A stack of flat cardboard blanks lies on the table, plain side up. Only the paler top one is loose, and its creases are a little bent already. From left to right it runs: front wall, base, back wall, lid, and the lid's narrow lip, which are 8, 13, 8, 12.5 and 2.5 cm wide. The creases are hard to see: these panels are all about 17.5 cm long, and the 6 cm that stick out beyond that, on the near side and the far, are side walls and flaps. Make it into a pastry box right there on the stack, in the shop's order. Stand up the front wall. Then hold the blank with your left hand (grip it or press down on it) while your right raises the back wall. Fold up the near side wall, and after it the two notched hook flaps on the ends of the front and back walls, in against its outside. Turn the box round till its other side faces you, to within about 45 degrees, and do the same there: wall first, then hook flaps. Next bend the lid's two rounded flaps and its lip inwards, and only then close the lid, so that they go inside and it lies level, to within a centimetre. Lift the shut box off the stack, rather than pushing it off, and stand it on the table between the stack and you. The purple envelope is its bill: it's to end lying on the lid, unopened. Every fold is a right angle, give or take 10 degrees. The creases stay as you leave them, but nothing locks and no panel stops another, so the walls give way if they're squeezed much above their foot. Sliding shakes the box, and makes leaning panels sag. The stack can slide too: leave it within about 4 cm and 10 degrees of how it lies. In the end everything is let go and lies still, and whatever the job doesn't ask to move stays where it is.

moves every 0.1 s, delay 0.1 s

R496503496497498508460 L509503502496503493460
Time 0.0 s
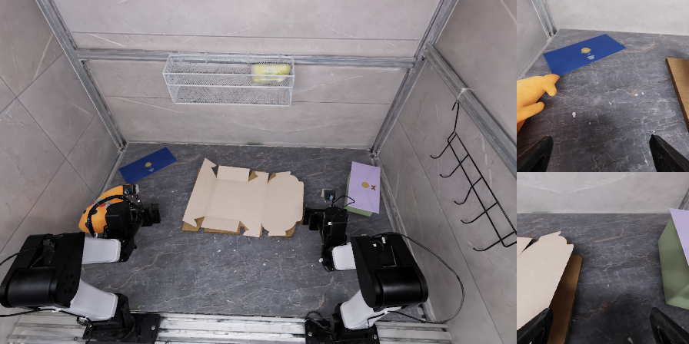C551 R559706377502541591600500497091 L402704379493546589600499509090

R491506493494496515460 L519507504493506486460
R488506489492494522472 L528504510491508479465
R488502488492494527492 L534498516491510475485
R488500487493494529500 L538496518491511473492
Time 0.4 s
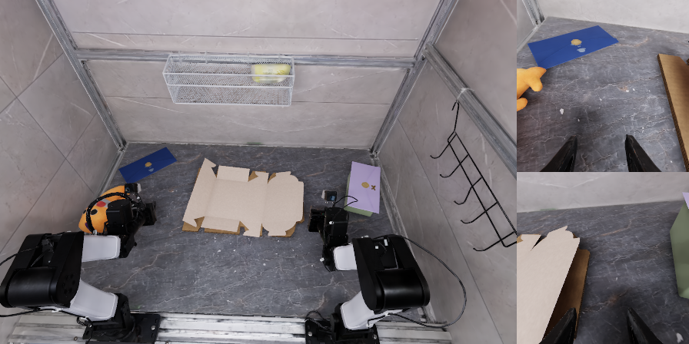C551 R557708375496545589600509500048 L405706380499551586599492506044

R487501486492493530500 L540499517489512471500
R486501484491493531500 L541501515488512471500
R486499484491493531500 L541499515488512471500
R486497484492492531500 L542496516489512471500
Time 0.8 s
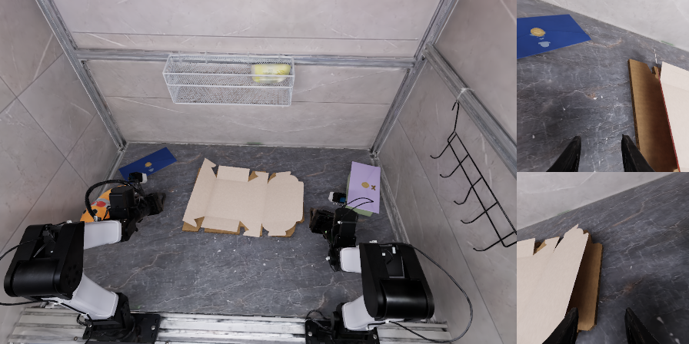C551 R554708372478546586592539502044 L415704388523555580594465497037

R486497484492492531500 L541494516489512470500
R486497484492492531500 L540493516490512471500
R486496484493492531500 L540492516490512471500
R488498486493492530500 L540496516492511475500
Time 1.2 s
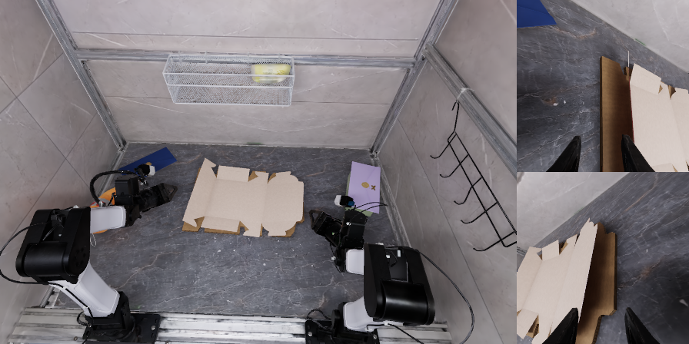C551 R552707369464543582579561503044 L424703393543554573583444493037

R490499487494493528500 L539499516494510478500
R491497490495494525500 L539510510497507486500
R491494492497494522500 L538517506500504492500
R492492494498495519500 L536519504502501496500
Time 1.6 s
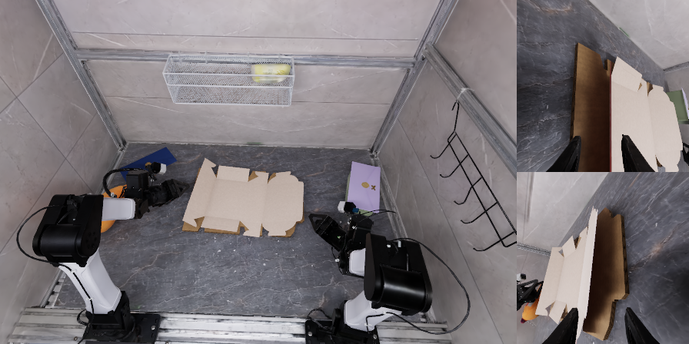C551 R550709365450538578559581499044 L435705397559550564569428493037

R491490495498494522500 L523514502502500498500
R490488495498493525500 L509510500
R482496506499496519500 L500502502
R476501515501499512500 L498501503
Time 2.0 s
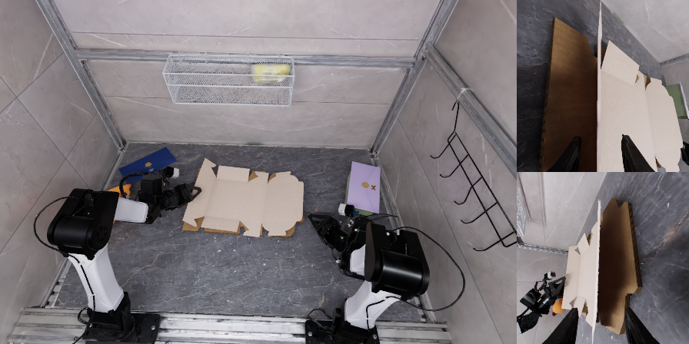C551 R547708364439528574539592497044 L445710396563548561566426490037

R475501520503501506500 L498502501
R478497523504502502500 L498504500
R486494525506503501500 L499504500
R489495522505503500500 L499504500
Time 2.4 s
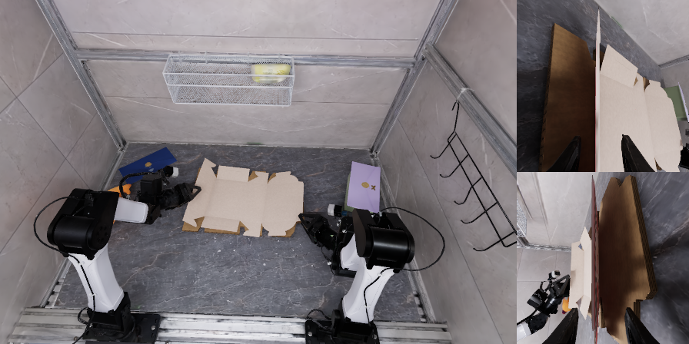C551 R539712368435525572532595495044 L445709397562547562566426489037

R490500517502502500500 L499504500
R492500513 L499504499
R493500512 L499503499
R494502510
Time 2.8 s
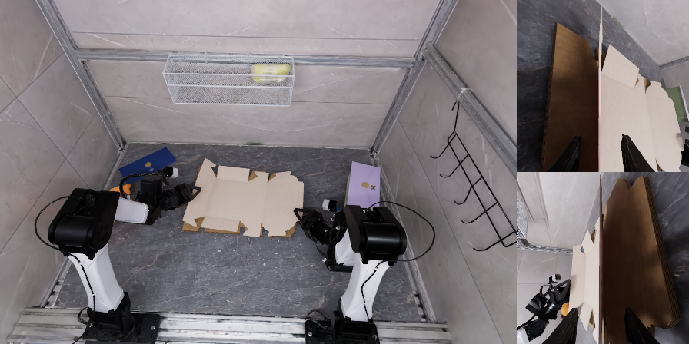C551 R535712372436525573532595496044 L445710397562547563566426490037

R493502509
R493501509501500500500
R493500509
R495499508
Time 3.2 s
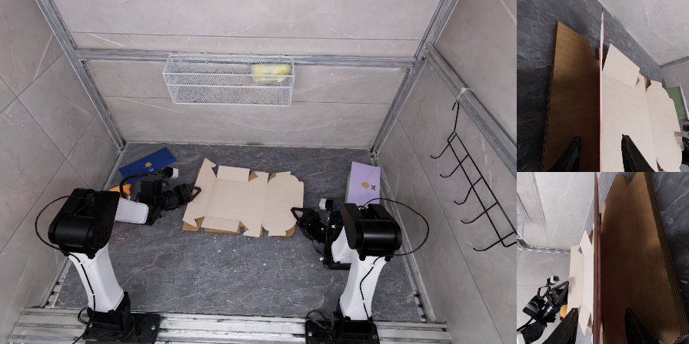C551 R533714374436525572532595496044 L445711397562547563566426490037

R497500505
R499499503
R499499503
R499499503
R499499503
R499499502
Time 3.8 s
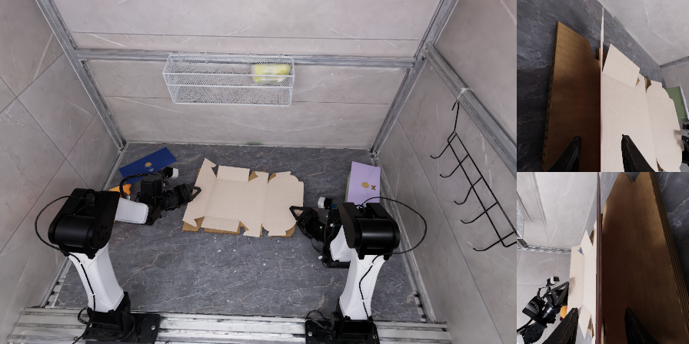C551 R533714375435525572532595496044 L445711397562547563566426490037

hold
hold
hold
hold
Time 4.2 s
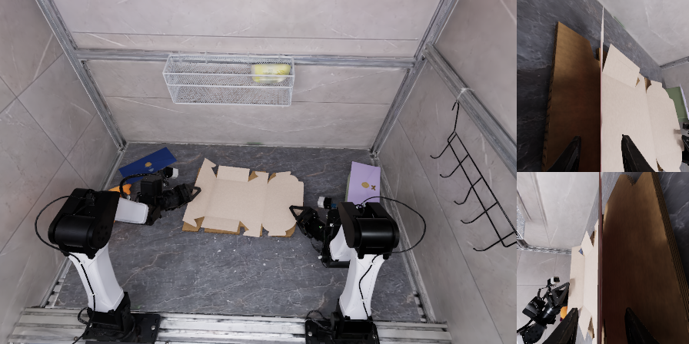C551 R532713376436524573532595497044 L445711397562547563566426490037

hold
hold
L500500500499500500463
L500500500499500500463
L500500500499500500486
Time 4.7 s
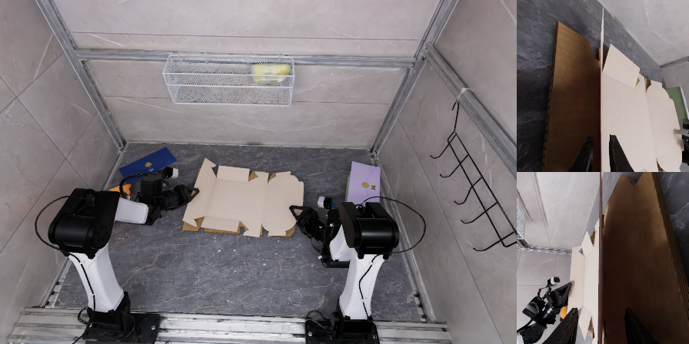C551 R532713376436524573532595497044 L445711397562547563566426490014

hold
hold
hold
L498503499499500508499
L496507497497499515499
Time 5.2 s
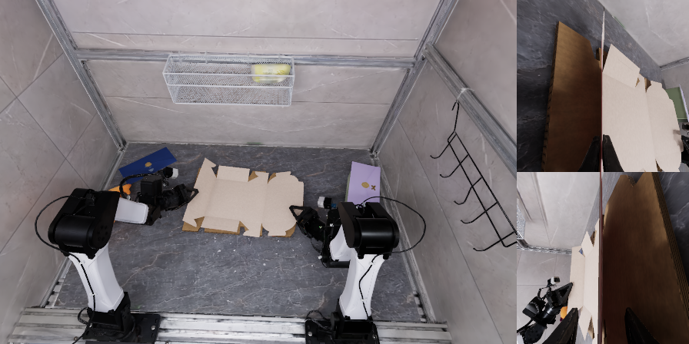C551 R532713376436524573532595497044 L445711397562547563566426491002

L498504496498498523499
L498503495498497528499
L498501495498496530499
L498500495499496530499
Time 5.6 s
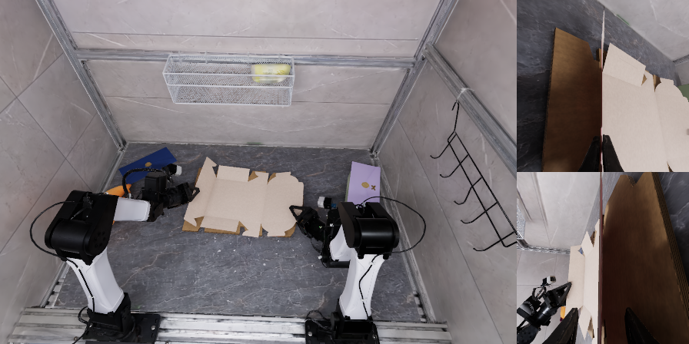C551 R532713376436524573532595497044 L446709397554555563577438489002

L498500495499496530499
L498500495500496530499
L498500495500496530499
L498499495500496529499
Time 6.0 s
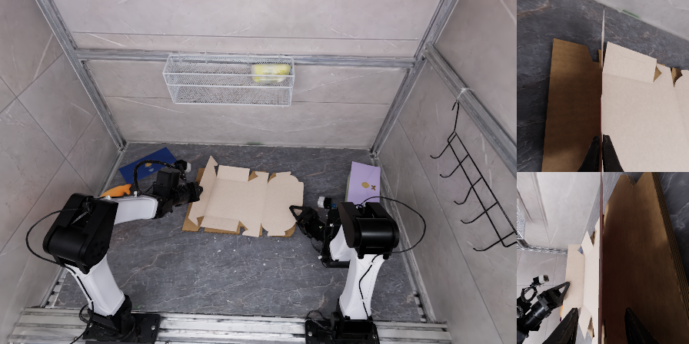C551 R532713376436524573532595497044 L450706397539565566590460487002

L499500495500496529499
L499500495501496529499
L500500496501496526499
L501501497501497522499
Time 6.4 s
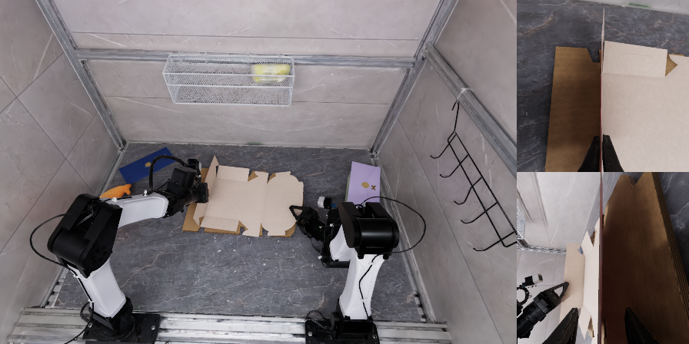C551 R532713376436524573532595497044 L453705396524569568597481486002

L502501500501498517499
L502501500501499513499
L502501501500499508499
L502501501500499504499
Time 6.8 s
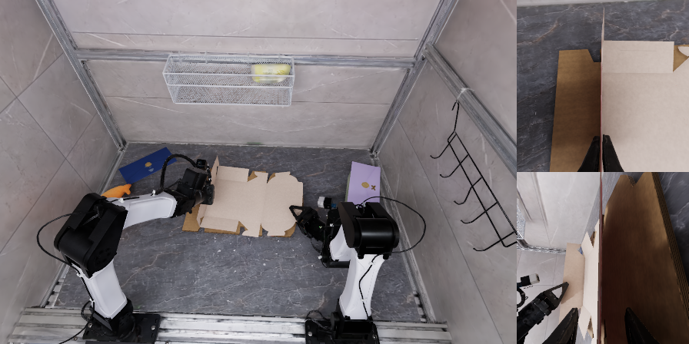C551 R532713376436524573532595497044 L456705395511571570599498486002

L501501501500499502535
L501501500500500502535
L501500500500500502522
L501498501
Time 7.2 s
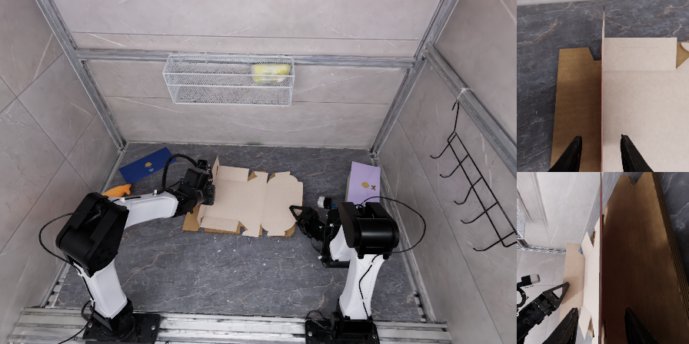C551 R532713376436524573532595497044 L456705395510572569599500486035

L501498502
L502497502
L503495496494501498500
L503492489485503495500
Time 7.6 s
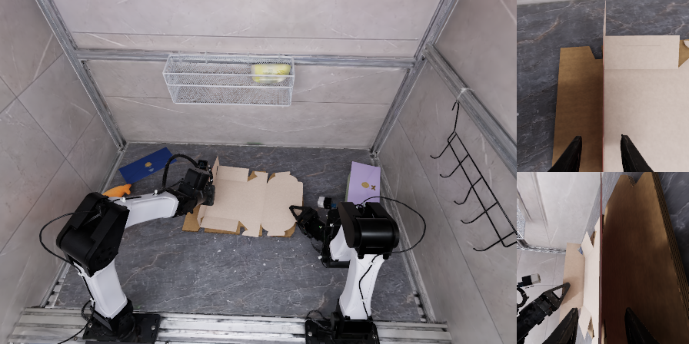C551 R532713376436524573532595497044 L455706395509572568599501486035

L506484487479504491500
L508479485475505488500
L515480487472503485500
L522485487470503483500
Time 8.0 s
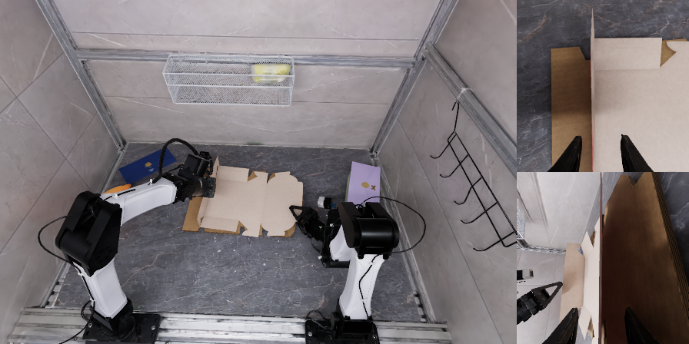C551 R532713376436524573532595497044 L458697396516580558598493482035

L532497486467503483500
L536504484465503483500
L539506486465503483500
L540503487466503483500
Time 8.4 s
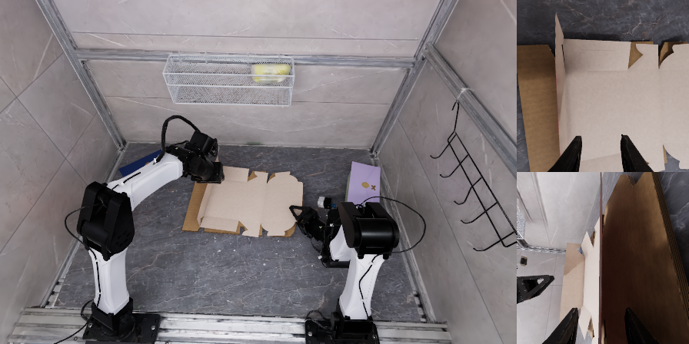C551 R532713376436524573532595497044 L469692399530588537595476482035

L528503484473502487500
L521512490480501490500
L517521498486500492500
L518522508490500492500
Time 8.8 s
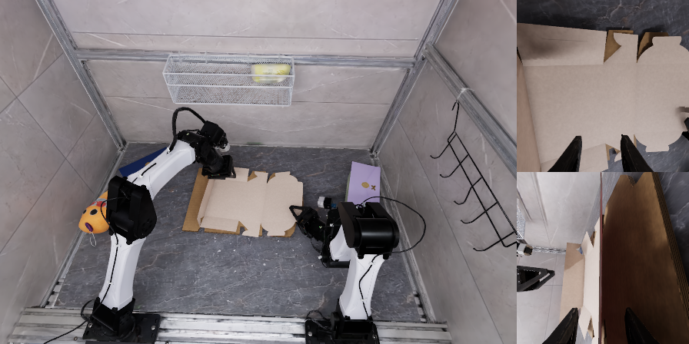C551 R532713376436524573532595497044 L478693401539590519592463485035

L513531512494500494500
L508534512496499495500
L505534512498499496500
L504526511499499496500
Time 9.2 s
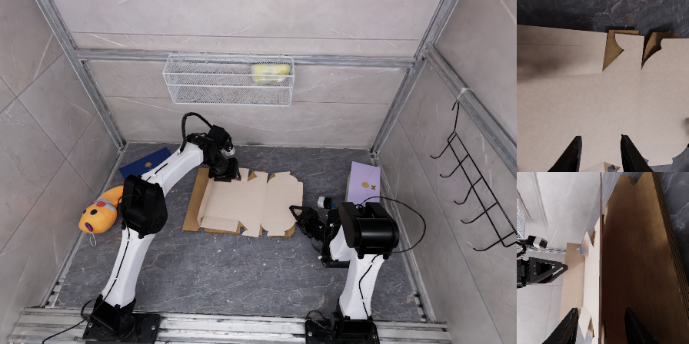C551 R532713376436524573532595497044 L482701404541590515591461486035

L502527507498499497500
L500526503497499497500
L499525501497499497500
L498526500496499498500
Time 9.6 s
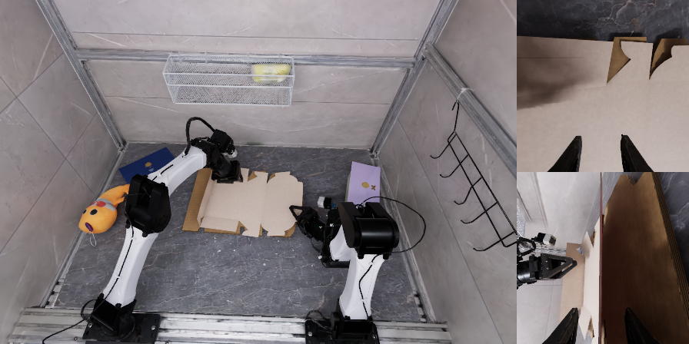C551 R532713376436524573532595497044 L483709408542589516590460485035

L498524499496499498500
L498521499496499497500
L498519498496499497500
L498518498496499498500
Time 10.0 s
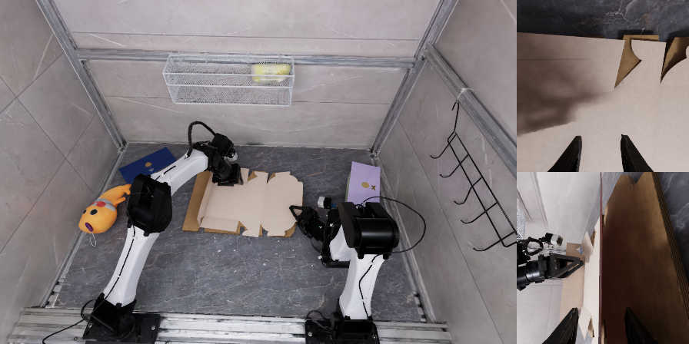C551 R532713376436524573532595497044 L483713408542589516590460485035

L498519497495499498500
L498519496495499498500
L498516496495499498500
L498512496496499497500
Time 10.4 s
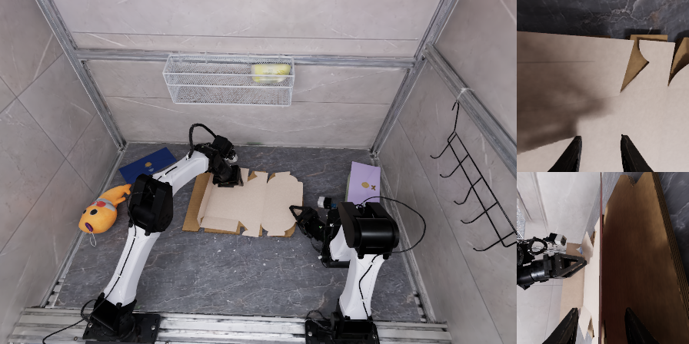C551 R532713376436524573532595497044 L483716409542589516591460486035

L498510496496499497500
L498510496496499498500
L498508496496499498500
L498508496496499498500
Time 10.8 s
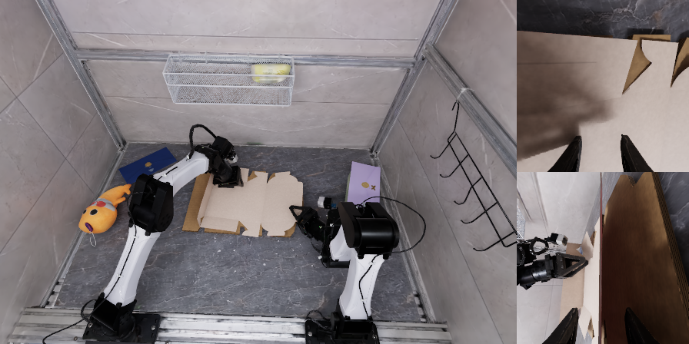C551 R532713376436524573532595497044 L483717409542589516591460486035

L498508496496499498500
L498507496496499498500
L500505497
L500504497
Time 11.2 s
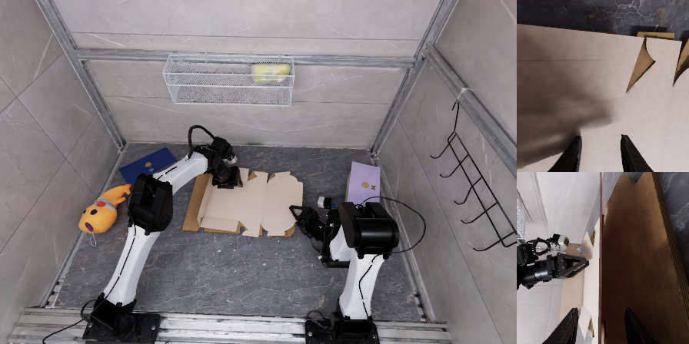C551 R532713376436524573532595497044 L483718409544589514590458487035

L500504497
L500504497
L500504497
L500504497
L500504497
L500504497
L499504497
L499504498
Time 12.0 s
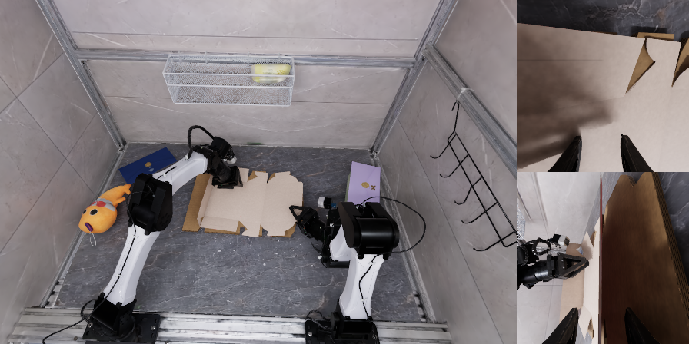C551 R532713376436524573532595497044 L483718409545588514589457488035

L498504498
L498504498
L498504498
R500500500500500500460 L498504498
R500500500500500500460 L498504498
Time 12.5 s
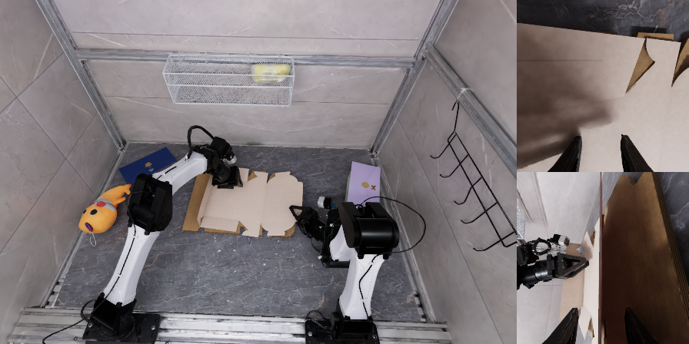C551 R532713376436524573532595497044 L483718409545588514589457488035

R500500500500500500478 L498504498
L498504498
L498504498
L498504498
R501504497494501494499 L498504498
R501507493488502488499 L498504498
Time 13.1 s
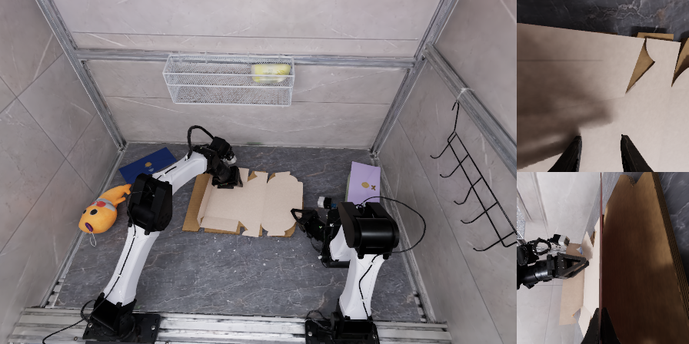C551 R532713376436524573532595497002 L483718409545588514589457488035

R499501491486502481499 L498504498
R499498489484502476499 L498504498
R497491489485503474499 L498504498
R496486490486504472499 L497504498
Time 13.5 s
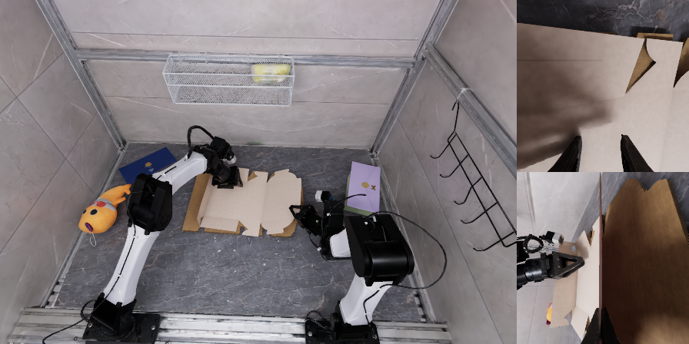C551 R530707376441538572548588493002 L483718409545588514589456488035

R500495490487504478499 L498504498
R499492491488504479499 L498504498
R497489491490504478499 L498504498
R497488491491504480499 L497504498
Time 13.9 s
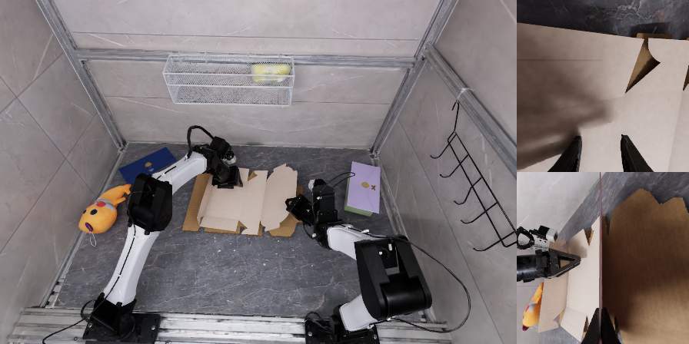C551 R527699377451553570566575490002 L483718409546588514589456488035

R495482491492504479499 L497504498
R492478493493504478499 L497505498
R493479492494504480499 L497505498
R490477493495504479499 L497505498
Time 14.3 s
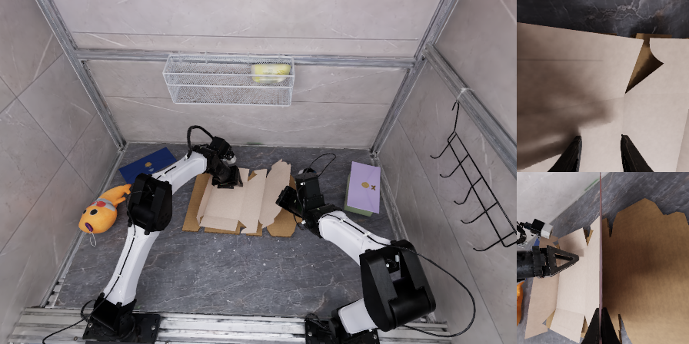C551 R521691377464564568580559487002 L483718409546588514589456488035

R487479495495503478499 L497504498
R490484496495503481499 L496504499500500503500
R487484497496502480499 L496504499500500503500
R484484498496502479499 L496505499500500503500
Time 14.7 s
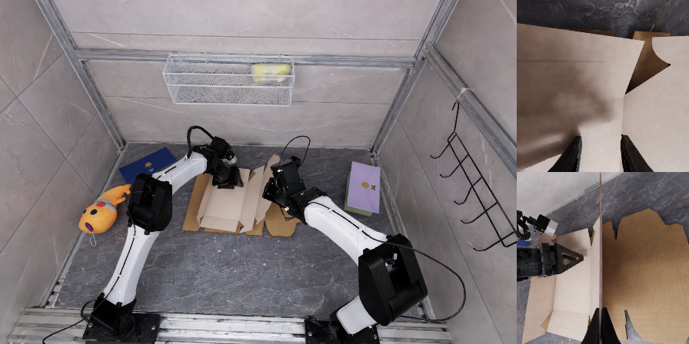C551 R514684378477571566589543485002 L483718408547587513588455488035

R487486497497502482499 L496504499500500503500
R483487498497501483499 L496504499500500503500
R480487499497501482499 L496504499500500503500
R481488499497501484499 L496504499500500503500
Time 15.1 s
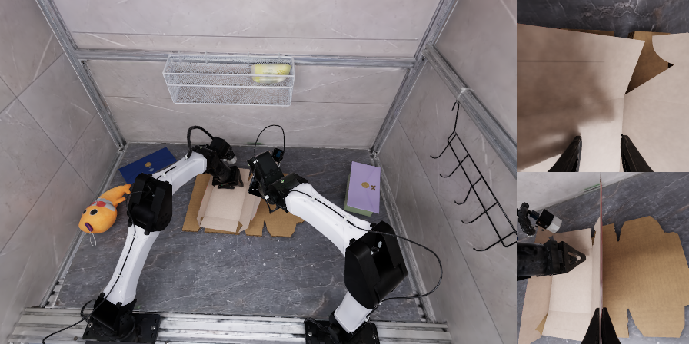C551 R506679379489576564595526485002 L483718408547587513588455488035

R477489498498501484499 L496504499500499503500
R478492498497501484499 L496504499500500503500
R480492498497501485499 L496504499500500503500
R482495498497501487499 L496504499500500503500
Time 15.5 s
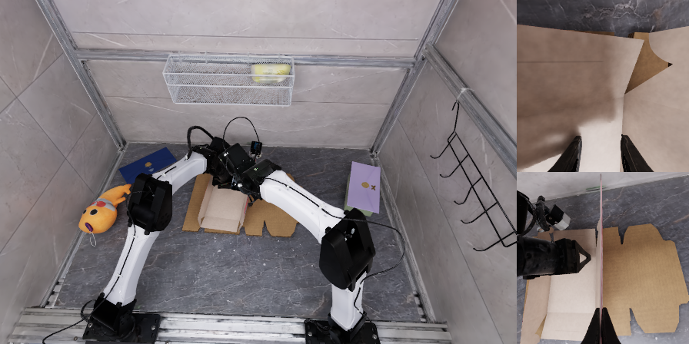C551 R496675381501578563599509487002 L483718409547587513588455488035

R488497497498501488499 L496503499500500503500
R489497496498501489499 L496503499500500503500
R493498496498501491499 L496504499500500503500
R494498497498501494499 L496503499500500503500
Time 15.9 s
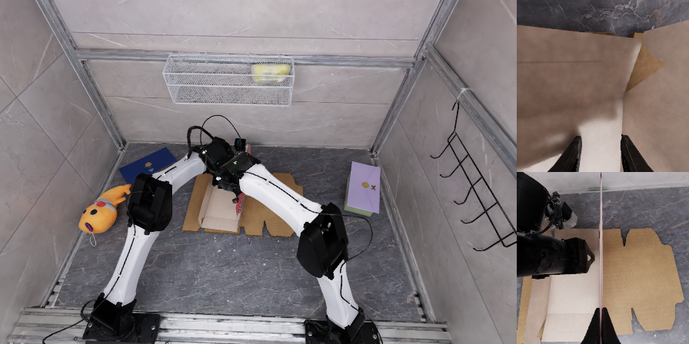C551 R490675382509578562599499487002 L483718409547587513588455488035

R495498497499501496499 L496503499500500503500
R495497497 L497503499500500503500
R494497498 L497503499500500503500
R493497498 L497503499500500503500
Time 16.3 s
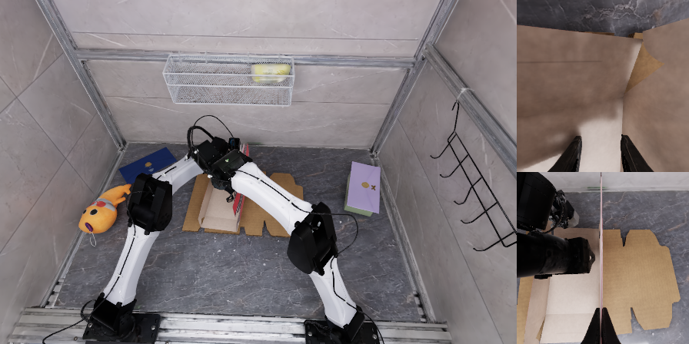C551 R488674382513578561599493487002 L483718409547587513588455488035

R492497499500500500499 L496503499500500503500
R495497498 L496503499500500503500
R497497498 L497503499500500503500
R498497498 L497503499500500503500
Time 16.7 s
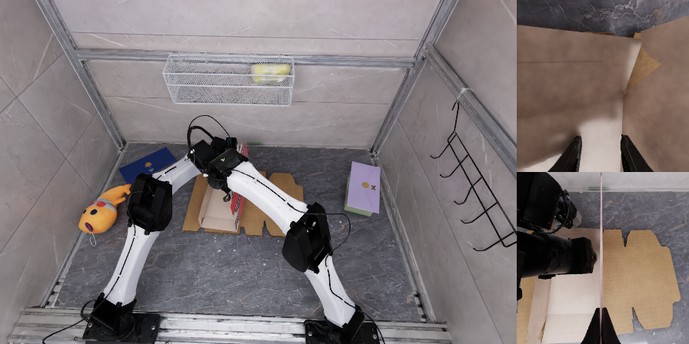C551 R486674383514578561599492487002 L483718409547587513588455488035

R498497498 L496503499500500503500
R498497498 L497503499500500503500
R498497498 L497503499500500503500
R498497498 L496503499500500503500
R498497498 L497503499500500503500
R498497498 L497503499500500503500
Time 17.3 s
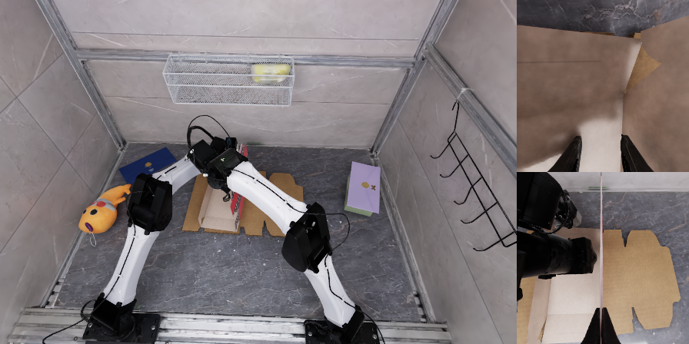C551 R486674383514578561599492487002 L483718409547587513588455488035

R499497498 L497503499500500503500
R499497499 L497503499
R499497499 L497503499
R499497499 L497503499
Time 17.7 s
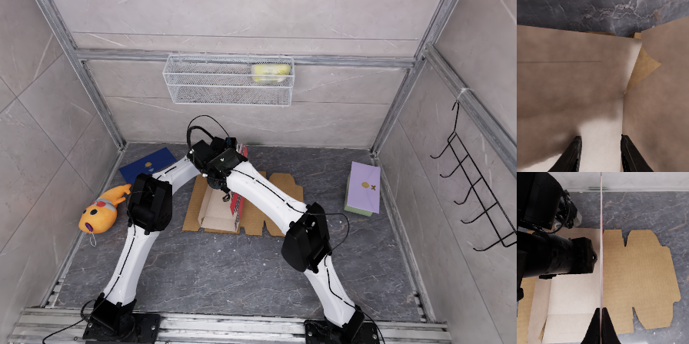C551 R486674383514578561599492487002 L483718409547587513588455488035

R499497499 L497503499
R499497499 L497503499
R499498499 L497503500
R500498499501500500535 L498498502502500502500
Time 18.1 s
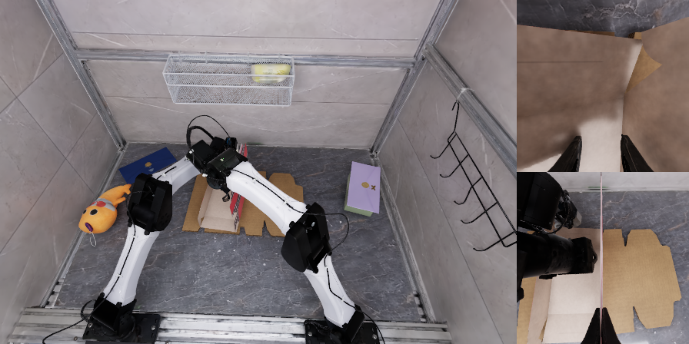C551 R486674382514578561599492486002 L483718409547587513588455488035

R500498500501500500535 L500492504503500501500
R502489489502498496522 L501487505504500500500
R508482481504497493500 L502482506505500499500
R511477477505497491500 L503479507506500499500
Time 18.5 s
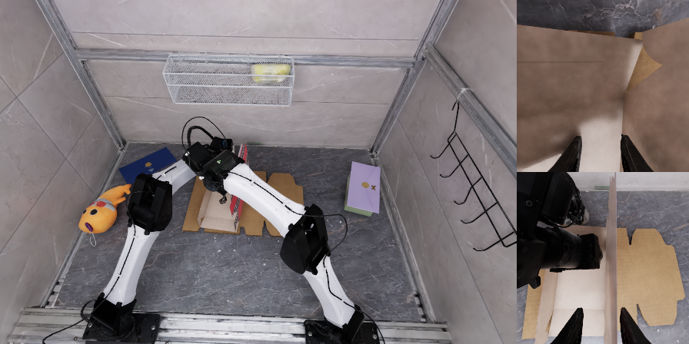C551 R482673380512578562599493490035 L483718409547588513588455488035

R513475473506496490500 L500465502506500499500
R514479474506496490500 L499451497506501499500
R516486475505497488500 L497437493506501499500
R515493482504499489500 L499434495507501497500
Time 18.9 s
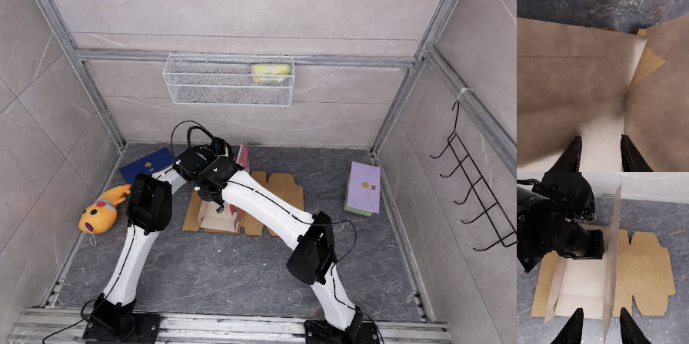C551 R480665370509574566600491497035 L482718407544589512590457489035

R515499478505498489500 L497425493509501498500
R516504471506497489500 L493421490509501500500
R516504471506497490500 L492426489509502501500
R512500470508496492500 L487431485508502505500
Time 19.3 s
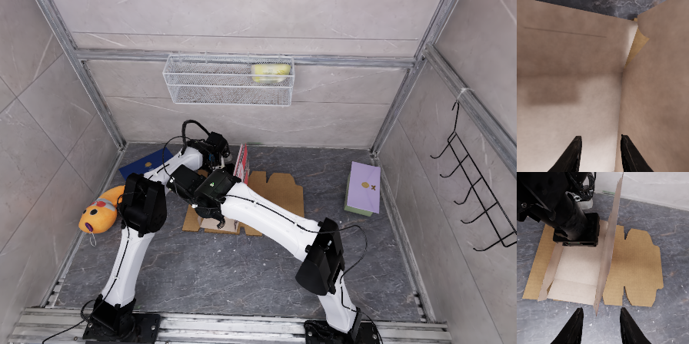C551 R481665359511573568598482504035 L478708403540591511592461490035

R512501471508497493500 L482436482507503508500
R514505473508498492500 L481441481506503509500
R512504486506500494500 L476441482505503511500
R512503499505503496500 L474441484505503512500
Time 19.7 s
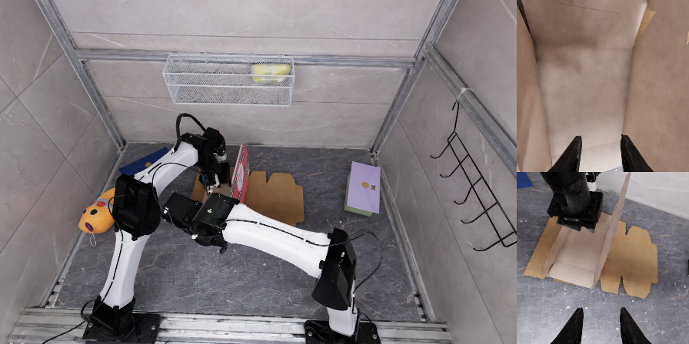C551 R481665347508570571596477512035 L471701397529596508596472491035

R512501507505504497500 L474442487506503511500
R513502509504505496500 L480448490507503507500
R513502508504504496500 L481452496507503505500
R513502508504504496500 L483454503508502503500
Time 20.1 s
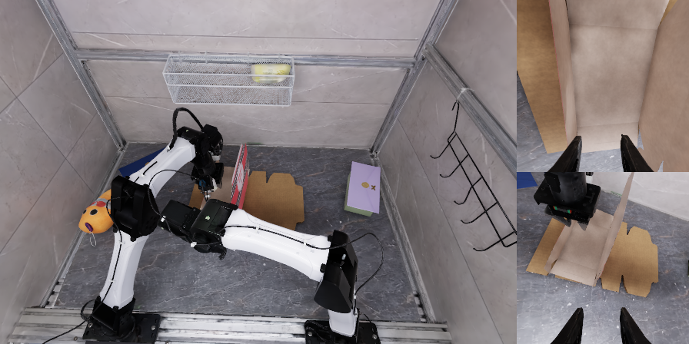C551 R480665345508569572596476513035 L464696392515599504598486489035

R512502507503503496500 L486454509509502501500
R509500506502503498500 L486461509508502501500
R505498504 L487470508506501501500
R502498501 L489478506505501501500
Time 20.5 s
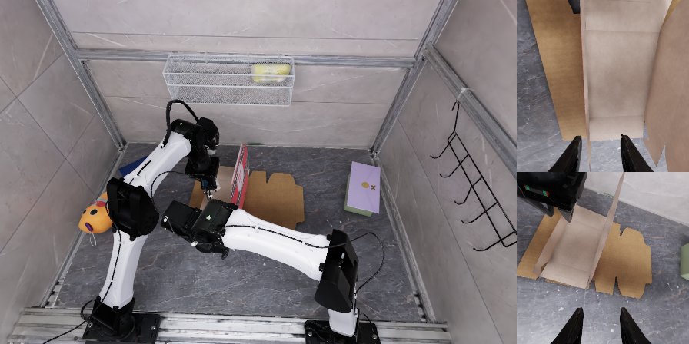C551 R483666347512566574596473509035 L460689393510599508599491488035

L491481506505501501500
L492479507505502500500
L493477509506502500500
L495477509506501499500
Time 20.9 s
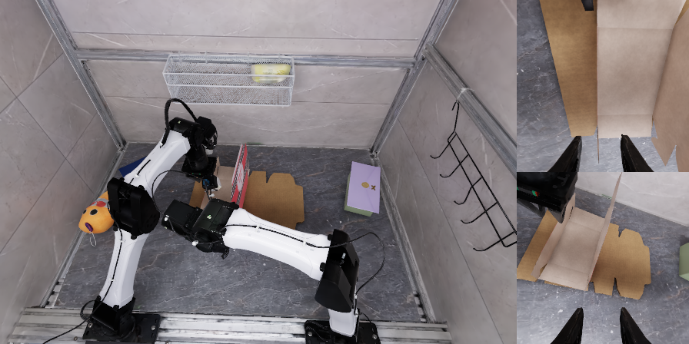C551 R483665347512566574596473508035 L457689393506600506599494488035

L497478506506501498500
L499479504506501497500
L500479505506501497500
L500479505506501497500
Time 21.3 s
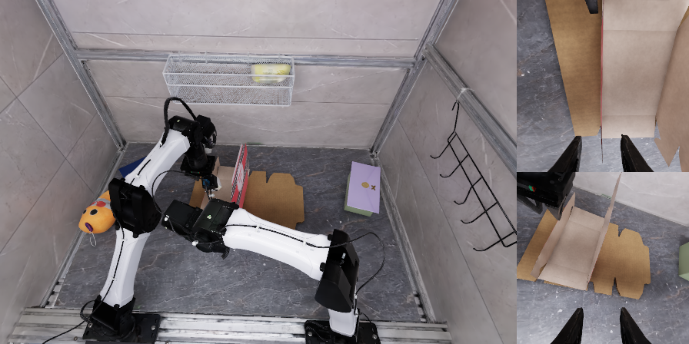C551 R483665347513566574596473508035 L456689394505600506599496487035

L501479505506501497500
L501480505506501497500
L501483504505501497500
L501487501504500497500
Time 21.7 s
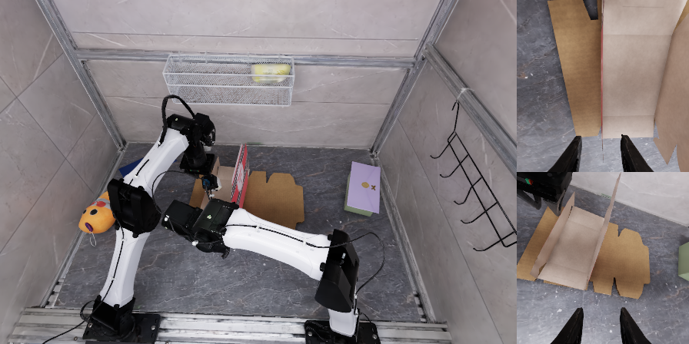C551 R484665347513566574596472508035 L455687395506599508599496486035

L501488501503500498500
L502489500503500498500
L502493500
L502496500
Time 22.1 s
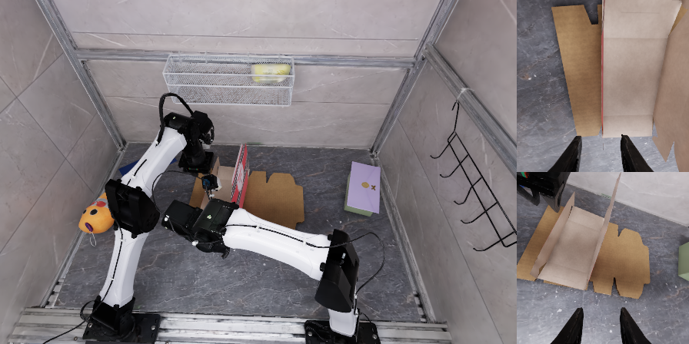C551 R484665347513566574596472508035 L455684396506599511599495486035

hold
L501502499
L501504500
L501504499
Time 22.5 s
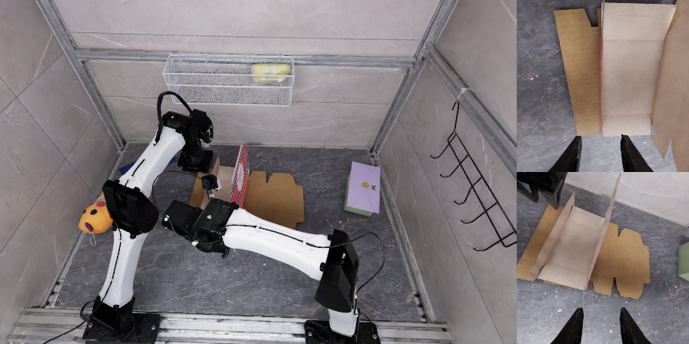C551 R484665347513566574596472508035 L455683396507599512599495486035

L501503499
L501503499
hold
hold
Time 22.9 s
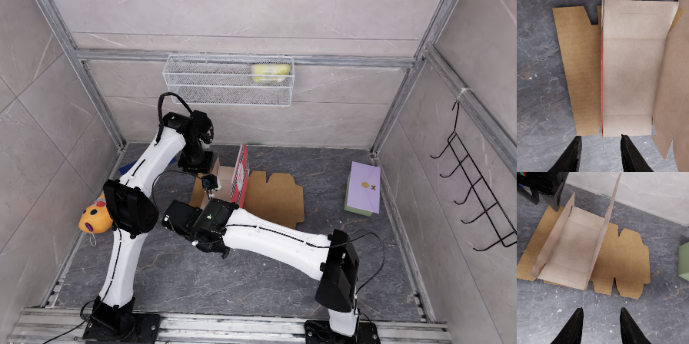C551 R484665347513566574596472508035 L455684395507599511599495486035

R490512503503497500465 L500505501499500500500
R480522505506493499465 L501511501498500501500
R474530507508491498486 L501514501497500501500
R475535507509491495500 L501519500496500502500
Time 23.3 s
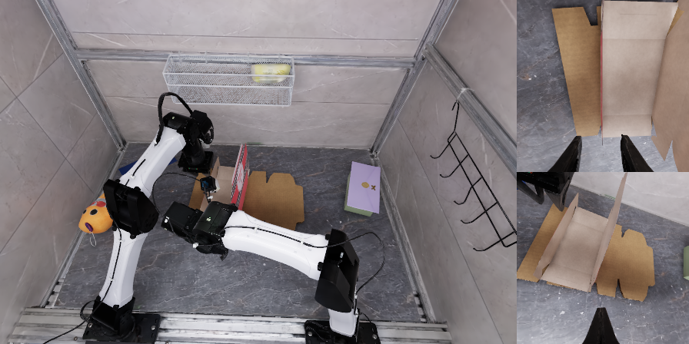C551 R481669348511565575596473510000 L455684396507599511599495486035

R474535506510491494500 L500524500494500502500
R477536505510492493500 L500527500494501502500
R478543504509492491500 L500530501493501503500
R479546504509492490500 L501534500492501503500
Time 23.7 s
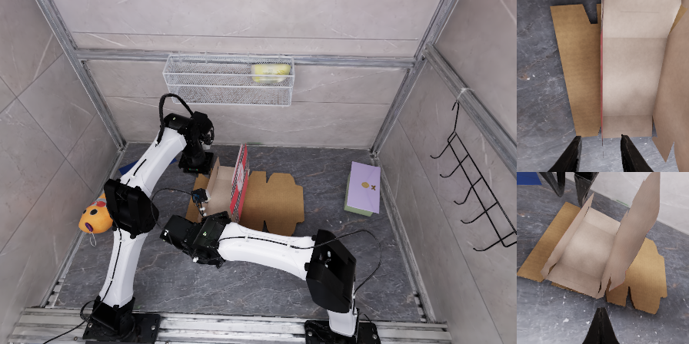C551 R476679349506560579593468517000 L455685395507599510599495486035

R481543504508492490500 L501534501492501503500
R482544503508492490500 L501533502493501503500
R483545503508492490500 L501532502495501502500
R484543503508492491500 L501530502496501502500
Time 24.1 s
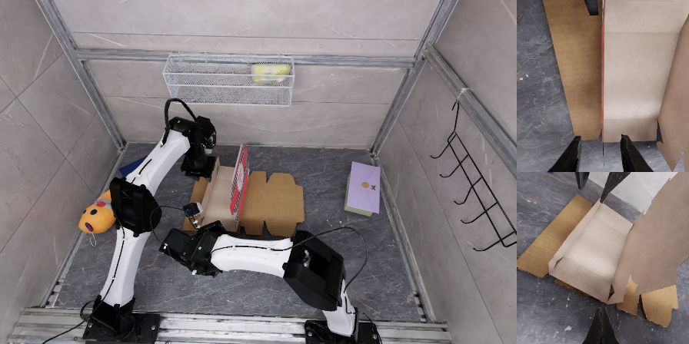C551 R471690350505557582589460523000 L455691396505600506599496486035

R487546505507494491500 L500531501496501502500
R491546508506495493500 L501527502497501501500
R494544509505497495500 L500525502497501501500
R498533507504498496500 L500521502497501501500
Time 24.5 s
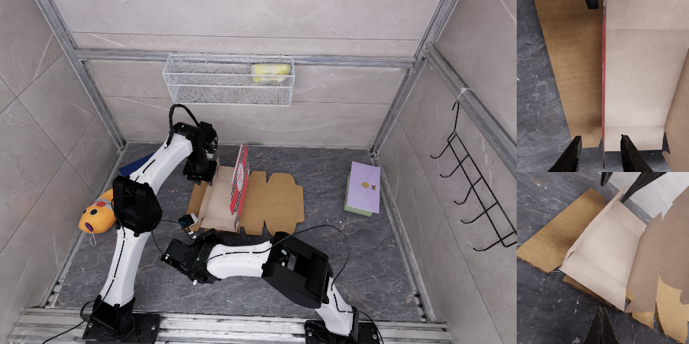C551 R467702351503554584584453527000 L456697396504600504599496486035

R500528508504499497500 L500519501497501501500
R502524508503500497500 L500520500496501502500
R505527509502501496500 L500522498496501502500
R509529509502501495500 L499523497495501502500
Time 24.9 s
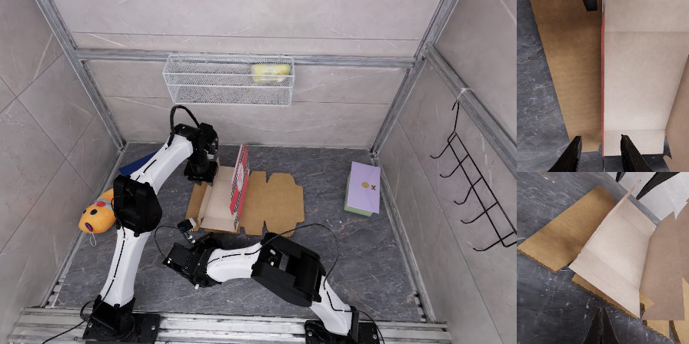C551 R465710352500552585583452529000 L456699397505600504599496486035

R510527509501501495500 L499523497495500502500
R509523507501501496500 L499519498496500502500
R508521506501501496500 L499519499496500502500
R508522505501501496500 L499520498496500502500
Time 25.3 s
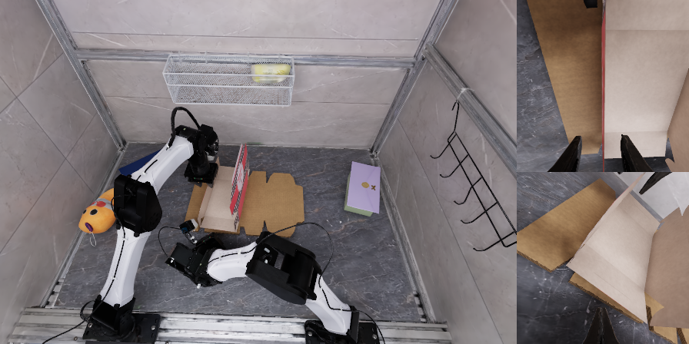C551 R466714354501552586582451529000 L456700396504600504599496486035

R509524505501501496500 L498520498495500502500
R510524505500501496500 L498521497495500502500
R510521505500501496500 L499519497496500502500
R509517504500501496500 L499519497496501502500
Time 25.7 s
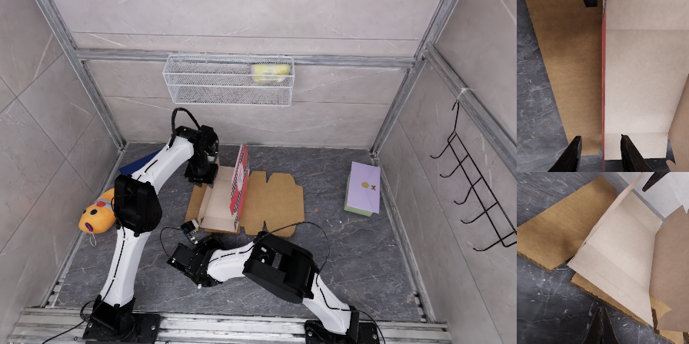C551 R466716355502551586582451528000 L456701396504600504599496486035

R508516502500501496500 L499517497496500502500
R508516501500500496500 L499514499496500502500
R508516501500500496500 L499514499496500502500
R508516501500500496500 L499513499496500502500
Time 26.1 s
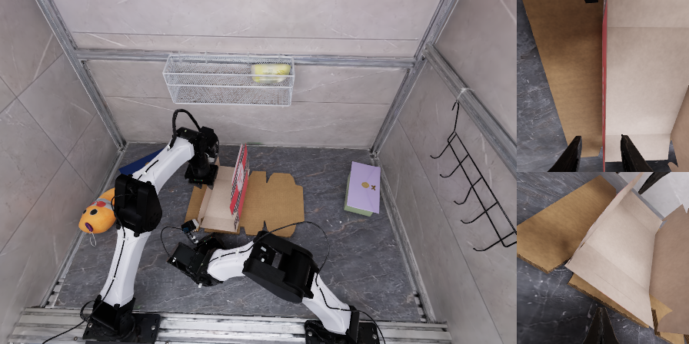C551 R466717355502551586582451528000 L456703396504600502599496486035

R507514501500501496500 L498509498497500501500
R505509502 L499502499
R502502502 L500497500
R501498501 L500497500
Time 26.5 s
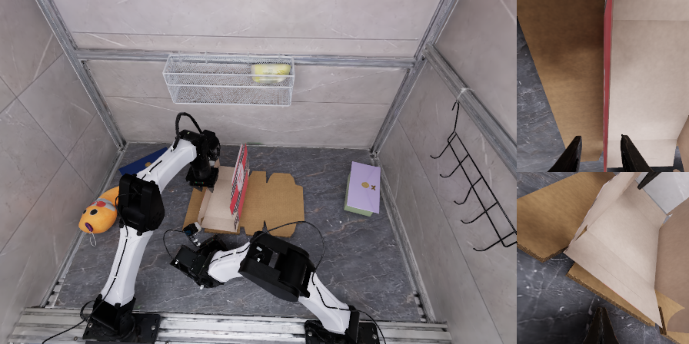C551 R468721355504552585580448528000 L456706396503600499599497486035

R501497501 L500497500
R501498500
R501498500
hold
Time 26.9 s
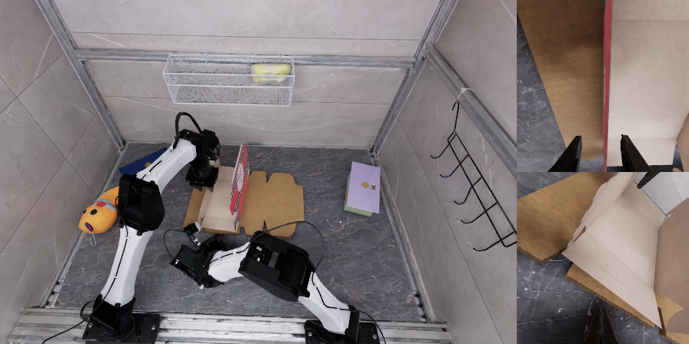C551 R468721356504552586581448528000 L456706396502600499599497486035

hold
hold
L500499500501501500464
L500499500501500500464
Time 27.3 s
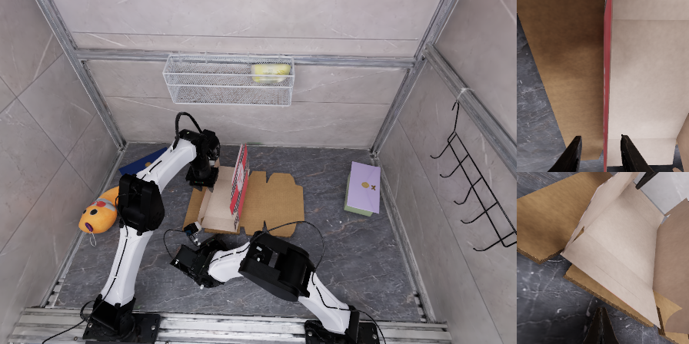C551 R468721356504551586581448527000 L456706396502600499599497486024

L500499500501500500487
hold
hold
hold
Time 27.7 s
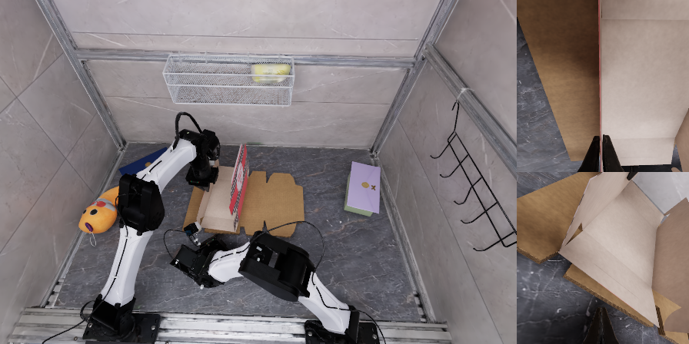C551 R468721356504551586581447527000 L456706396503600499599497486002

R501499507
R502500514
R502497520
R502495523
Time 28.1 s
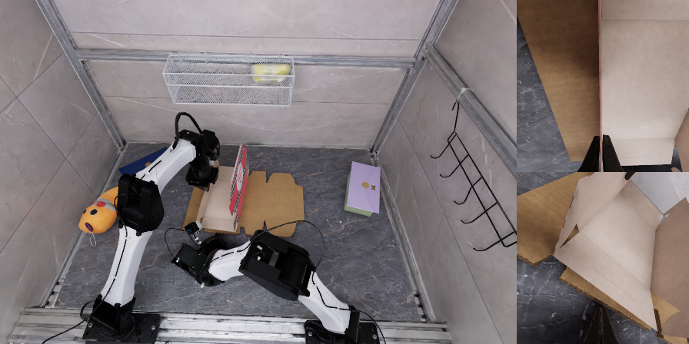C551 R469721358505551586581447526000 L456706396503600499599497486002

R499488520
R496481518499497501500
R493477519499497502500
R491471522500497504500
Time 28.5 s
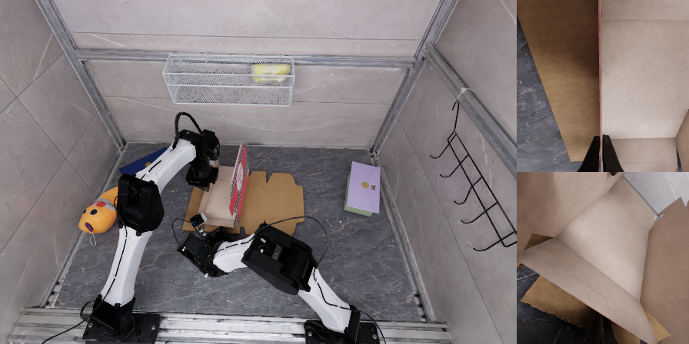C551 R473720364509551586579444525000 L456706396503600500599497486002

R490468526500497505500
R490469528500497505500
R489475520500496505500
R488480512500496505500
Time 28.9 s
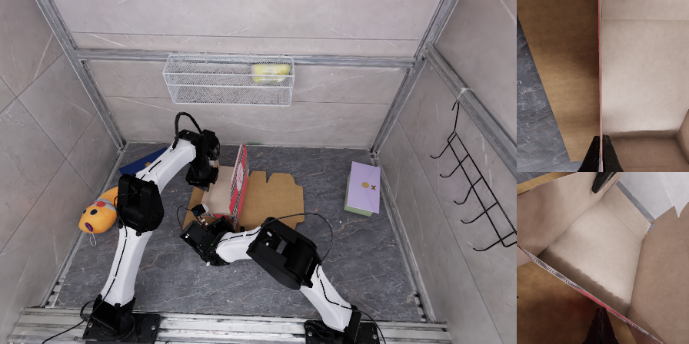C551 R474716371509551585579444525000 L456706396503600500599497486002

R479482492503490505500
R470481477506484506500
R470482475506484506500
R463481468507480507500
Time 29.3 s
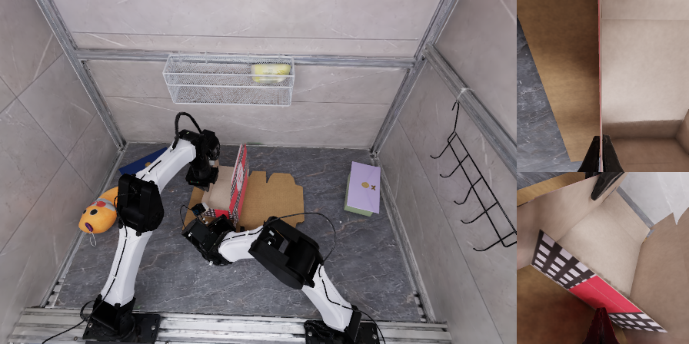C551 R474715371507550586577443527000 L456706396503600500599497486002

R459479467508479508500
R466478473507482508500
R457477480506484508500
R448477487505487509500
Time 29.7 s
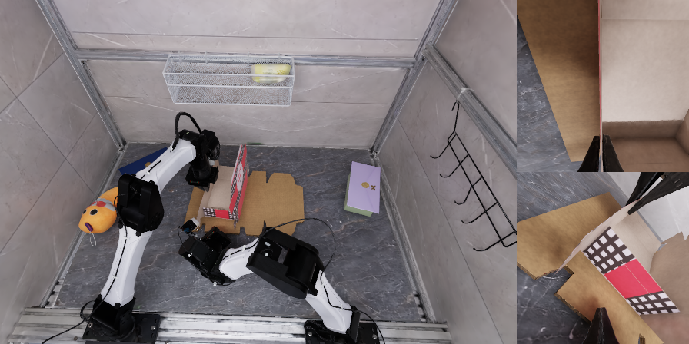C551 R466715360491545589571440538000 L456706396503600500599497486002

R451479491504489508500
R450485504503492507500
R455497514501494504500
R475502522500495502500
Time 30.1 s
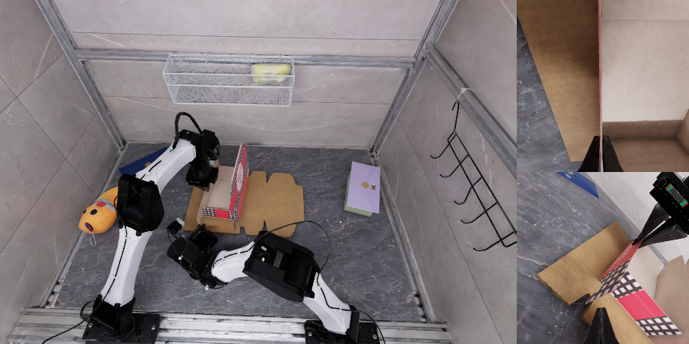C551 R454709360482540590572443540000 L456706396503600500599497486002

R496503523499495500500
R518502519499496500500
R525500513499496501500
R523492510500496503500
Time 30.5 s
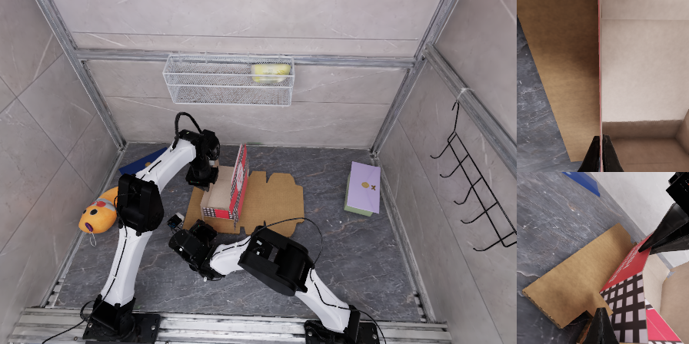C551 R456714366483542589569441541000 L456706396503600500599497486002

R515479514502495507500
R507473521503495510500
R504475526503495509500
R497479519502495508500
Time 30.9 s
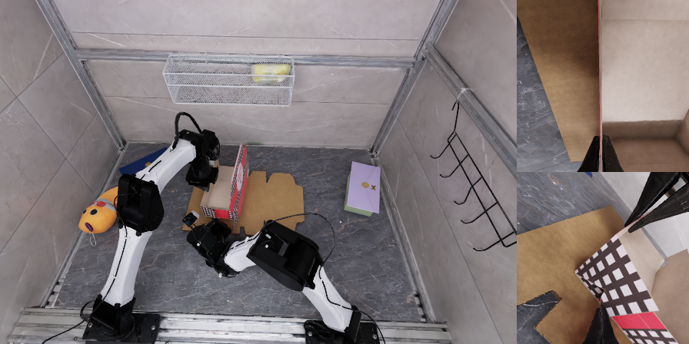C551 R466715370484543589569440541000 L456706396503600500599497486002

R491481509502494507500
R495484489502499506500
R504486475502504506500
R510486469502508506500
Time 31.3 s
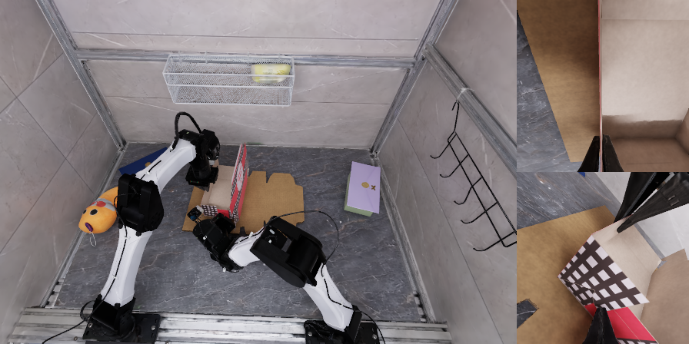C551 R468714374484543589569441541000 L456706396503600500599497487002

R512486463502510506500
R515488462501513507500
R519490466501514506500
R529492474501512505500
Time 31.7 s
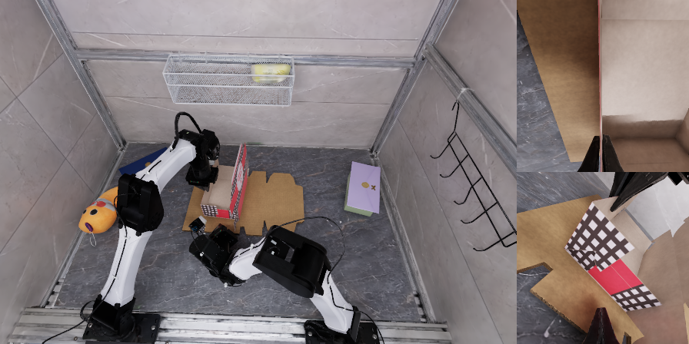C551 R473713361492542591574441533000 L456706396503600500599497487002

R538493480501510504500
R538493485501507504500
R532490499501504505500
R527489512502502505500
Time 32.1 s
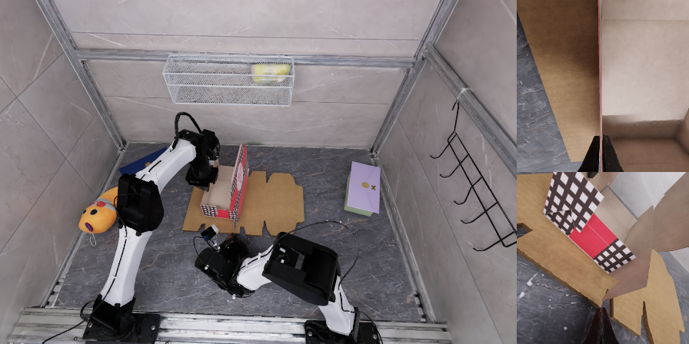C551 R484714354500542591576440527000 L456706396503600500599497486002

R508489523502501506500
R489489530502499506500
R467489525501497506500
R456493518500495505500
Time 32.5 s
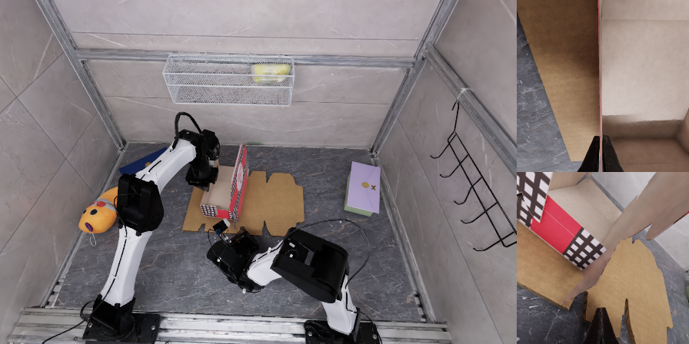C551 R492712359505540591578441522000 L456706396503600500599497486002

R465498510499495503500
R473502509498496501500
R478504510498496500500
R476504512498496500500
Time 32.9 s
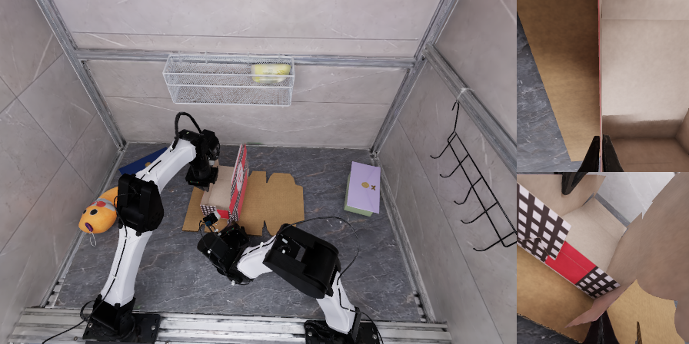C551 R483710364503539592579443521000 L455706396503600500599497486002

R480503510498496501500
R484503511498497501500
R487503511498497501500
R487503511498497500500
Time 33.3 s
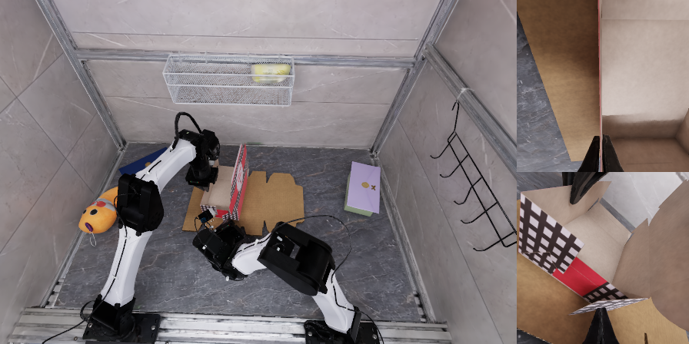C551 R480710367502539592579443522000 L455706396503600500599497486002

R488503511499497500500
R488503511499496501500
R487503511499496501500
R487501509499497502500
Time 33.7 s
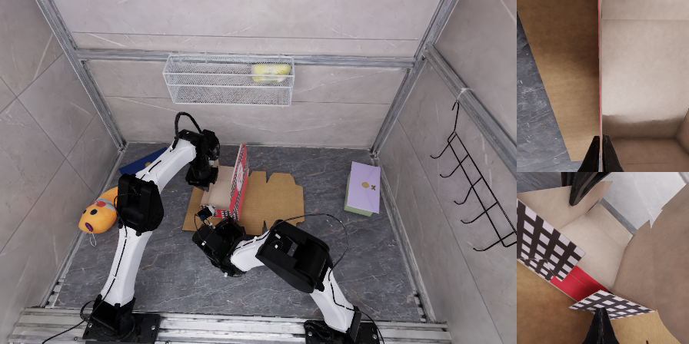C551 R479711369503539592578442522000 L455706396503600500599497486002

R487499507499497503500
R488499504499497503500
R489500503499497502500
R490501503499497502500
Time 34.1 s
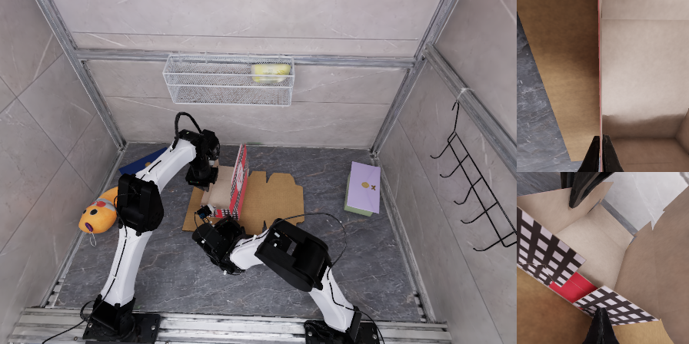C551 R479711370503539592578442522000 L455706396503600500599497486002

R490501503499497502500
R492501503499497502500
R495501502
R497500501
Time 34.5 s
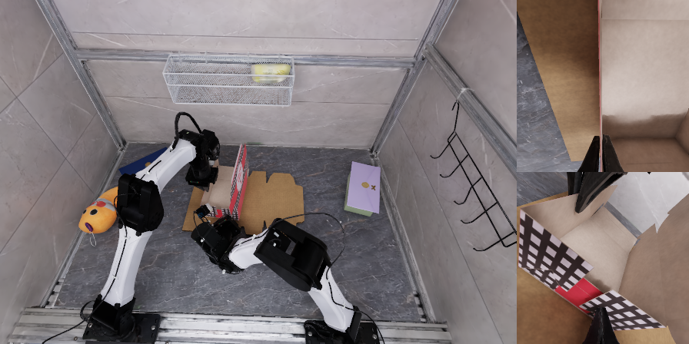C551 R477711371501540592579443524000 L455706396503600500599497486002

R498499501
R498499501
hold
hold
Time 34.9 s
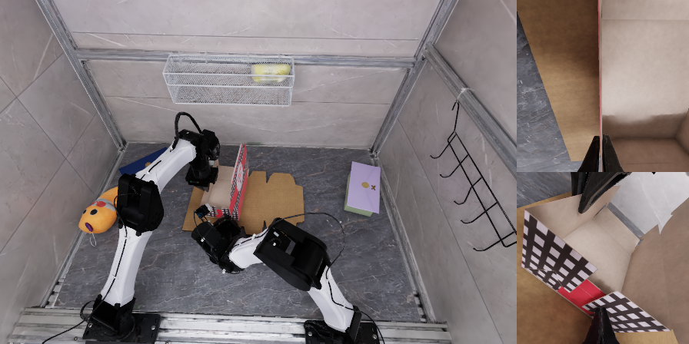C551 R476711371500541591579444526000 L455706396503600500599497486002

hold
hold
R508502492497508503500
R516505483493515505500
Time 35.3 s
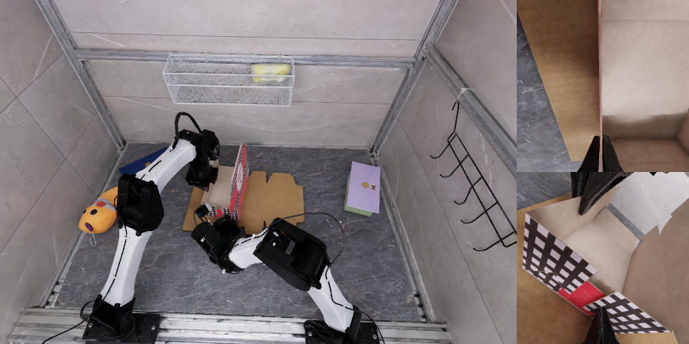C551 R476711371499541591579444525000 L455706396503600500599497486002

R520502475491520508500
R523497469491523509500
R521492467491522510500 L503499499500494500499
R520486468493522511500 L505499498500488500499
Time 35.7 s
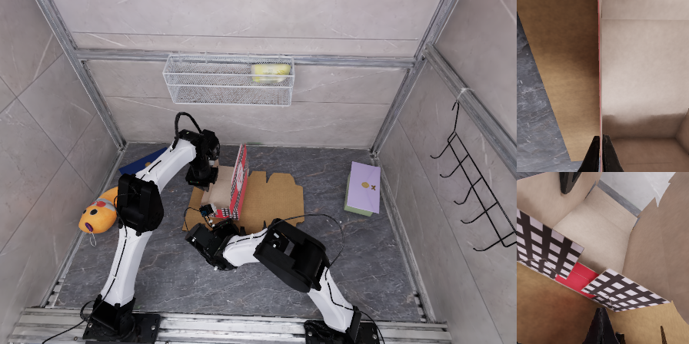C551 R478714366510549587587454516000 L455706396503600500599497486002

R522483472493522511540 L510499496500480500499
R524481475494521511540 L515499494500475500499
R526481477494520511529 L518499491500472500499
R527482478493519511506 L518498491501471500499
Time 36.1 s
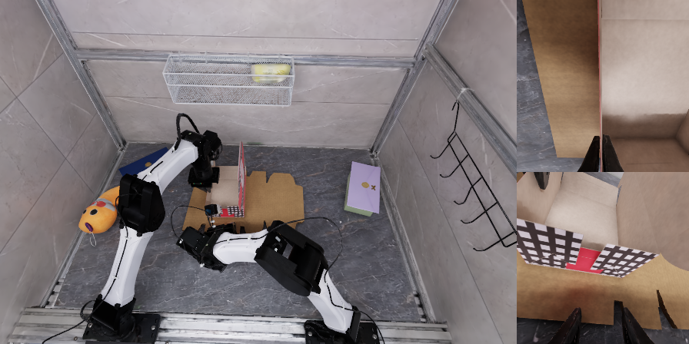C551 R480712360520557580594467500040 L458706394503600500600497503002

R529481482492518512500 L515498490501470500499
R530481486492518512500 L514499491501470500499
R533480489492518512500 L513499491501470500499
R537481492491519512500 L513499491501470500499
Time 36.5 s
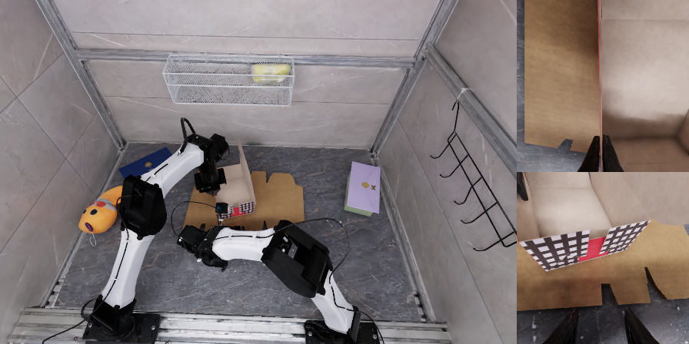C551 R484710356524563574597478488044 L463706391503600500597497525002

R539482494491519511500 L513499491500470500499
R539483493491518511500 L513498490500470500499
R539484491491518510500 L512499490500470501499
R539486489490517510500 L512499488500471501499
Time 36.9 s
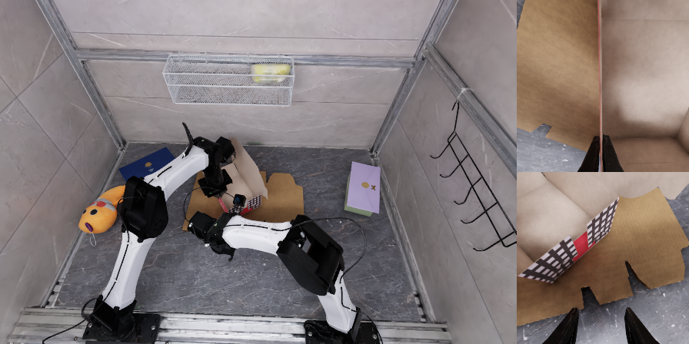C551 R493705357527573563595492469044 L468706387503600501585497553002

R542489487489517509500 L512499488500471501499
R543490486489517508500 L511499488500471501499
R543491486488517508500 L510499488500470501499
R541491485488517508500 L510499488500470501499
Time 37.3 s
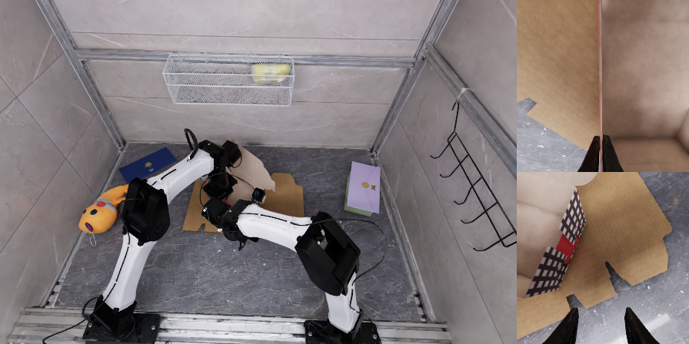C551 R500702357526580554589501455044 L472706384503600501571497570002

R541491484488517508500 L510499488500470501499
R541491483488517508500 L510499488500470501499
R540491483488517508500 L510499487500471501499
R539491483488516508500 L509500486500471501499
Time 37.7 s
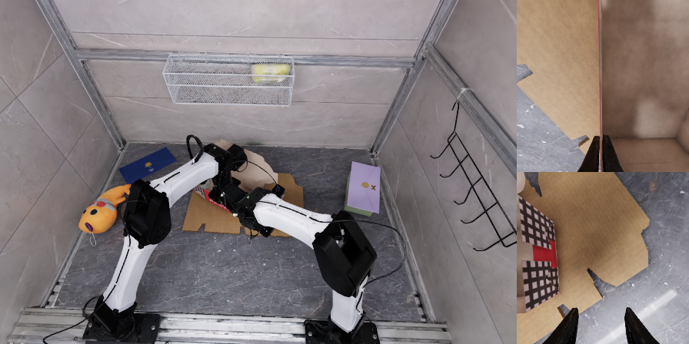C551 R509700357524587543579508440044 L476706380503600502550497586002

R532491484487517508500 L508499487500474501499
R525492484487517508500 L507499489500478501499
R516492485487517509500 L505499492500483501499
R510491487488517510500 L503499493500487501499
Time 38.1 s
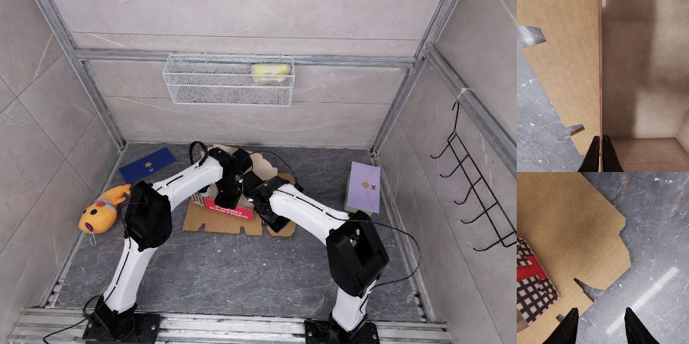C551 R518697357519593530564511424044 L479706375502600502527497596002

R508492487488517510500 L501499495500493502499
R508495487486518509500 L499500496500497502499
R507497488485518509500 L498499497500499502535
R506498488485518509500 L498499497500499502535
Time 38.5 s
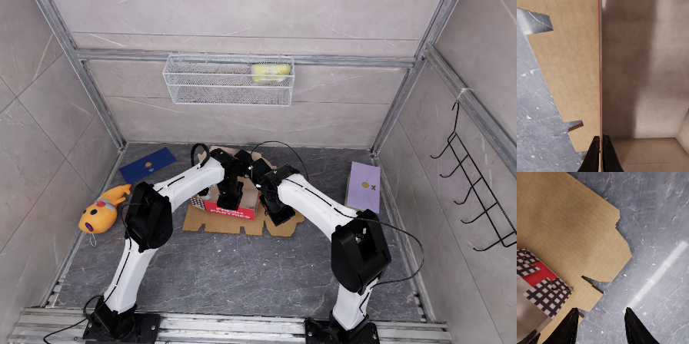C551 R518693359510597523548515414044 L480706375502600502521497598008

R505497487485517509500 L489487495498507503521
R504496487485517509500 L480475494497516505500
R504496487485517509500 L474463495498522505500
R505497487485516508500 L472453498500525504500
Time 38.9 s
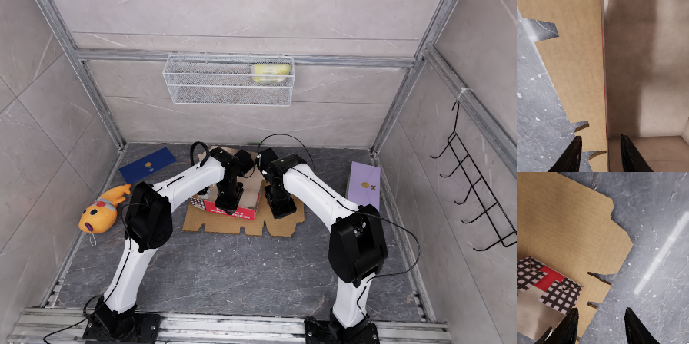C551 R518692362502599515533514407044 L479705373501600500525499597035

R505499485487513505500 L473459499501521504500
R491501490490508501500 L472469494503522503500
R477503495492505498500 L472480487504523503500
R476503497494503497500 L475488486504521503500
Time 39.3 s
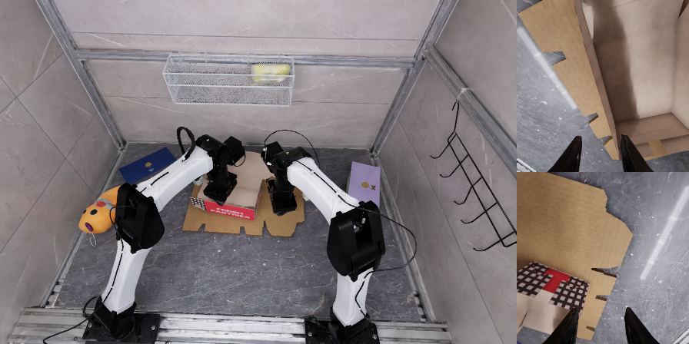C551 R517690365494599509517510402044 L472692373501600503546497589035

R473504493494501496500 L475491485504520503500
R475504490493501496500 L474496483504520503500
R473503493493500496500 L469500475503521504500
R484503490493500495500 L477500485503515503500
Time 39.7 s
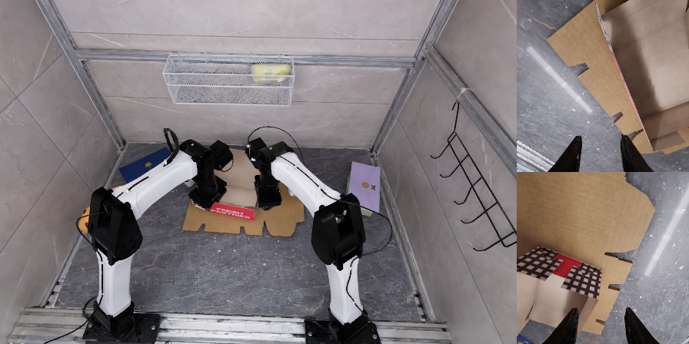C551 R505691370493599510517511402044 L464689365501600504562497578035

R486504488493500495500 L478499486503515503500
R485504489493501494500 L477501484503516503500
R478503493494500495500 L469504473501518505500
R483505490494500495500 L475501480502515504500
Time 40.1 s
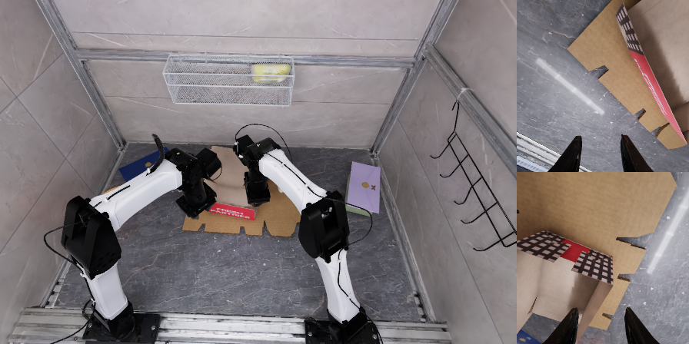C551 R497691373492599510517512402044 L456688358500600504573497568035

R485512488493500494500 L476499481503515503500
R486517489493500494500 L475501481503516504500
R482520493494500494500 L472504477501516505500
R488518489494500494500 L479502485501513504500
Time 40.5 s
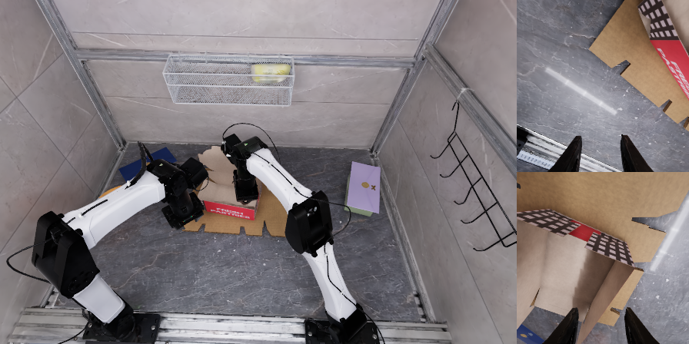C551 R488694377491599511517512402044 L448688349500600505582497557035

R495518485494500494500 L482502489501511503500
R502517484494500494500 L483504490501510504500
R503518486494500494500 L483505489501509504500
R502519486494500494500 L485503491501508503500
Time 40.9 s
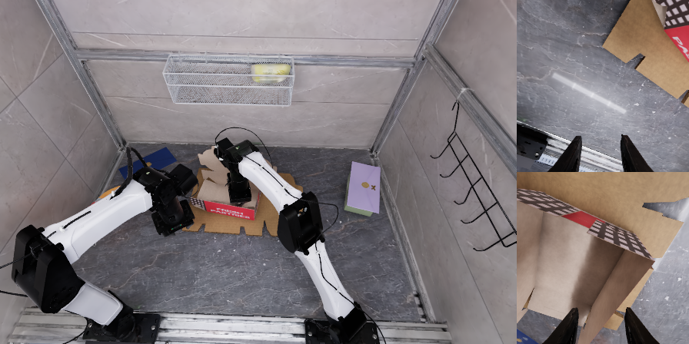C551 R484699377491599510517511402044 L443688344499600506587498549035

R501519486494500494500 L488502494501507503500
R501519486494499494500 L489503496501506503500
R501518485495499494500 L490503495500505503500
R501517486495499494500 L489504495500505504500
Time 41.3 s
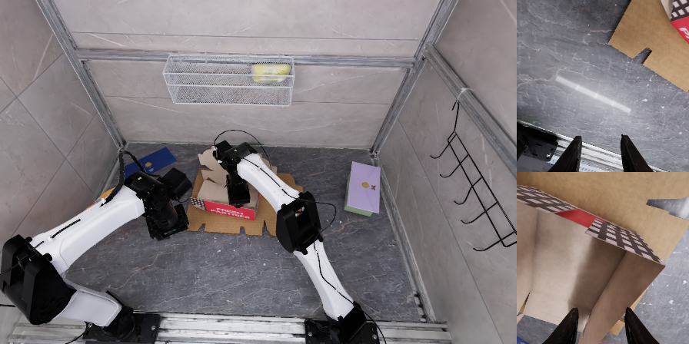C551 R483701378492599509517510402044 L441687341500600507590497543035

R501520486495499494500 L489503495500504503500
R501521485494499494500 L490503496500504504500
R501521485494499494500 L491503498500503503500
R502521485494499494500 L493503499500502503500
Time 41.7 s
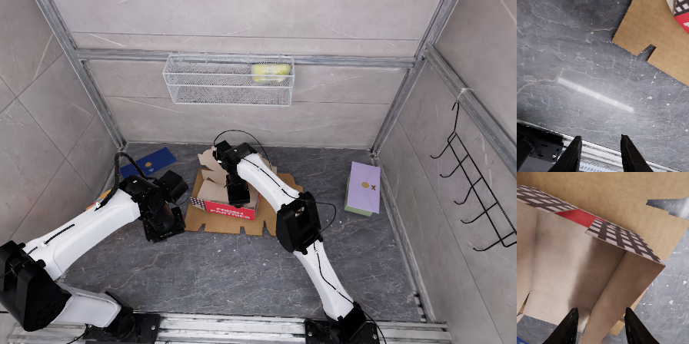C551 R483701378492599509517511402044 L439687340500600508591497540035

R502521485494499494500 L494504500499501504500
R501521485494499494500 L494504500499501503500
R502521485494499494500 L495504500500501503500
R501521485494499494500 L495504500499501503500
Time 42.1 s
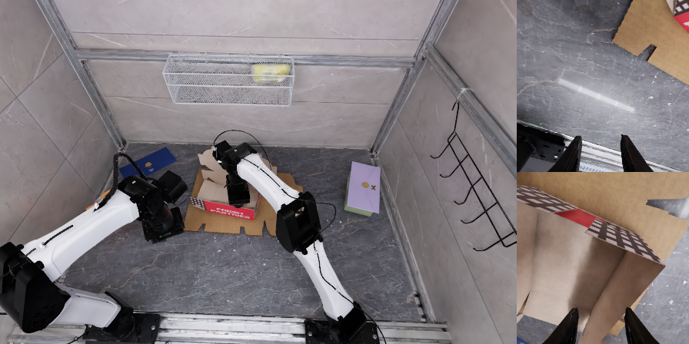C551 R483701378492599509517511402044 L438687339499600508592498540035

R501521485494499494500 L497503500
R501521485494499494500 L498501501
R501521485494499494500
R502521485494499494500
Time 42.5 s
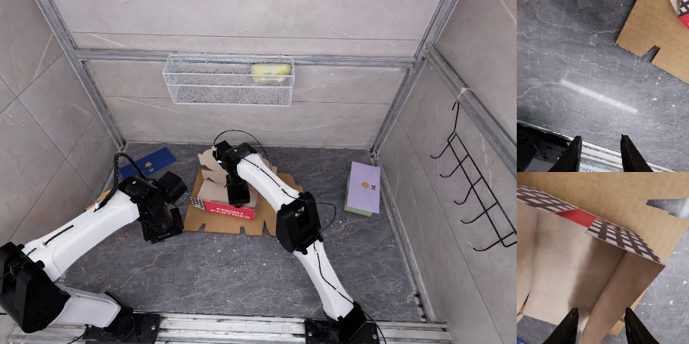C551 R483701378492599509517511402044 L437688340498600508592499539035

R502521485494499494500
R502521485494499494500
R501521485494499494500
R501521485494499494500
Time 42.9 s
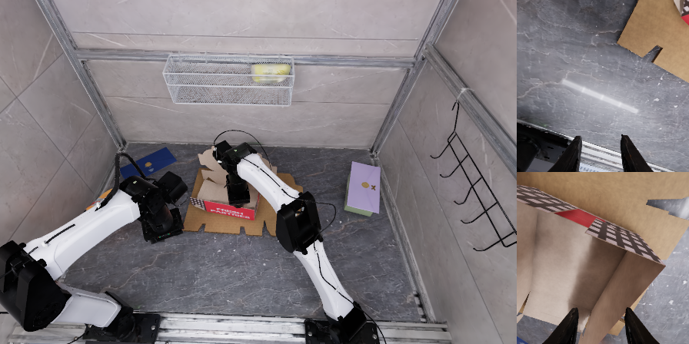C551 R483701378492599509517511402044 L437688339497600507592500539035

R502521485494499494500
R501502492498499498500
R500484500502499502500
R500480500504500503500
R500476498504500503500
R503479482499499499514
R507480468495499495514
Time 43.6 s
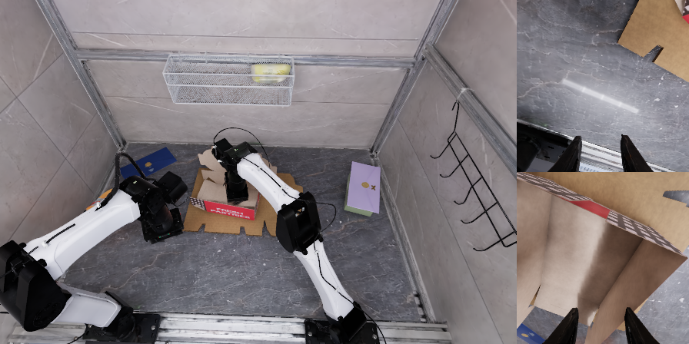C551 R481700380488598514517516403048 L437688339497600507592500539035

R506488469494499494508
R505497472494499494500
R505506478494499494500
R507510483494499494500
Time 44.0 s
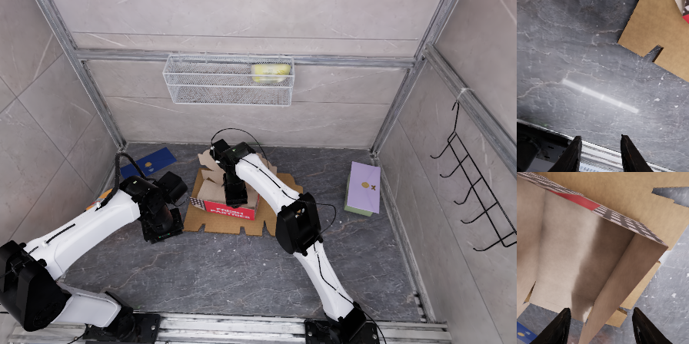C551 R481699377490599512518514403058 L437688339497600507592500539035

R507511487495500495500
R507509487495499495500
R508512487495500494500
R508513487494500494500
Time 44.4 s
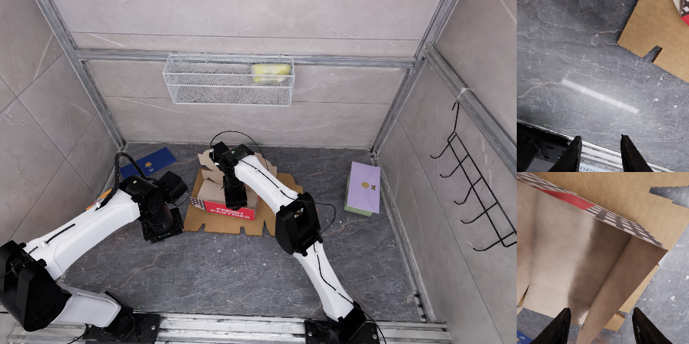C551 R480701377490599511518513402058 L437688340497600507592500539035

R508515487494500494500
R509517487493500493500
R509519487493500493500
R509519487493499493500
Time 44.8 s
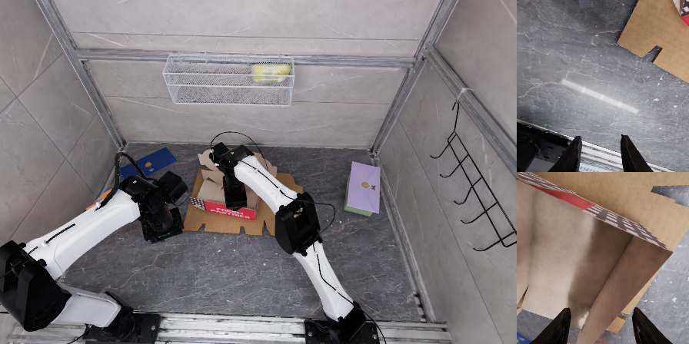C551 R480703377491599511518512402058 L437688340497600507592500539035

R508514486494499494500
R508511486494499494500
R508510486494499494500
R508508486494500494500
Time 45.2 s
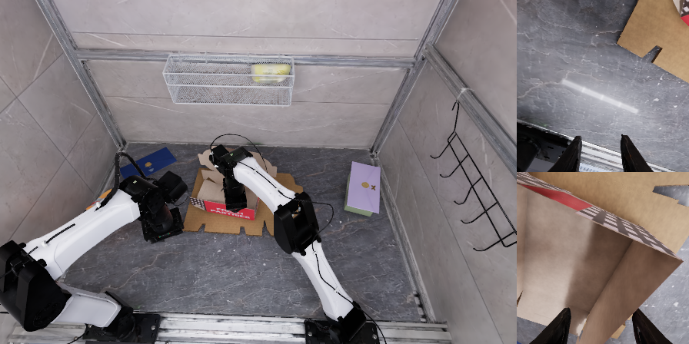C551 R480705377491599510518511402058 L437688340497600507592500539035

R508508486495500494500
R508507486495500494500
R509505488495500495500
R507504489496500495500
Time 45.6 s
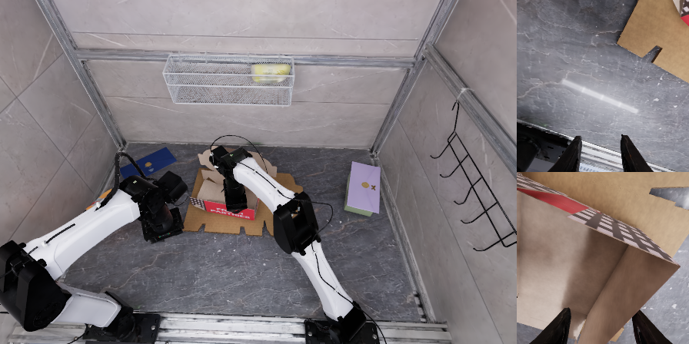C551 R481706376492599508518510402058 L437688340497600507592500539035

R505504492497500497500
R503503495
R501502498
hold
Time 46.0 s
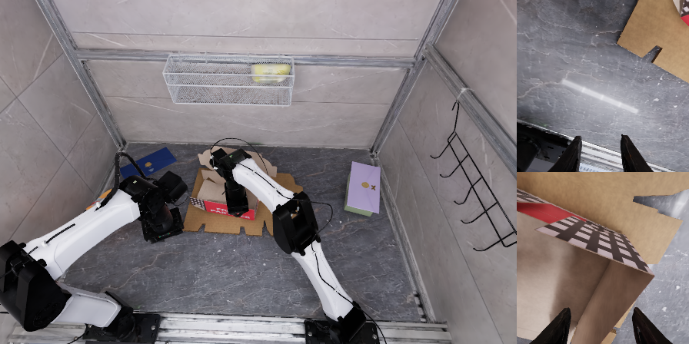C551 R483707373496600504518504402058 L437688340497600507592500539035

R499498501
R499498502
R499498502
R499498502
R499498501
R499498501
R499499501
R499499501
R499499501
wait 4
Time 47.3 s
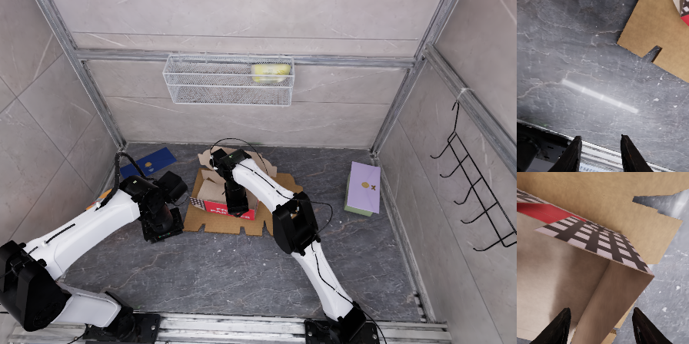C551 R483707373496600504518505402058 L437688340497600507592500539035

hold
hold
R501499500500500500460 L504501499504504502464
R500499500500500500460 L508502499507509503464
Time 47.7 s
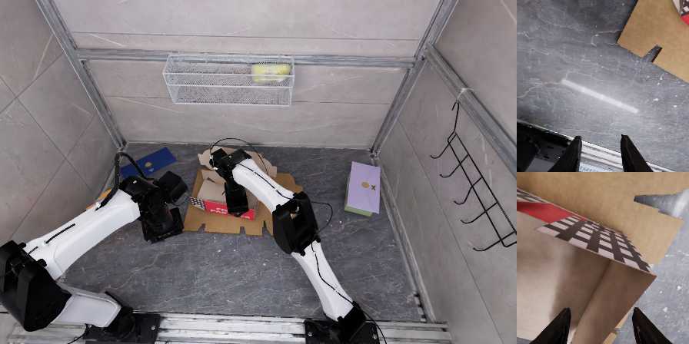C551 R483707374496600504518505402049 L437688340497600507592500539025

R500498500500500500469 L511503497509512505486
R500498500500500500489 L510505494510514505500
R500498500500499500493 L508505494510514506500
L507504494510514506500
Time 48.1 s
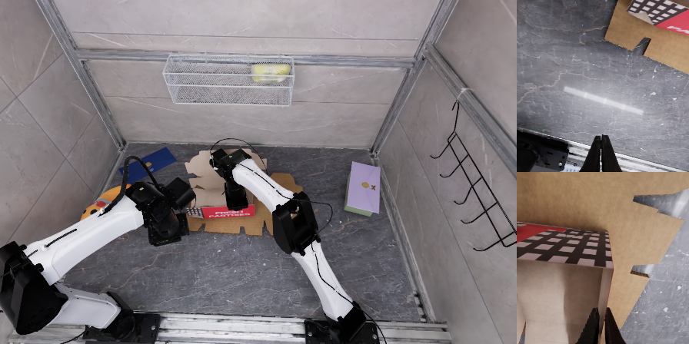C551 R483707374496600504518505402007 L441688338496599512596500530000

R500498500500499500495 L508504496511514506500
L508504495511514506500
R502499501500493500500 L508504496511515506500
R503499502501486500500 L508503496511515506500
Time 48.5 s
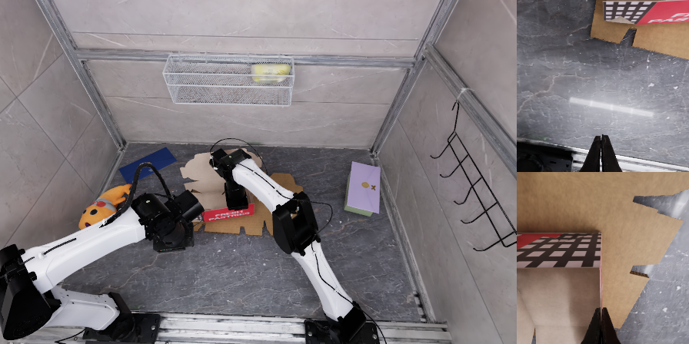C551 R483707373496600504519505402002 L446690334495598521599503513000

R506499504501479500500 L508503497511514506500
R509499505501475500499 L508504496511514505500
R513499504501472500499 L508504497511514505500
R516499503501470500499 L508503497511515505500
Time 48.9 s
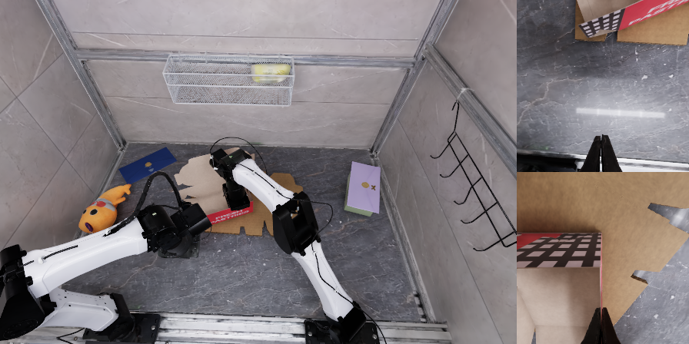C551 R483707373496600504534506406002 L450691332494596528600506500000

R518499504501470500499 L509502497512515505500
R517499506501471500499 L509502497512515505500
R516499507501471500499 L509503497512515505500
R515499506501471500499 L509502497512514505500
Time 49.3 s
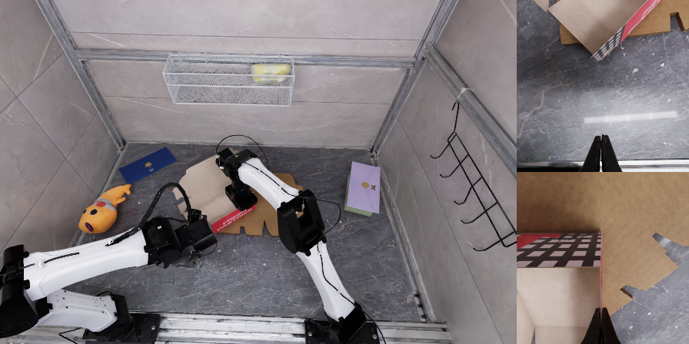C551 R488707373495600502562505421002 L454692328496593536598511483000

R516499505501471500499 L510502497512514505500
R516499505501471501499 L510502498512514505500
R516499506502472501499 L510503498512514505500
R516499506502472501499 L510503498512515505500
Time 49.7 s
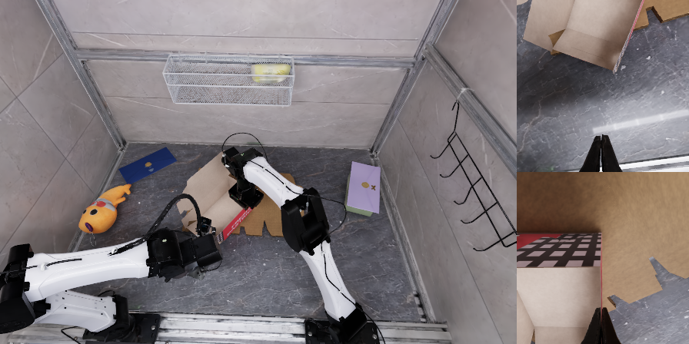C551 R493707373496600500581504441002 L458693325499590544594516470000

R515499506502472501499 L510504497512515505500
R514499506502471501499 L511504497512515505500
R514499506502472501499 L511503498512514504500
R514499506502472501499 L513502499513513504500
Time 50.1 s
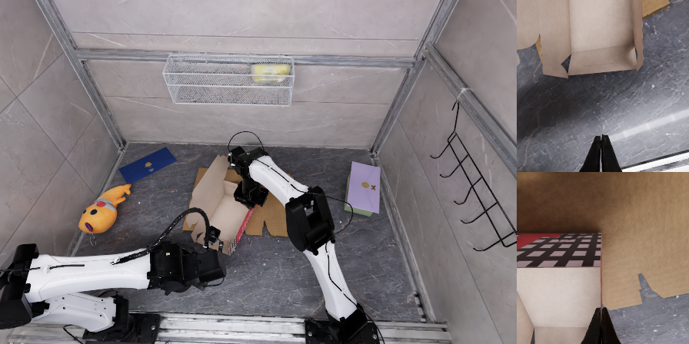C551 R497707374496600499594504465002 L463693322503586550588522457000

R514499506502474502499 L522507505517508501500
R514499505501476501499 L531512510521503499500
R512499505501481501499 L530512512521499497500
R510499504501485501499 L533513512522497495500
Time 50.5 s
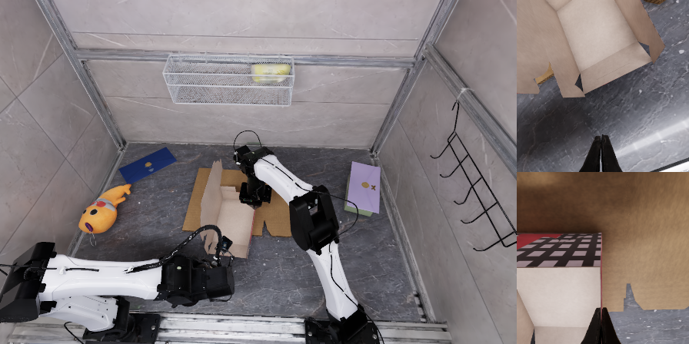C551 R501707374496600498599504489002 L470697321507580560582530451000

R510499503501487501499 L535512511523497494500
R510499502501489501499 L538514510524497495500
R510499502501491501499 L540515510525498494500
R509499503501493501499 L542510511525498492500
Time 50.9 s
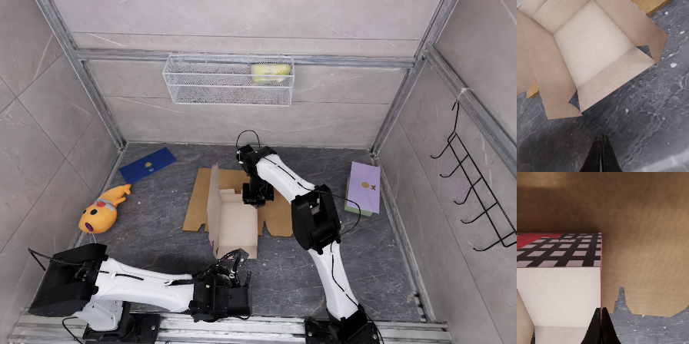C551 R503707375496600498600504502002 L480705321506569573581539457000

R508499503501494501499 L540507511524499491500
R507499503501497501499 L528507512518499492500
R506499502 L516507513513499493500
R506499502 L508507512509499495500
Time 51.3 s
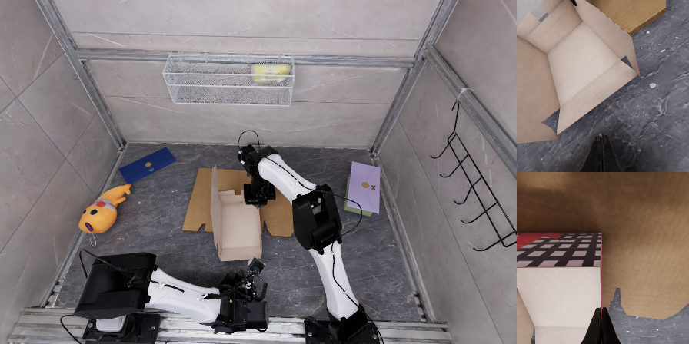C551 R504707375495600497600505507002 L490712323508556582582543463000

R505499502 L504508511507499497500
R505499502 L498510510506499500500
R504499503 L495510509505500501500
R503499503 L494509507505500502500
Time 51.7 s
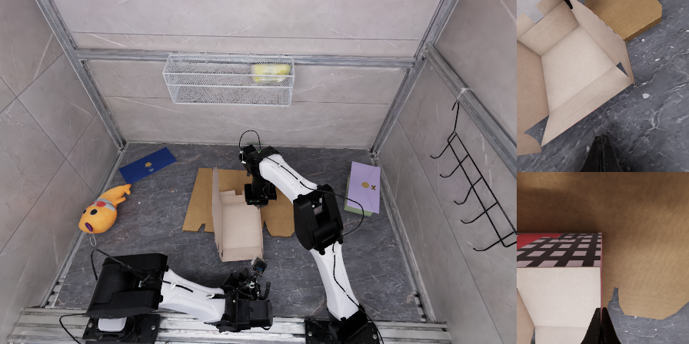C551 R505707375495600497600505508002 L493715325510554584584540464000

R501499502 L494508507504500502500
L495509507504500502500
L494509507504500503500
L494508505504500503500
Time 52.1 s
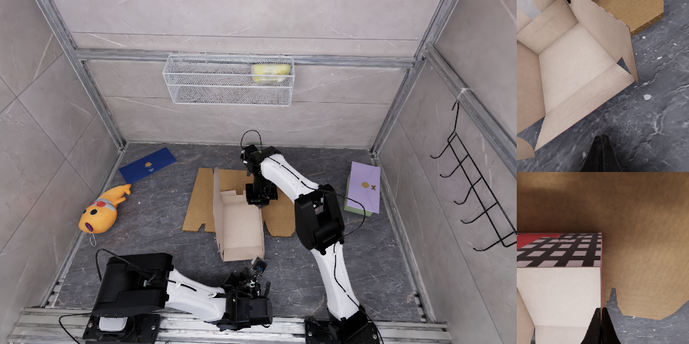C551 R506707375495600497600505508002 L493717326511553584584540464000

L493505504504500502500
L493502503503500502500
L493501503503499502500
L493501503503499502500
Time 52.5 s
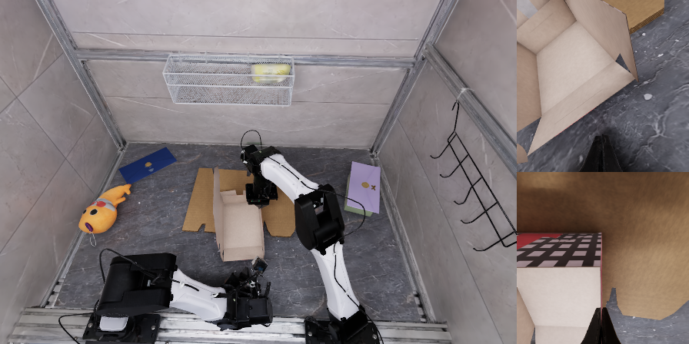C551 R506707375495600498600505508002 L493719327511553584584541464000

L493501502503499502500
L493501502503499502500
L495500502503500502500
L497500501
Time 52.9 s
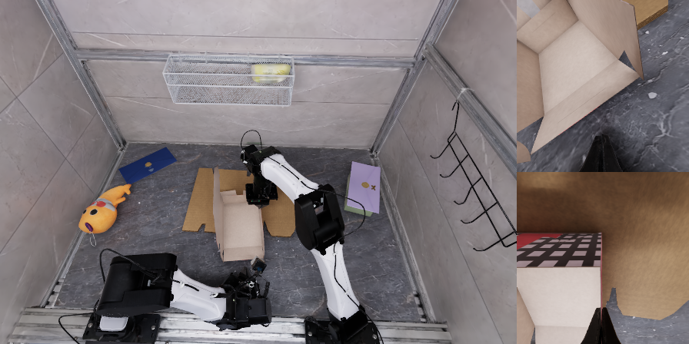C551 R506707375495600498600505508002 L492719327510552585584542465000

hold
hold
hold
hold
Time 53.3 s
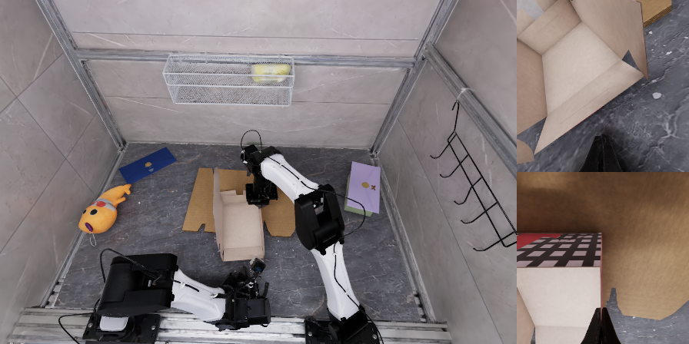C551 R506707375495600498600505508002 L492719327509551586583543466000

hold
L499500506500499500500
L499500513
L498496518
L498493520
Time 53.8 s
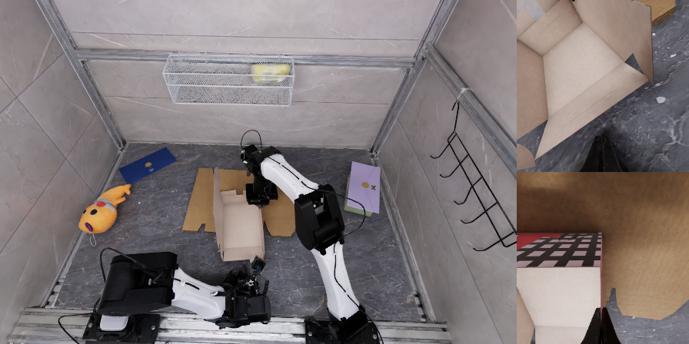C551 R506707375495600498600505508002 L491719330508550586584544467000

L500485517
L504477516
L505473517499501496500
L506472519498501495500
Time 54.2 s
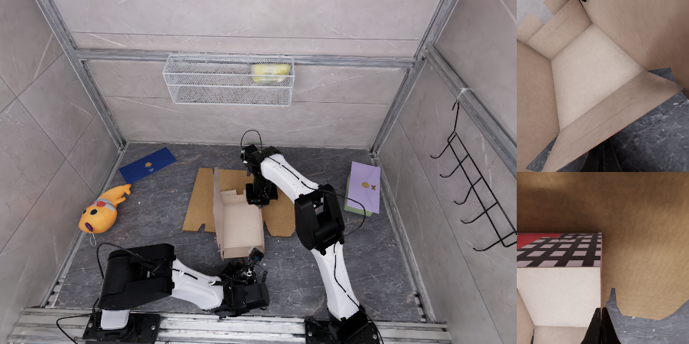C551 R506707375495600498600505508002 L489717336505549587582547469000

L506477521498502495500
L507480521498503496500
L509484514498503495500
L510487506498503495500
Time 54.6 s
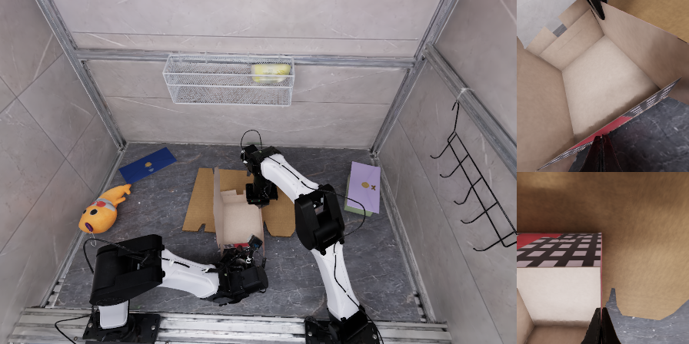C551 R506707375495600498600505508002 L488712342503549587583548470000

L520488488501504494500
L528487475504503493500
L534485465506502493500
L537487465508500493500
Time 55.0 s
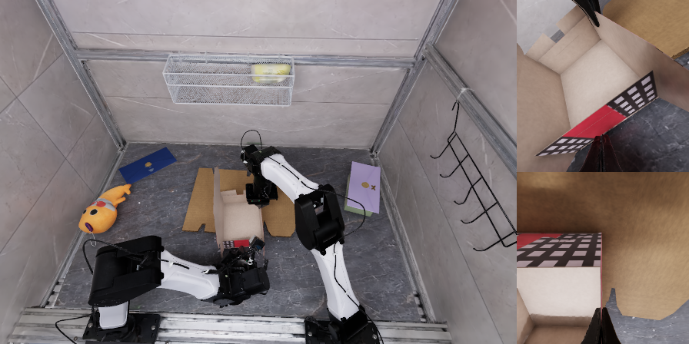C551 R506707375495600498600505508002 L491711340506547588582548468000

L532490469508498495500
L527492473508496496500
L530492487506496497500
L535492500504496497500
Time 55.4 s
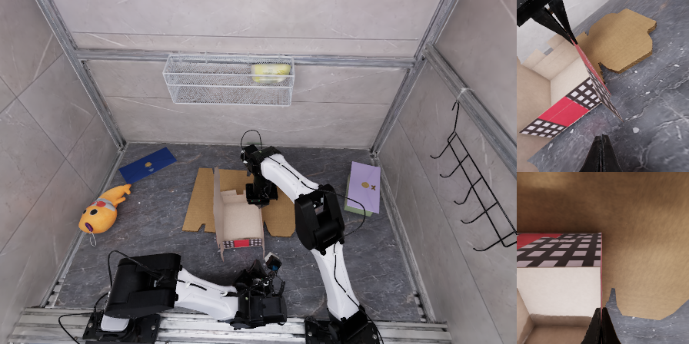C551 R506707375495600498600505508002 L502710329510541591582548469000

L535493509502497497500
L517494521501498498500
L498495530
L480496526
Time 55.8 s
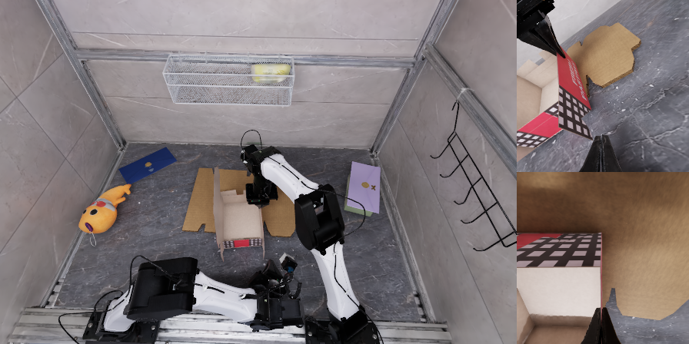C551 R506707375495600498600505508002 L512709330509538592584547473000

L473492516
L477483510499502494500
L482480510499502491500
L488482516499502491500
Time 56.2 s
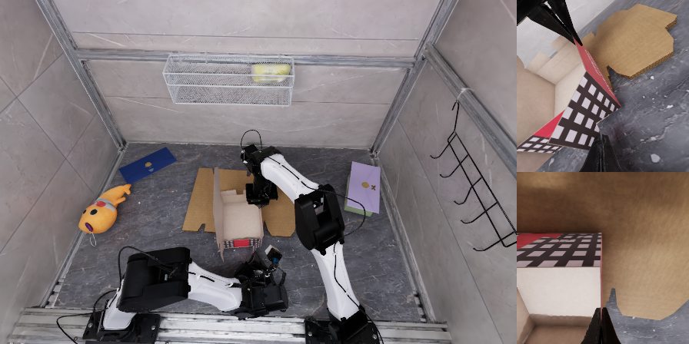C551 R506707375495600498600505508002 L500711337504537593581553475000

L489487523498502492500
L499489517498503493500
L508488508498504493500
L505488489499503492500
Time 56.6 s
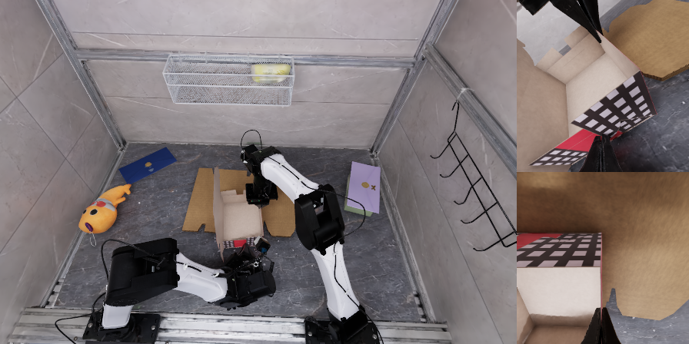C551 R506707375495600498600505508002 L493711344503537593582552477000

L496489474498501492500
L488491467498499493500
L481491464499496494500
L474493465500493495500
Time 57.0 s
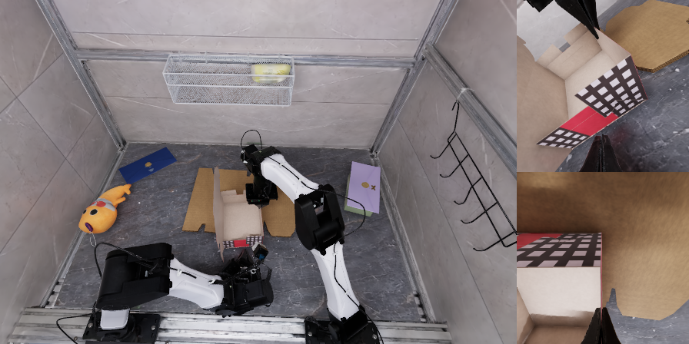C551 R506707375495600498600505508002 L492710337506538592583550474000

L471493467500492495500
L464493474500493495500
L458492481500494495500
L457491486501495495500
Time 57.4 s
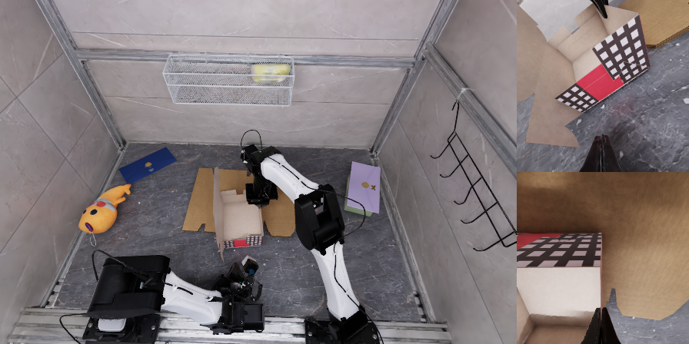C551 R506707375495600498600505508002 L483711327502539592584550477000

L460492499501496496500
L466493511501497495500
L486492522501498495500
L508490528501499495500
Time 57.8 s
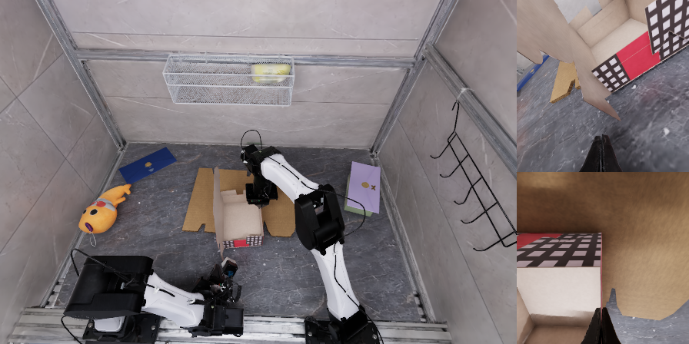C551 R506707375495600498600505508002 L469711327499538592585550481000

L532489523501501494500
L539489516500503495500
L534491508500503496500
L529493510499502497500
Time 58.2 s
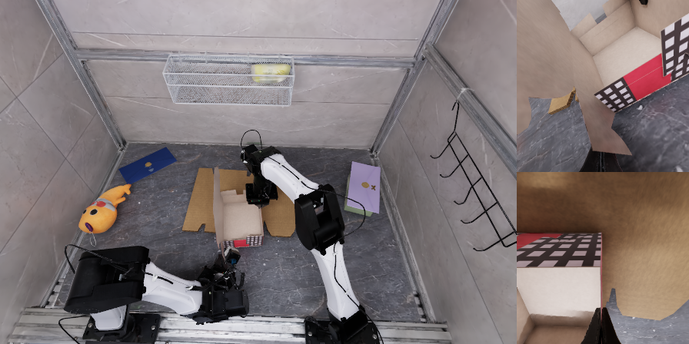C551 R506707375495600498600505508002 L474710334499537593586548482000

L522496513
L521497515
L519496512498501497500
L517497509498502497500
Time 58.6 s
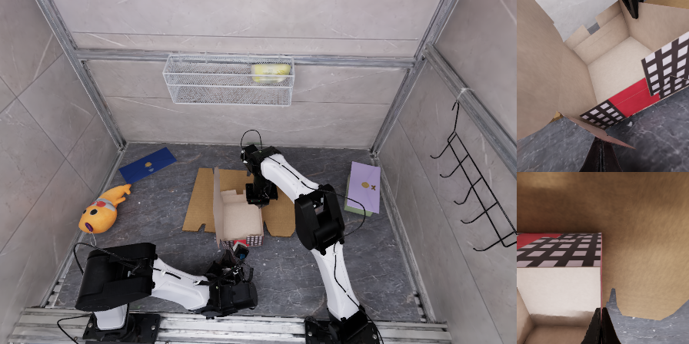C551 R506707375495600498600505508002 L478709338498536593585549483000

L515497509498502496500
L515498509498502496500
L515498510497502496500
L515498509497502496500
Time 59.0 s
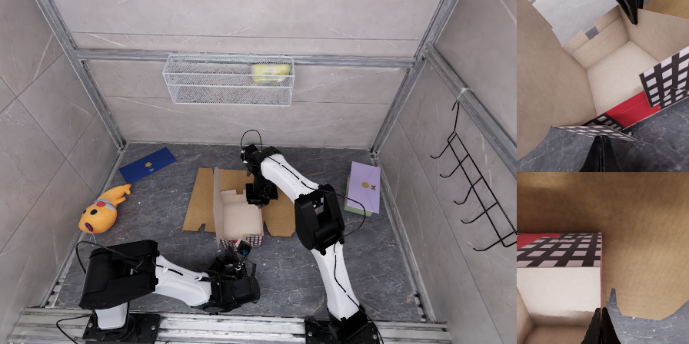C551 R506707375495600498600505508002 L480708340498536593585550483000

L515498510497502496500
L515498507498502495500
L514498504498502495500
L513498502498502495500
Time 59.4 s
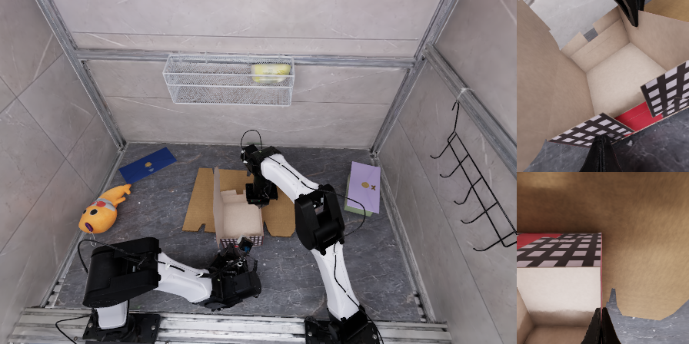C551 R506707375495600498600505508002 L481709343497536593585550483000

L512497501497502495500
L512498501497502495500
L511498501497502495500
L509498501498501496500
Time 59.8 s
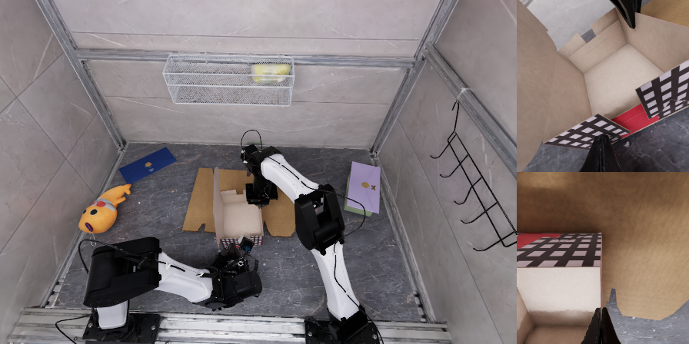C551 R506707375495600498600505508002 L482709343499537593585549482000

L506498501
L503498500
hold
hold
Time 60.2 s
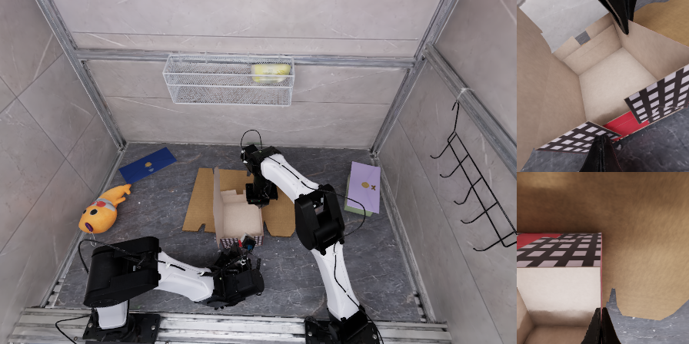C551 R506707375495600498600505508002 L484708343501538592586546480000

hold
L498495488500499493500
L498491476499499485500
L497487466499499478500
L496484459499498474500
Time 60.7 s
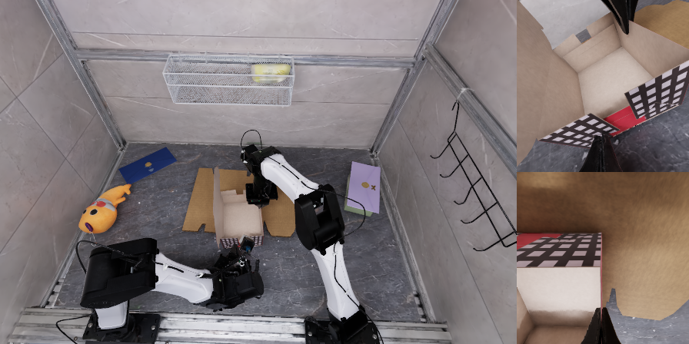C551 R506707375495600498600505508002 L484707340503539592590540480000

L492487460498497473500
L489489462498496473500
L478483469499495478500
L470477475500495481500
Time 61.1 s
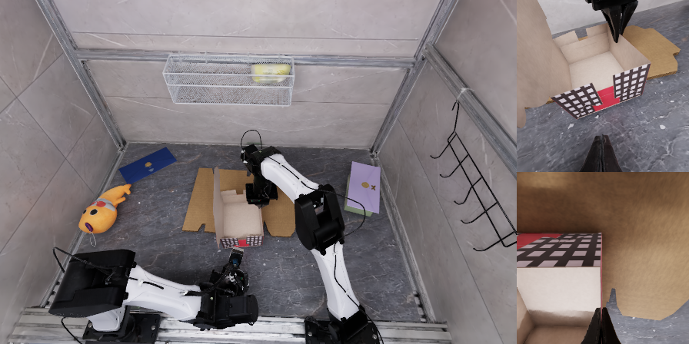C551 R506707375495600498600505508002 L485703328514540591596516478000

L462470487501495488500
L456468496503496495500
L455470501504496501500
L461475513504497504500
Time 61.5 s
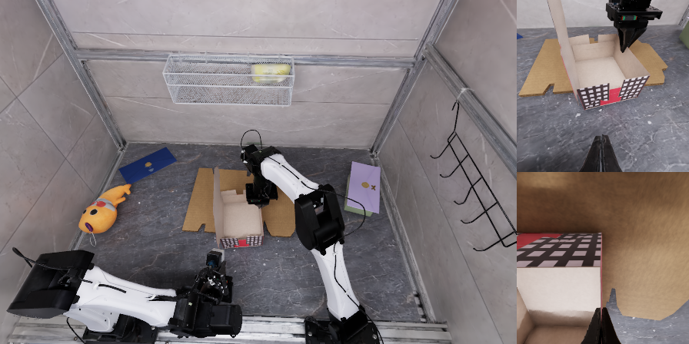C551 R506707375495600498600505508002 L477692322520541589598495481000

L466478524504498506500
L475487523504499507500
L495492524503501506500
L513498525501504506500
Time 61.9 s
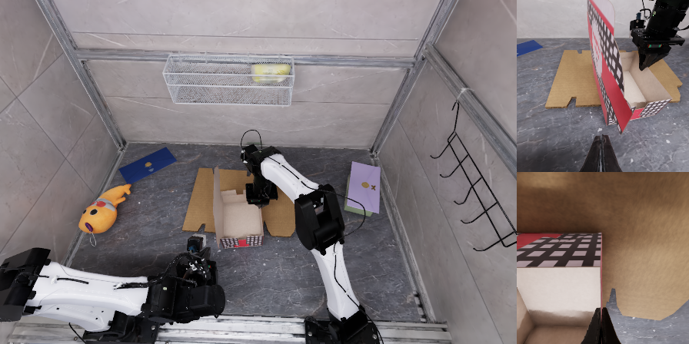C551 R506707375495600498600505508002 L467685328515539591599495486000

L525501523501504505500
L533501518501504503500
L538498516501505501500
L538493520501504498500
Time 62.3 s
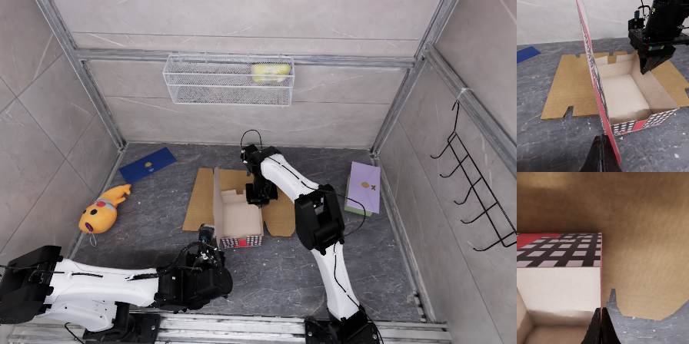C551 R506707375495600498600505508002 L473686336513539591599502485000

L528492526501502497500
L522493528501502498500
L515494519501503499500
L512495509501503499500
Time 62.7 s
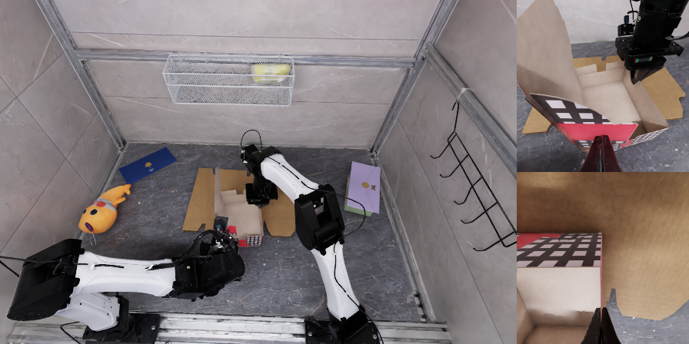C551 R506707375495600498600505508002 L480685343514539591599501485000

L507496487502510498500
L503498471503516497500
L499499469503516497500
L487498475503516497500
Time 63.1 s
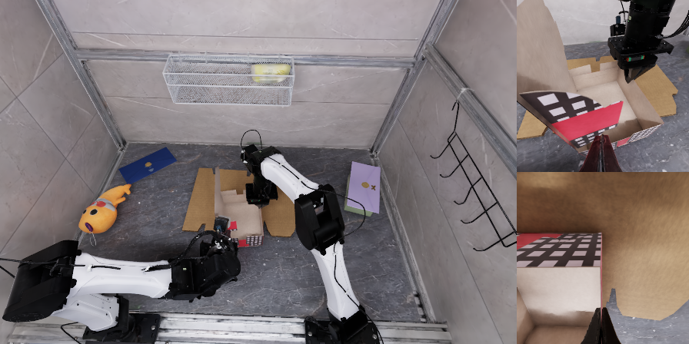C551 R506707375495600498600505508002 L480686340521538590597501476000

L477497484504516496500
L468500486504517497500
R500500500500497500499 L467499497504520496500
R500499500500493500499 L471498507505523496500
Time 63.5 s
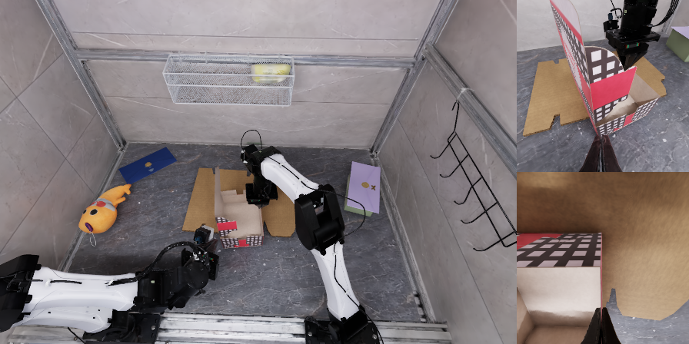C551 R506707375495600498600505508002 L470686335536536586593498463000

R500499500500493500499 L484499507504521498500
R500500500500493499499 L498499512504523499500
R500500500500494499499 L509497519504526499500
R501500500500494499499 L505500528504526499500
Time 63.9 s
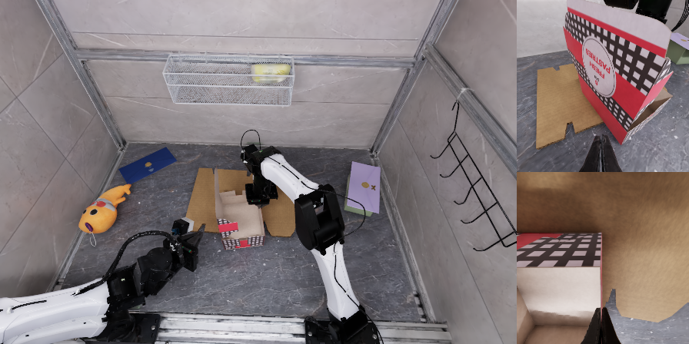C551 R505707375495600498599506512002 L460685341546532583588495453000

R501500500499495501499 L508497528506528498500
R502500500499497502499 L513491525508532496500
R503500500499498503499 L514483526510532494500
R504500500499499504499 L517472530514532492500
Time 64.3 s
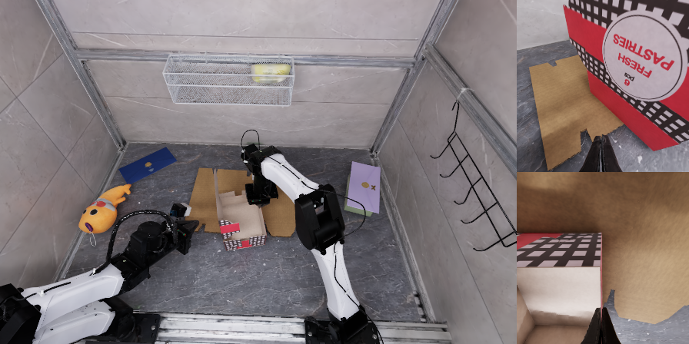C551 R506707376494600498599506516002 L454694356555540573581494442000

R503501499498499504499 L519465534516531491500
R503501498498499504499 L518468532516530492500
R501501498498498503499 L516472532515528493500
R501501497499498502499 L515476532514527494500
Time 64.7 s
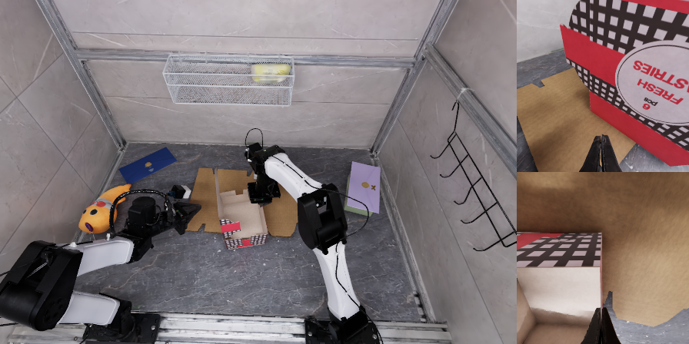C551 R507707377491600498598509516002 L455691370572533561567491426000

R500501496 L514480531513526495500
R500501496 L513483531512525496500
R500501497 L511486531510525496500
R500501498 L510490530508524496500
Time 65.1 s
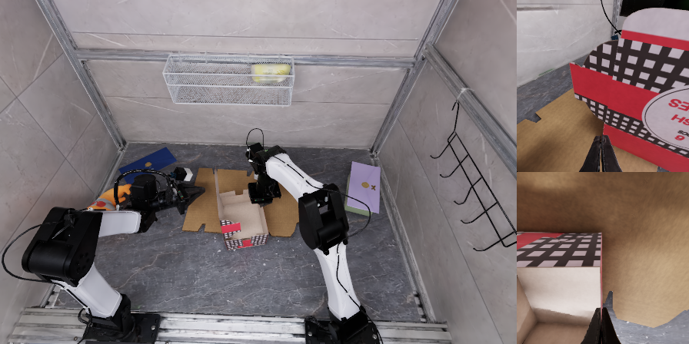C551 R507707376490599498598511517002 L457686384584524548551495414000

R501501498 L515494526506526497500
R501501498 L522497523504528497500
L532499510502528498500
L537501499500527498500
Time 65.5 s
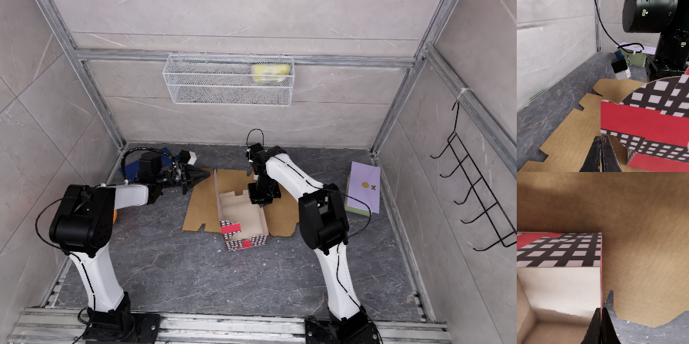C551 R507707376489599497598511517002 L461683398593519531532500405000

L539504483498528498500
L538504478498529498500
L525505478498522498500
L519506474497522498500
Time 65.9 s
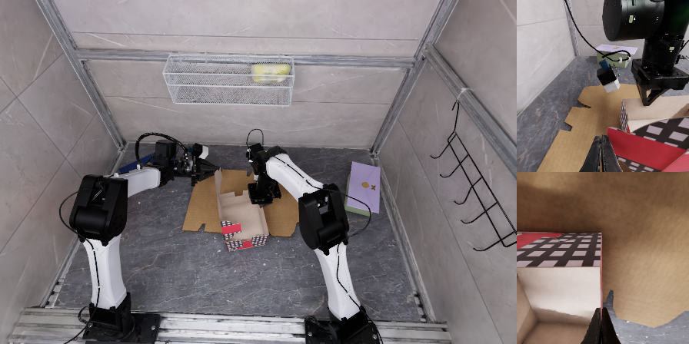C551 R507707376489599497598511518002 L471682400597520510510502401000

L516507472496521498500
L516505475497521497500
L513506475496516497500
L510506473494514497500
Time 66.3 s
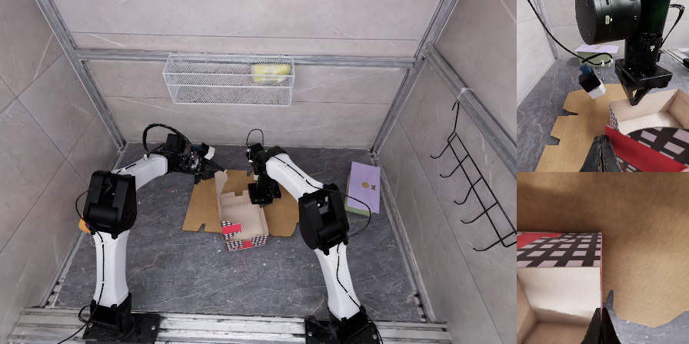C551 R507707376489599497598511518002 L476682397597522494493504400000

L508505474494512496500
L508501477495512496500
L509501476495512495500
L510500476495512495500
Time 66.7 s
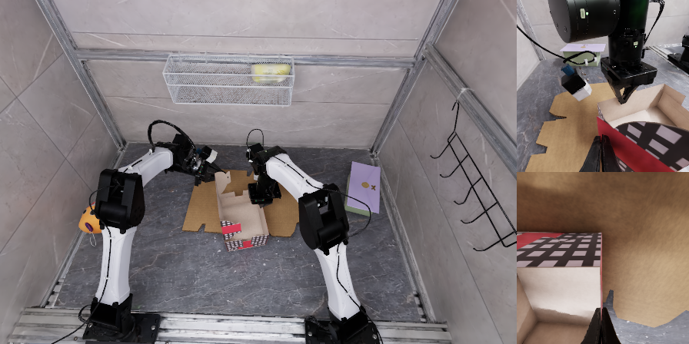C551 R507707376489599497598511518002 L477683394596523484483504402000

L509500477494511495500
L507499480493508496500
L505498483492505496500
L504497486493502496500
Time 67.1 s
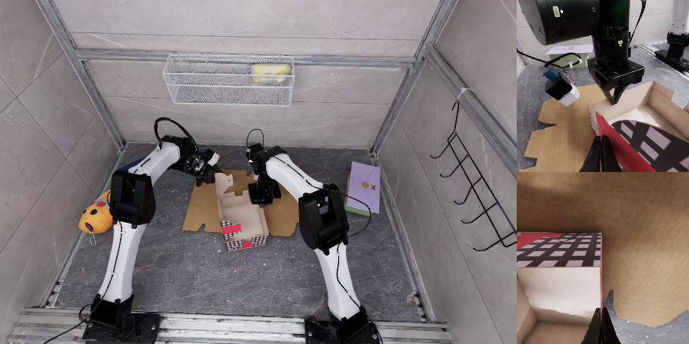C551 R507707376489599497598511518002 L478684391594523475473505404000

L505497490494501496500
L505498492494501496500
L505498494495501496500
L504499496496500497500
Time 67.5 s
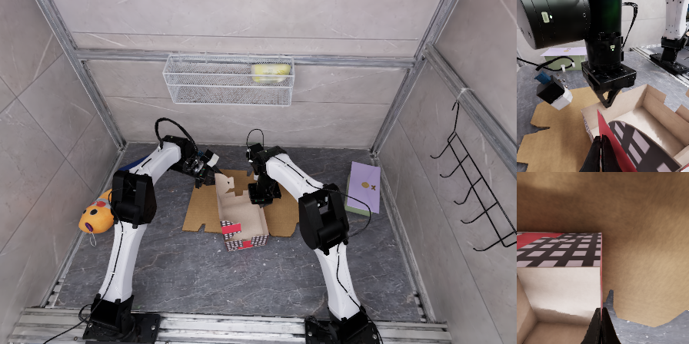C551 R507707376489599497598511518002 L479683388594521473471502404000

L502501500
hold
hold
hold
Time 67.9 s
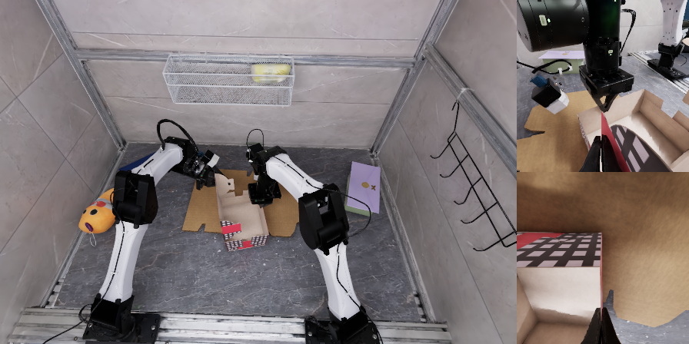C551 R507707376489599497598511518002 L479683387594518472471500404000

hold
hold
hold
hold
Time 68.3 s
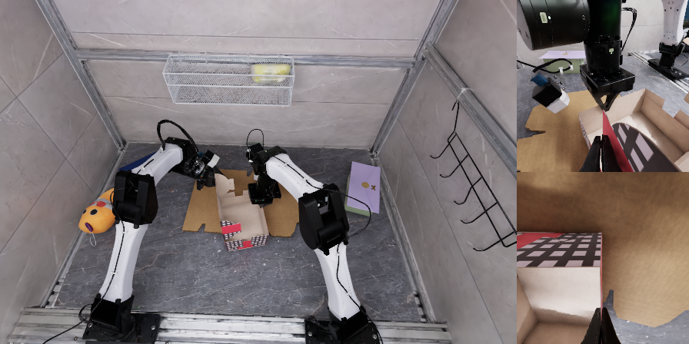C551 R507707376489599497598511518002 L479684388594518472472500404000

hold
hold
R500500500500500500535 L498499514495494503500
R500500500499500500535 L498499529489488505500
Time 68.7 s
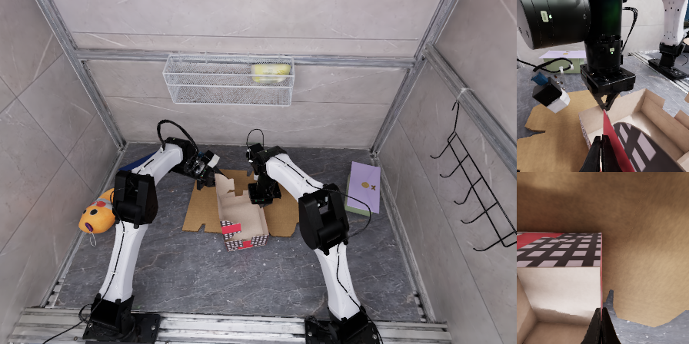C551 R507707376489599497598511518002 L479684388594518472472500404000

R499485503505502502523 L493495529488485507500
R498470505511503505500 L488485526491484507500
R497461507515504506500 L485481521494485507500
R492453508518505507500 L482483515494486507500
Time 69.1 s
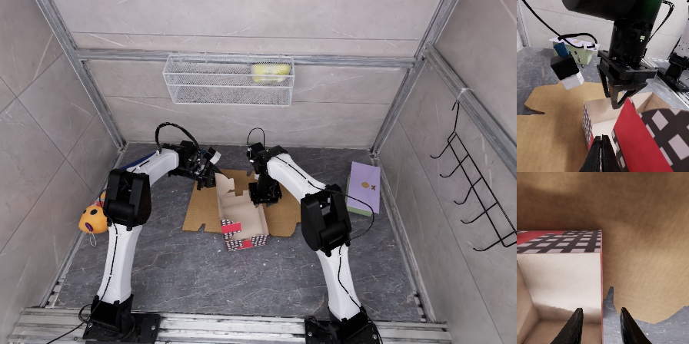C551 R507706375488599498598512517036 L479688391596519479482481403000

R486453508519505507500 L481488509494486507500
R483457506519505506500 L480492504493487508500
R485473504513504504500 L485492505497490506500
R481473503514503504500 L485490506497490506500
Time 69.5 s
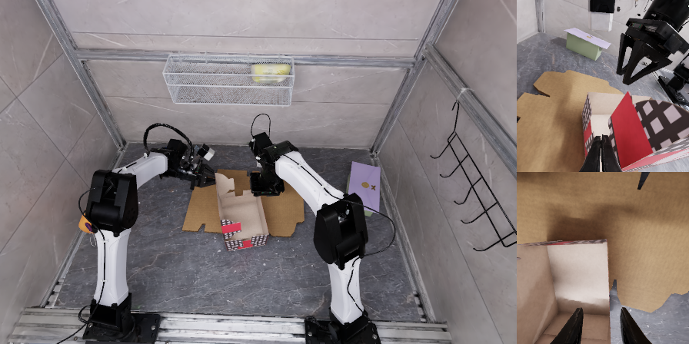C551 R506689376482597518598516513036 L472686392596524489498466406000

R480470503515504505500 L483491503496489507500
R478464502517504505500 L480492500494488508500
R475456502519504507500 L477490501494487508500
R475453504520504507500 L476490502494487508500
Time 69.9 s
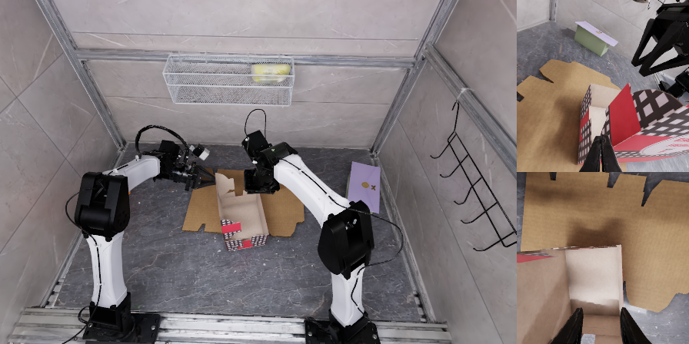C551 R501680375480593530598517513036 L468686390596528495508457410000

R476455505519504507500 L477492502494487509500
R476455507520505507500 L479492502493487509500
R475451507521505508500 L479493501493487509500
R474446508522505509500 L480493500493487509500
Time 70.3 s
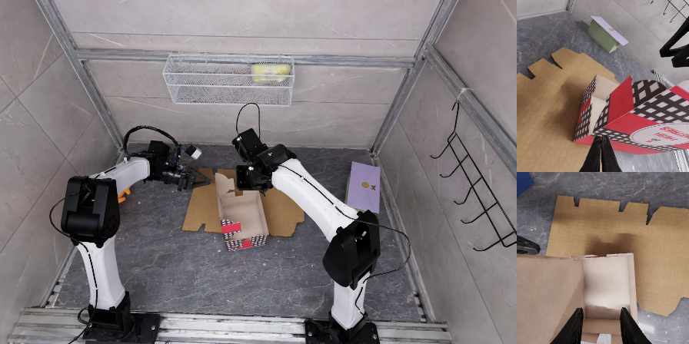C551 R495670374477587544597519513036 L461685389594535503522447418000

R467447507524504511500 L481492497494487509500
R461451506525505512500 L483491495493486509500
R461459505523504511500 L486491495495487508500
R459477504521504511500 L489490493495487508500
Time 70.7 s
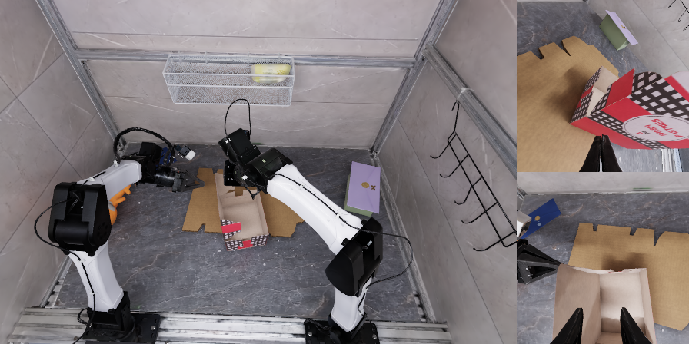C551 R486658373473576560596522516036 L456684386591541508534440428000

R459493503519505510500 L490490491494486509500
R462501503517505509500 L491491492495487508500
R471509504513503508500 L493491492495487508500
R480517507509502507500 L493492493495487508500
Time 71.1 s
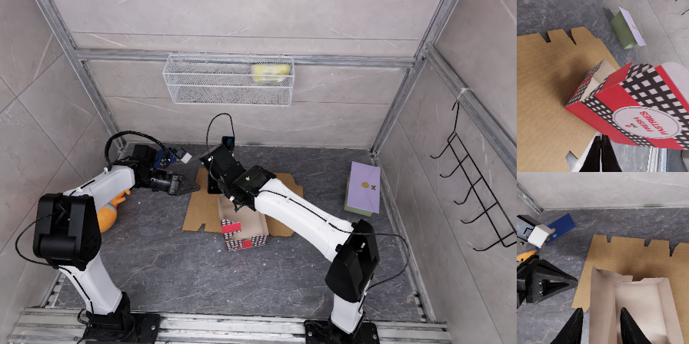C551 R475660371471566569595523518036 L454682380587548514546435439000

R487528507506502505500 L494494491494487509500
R489518506505501505500 L496494495497490508500
R490503506505501506500 L495495491493488509500
R490492507505501506500 L493497487489485510500
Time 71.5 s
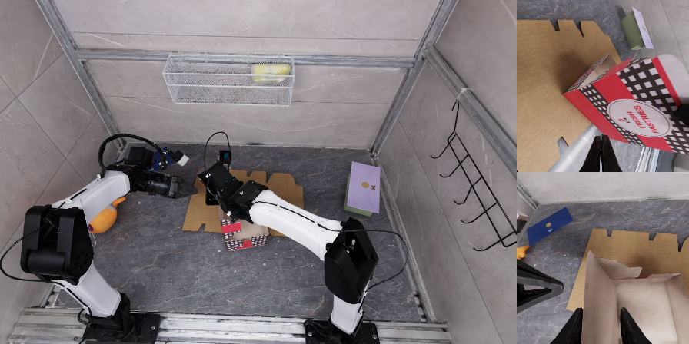C551 R474671371471566569596522518036 L453681376582554518555433450000

R491491506505501505500 L492496481487483510500
R492492504504501504500 L493494481489484510500
R492493504504501504500 L493494484491486509500
R493493504504501504500 L493497490493488508500
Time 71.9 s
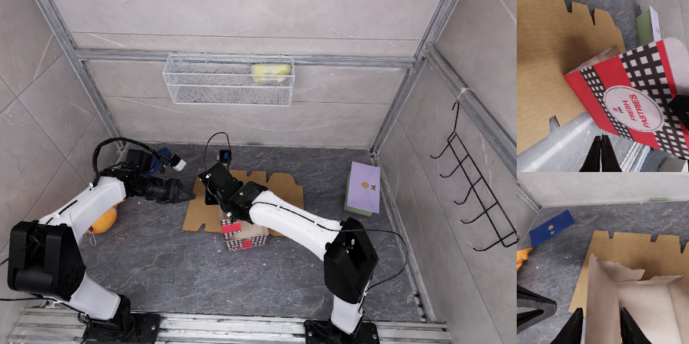C551 R473671371470565570595524518036 L452679369576562520565431467000

R493493505504501503500 L494498493495490507500
R493493504504501503500 L494498495497492507500
R494495504504501503500 L496496495499494506500
R496497503503501502500 L496494496500494506500
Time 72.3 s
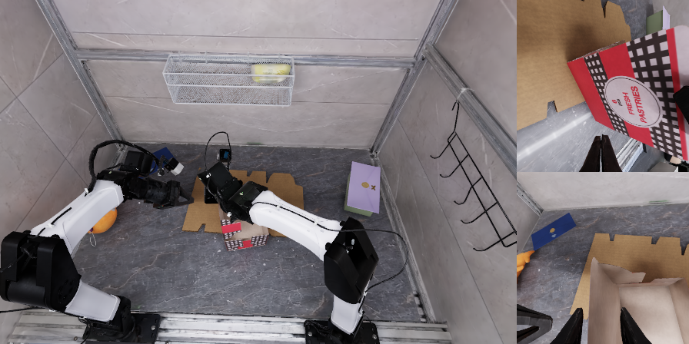C551 R472670372470563572595525518036 L451679365571567520570432478000

R497499501 L496494496500494506500
R498502499 L496494495500495506500
R498504498 L496495498501496505500
R499504499 L496496501502497504500
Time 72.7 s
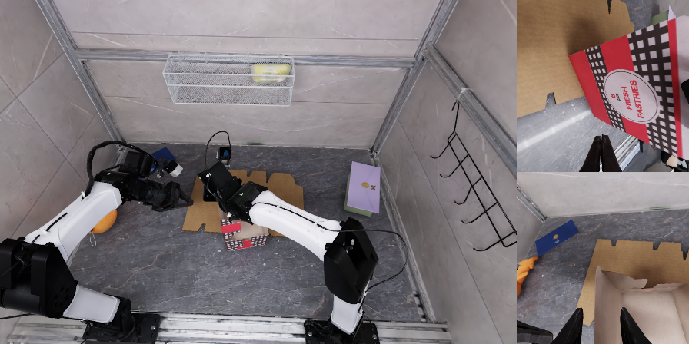C551 R472668373469560574595527518036 L451678363569570520573433484000

R500505499 L496497504503497504500
R500505500 L496496505504498504500
R500504500 L496496505505499503500
R500503500 L497495505505499503500
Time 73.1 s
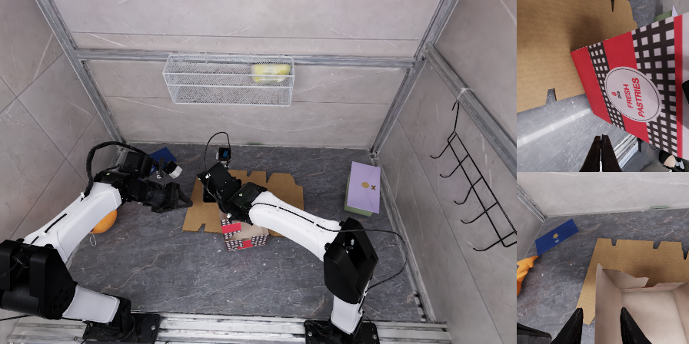C551 R471668373469560574595526518036 L451678362568571520573434486000

R500502500 L497495505505499503500
R500502500 L498496504505500502500
R500502500 L499497504504500501500
R500502500 L500498504
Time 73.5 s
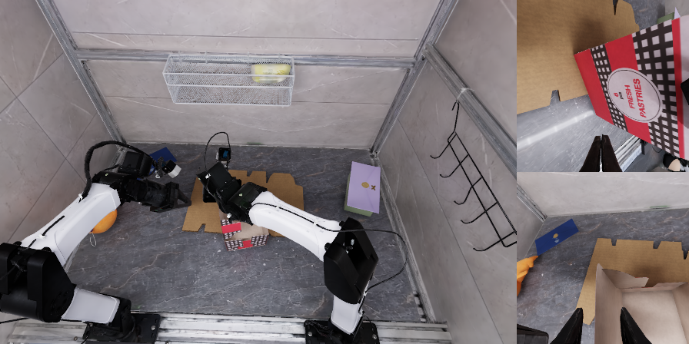C551 R471668373469560574595526518036 L450677362566572523575436485000

R500502500 L501499503
hold
hold
hold
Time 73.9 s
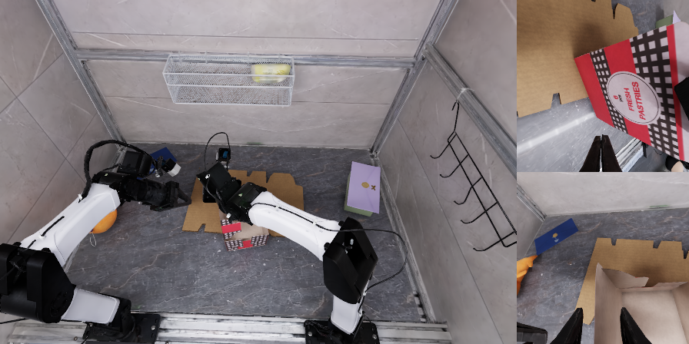C551 R471669373470561573595526518036 L450677363566571524575436484000

hold
R500500500499499500464
R500500500499499500464
R500500500499499500486
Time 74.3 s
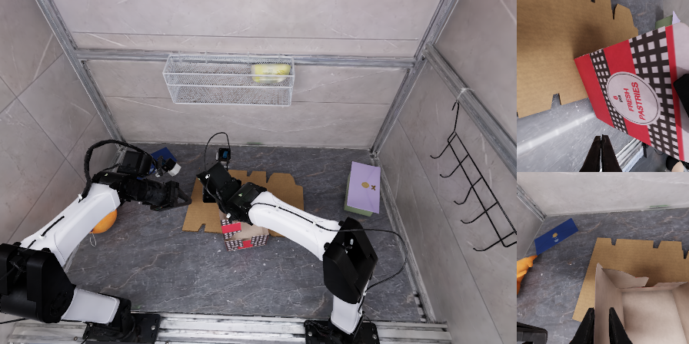C551 R471669373469561573595526518008 L450677363566571524575436484000

hold
hold
hold
R497497499499498508499
R494494500498497515499
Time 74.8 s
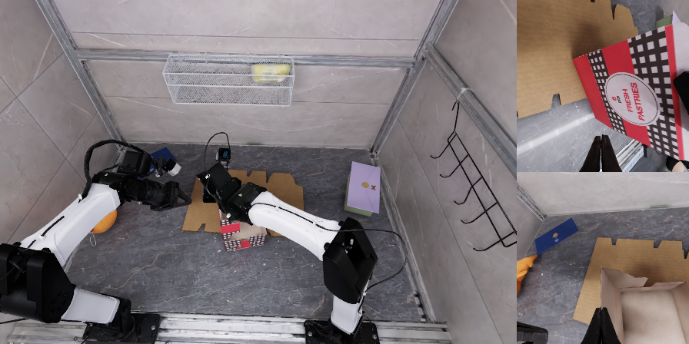C551 R471669373469561573595526518002 L450677363566571524575436483000

R495493500497497523499
R501492501496498527499
R505491502495499529499
R505491501495499529499
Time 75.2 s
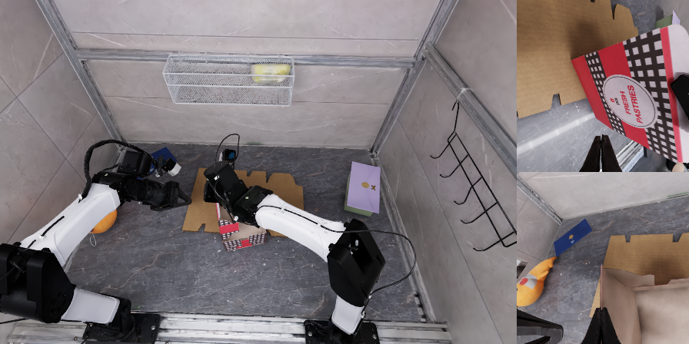C551 R469669372457557570589542520002 L450677363566571524575436483000

R504490501495499529499
R504489501496499529499
R504489500496499529499
R505488500496499530499
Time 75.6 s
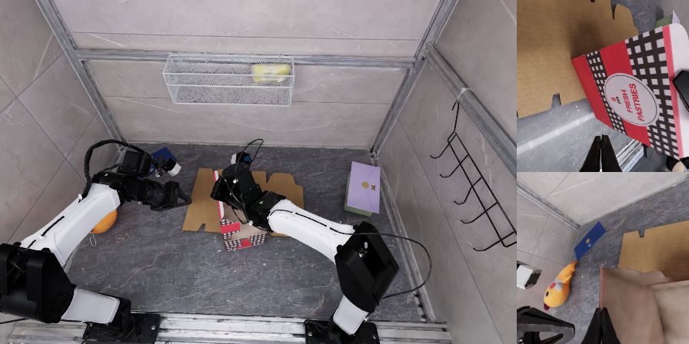C551 R471670373442547567573567516002 L450677363566571524575436483000

R506487500496500530499
R506487500496500530499
R506486500497499529499
R507485500497499530499
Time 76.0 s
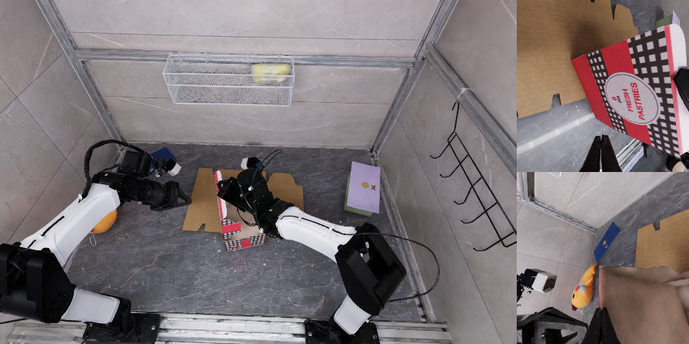C551 R472670373433535565555582512002 L450677363566571524575436483000

R508485500497499530499
R508484500497500530499
R506484500497499531499
R506483501498499531499
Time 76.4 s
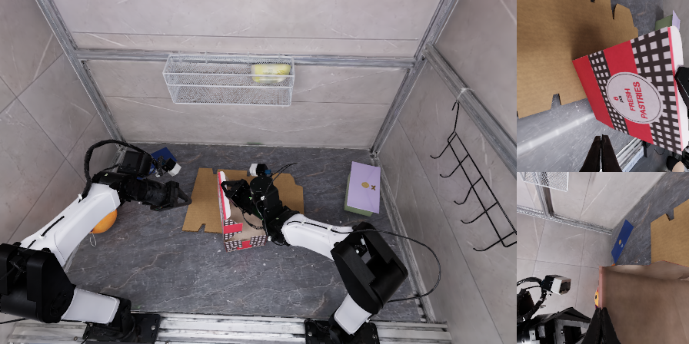C551 R474670373426519564530595506002 L450677363566571524575436483000

R506483501498499532499
R508483500499500532499
R509484500499500531499
R510484500499500531499
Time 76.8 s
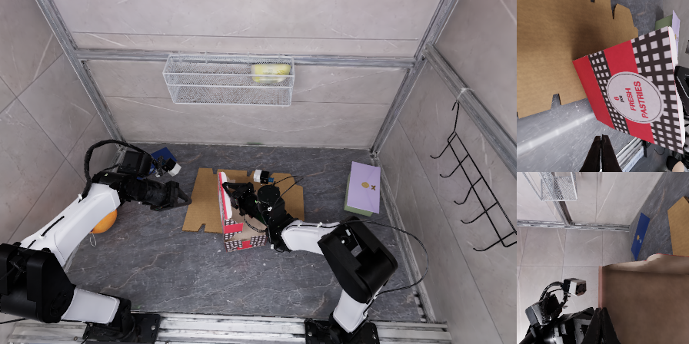C551 R474671373423503564504600501002 L450677363566571524575436483000

R510487501499500527499
R510489500499501523499
R509489500500501517499
R508492500500501511499
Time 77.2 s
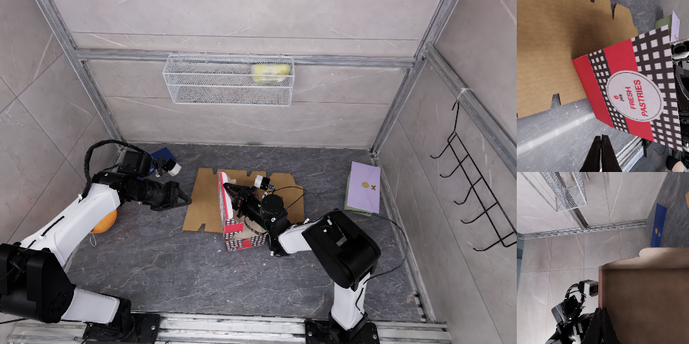C551 R475671373424488564482598497002 L450677363566571524575436483000

R507494500501501508499
R507497500501502505499
R507500501501502504499
R507501501500502503499
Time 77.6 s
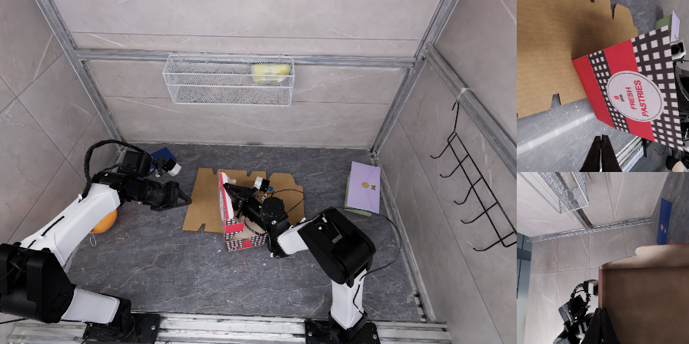C551 R475671373424485564477597495002 L450677363566571524575436483000

R507501501500502502499
R507500501
R507500501
R507501501
R507501501
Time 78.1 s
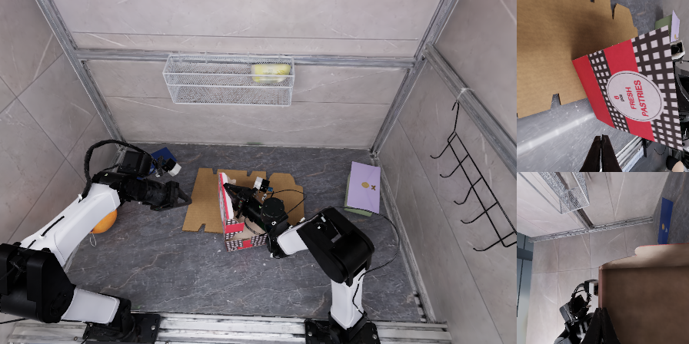C551 R475671373424484563476597495002 L450677363566571524575436483000

R506500501
R504500501
R502500501
hold
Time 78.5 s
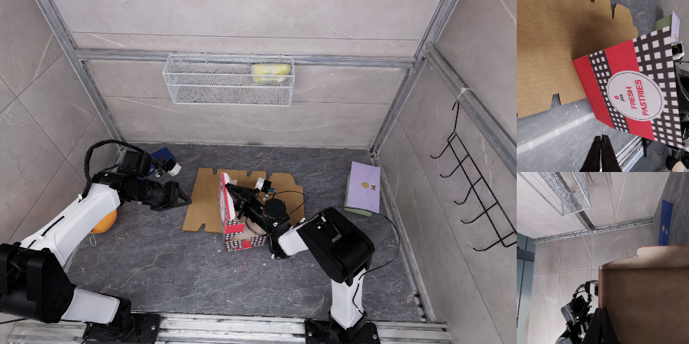C551 R476672373425484564475597495002 L450677363566571524575436483000

hold
hold
R500499500501500500526
R500499500501500500526
R500499500501500500517
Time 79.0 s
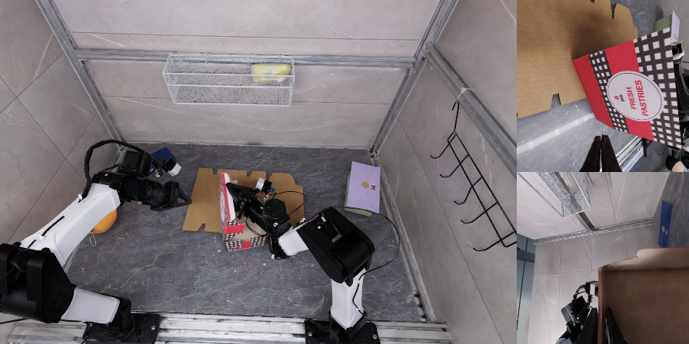C551 R476672374426484565475597495018 L450677363566571524575436483000

hold
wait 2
R508501502
R516503504
R526506506
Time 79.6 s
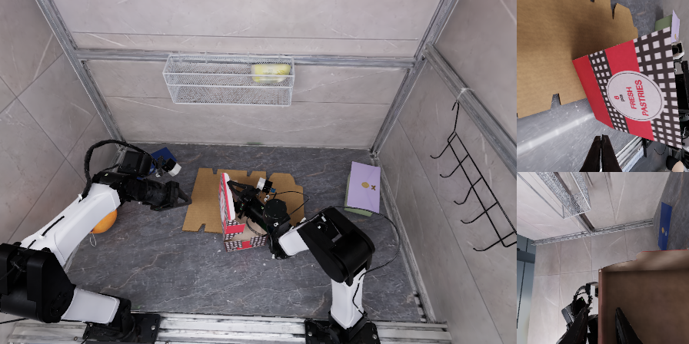C551 R478672374426484566475597496026 L450677363566571524575436483000

R530507505
R525507498500493494500 L509497501
R519507491499489487500 L518494503
R514505485499485481500 L526491506
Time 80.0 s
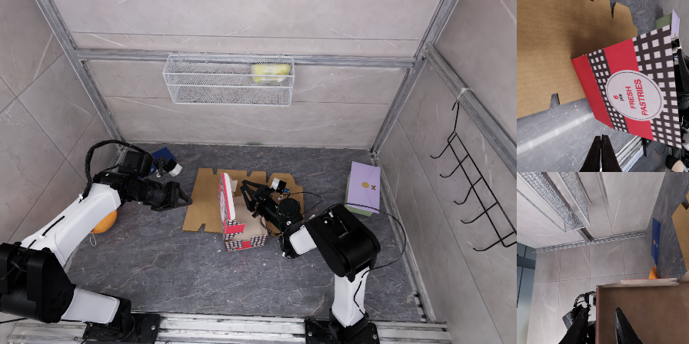C551 R489677378428488568478597494026 L452677362566571523575436483000

R512502482500483478500 L526486512501497500500
R510506482499483477500 L523482517503495500500
R508514483497484477500 L519481518504494500500
R505516485496485480500 L516484516504494501500
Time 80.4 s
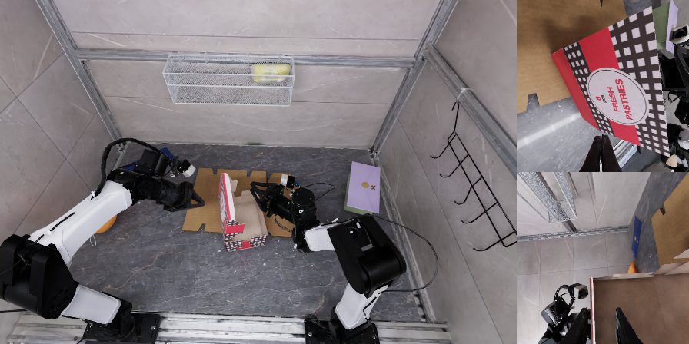C551 R496678375420503560498600491026 L461676361567572518574435483000

R501508488497488486500 L509487515504494501500
R500502490499490489500 L507488514504494501500
R500498490500491491500 L505488514504494500500
R502494492501492492500 L507487514504495500500
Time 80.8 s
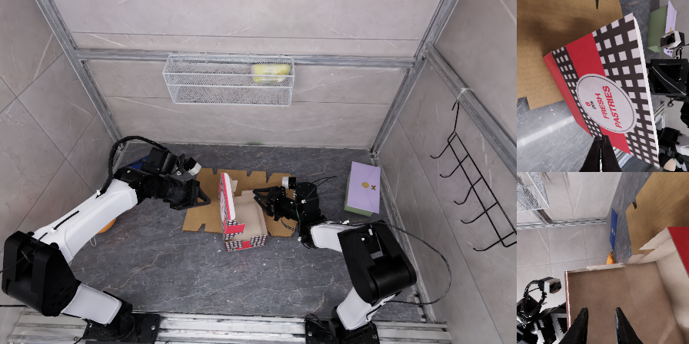C551 R499684372417519552514598485026 L465675362566572519575436484000

R503491494502493493500 L507486515505496500500
R503491494502493493500 L508486515505496500500
R503491494502492493500 L508486514505496500500
R502490494502493495500 L506487513505496500500
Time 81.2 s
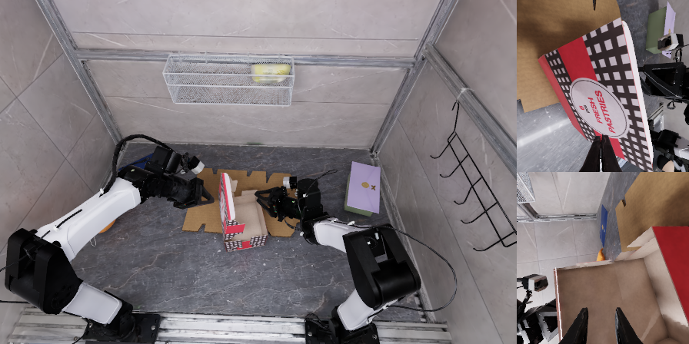C551 R500685372417526549521596484026 L468674363566572520575436485000

R500488494503494497500 L503488513505496500500
R498487494503495499500 L500488512504496500500
R497485495503496500500 L500489512504496500500
R497483497504497501500 L500489512504496500500
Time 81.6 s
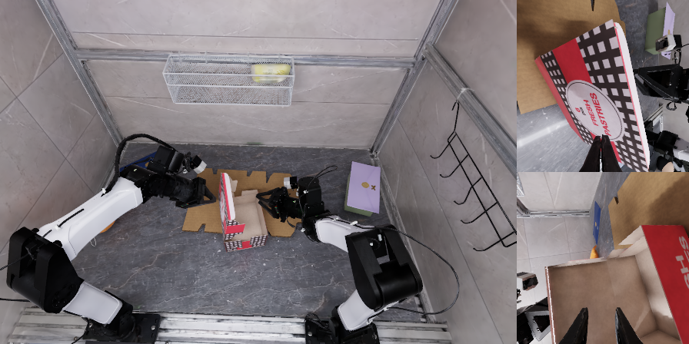C551 R502687371417532545527595483026 L469674363566572520575436485000

R497481498504497502500 L499490511504497500500
R497482499504497502500 L499491509504497500500
R497489499503498501500 L500494506503498500500
R499497499 L499497504
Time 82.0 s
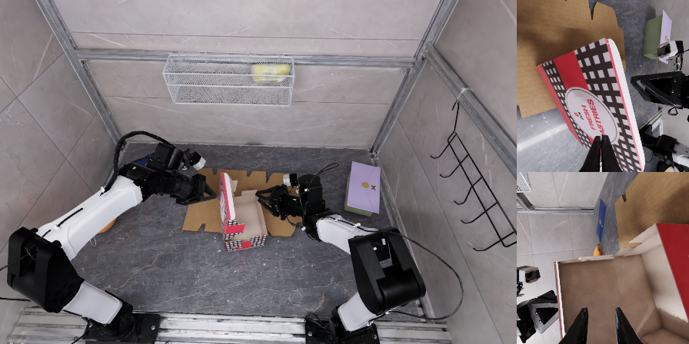C551 R501683370415529544526596488026 L469671365566572523575436485000

R500502499 L500498502
R500502499 L500498501
hold
hold
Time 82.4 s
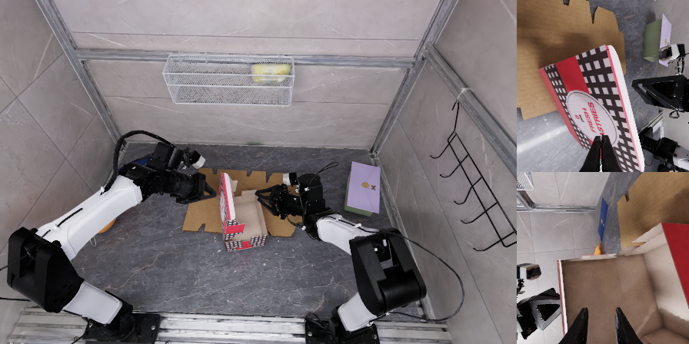C551 R501682370415529544526596488026 L469671366565572525576436485000

hold
R503504498499497493488 L508500501
R507507497498494487488 L517501503
R511508496497491481493 L523504505
R513510494497490479500 L525508507
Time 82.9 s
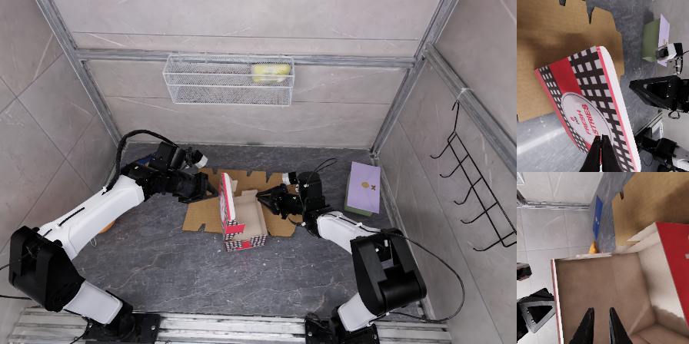C551 R502683370416535541533594488015 L472671366566571525575436484000

R514516489495489477500 L522511508
R515523485493488475500 L521512508
R517526486492489474500 L521513508
R519530488492489473500 L521514508
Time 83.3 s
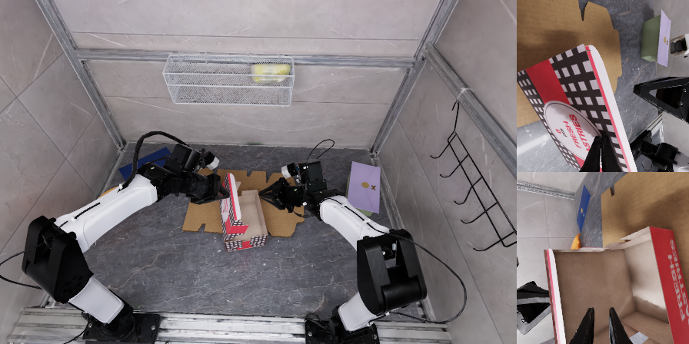C551 R504681370419548534549587493015 L479674367565572524575436484000

R520534487491490472500 L520516508
R521534486490490472500 L518518508
R521532486491490472500 L517520507
R520529486491489472500 L515523506
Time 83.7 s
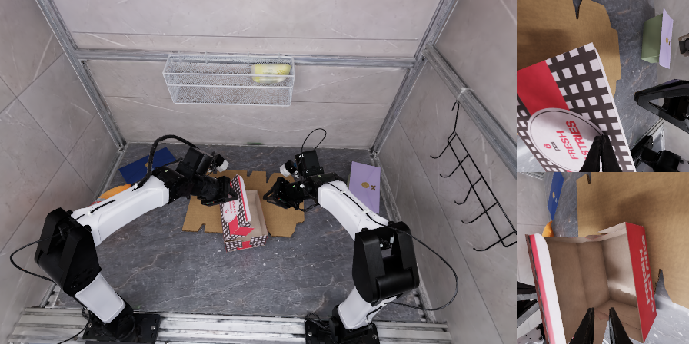C551 R509684368429567524568573497015 L486678369566572524575436484000

R520528485491489472500 L513527504
R519527484491489472500 L511532503
R519527483491488472500 L508536501
R520526484491488472500 L506537500
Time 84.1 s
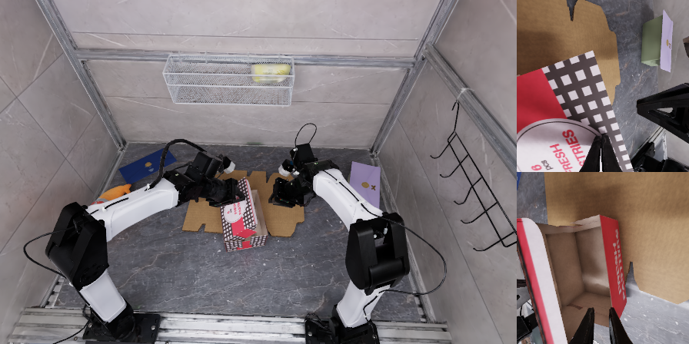C551 R514688367447584514585553503015 L491683371566570526575436483000

R520525485491489472500 L503537499
R521524485491489472500 L502537498
R521523484491489471500 L500535498
R522522485491489471500 L499533497
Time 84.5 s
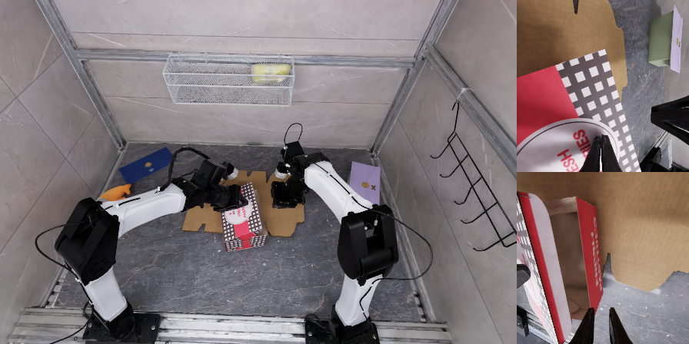C551 R518692365467594506594533512015 L493692371566571526575436484000

R508521484492492478500 L498525497
R497519484493496485500 L498518496
R489518484494498490500 L497513496
R493515489495500493500 L497513495
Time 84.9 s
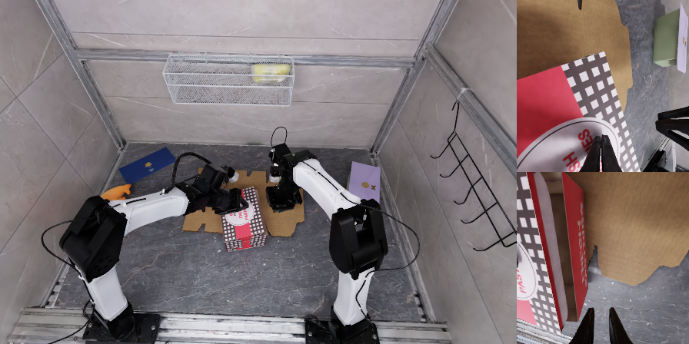C551 R519694363481598501596518519015 L493696372566570526575435484000

R494514492495502494500 L496514494
R495514494495503494500 L496515494497500502500
R493514494496503495500 L497513494
R492513493496502495500 L498509496
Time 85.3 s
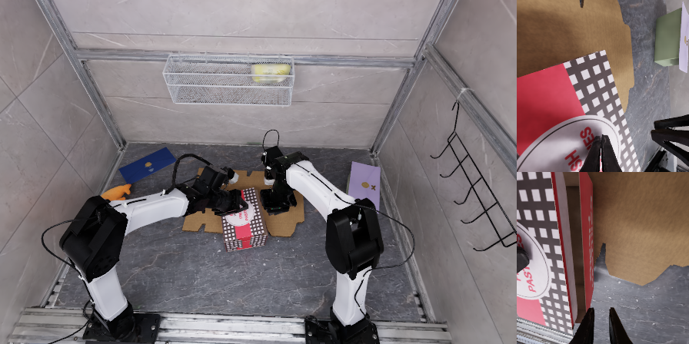C551 R515696361483599500596517521015 L493697371566571526575436484000

R493512494496502495500 L499504498
R494513494496503495500
R494513495496503495500
R495513495496503496500
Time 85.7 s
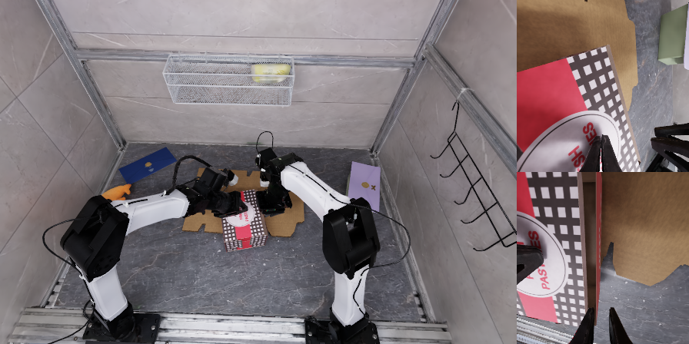C551 R511696360484599499596516521015 L493699371566571525575436485000

R498512496496502496500
R501511497497502496500
R501511497497502496500
R502511497497502496500
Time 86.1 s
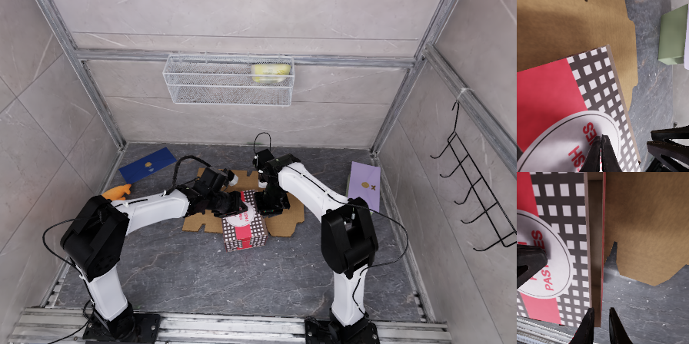C551 R510697360484599499597516520015 L493699371565571525575436485000

R502511496496502495500
R502510496496501496500
R502506498498501497500
R502501499
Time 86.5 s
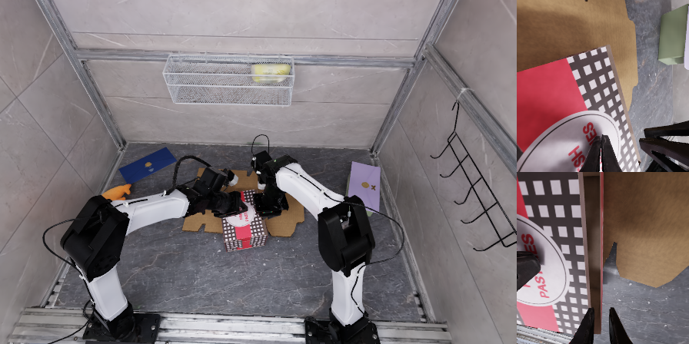C551 R510699360486599497597514519015 L493699371565571525575436485000

R502498499
R501498498
R500498498
R500498499
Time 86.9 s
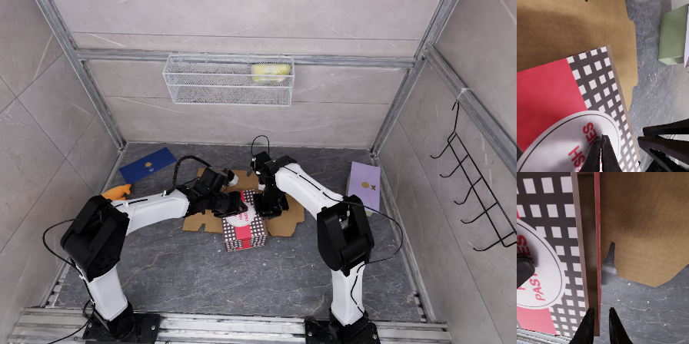C551 R510700360487599497597513518015 L493699371565571525575436485000

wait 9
R499502501 L502485503504501497500
R498504502 L504470505507501494500
R498505502 L505469505508501494500
R498507502 L491468498503500496500
R498508502 L478469491499499498500
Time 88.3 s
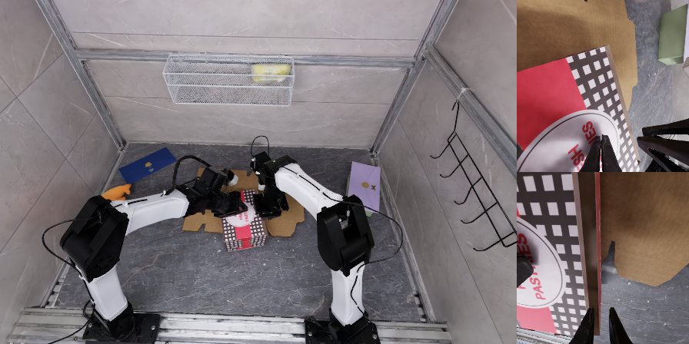C551 R510700359487599496597513518015 L492699371565571525575436485000

R498510501 L466471484494499500500
R499511500 L467479484494499500500
R499513498 L465490478493499501500
R500516497 L465498471492499501500
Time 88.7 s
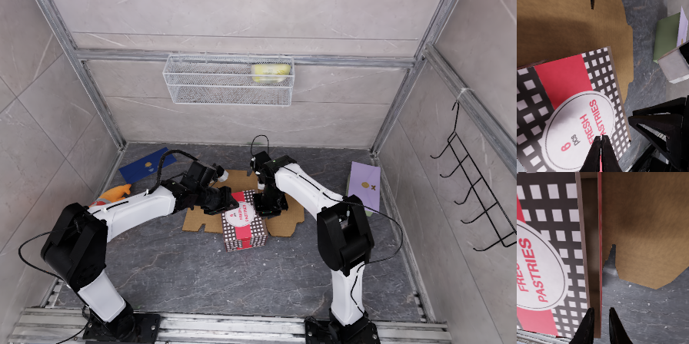C551 R510700360486599498597514518015 L486691369565572525575435489000

R500516497 L466498470493499501500
R499516497 L465496471494499500500
R499516497 L466495470495499500500
R499517497 L466498469494499500500
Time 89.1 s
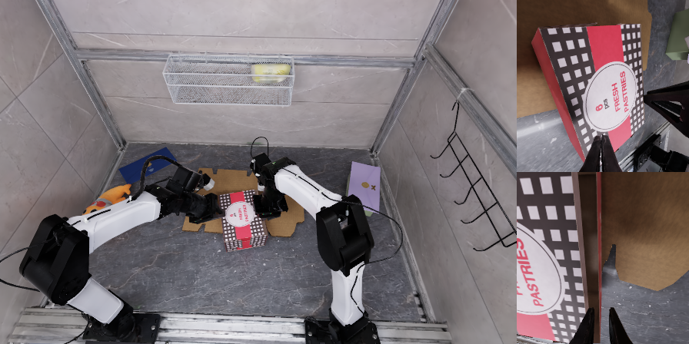C551 R510702360487599498597514518015 L473693361562576520578437498000

R499517497498500500494 L473511471493497501500
R499516497498501500494 L481522474492496501500
R499515497 L489522481494497501500
R499514497 L498525489495496500500
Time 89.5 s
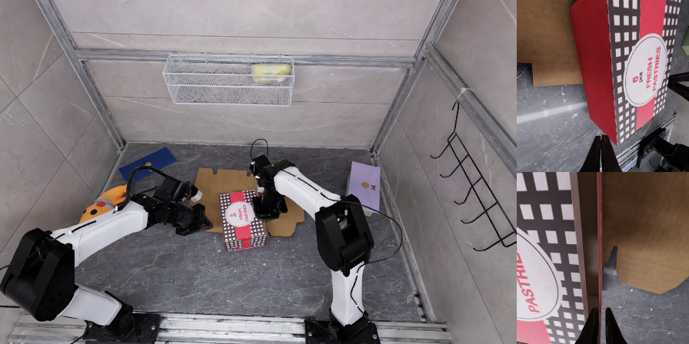C551 R510703360487599498597514519009 L465697353559579516580440505000

R500514496498500500500 L507525498497495499500
R500515496 L511531501497495499500
R500515496497500500500 L509525501497496500500
R500512497 L508519504500497499500
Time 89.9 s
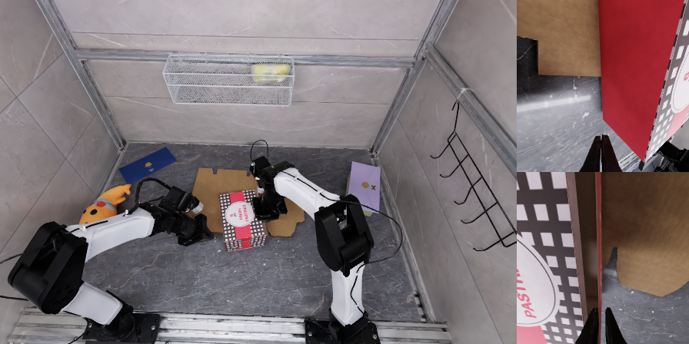C551 R510704360486599498597514518009 L465709348556582510581443514000

R500511496 L509513507502497499500
R500511496497500500500 L509515505
R500511496497500500500 L507516503
R500511496497500500500 L505512503
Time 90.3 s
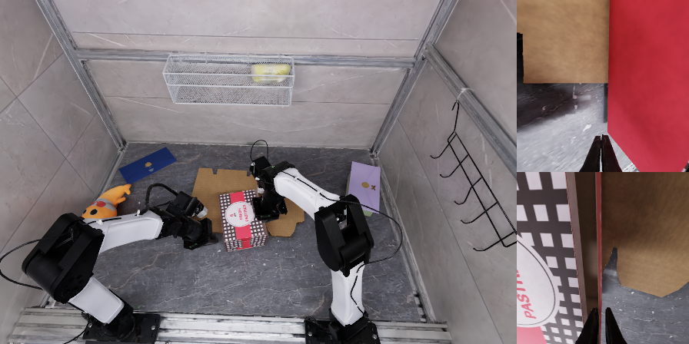C551 R509704360486599498597514518009 L468714348556582509581443515000

R500511496 L504509504502499499500
R500509497 L504507504
R500506499 L503508503
R500504500 L503508502500499500500
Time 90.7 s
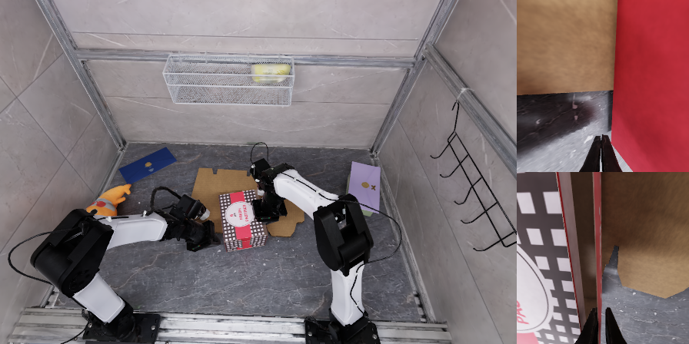C551 R509707359486599496597514518009 L469718349556582510581443515000

L503508501
L502505501
L501501502
L500499503
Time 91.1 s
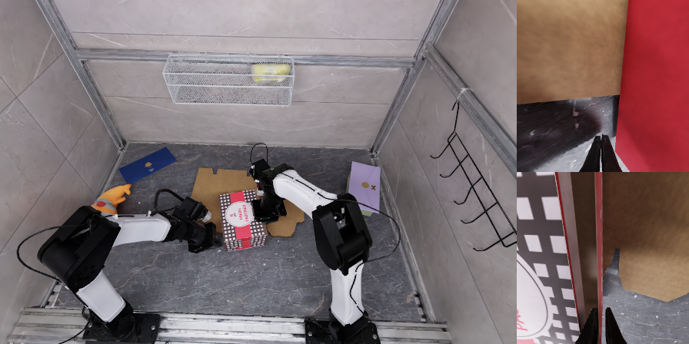C551 R509707359486599497597515518009 L470721348556583509581444516000

L500500502
hold
hold
hold
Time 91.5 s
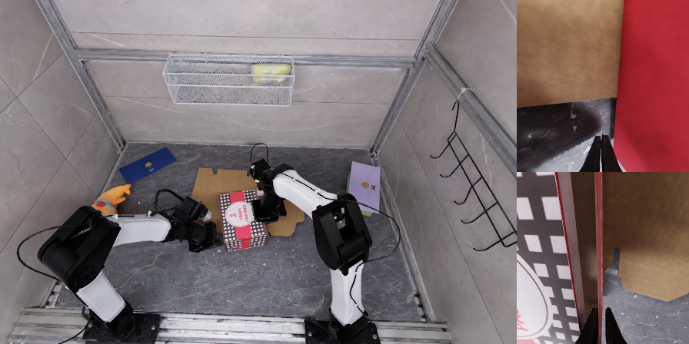C551 R509707359486599497597515518009 L471721349556582510581443516000

hold
hold
hold
hold
R501500499500500500492 L500499500
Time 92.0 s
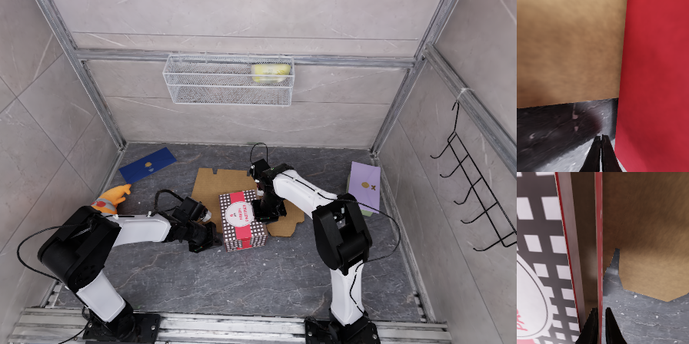C551 R509707359486599496597515518009 L470721349556582510581443516000

R501500499500500500492 L501499500
L503499501
L506499502
L509498504
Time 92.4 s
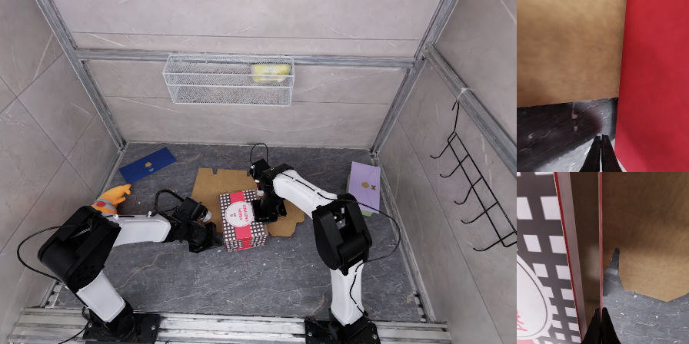C551 R509707359486599496597515518002 L471721349556582510581443516000

L512498506
R495498499499500503499 L514494509502500497500
R489497498499499505499 L515489512504501495500
R486496498499499507499 L513486512505501494500
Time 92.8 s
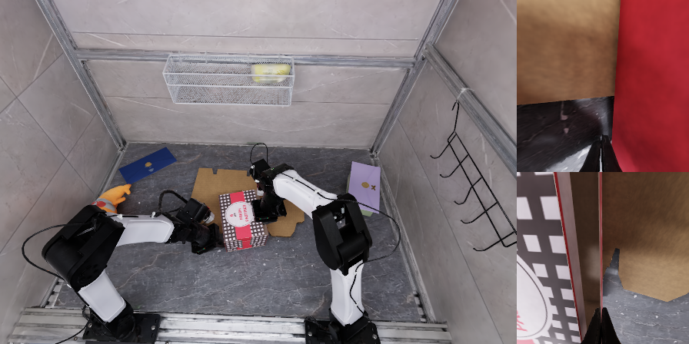C551 R509707359486599496597515518002 L473722348556583509581444516000

R483494497499499508499 L512484511504502494500
R486489496498499507499 L509482507502502496500
R489485493497499505499 L507479505501501497500
R488475488497500505499 L506469500501500497500
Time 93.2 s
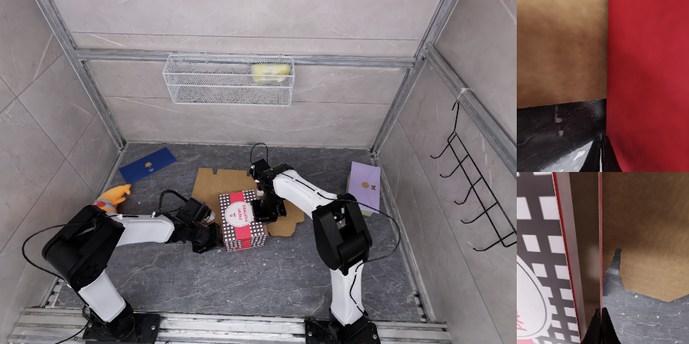C551 R509707359485599496597515518002 L473721348556582509581443516000

R487465484497500505499 L505461494501500496500
R483467477500501506499 L506462486504499495500
R479471472503501508499 L506470480505498494500
R477476464504501509499 L503482471504498495500
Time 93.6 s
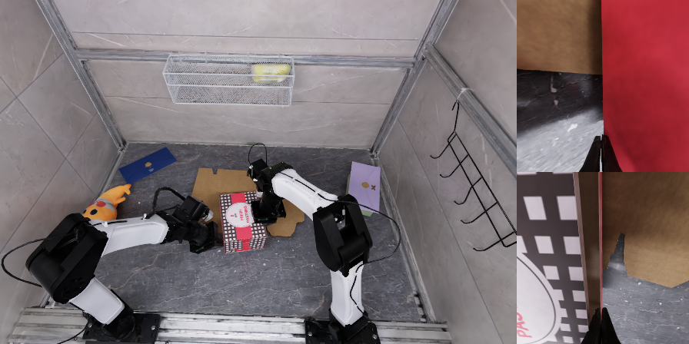C551 R508704354486599492598515516002 L473714344556582510580443516000

R476481460503501509499 L502489467502498495500
R476484462502501509499 L502489470503497495500
R477484464502501509499 L502488472504497495500
R477484464502501509499 L503487472504496495500
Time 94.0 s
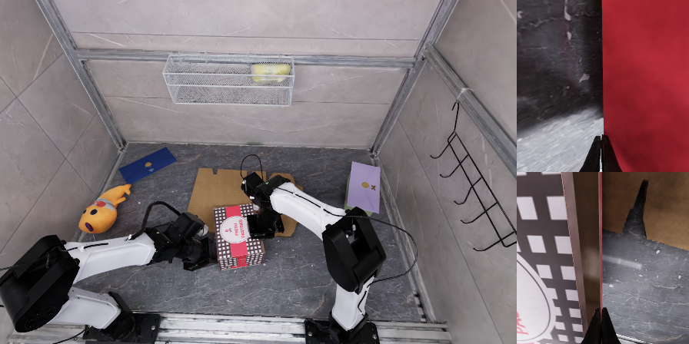C551 R506703340487599491598515517002 L470714330556582508581443517000

R476484464502501509499 L502488472504496495500
R476485463502501510499 L503488471503496494500
R474485464503501510499 L503488472503496494500
R474494471503501511499 L507494479504497493500
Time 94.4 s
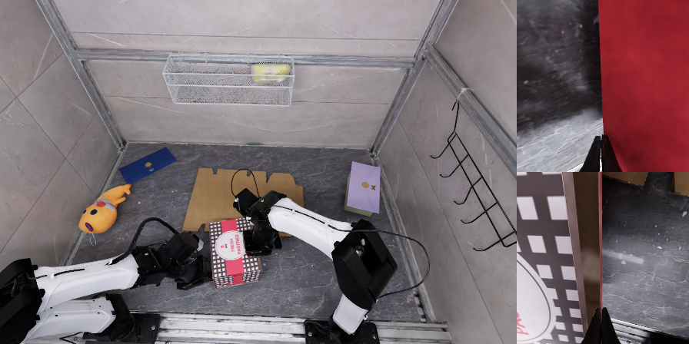C551 R503702327488599490598514517002 L468714316557582509580443517000

R472502480504500512499 L511500487505497491500
R474508492504500512499 L513506499505497491500
R476509500504500512499 L514506507506498491500
R485502504504500508499 L509504509504498495500
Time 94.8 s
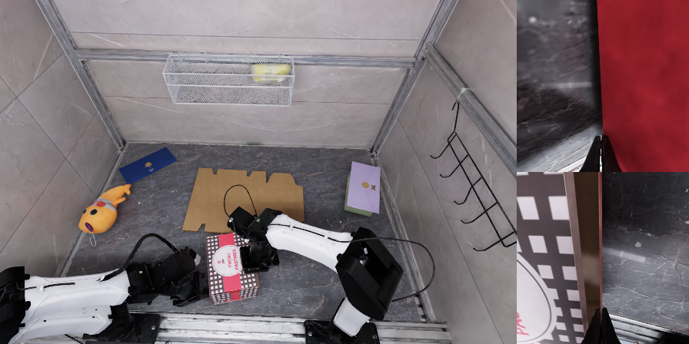C551 R502707318488599490598514517002 L466719308557582508580443517000

R493499503503500504499 L503502506502499499500
R494497502502500503499 L504496505
R498498502502500501499 L498498503501500499500
R500498501 L493500500501500501500
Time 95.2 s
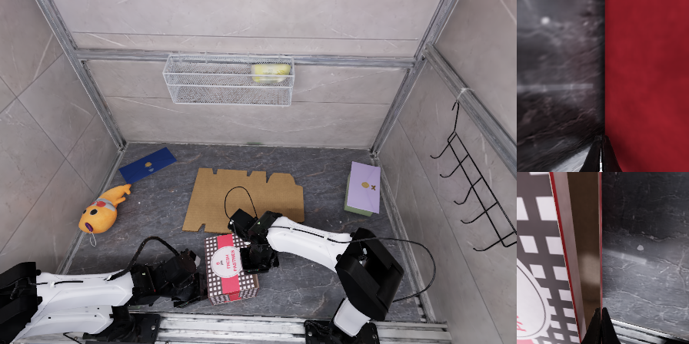C551 R501708319487599491597515517002 L466722308556582509580443518000

R502499501502500499499 L490502498500500502500
R502498501 L491502498
R501498501 L489503498
R500498501503501499499 L488502498500501501500
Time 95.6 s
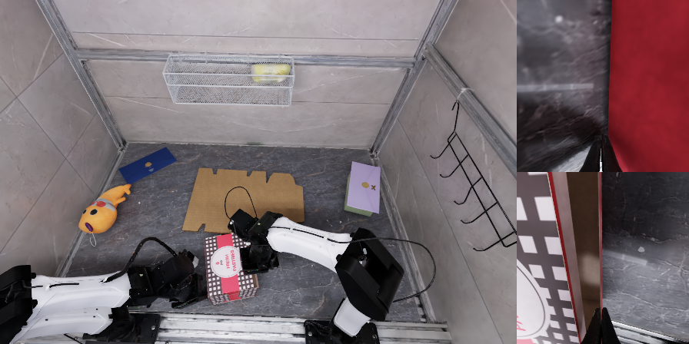C551 R501709319486599492597515517002 L465722308556582509580443518000

R499499501503501498499 L488501498501502501500
R499499501503501498499 L489501498501503501500
R499499501504501498499 L491500497501503501500
R499500501505501497499 L491501497501503501500
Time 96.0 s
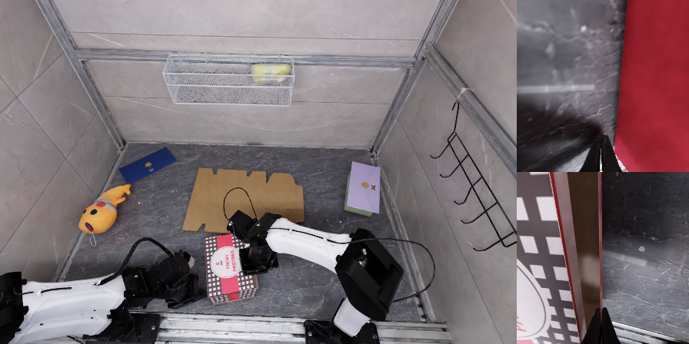C551 R501709318487599493597514517002 L461722308556582510580443518000

R498500501504500497499 L493500497
R498500501503500498499 L494499499500502500500
R498499502503500499499 L496500499
R498499502 L497500498
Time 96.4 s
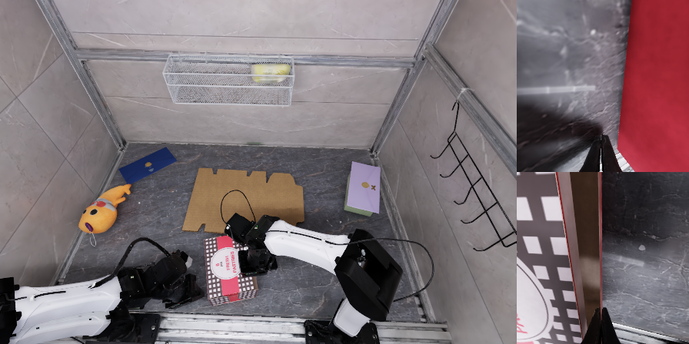C551 R501709318489599494598512518002 L460722308556582511580443517000

R499499502 L498500497
R499499503 L498500498
R499498503 L498500498
R499498503 L499500499
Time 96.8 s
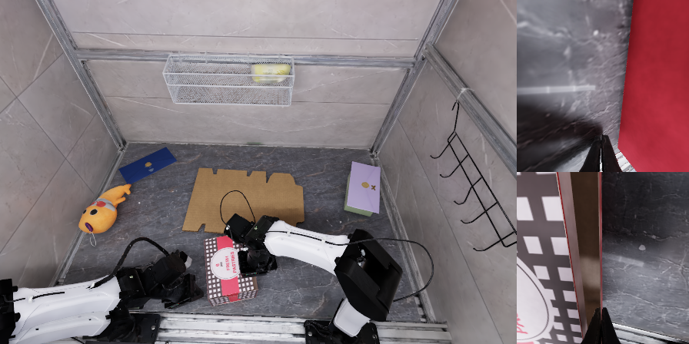C551 R501710318489599495598512518002 L459722308556582510581443517000

R499498502
R499498502
R498498502
R498498502
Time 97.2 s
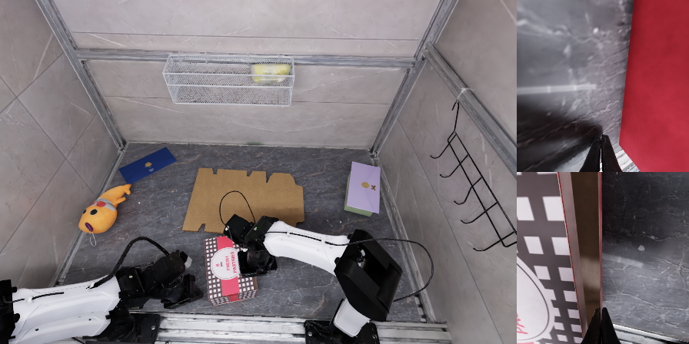C551 R501710318490599496598511518002 L459722308556582509581443516000

R498498502
R498498502
R498498502
R498498501
R498498501
R498499501
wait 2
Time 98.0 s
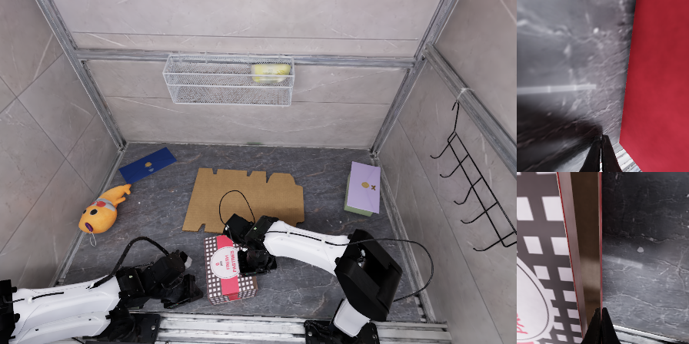C551 R501709318490599497598510518002 L459722308556582509581443516000

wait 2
R500500500500500500514 L486494497498503501500
R500500500499500500507 L473489493496507503500
L467486490495510504500
L471480494497511502500
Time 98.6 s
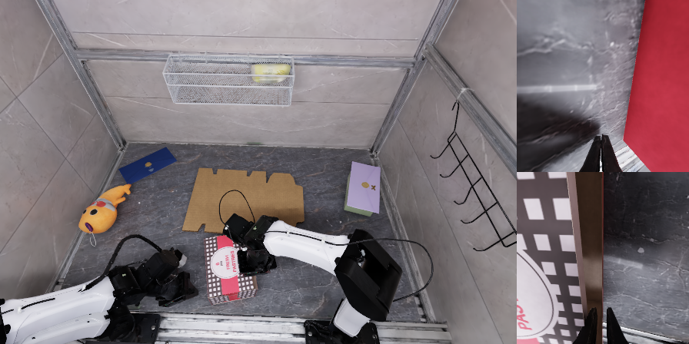C551 R500709319490599497598511518009 L454720309555583510581444517000

R502501499 L475475501499510500500
R502501499 L481475504500508498500
R503497498 L481473507501508498500
R504493498 L480472509502507498500
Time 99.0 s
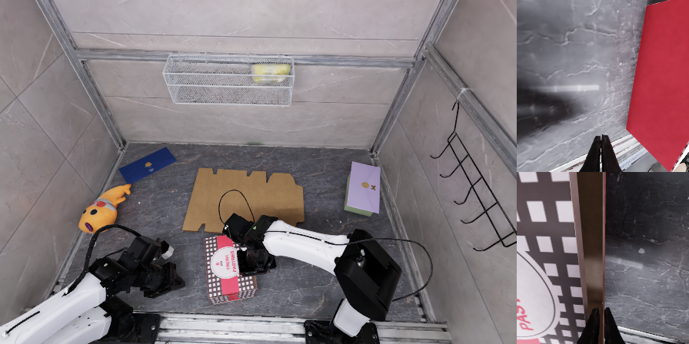C551 R500709319490599497598511518007 L446715313555583510581445518000

R504491498 L480474510502506498500
R503487498 L479474510502506498500
R503485498 L478474510501507498500
R503485498 L480475510501506498500
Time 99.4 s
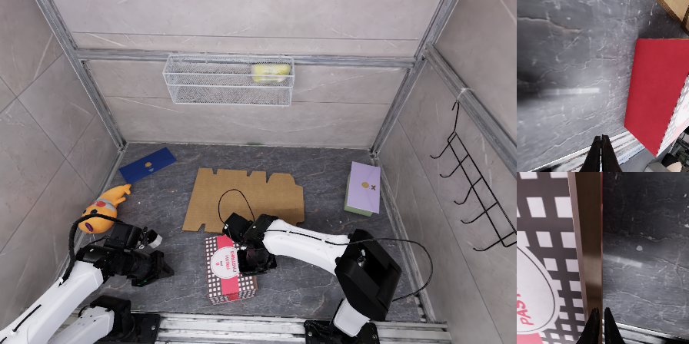C551 R501708318491600496598510518007 L438708319554583512581444518000

R505482498500499499500 L490482505501506498500
R507480498 L499489499501506498500
R518474504507496495500 L504493495501505497500
R530471509514494491500 L504492497501503497500
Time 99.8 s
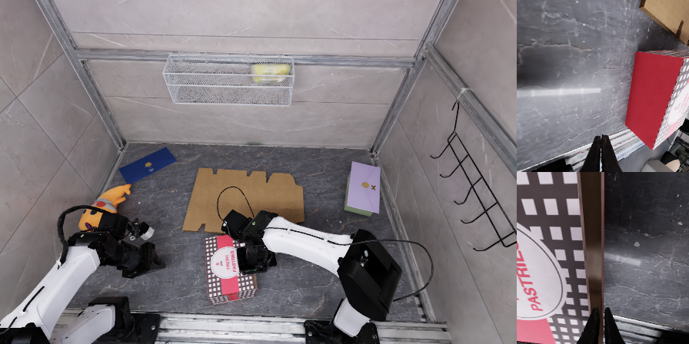C551 R501704318492600496598509518007 L432704323554583511582445518000

R529475509514494491500 L504493499501502497500
R530478520517492491500 L504493499
R530482530520491491500 L504493500
R524486526517492492500 L503493500
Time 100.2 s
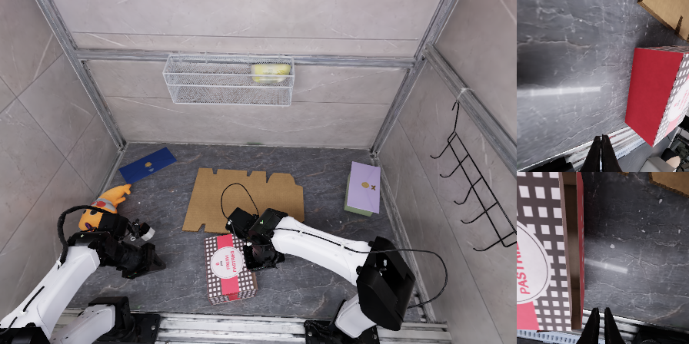C551 R508698321499600508597499525007 L432703323555583510581444517000

R527488530519493492540 L502494501
R529492534520492491540 L501497501
R528495532518493491524
R528493536519493491500
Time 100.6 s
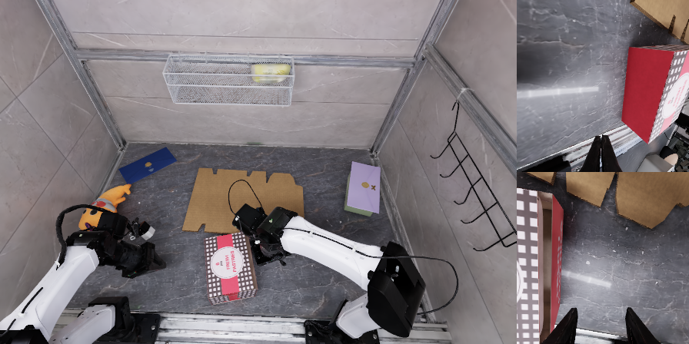C551 R514696328505598521595489530046 L433702323556582511580443516000

R528491539521492490500
R526492535519493491500
R527490537521493491500
R527489540522492491500
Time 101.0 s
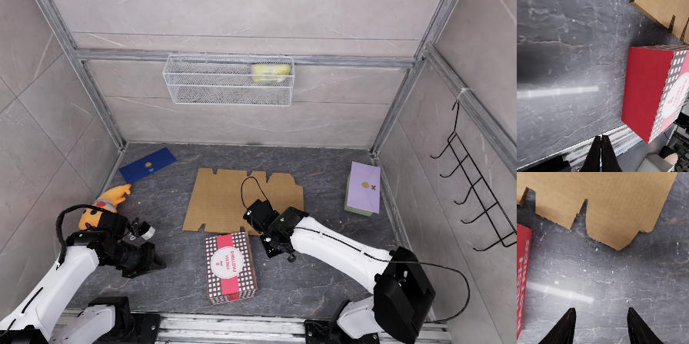C551 R523695339512592537590474534049 L433702323557582511580442515000

R523490534519493492500
R523487536521493492500
R523486539523492491500
R521487534520494493500
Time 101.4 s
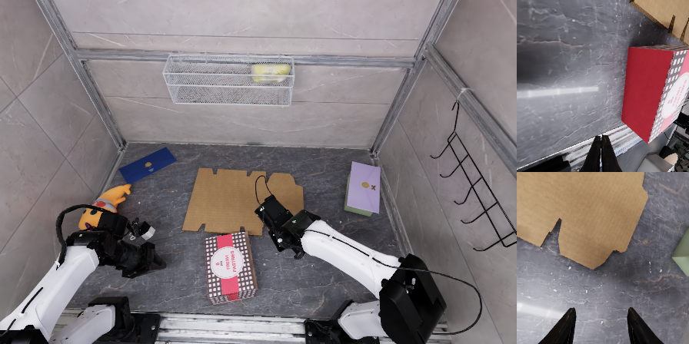C551 R530694346516585550586463536049 L433702323557582511580442515000

R523484536521494492500
R522481539524493492500
R520483533521494493500
R526484530521494490500
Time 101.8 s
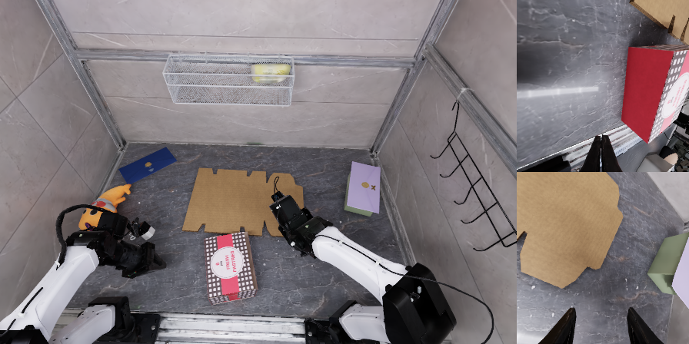C551 R538694355519575563580451535049 L433702323557582511580442515000

R529484530521494487500
R540490523517497482500
R543493517514499478500
R529489512511499483500
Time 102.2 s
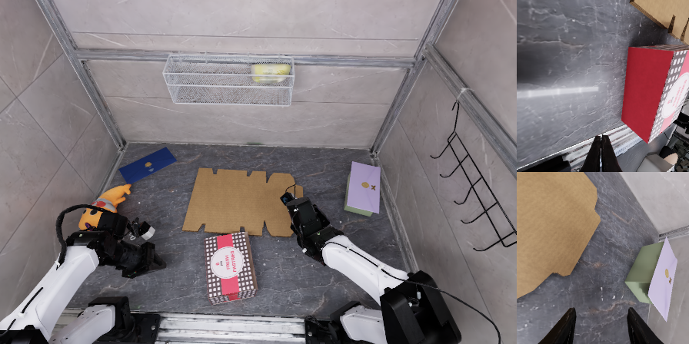C551 R548695362524565572571437532049 L433702323557582511580442515000

R529488510512498482500
R532487511513498480500
R540489510514499477500
R542487511515499475500
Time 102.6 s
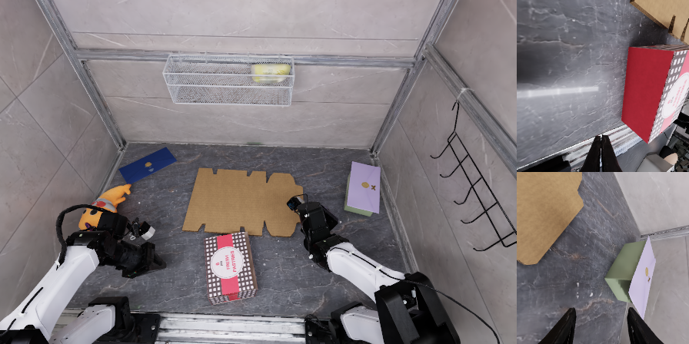C551 R560697363535554576554422531049 L433702323557582511580442515000

R541483512517498475500
R541481512518498474500
R540479511519498473500
R538476510520497473500
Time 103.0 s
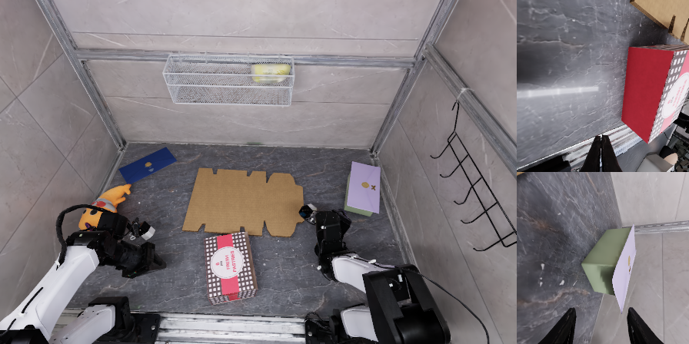C551 R572699364546542578534410528049 L433702323557582511580442515000

R534480508517495475500
R532483506514495477500
R523481506513495481500
R516481513512496489500
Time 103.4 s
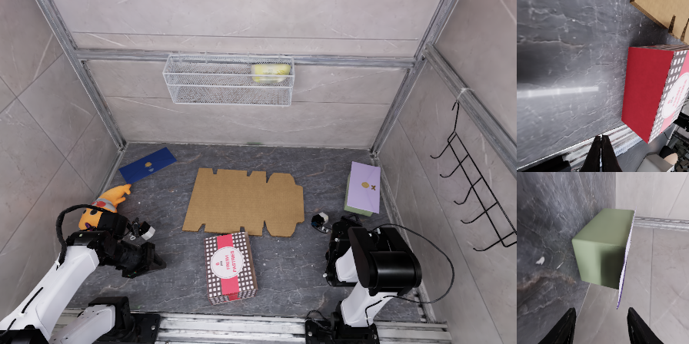C551 R587705364554529579509405529049 L433702323557582511580442515000

R512482518511497496500
R508483516510498500500
R509484517509499500500
R508488515508499500500
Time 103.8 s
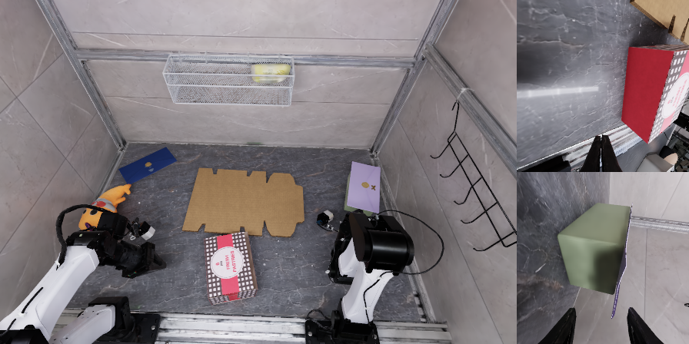C551 R592705368555523580504403525049 L433702323557582511580442516000

R510491515507499500500
R507490510506499500500
R506488508506499500500
R504488508506499499500
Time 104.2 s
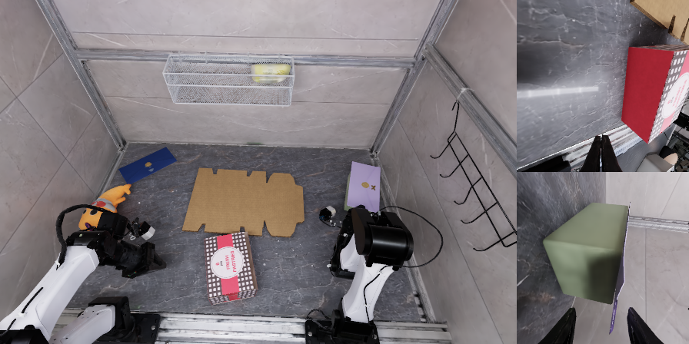C551 R595705372555522581504403523049 L433702323557582511580442516000

R506489508506500499500
R507492508505500499500
R507492507505500499500
R507490507505500499500
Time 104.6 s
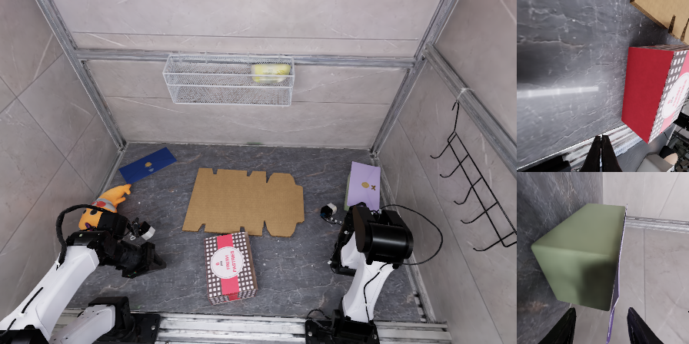C551 R596704375554520581504402522049 L433702323557582511580442516000

R505490505505500500500
R503490503505500500500
R502493500504500500500
R502494500503500500500
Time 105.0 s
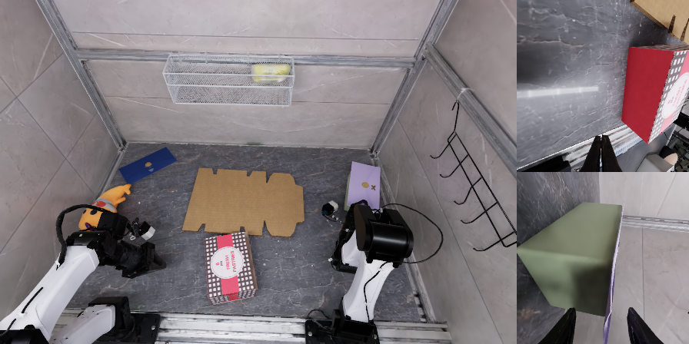C551 R597703377555519581504402520049 L433702323557582511580442516000

R502494499503500500500
R502494499503500500500
R502494499503500500500
R501494500503500500500
R500495500
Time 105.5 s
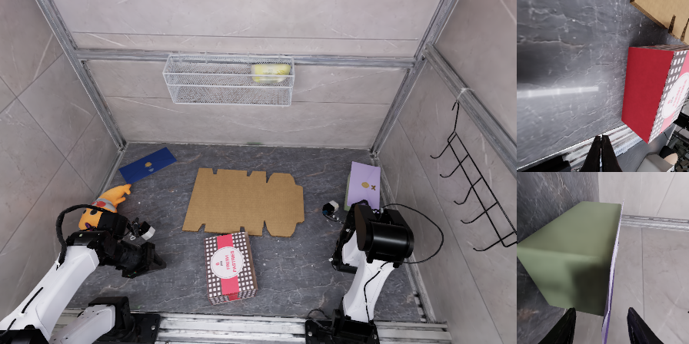C551 R598703376555518582504402519049 L433702323557582511580442516000

R500496499
R500498499
hold
hold
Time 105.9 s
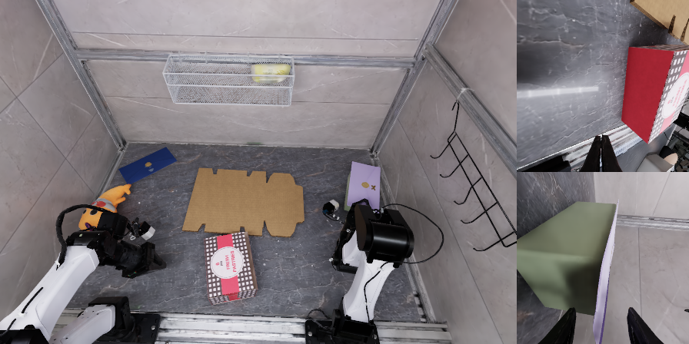C551 R598702377555516582504402517049 L433702323557582511580442516000

hold
hold
hold
hold
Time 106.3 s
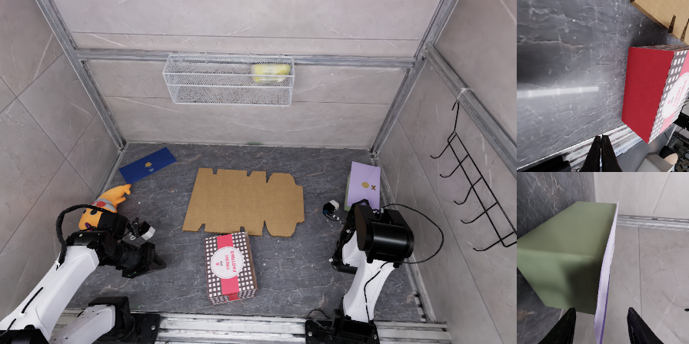C551 R598702376555517582504402517049 L433702323557582511580443516000

hold
R500500500500500500460
R500500500500500500460
R500500500500500500470
R500500500500500500491
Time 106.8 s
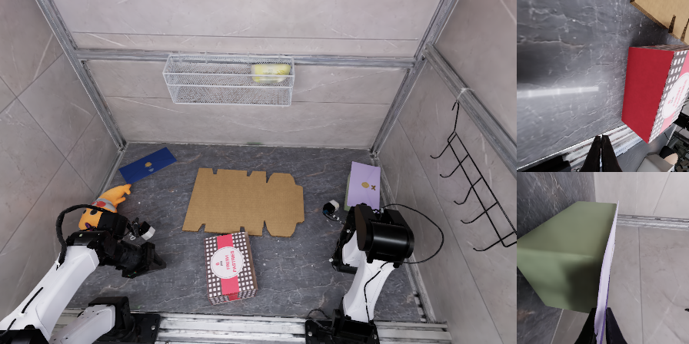C551 R598702376555516582504402517006 L433702323557582511580443516000

hold
R500505499
R500506499497500500500
R500506499497500500499
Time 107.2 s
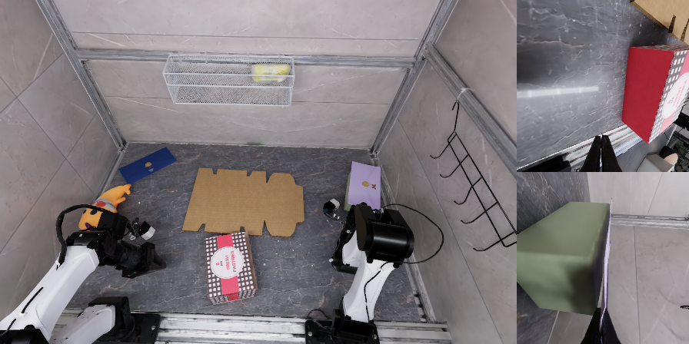C551 R598700377555514582504401514002 L433702323557582511580443516000

R500506499495500500499
R499505499494500500499
R499504498493499500499
R498503498492499501499
R487491496490491501499
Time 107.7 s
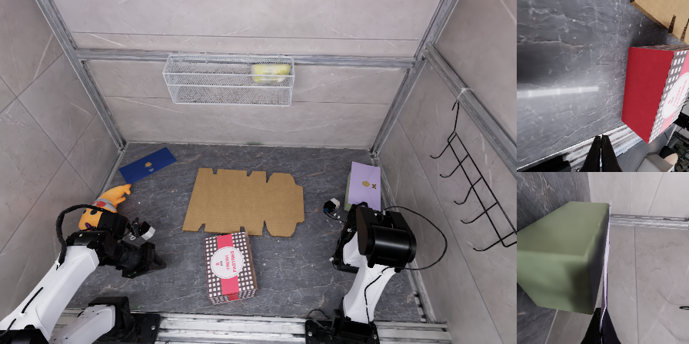C551 R598699377555515582504401515002 L433702323557582511580443516000

R475479493488483502499
R465474494493476501499
R460477496498473501499
R457490496499471501499
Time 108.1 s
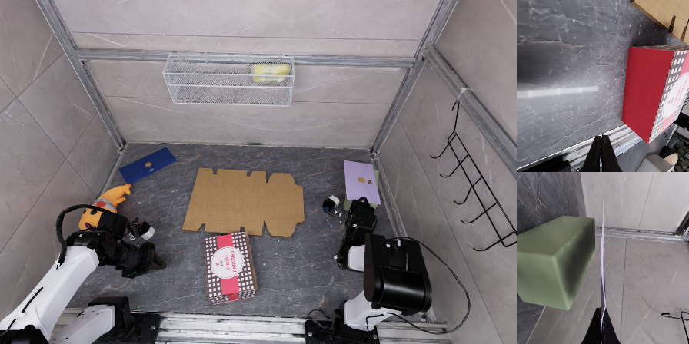C551 R592688375543519588503402519001 L433702323557582511580443516000

R453493495500470501499
R449487494503469501499
R447483494505469501499
R447484493505469501499
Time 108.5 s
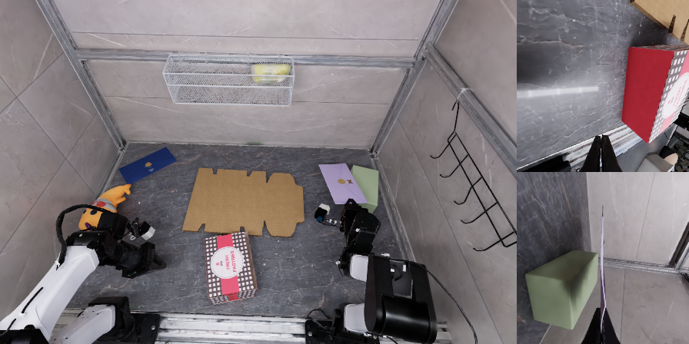C551 R580688373517523596500403523001 L433702323557582511580443516000

R447485492505469501499
R448485491505469501499
R448484490505469501499
R447484490505469500499
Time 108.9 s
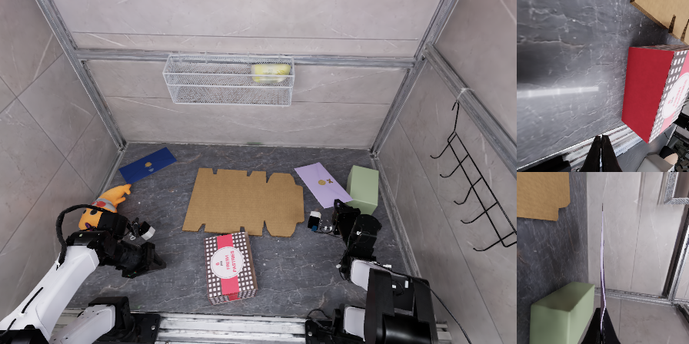C551 R567686372490522597498402521002 L433702323557582511580443516000

R446483489505469500499
R447482489506469500499
R449480489507469501499
R451478485508469501499
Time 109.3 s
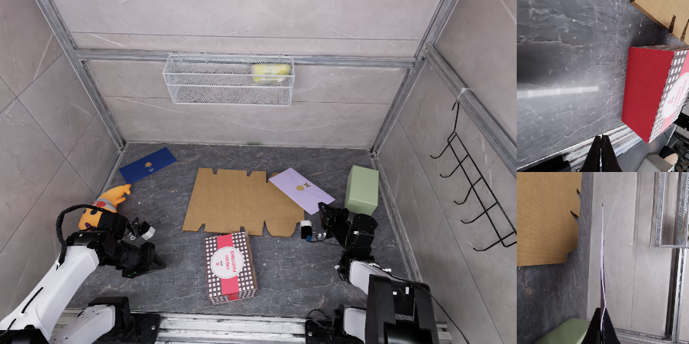C551 R552686369463522590494402521002 L433702323556582511580443516000

R452480481508469501499
R454485474508470501499
R456488469508470500499
R467489474508477500499
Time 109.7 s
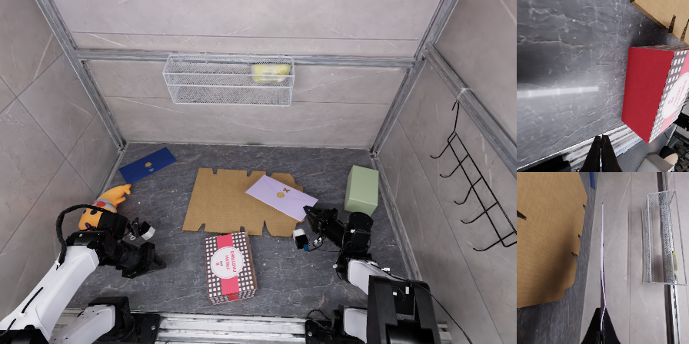C551 R541684364442519579492402518002 L433702323556582511580443516000

R468492470507478500499
R466495467506477500499
R472495473506480500499
R471496472506479501499
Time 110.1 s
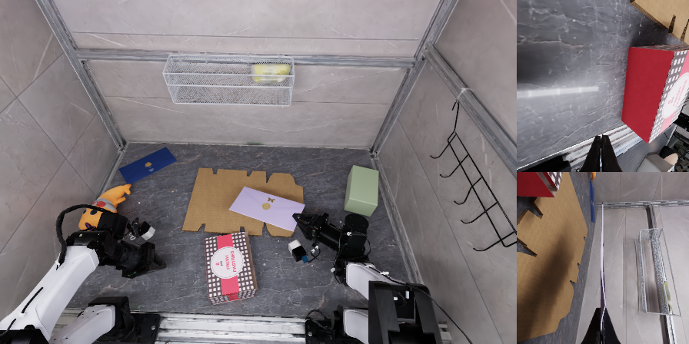C551 R529683356424516563489401513002 L433702323556582511580443516000

R470498469505478501499
R473498474505482501499
R472498472505481501499
R471498471506479501499
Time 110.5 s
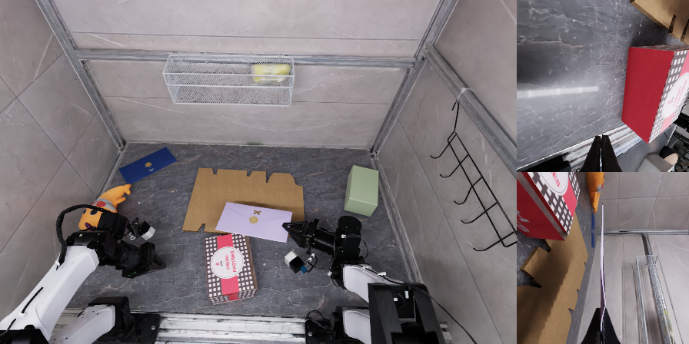C551 R521684348414515548488401510002 L433702323556582511580443516000

R476497476506482501499
R474498474506481501499
R471497471507480502499
R475497475506482502499
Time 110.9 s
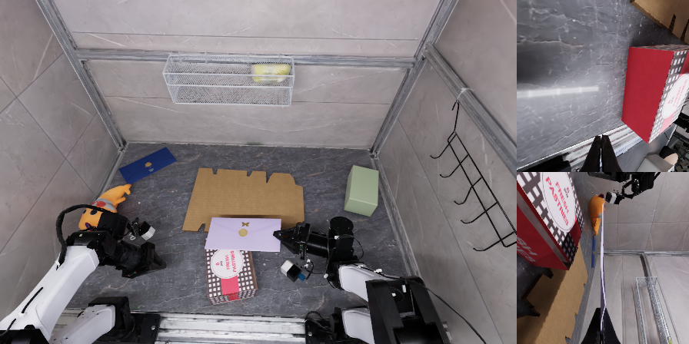C551 R513685341406514532487401508002 L433702323556582511580443516000

R479504479507485502499
R482508484508487502499
R481510485509488502499
R486508489509491503499
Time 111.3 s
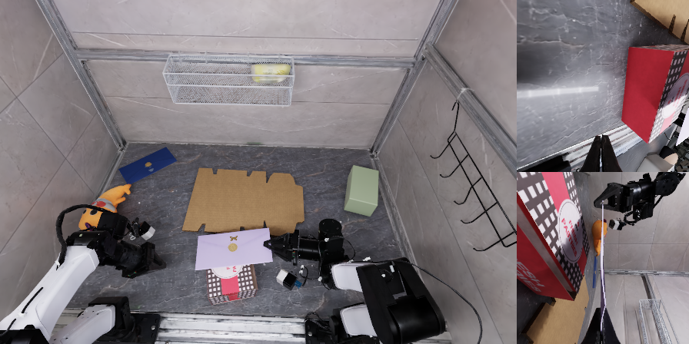C551 R507688336403514520487401507002 L433702323556582511580443516000

R491504494509495503499
R494503497508497503499
R495501498507497503499
R495500498506498502499
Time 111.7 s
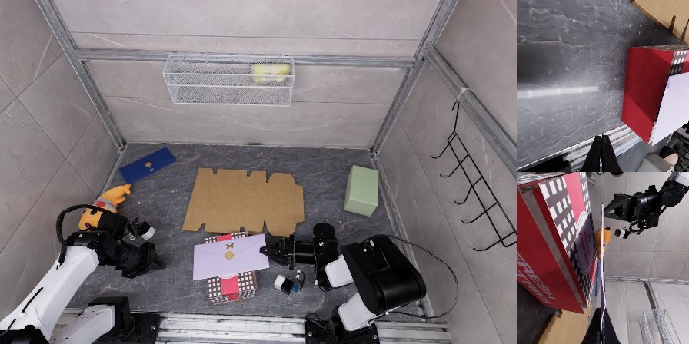C551 R504694333402514514487401506002 L433702323556582511580443516000

R496501498505498502499
R496501497504498502499
R496504498503498501499
R496501498503498501499
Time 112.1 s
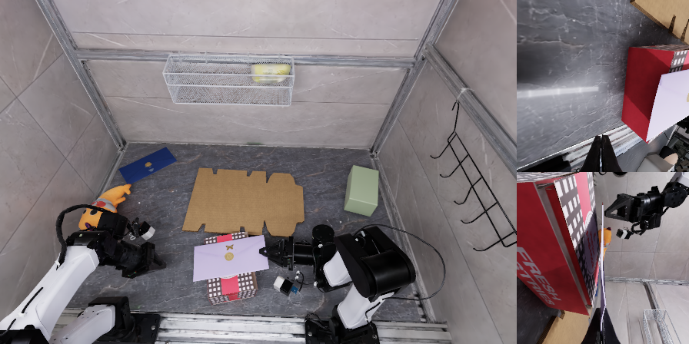C551 R504696333402514514487401504001 L433702323556582511580443516000

R496498498504498502499
R496497498504498502499
R496497498504498501499
R496496498503499501499
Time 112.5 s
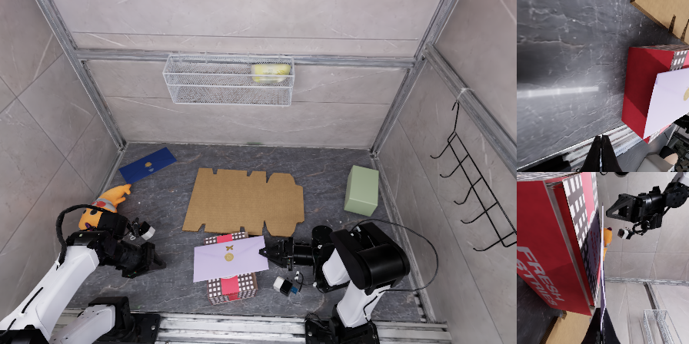C551 R503698333402513514487401504002 L433702323556582511580443516000

R496496498503499501499
R497496499503499501499
R499497501
hold
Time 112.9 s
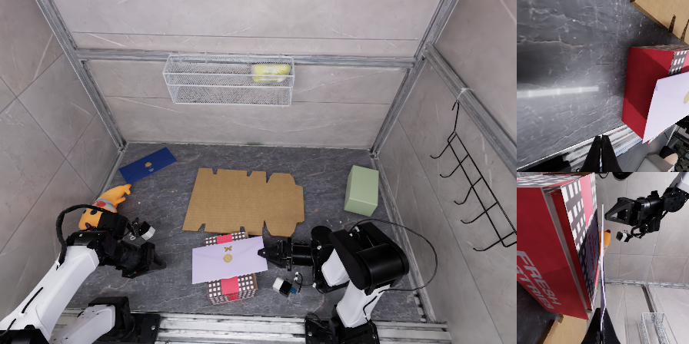C551 R503697333402513513488401502001 L433702323556582511580443516000

hold
hold
hold
hold
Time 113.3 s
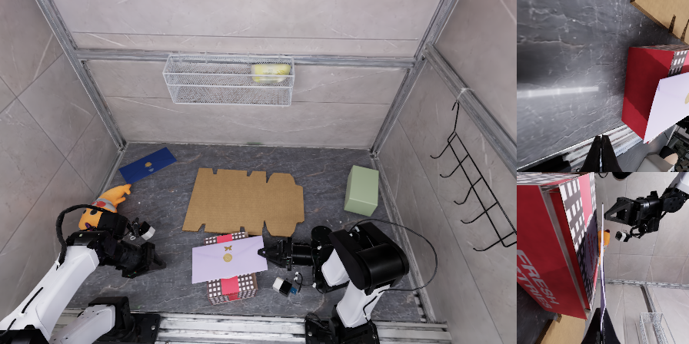C551 R503696333402512513488401501001 L433702323556582511580443516000

R500501501501500500514
R499502501502500501513
R499505501502500501540
R500507500501500500536
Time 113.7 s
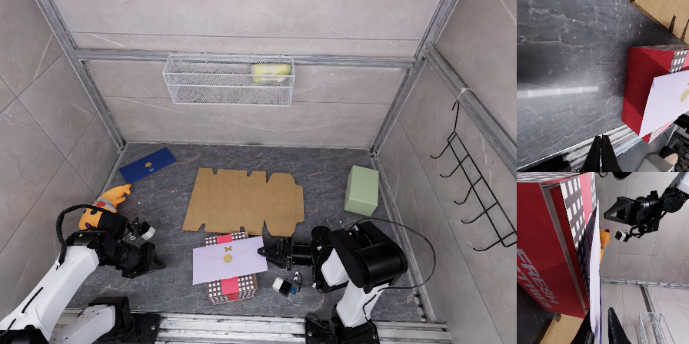C551 R502697333402512513488401501021 L433702323556582511580443516000

R500504500501500500522
R500502499500500500500
R511504508497506499500
R519505515495511498500
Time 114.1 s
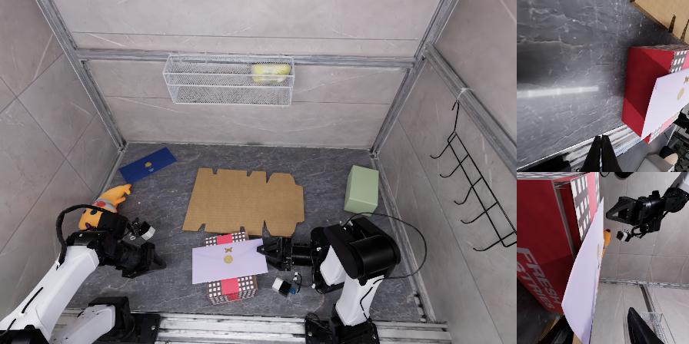C551 R502698333402512513488401500049 L433702323556582511580443516000

R523505518493513498500
R518503514494510499500
R514502511495508499500
R513502509495507499500
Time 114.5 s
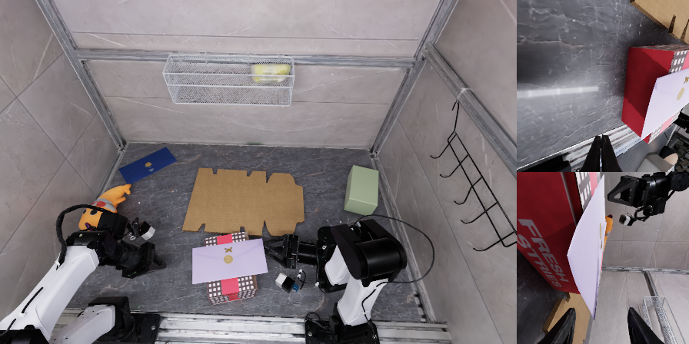C551 R508699338404513523488401505049 L433702323556582511580443516000

R514502510496508499500
R513502509497507499500
R512503507496506499500
R511502506497506499500
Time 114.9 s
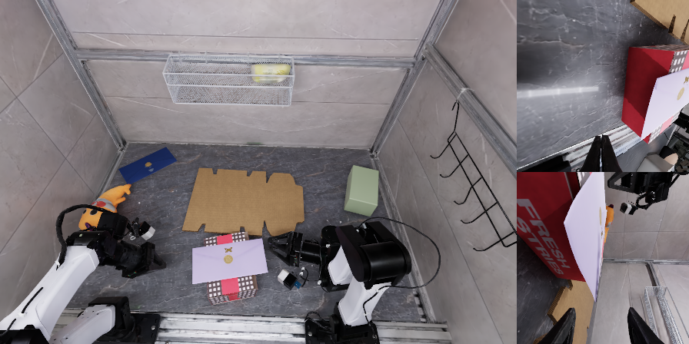C551 R511699341405514529488401508049 L433702323556582511580443516000

R510501506497506499500
R510501506497505499500
R509501505497505500500
R507502503498503500500
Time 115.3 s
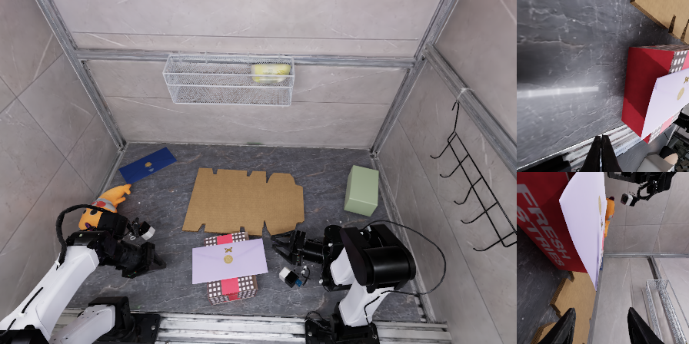C551 R514699342407515533488401510049 L433702323556582511580443516000

R505502502
R504502501
R503502500
R503502500
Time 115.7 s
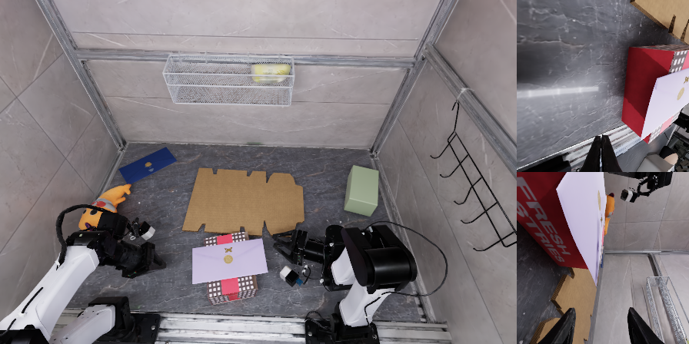C551 R515699343407515535488401510049 L433702323556582511580443516000

R503502500
R502502500
R501502499
R500502499
R500501499
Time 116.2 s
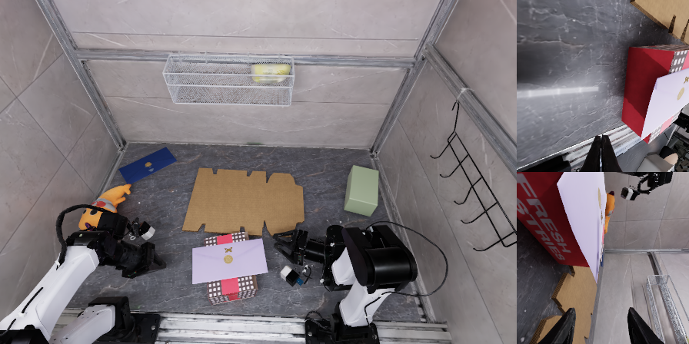C551 R515699343408515535488401511049 L433702323556582511580443516000

hold
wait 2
L500500500500500500540
L500500500500500500540
L500500500500500500534
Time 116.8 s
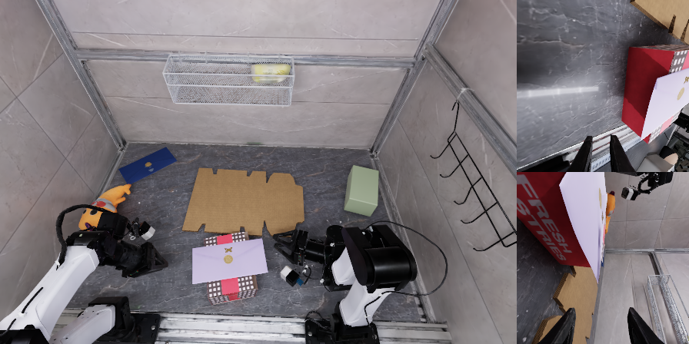C551 R515699343408516535488401511049 L433702323556582511580443516015

L500500500500500500511
L500499500500500500506
hold
hold
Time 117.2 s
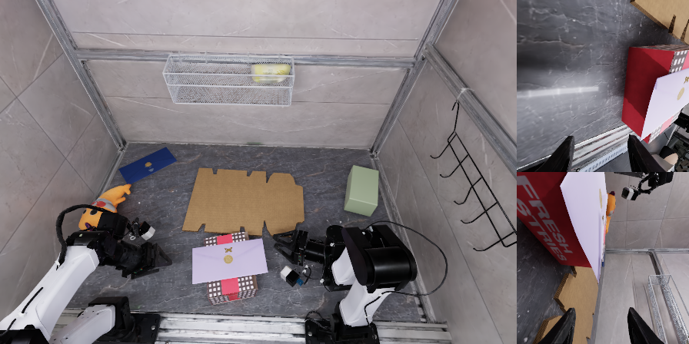C551 R515699343408516535488401512049 L433702323556582511580443516049

hold
hold
hold
hold
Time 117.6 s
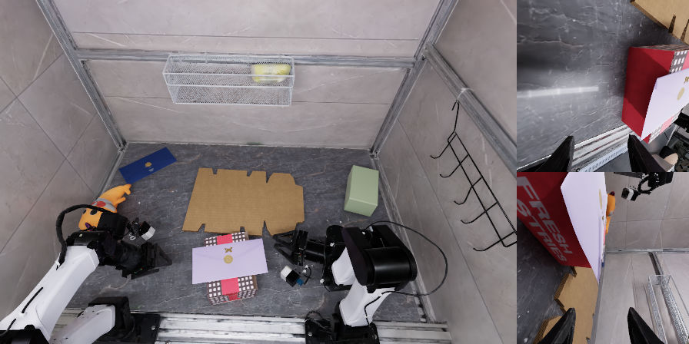C551 R515699343408516535488401512049 L433702323556582511580443516049

hold
hold
hold
hold
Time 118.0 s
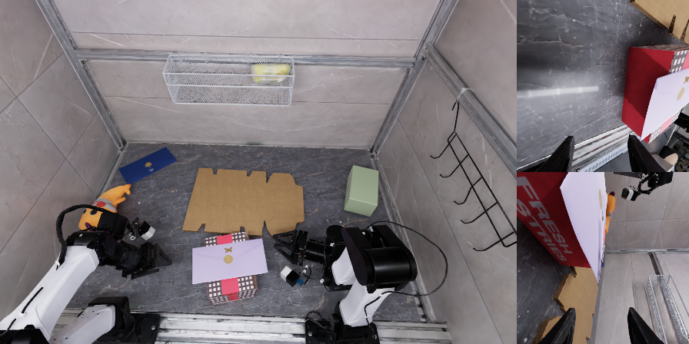C551 R515699343408516535488401512049 L433702323556582511580443516049

hold
hold
hold
hold
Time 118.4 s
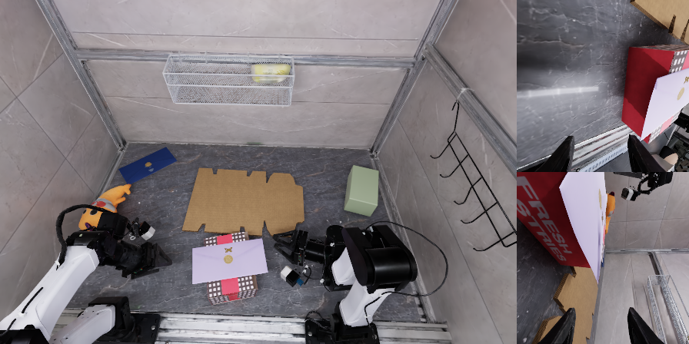C551 R515699343408516535488401512049 L433702323556582511580443516049

done
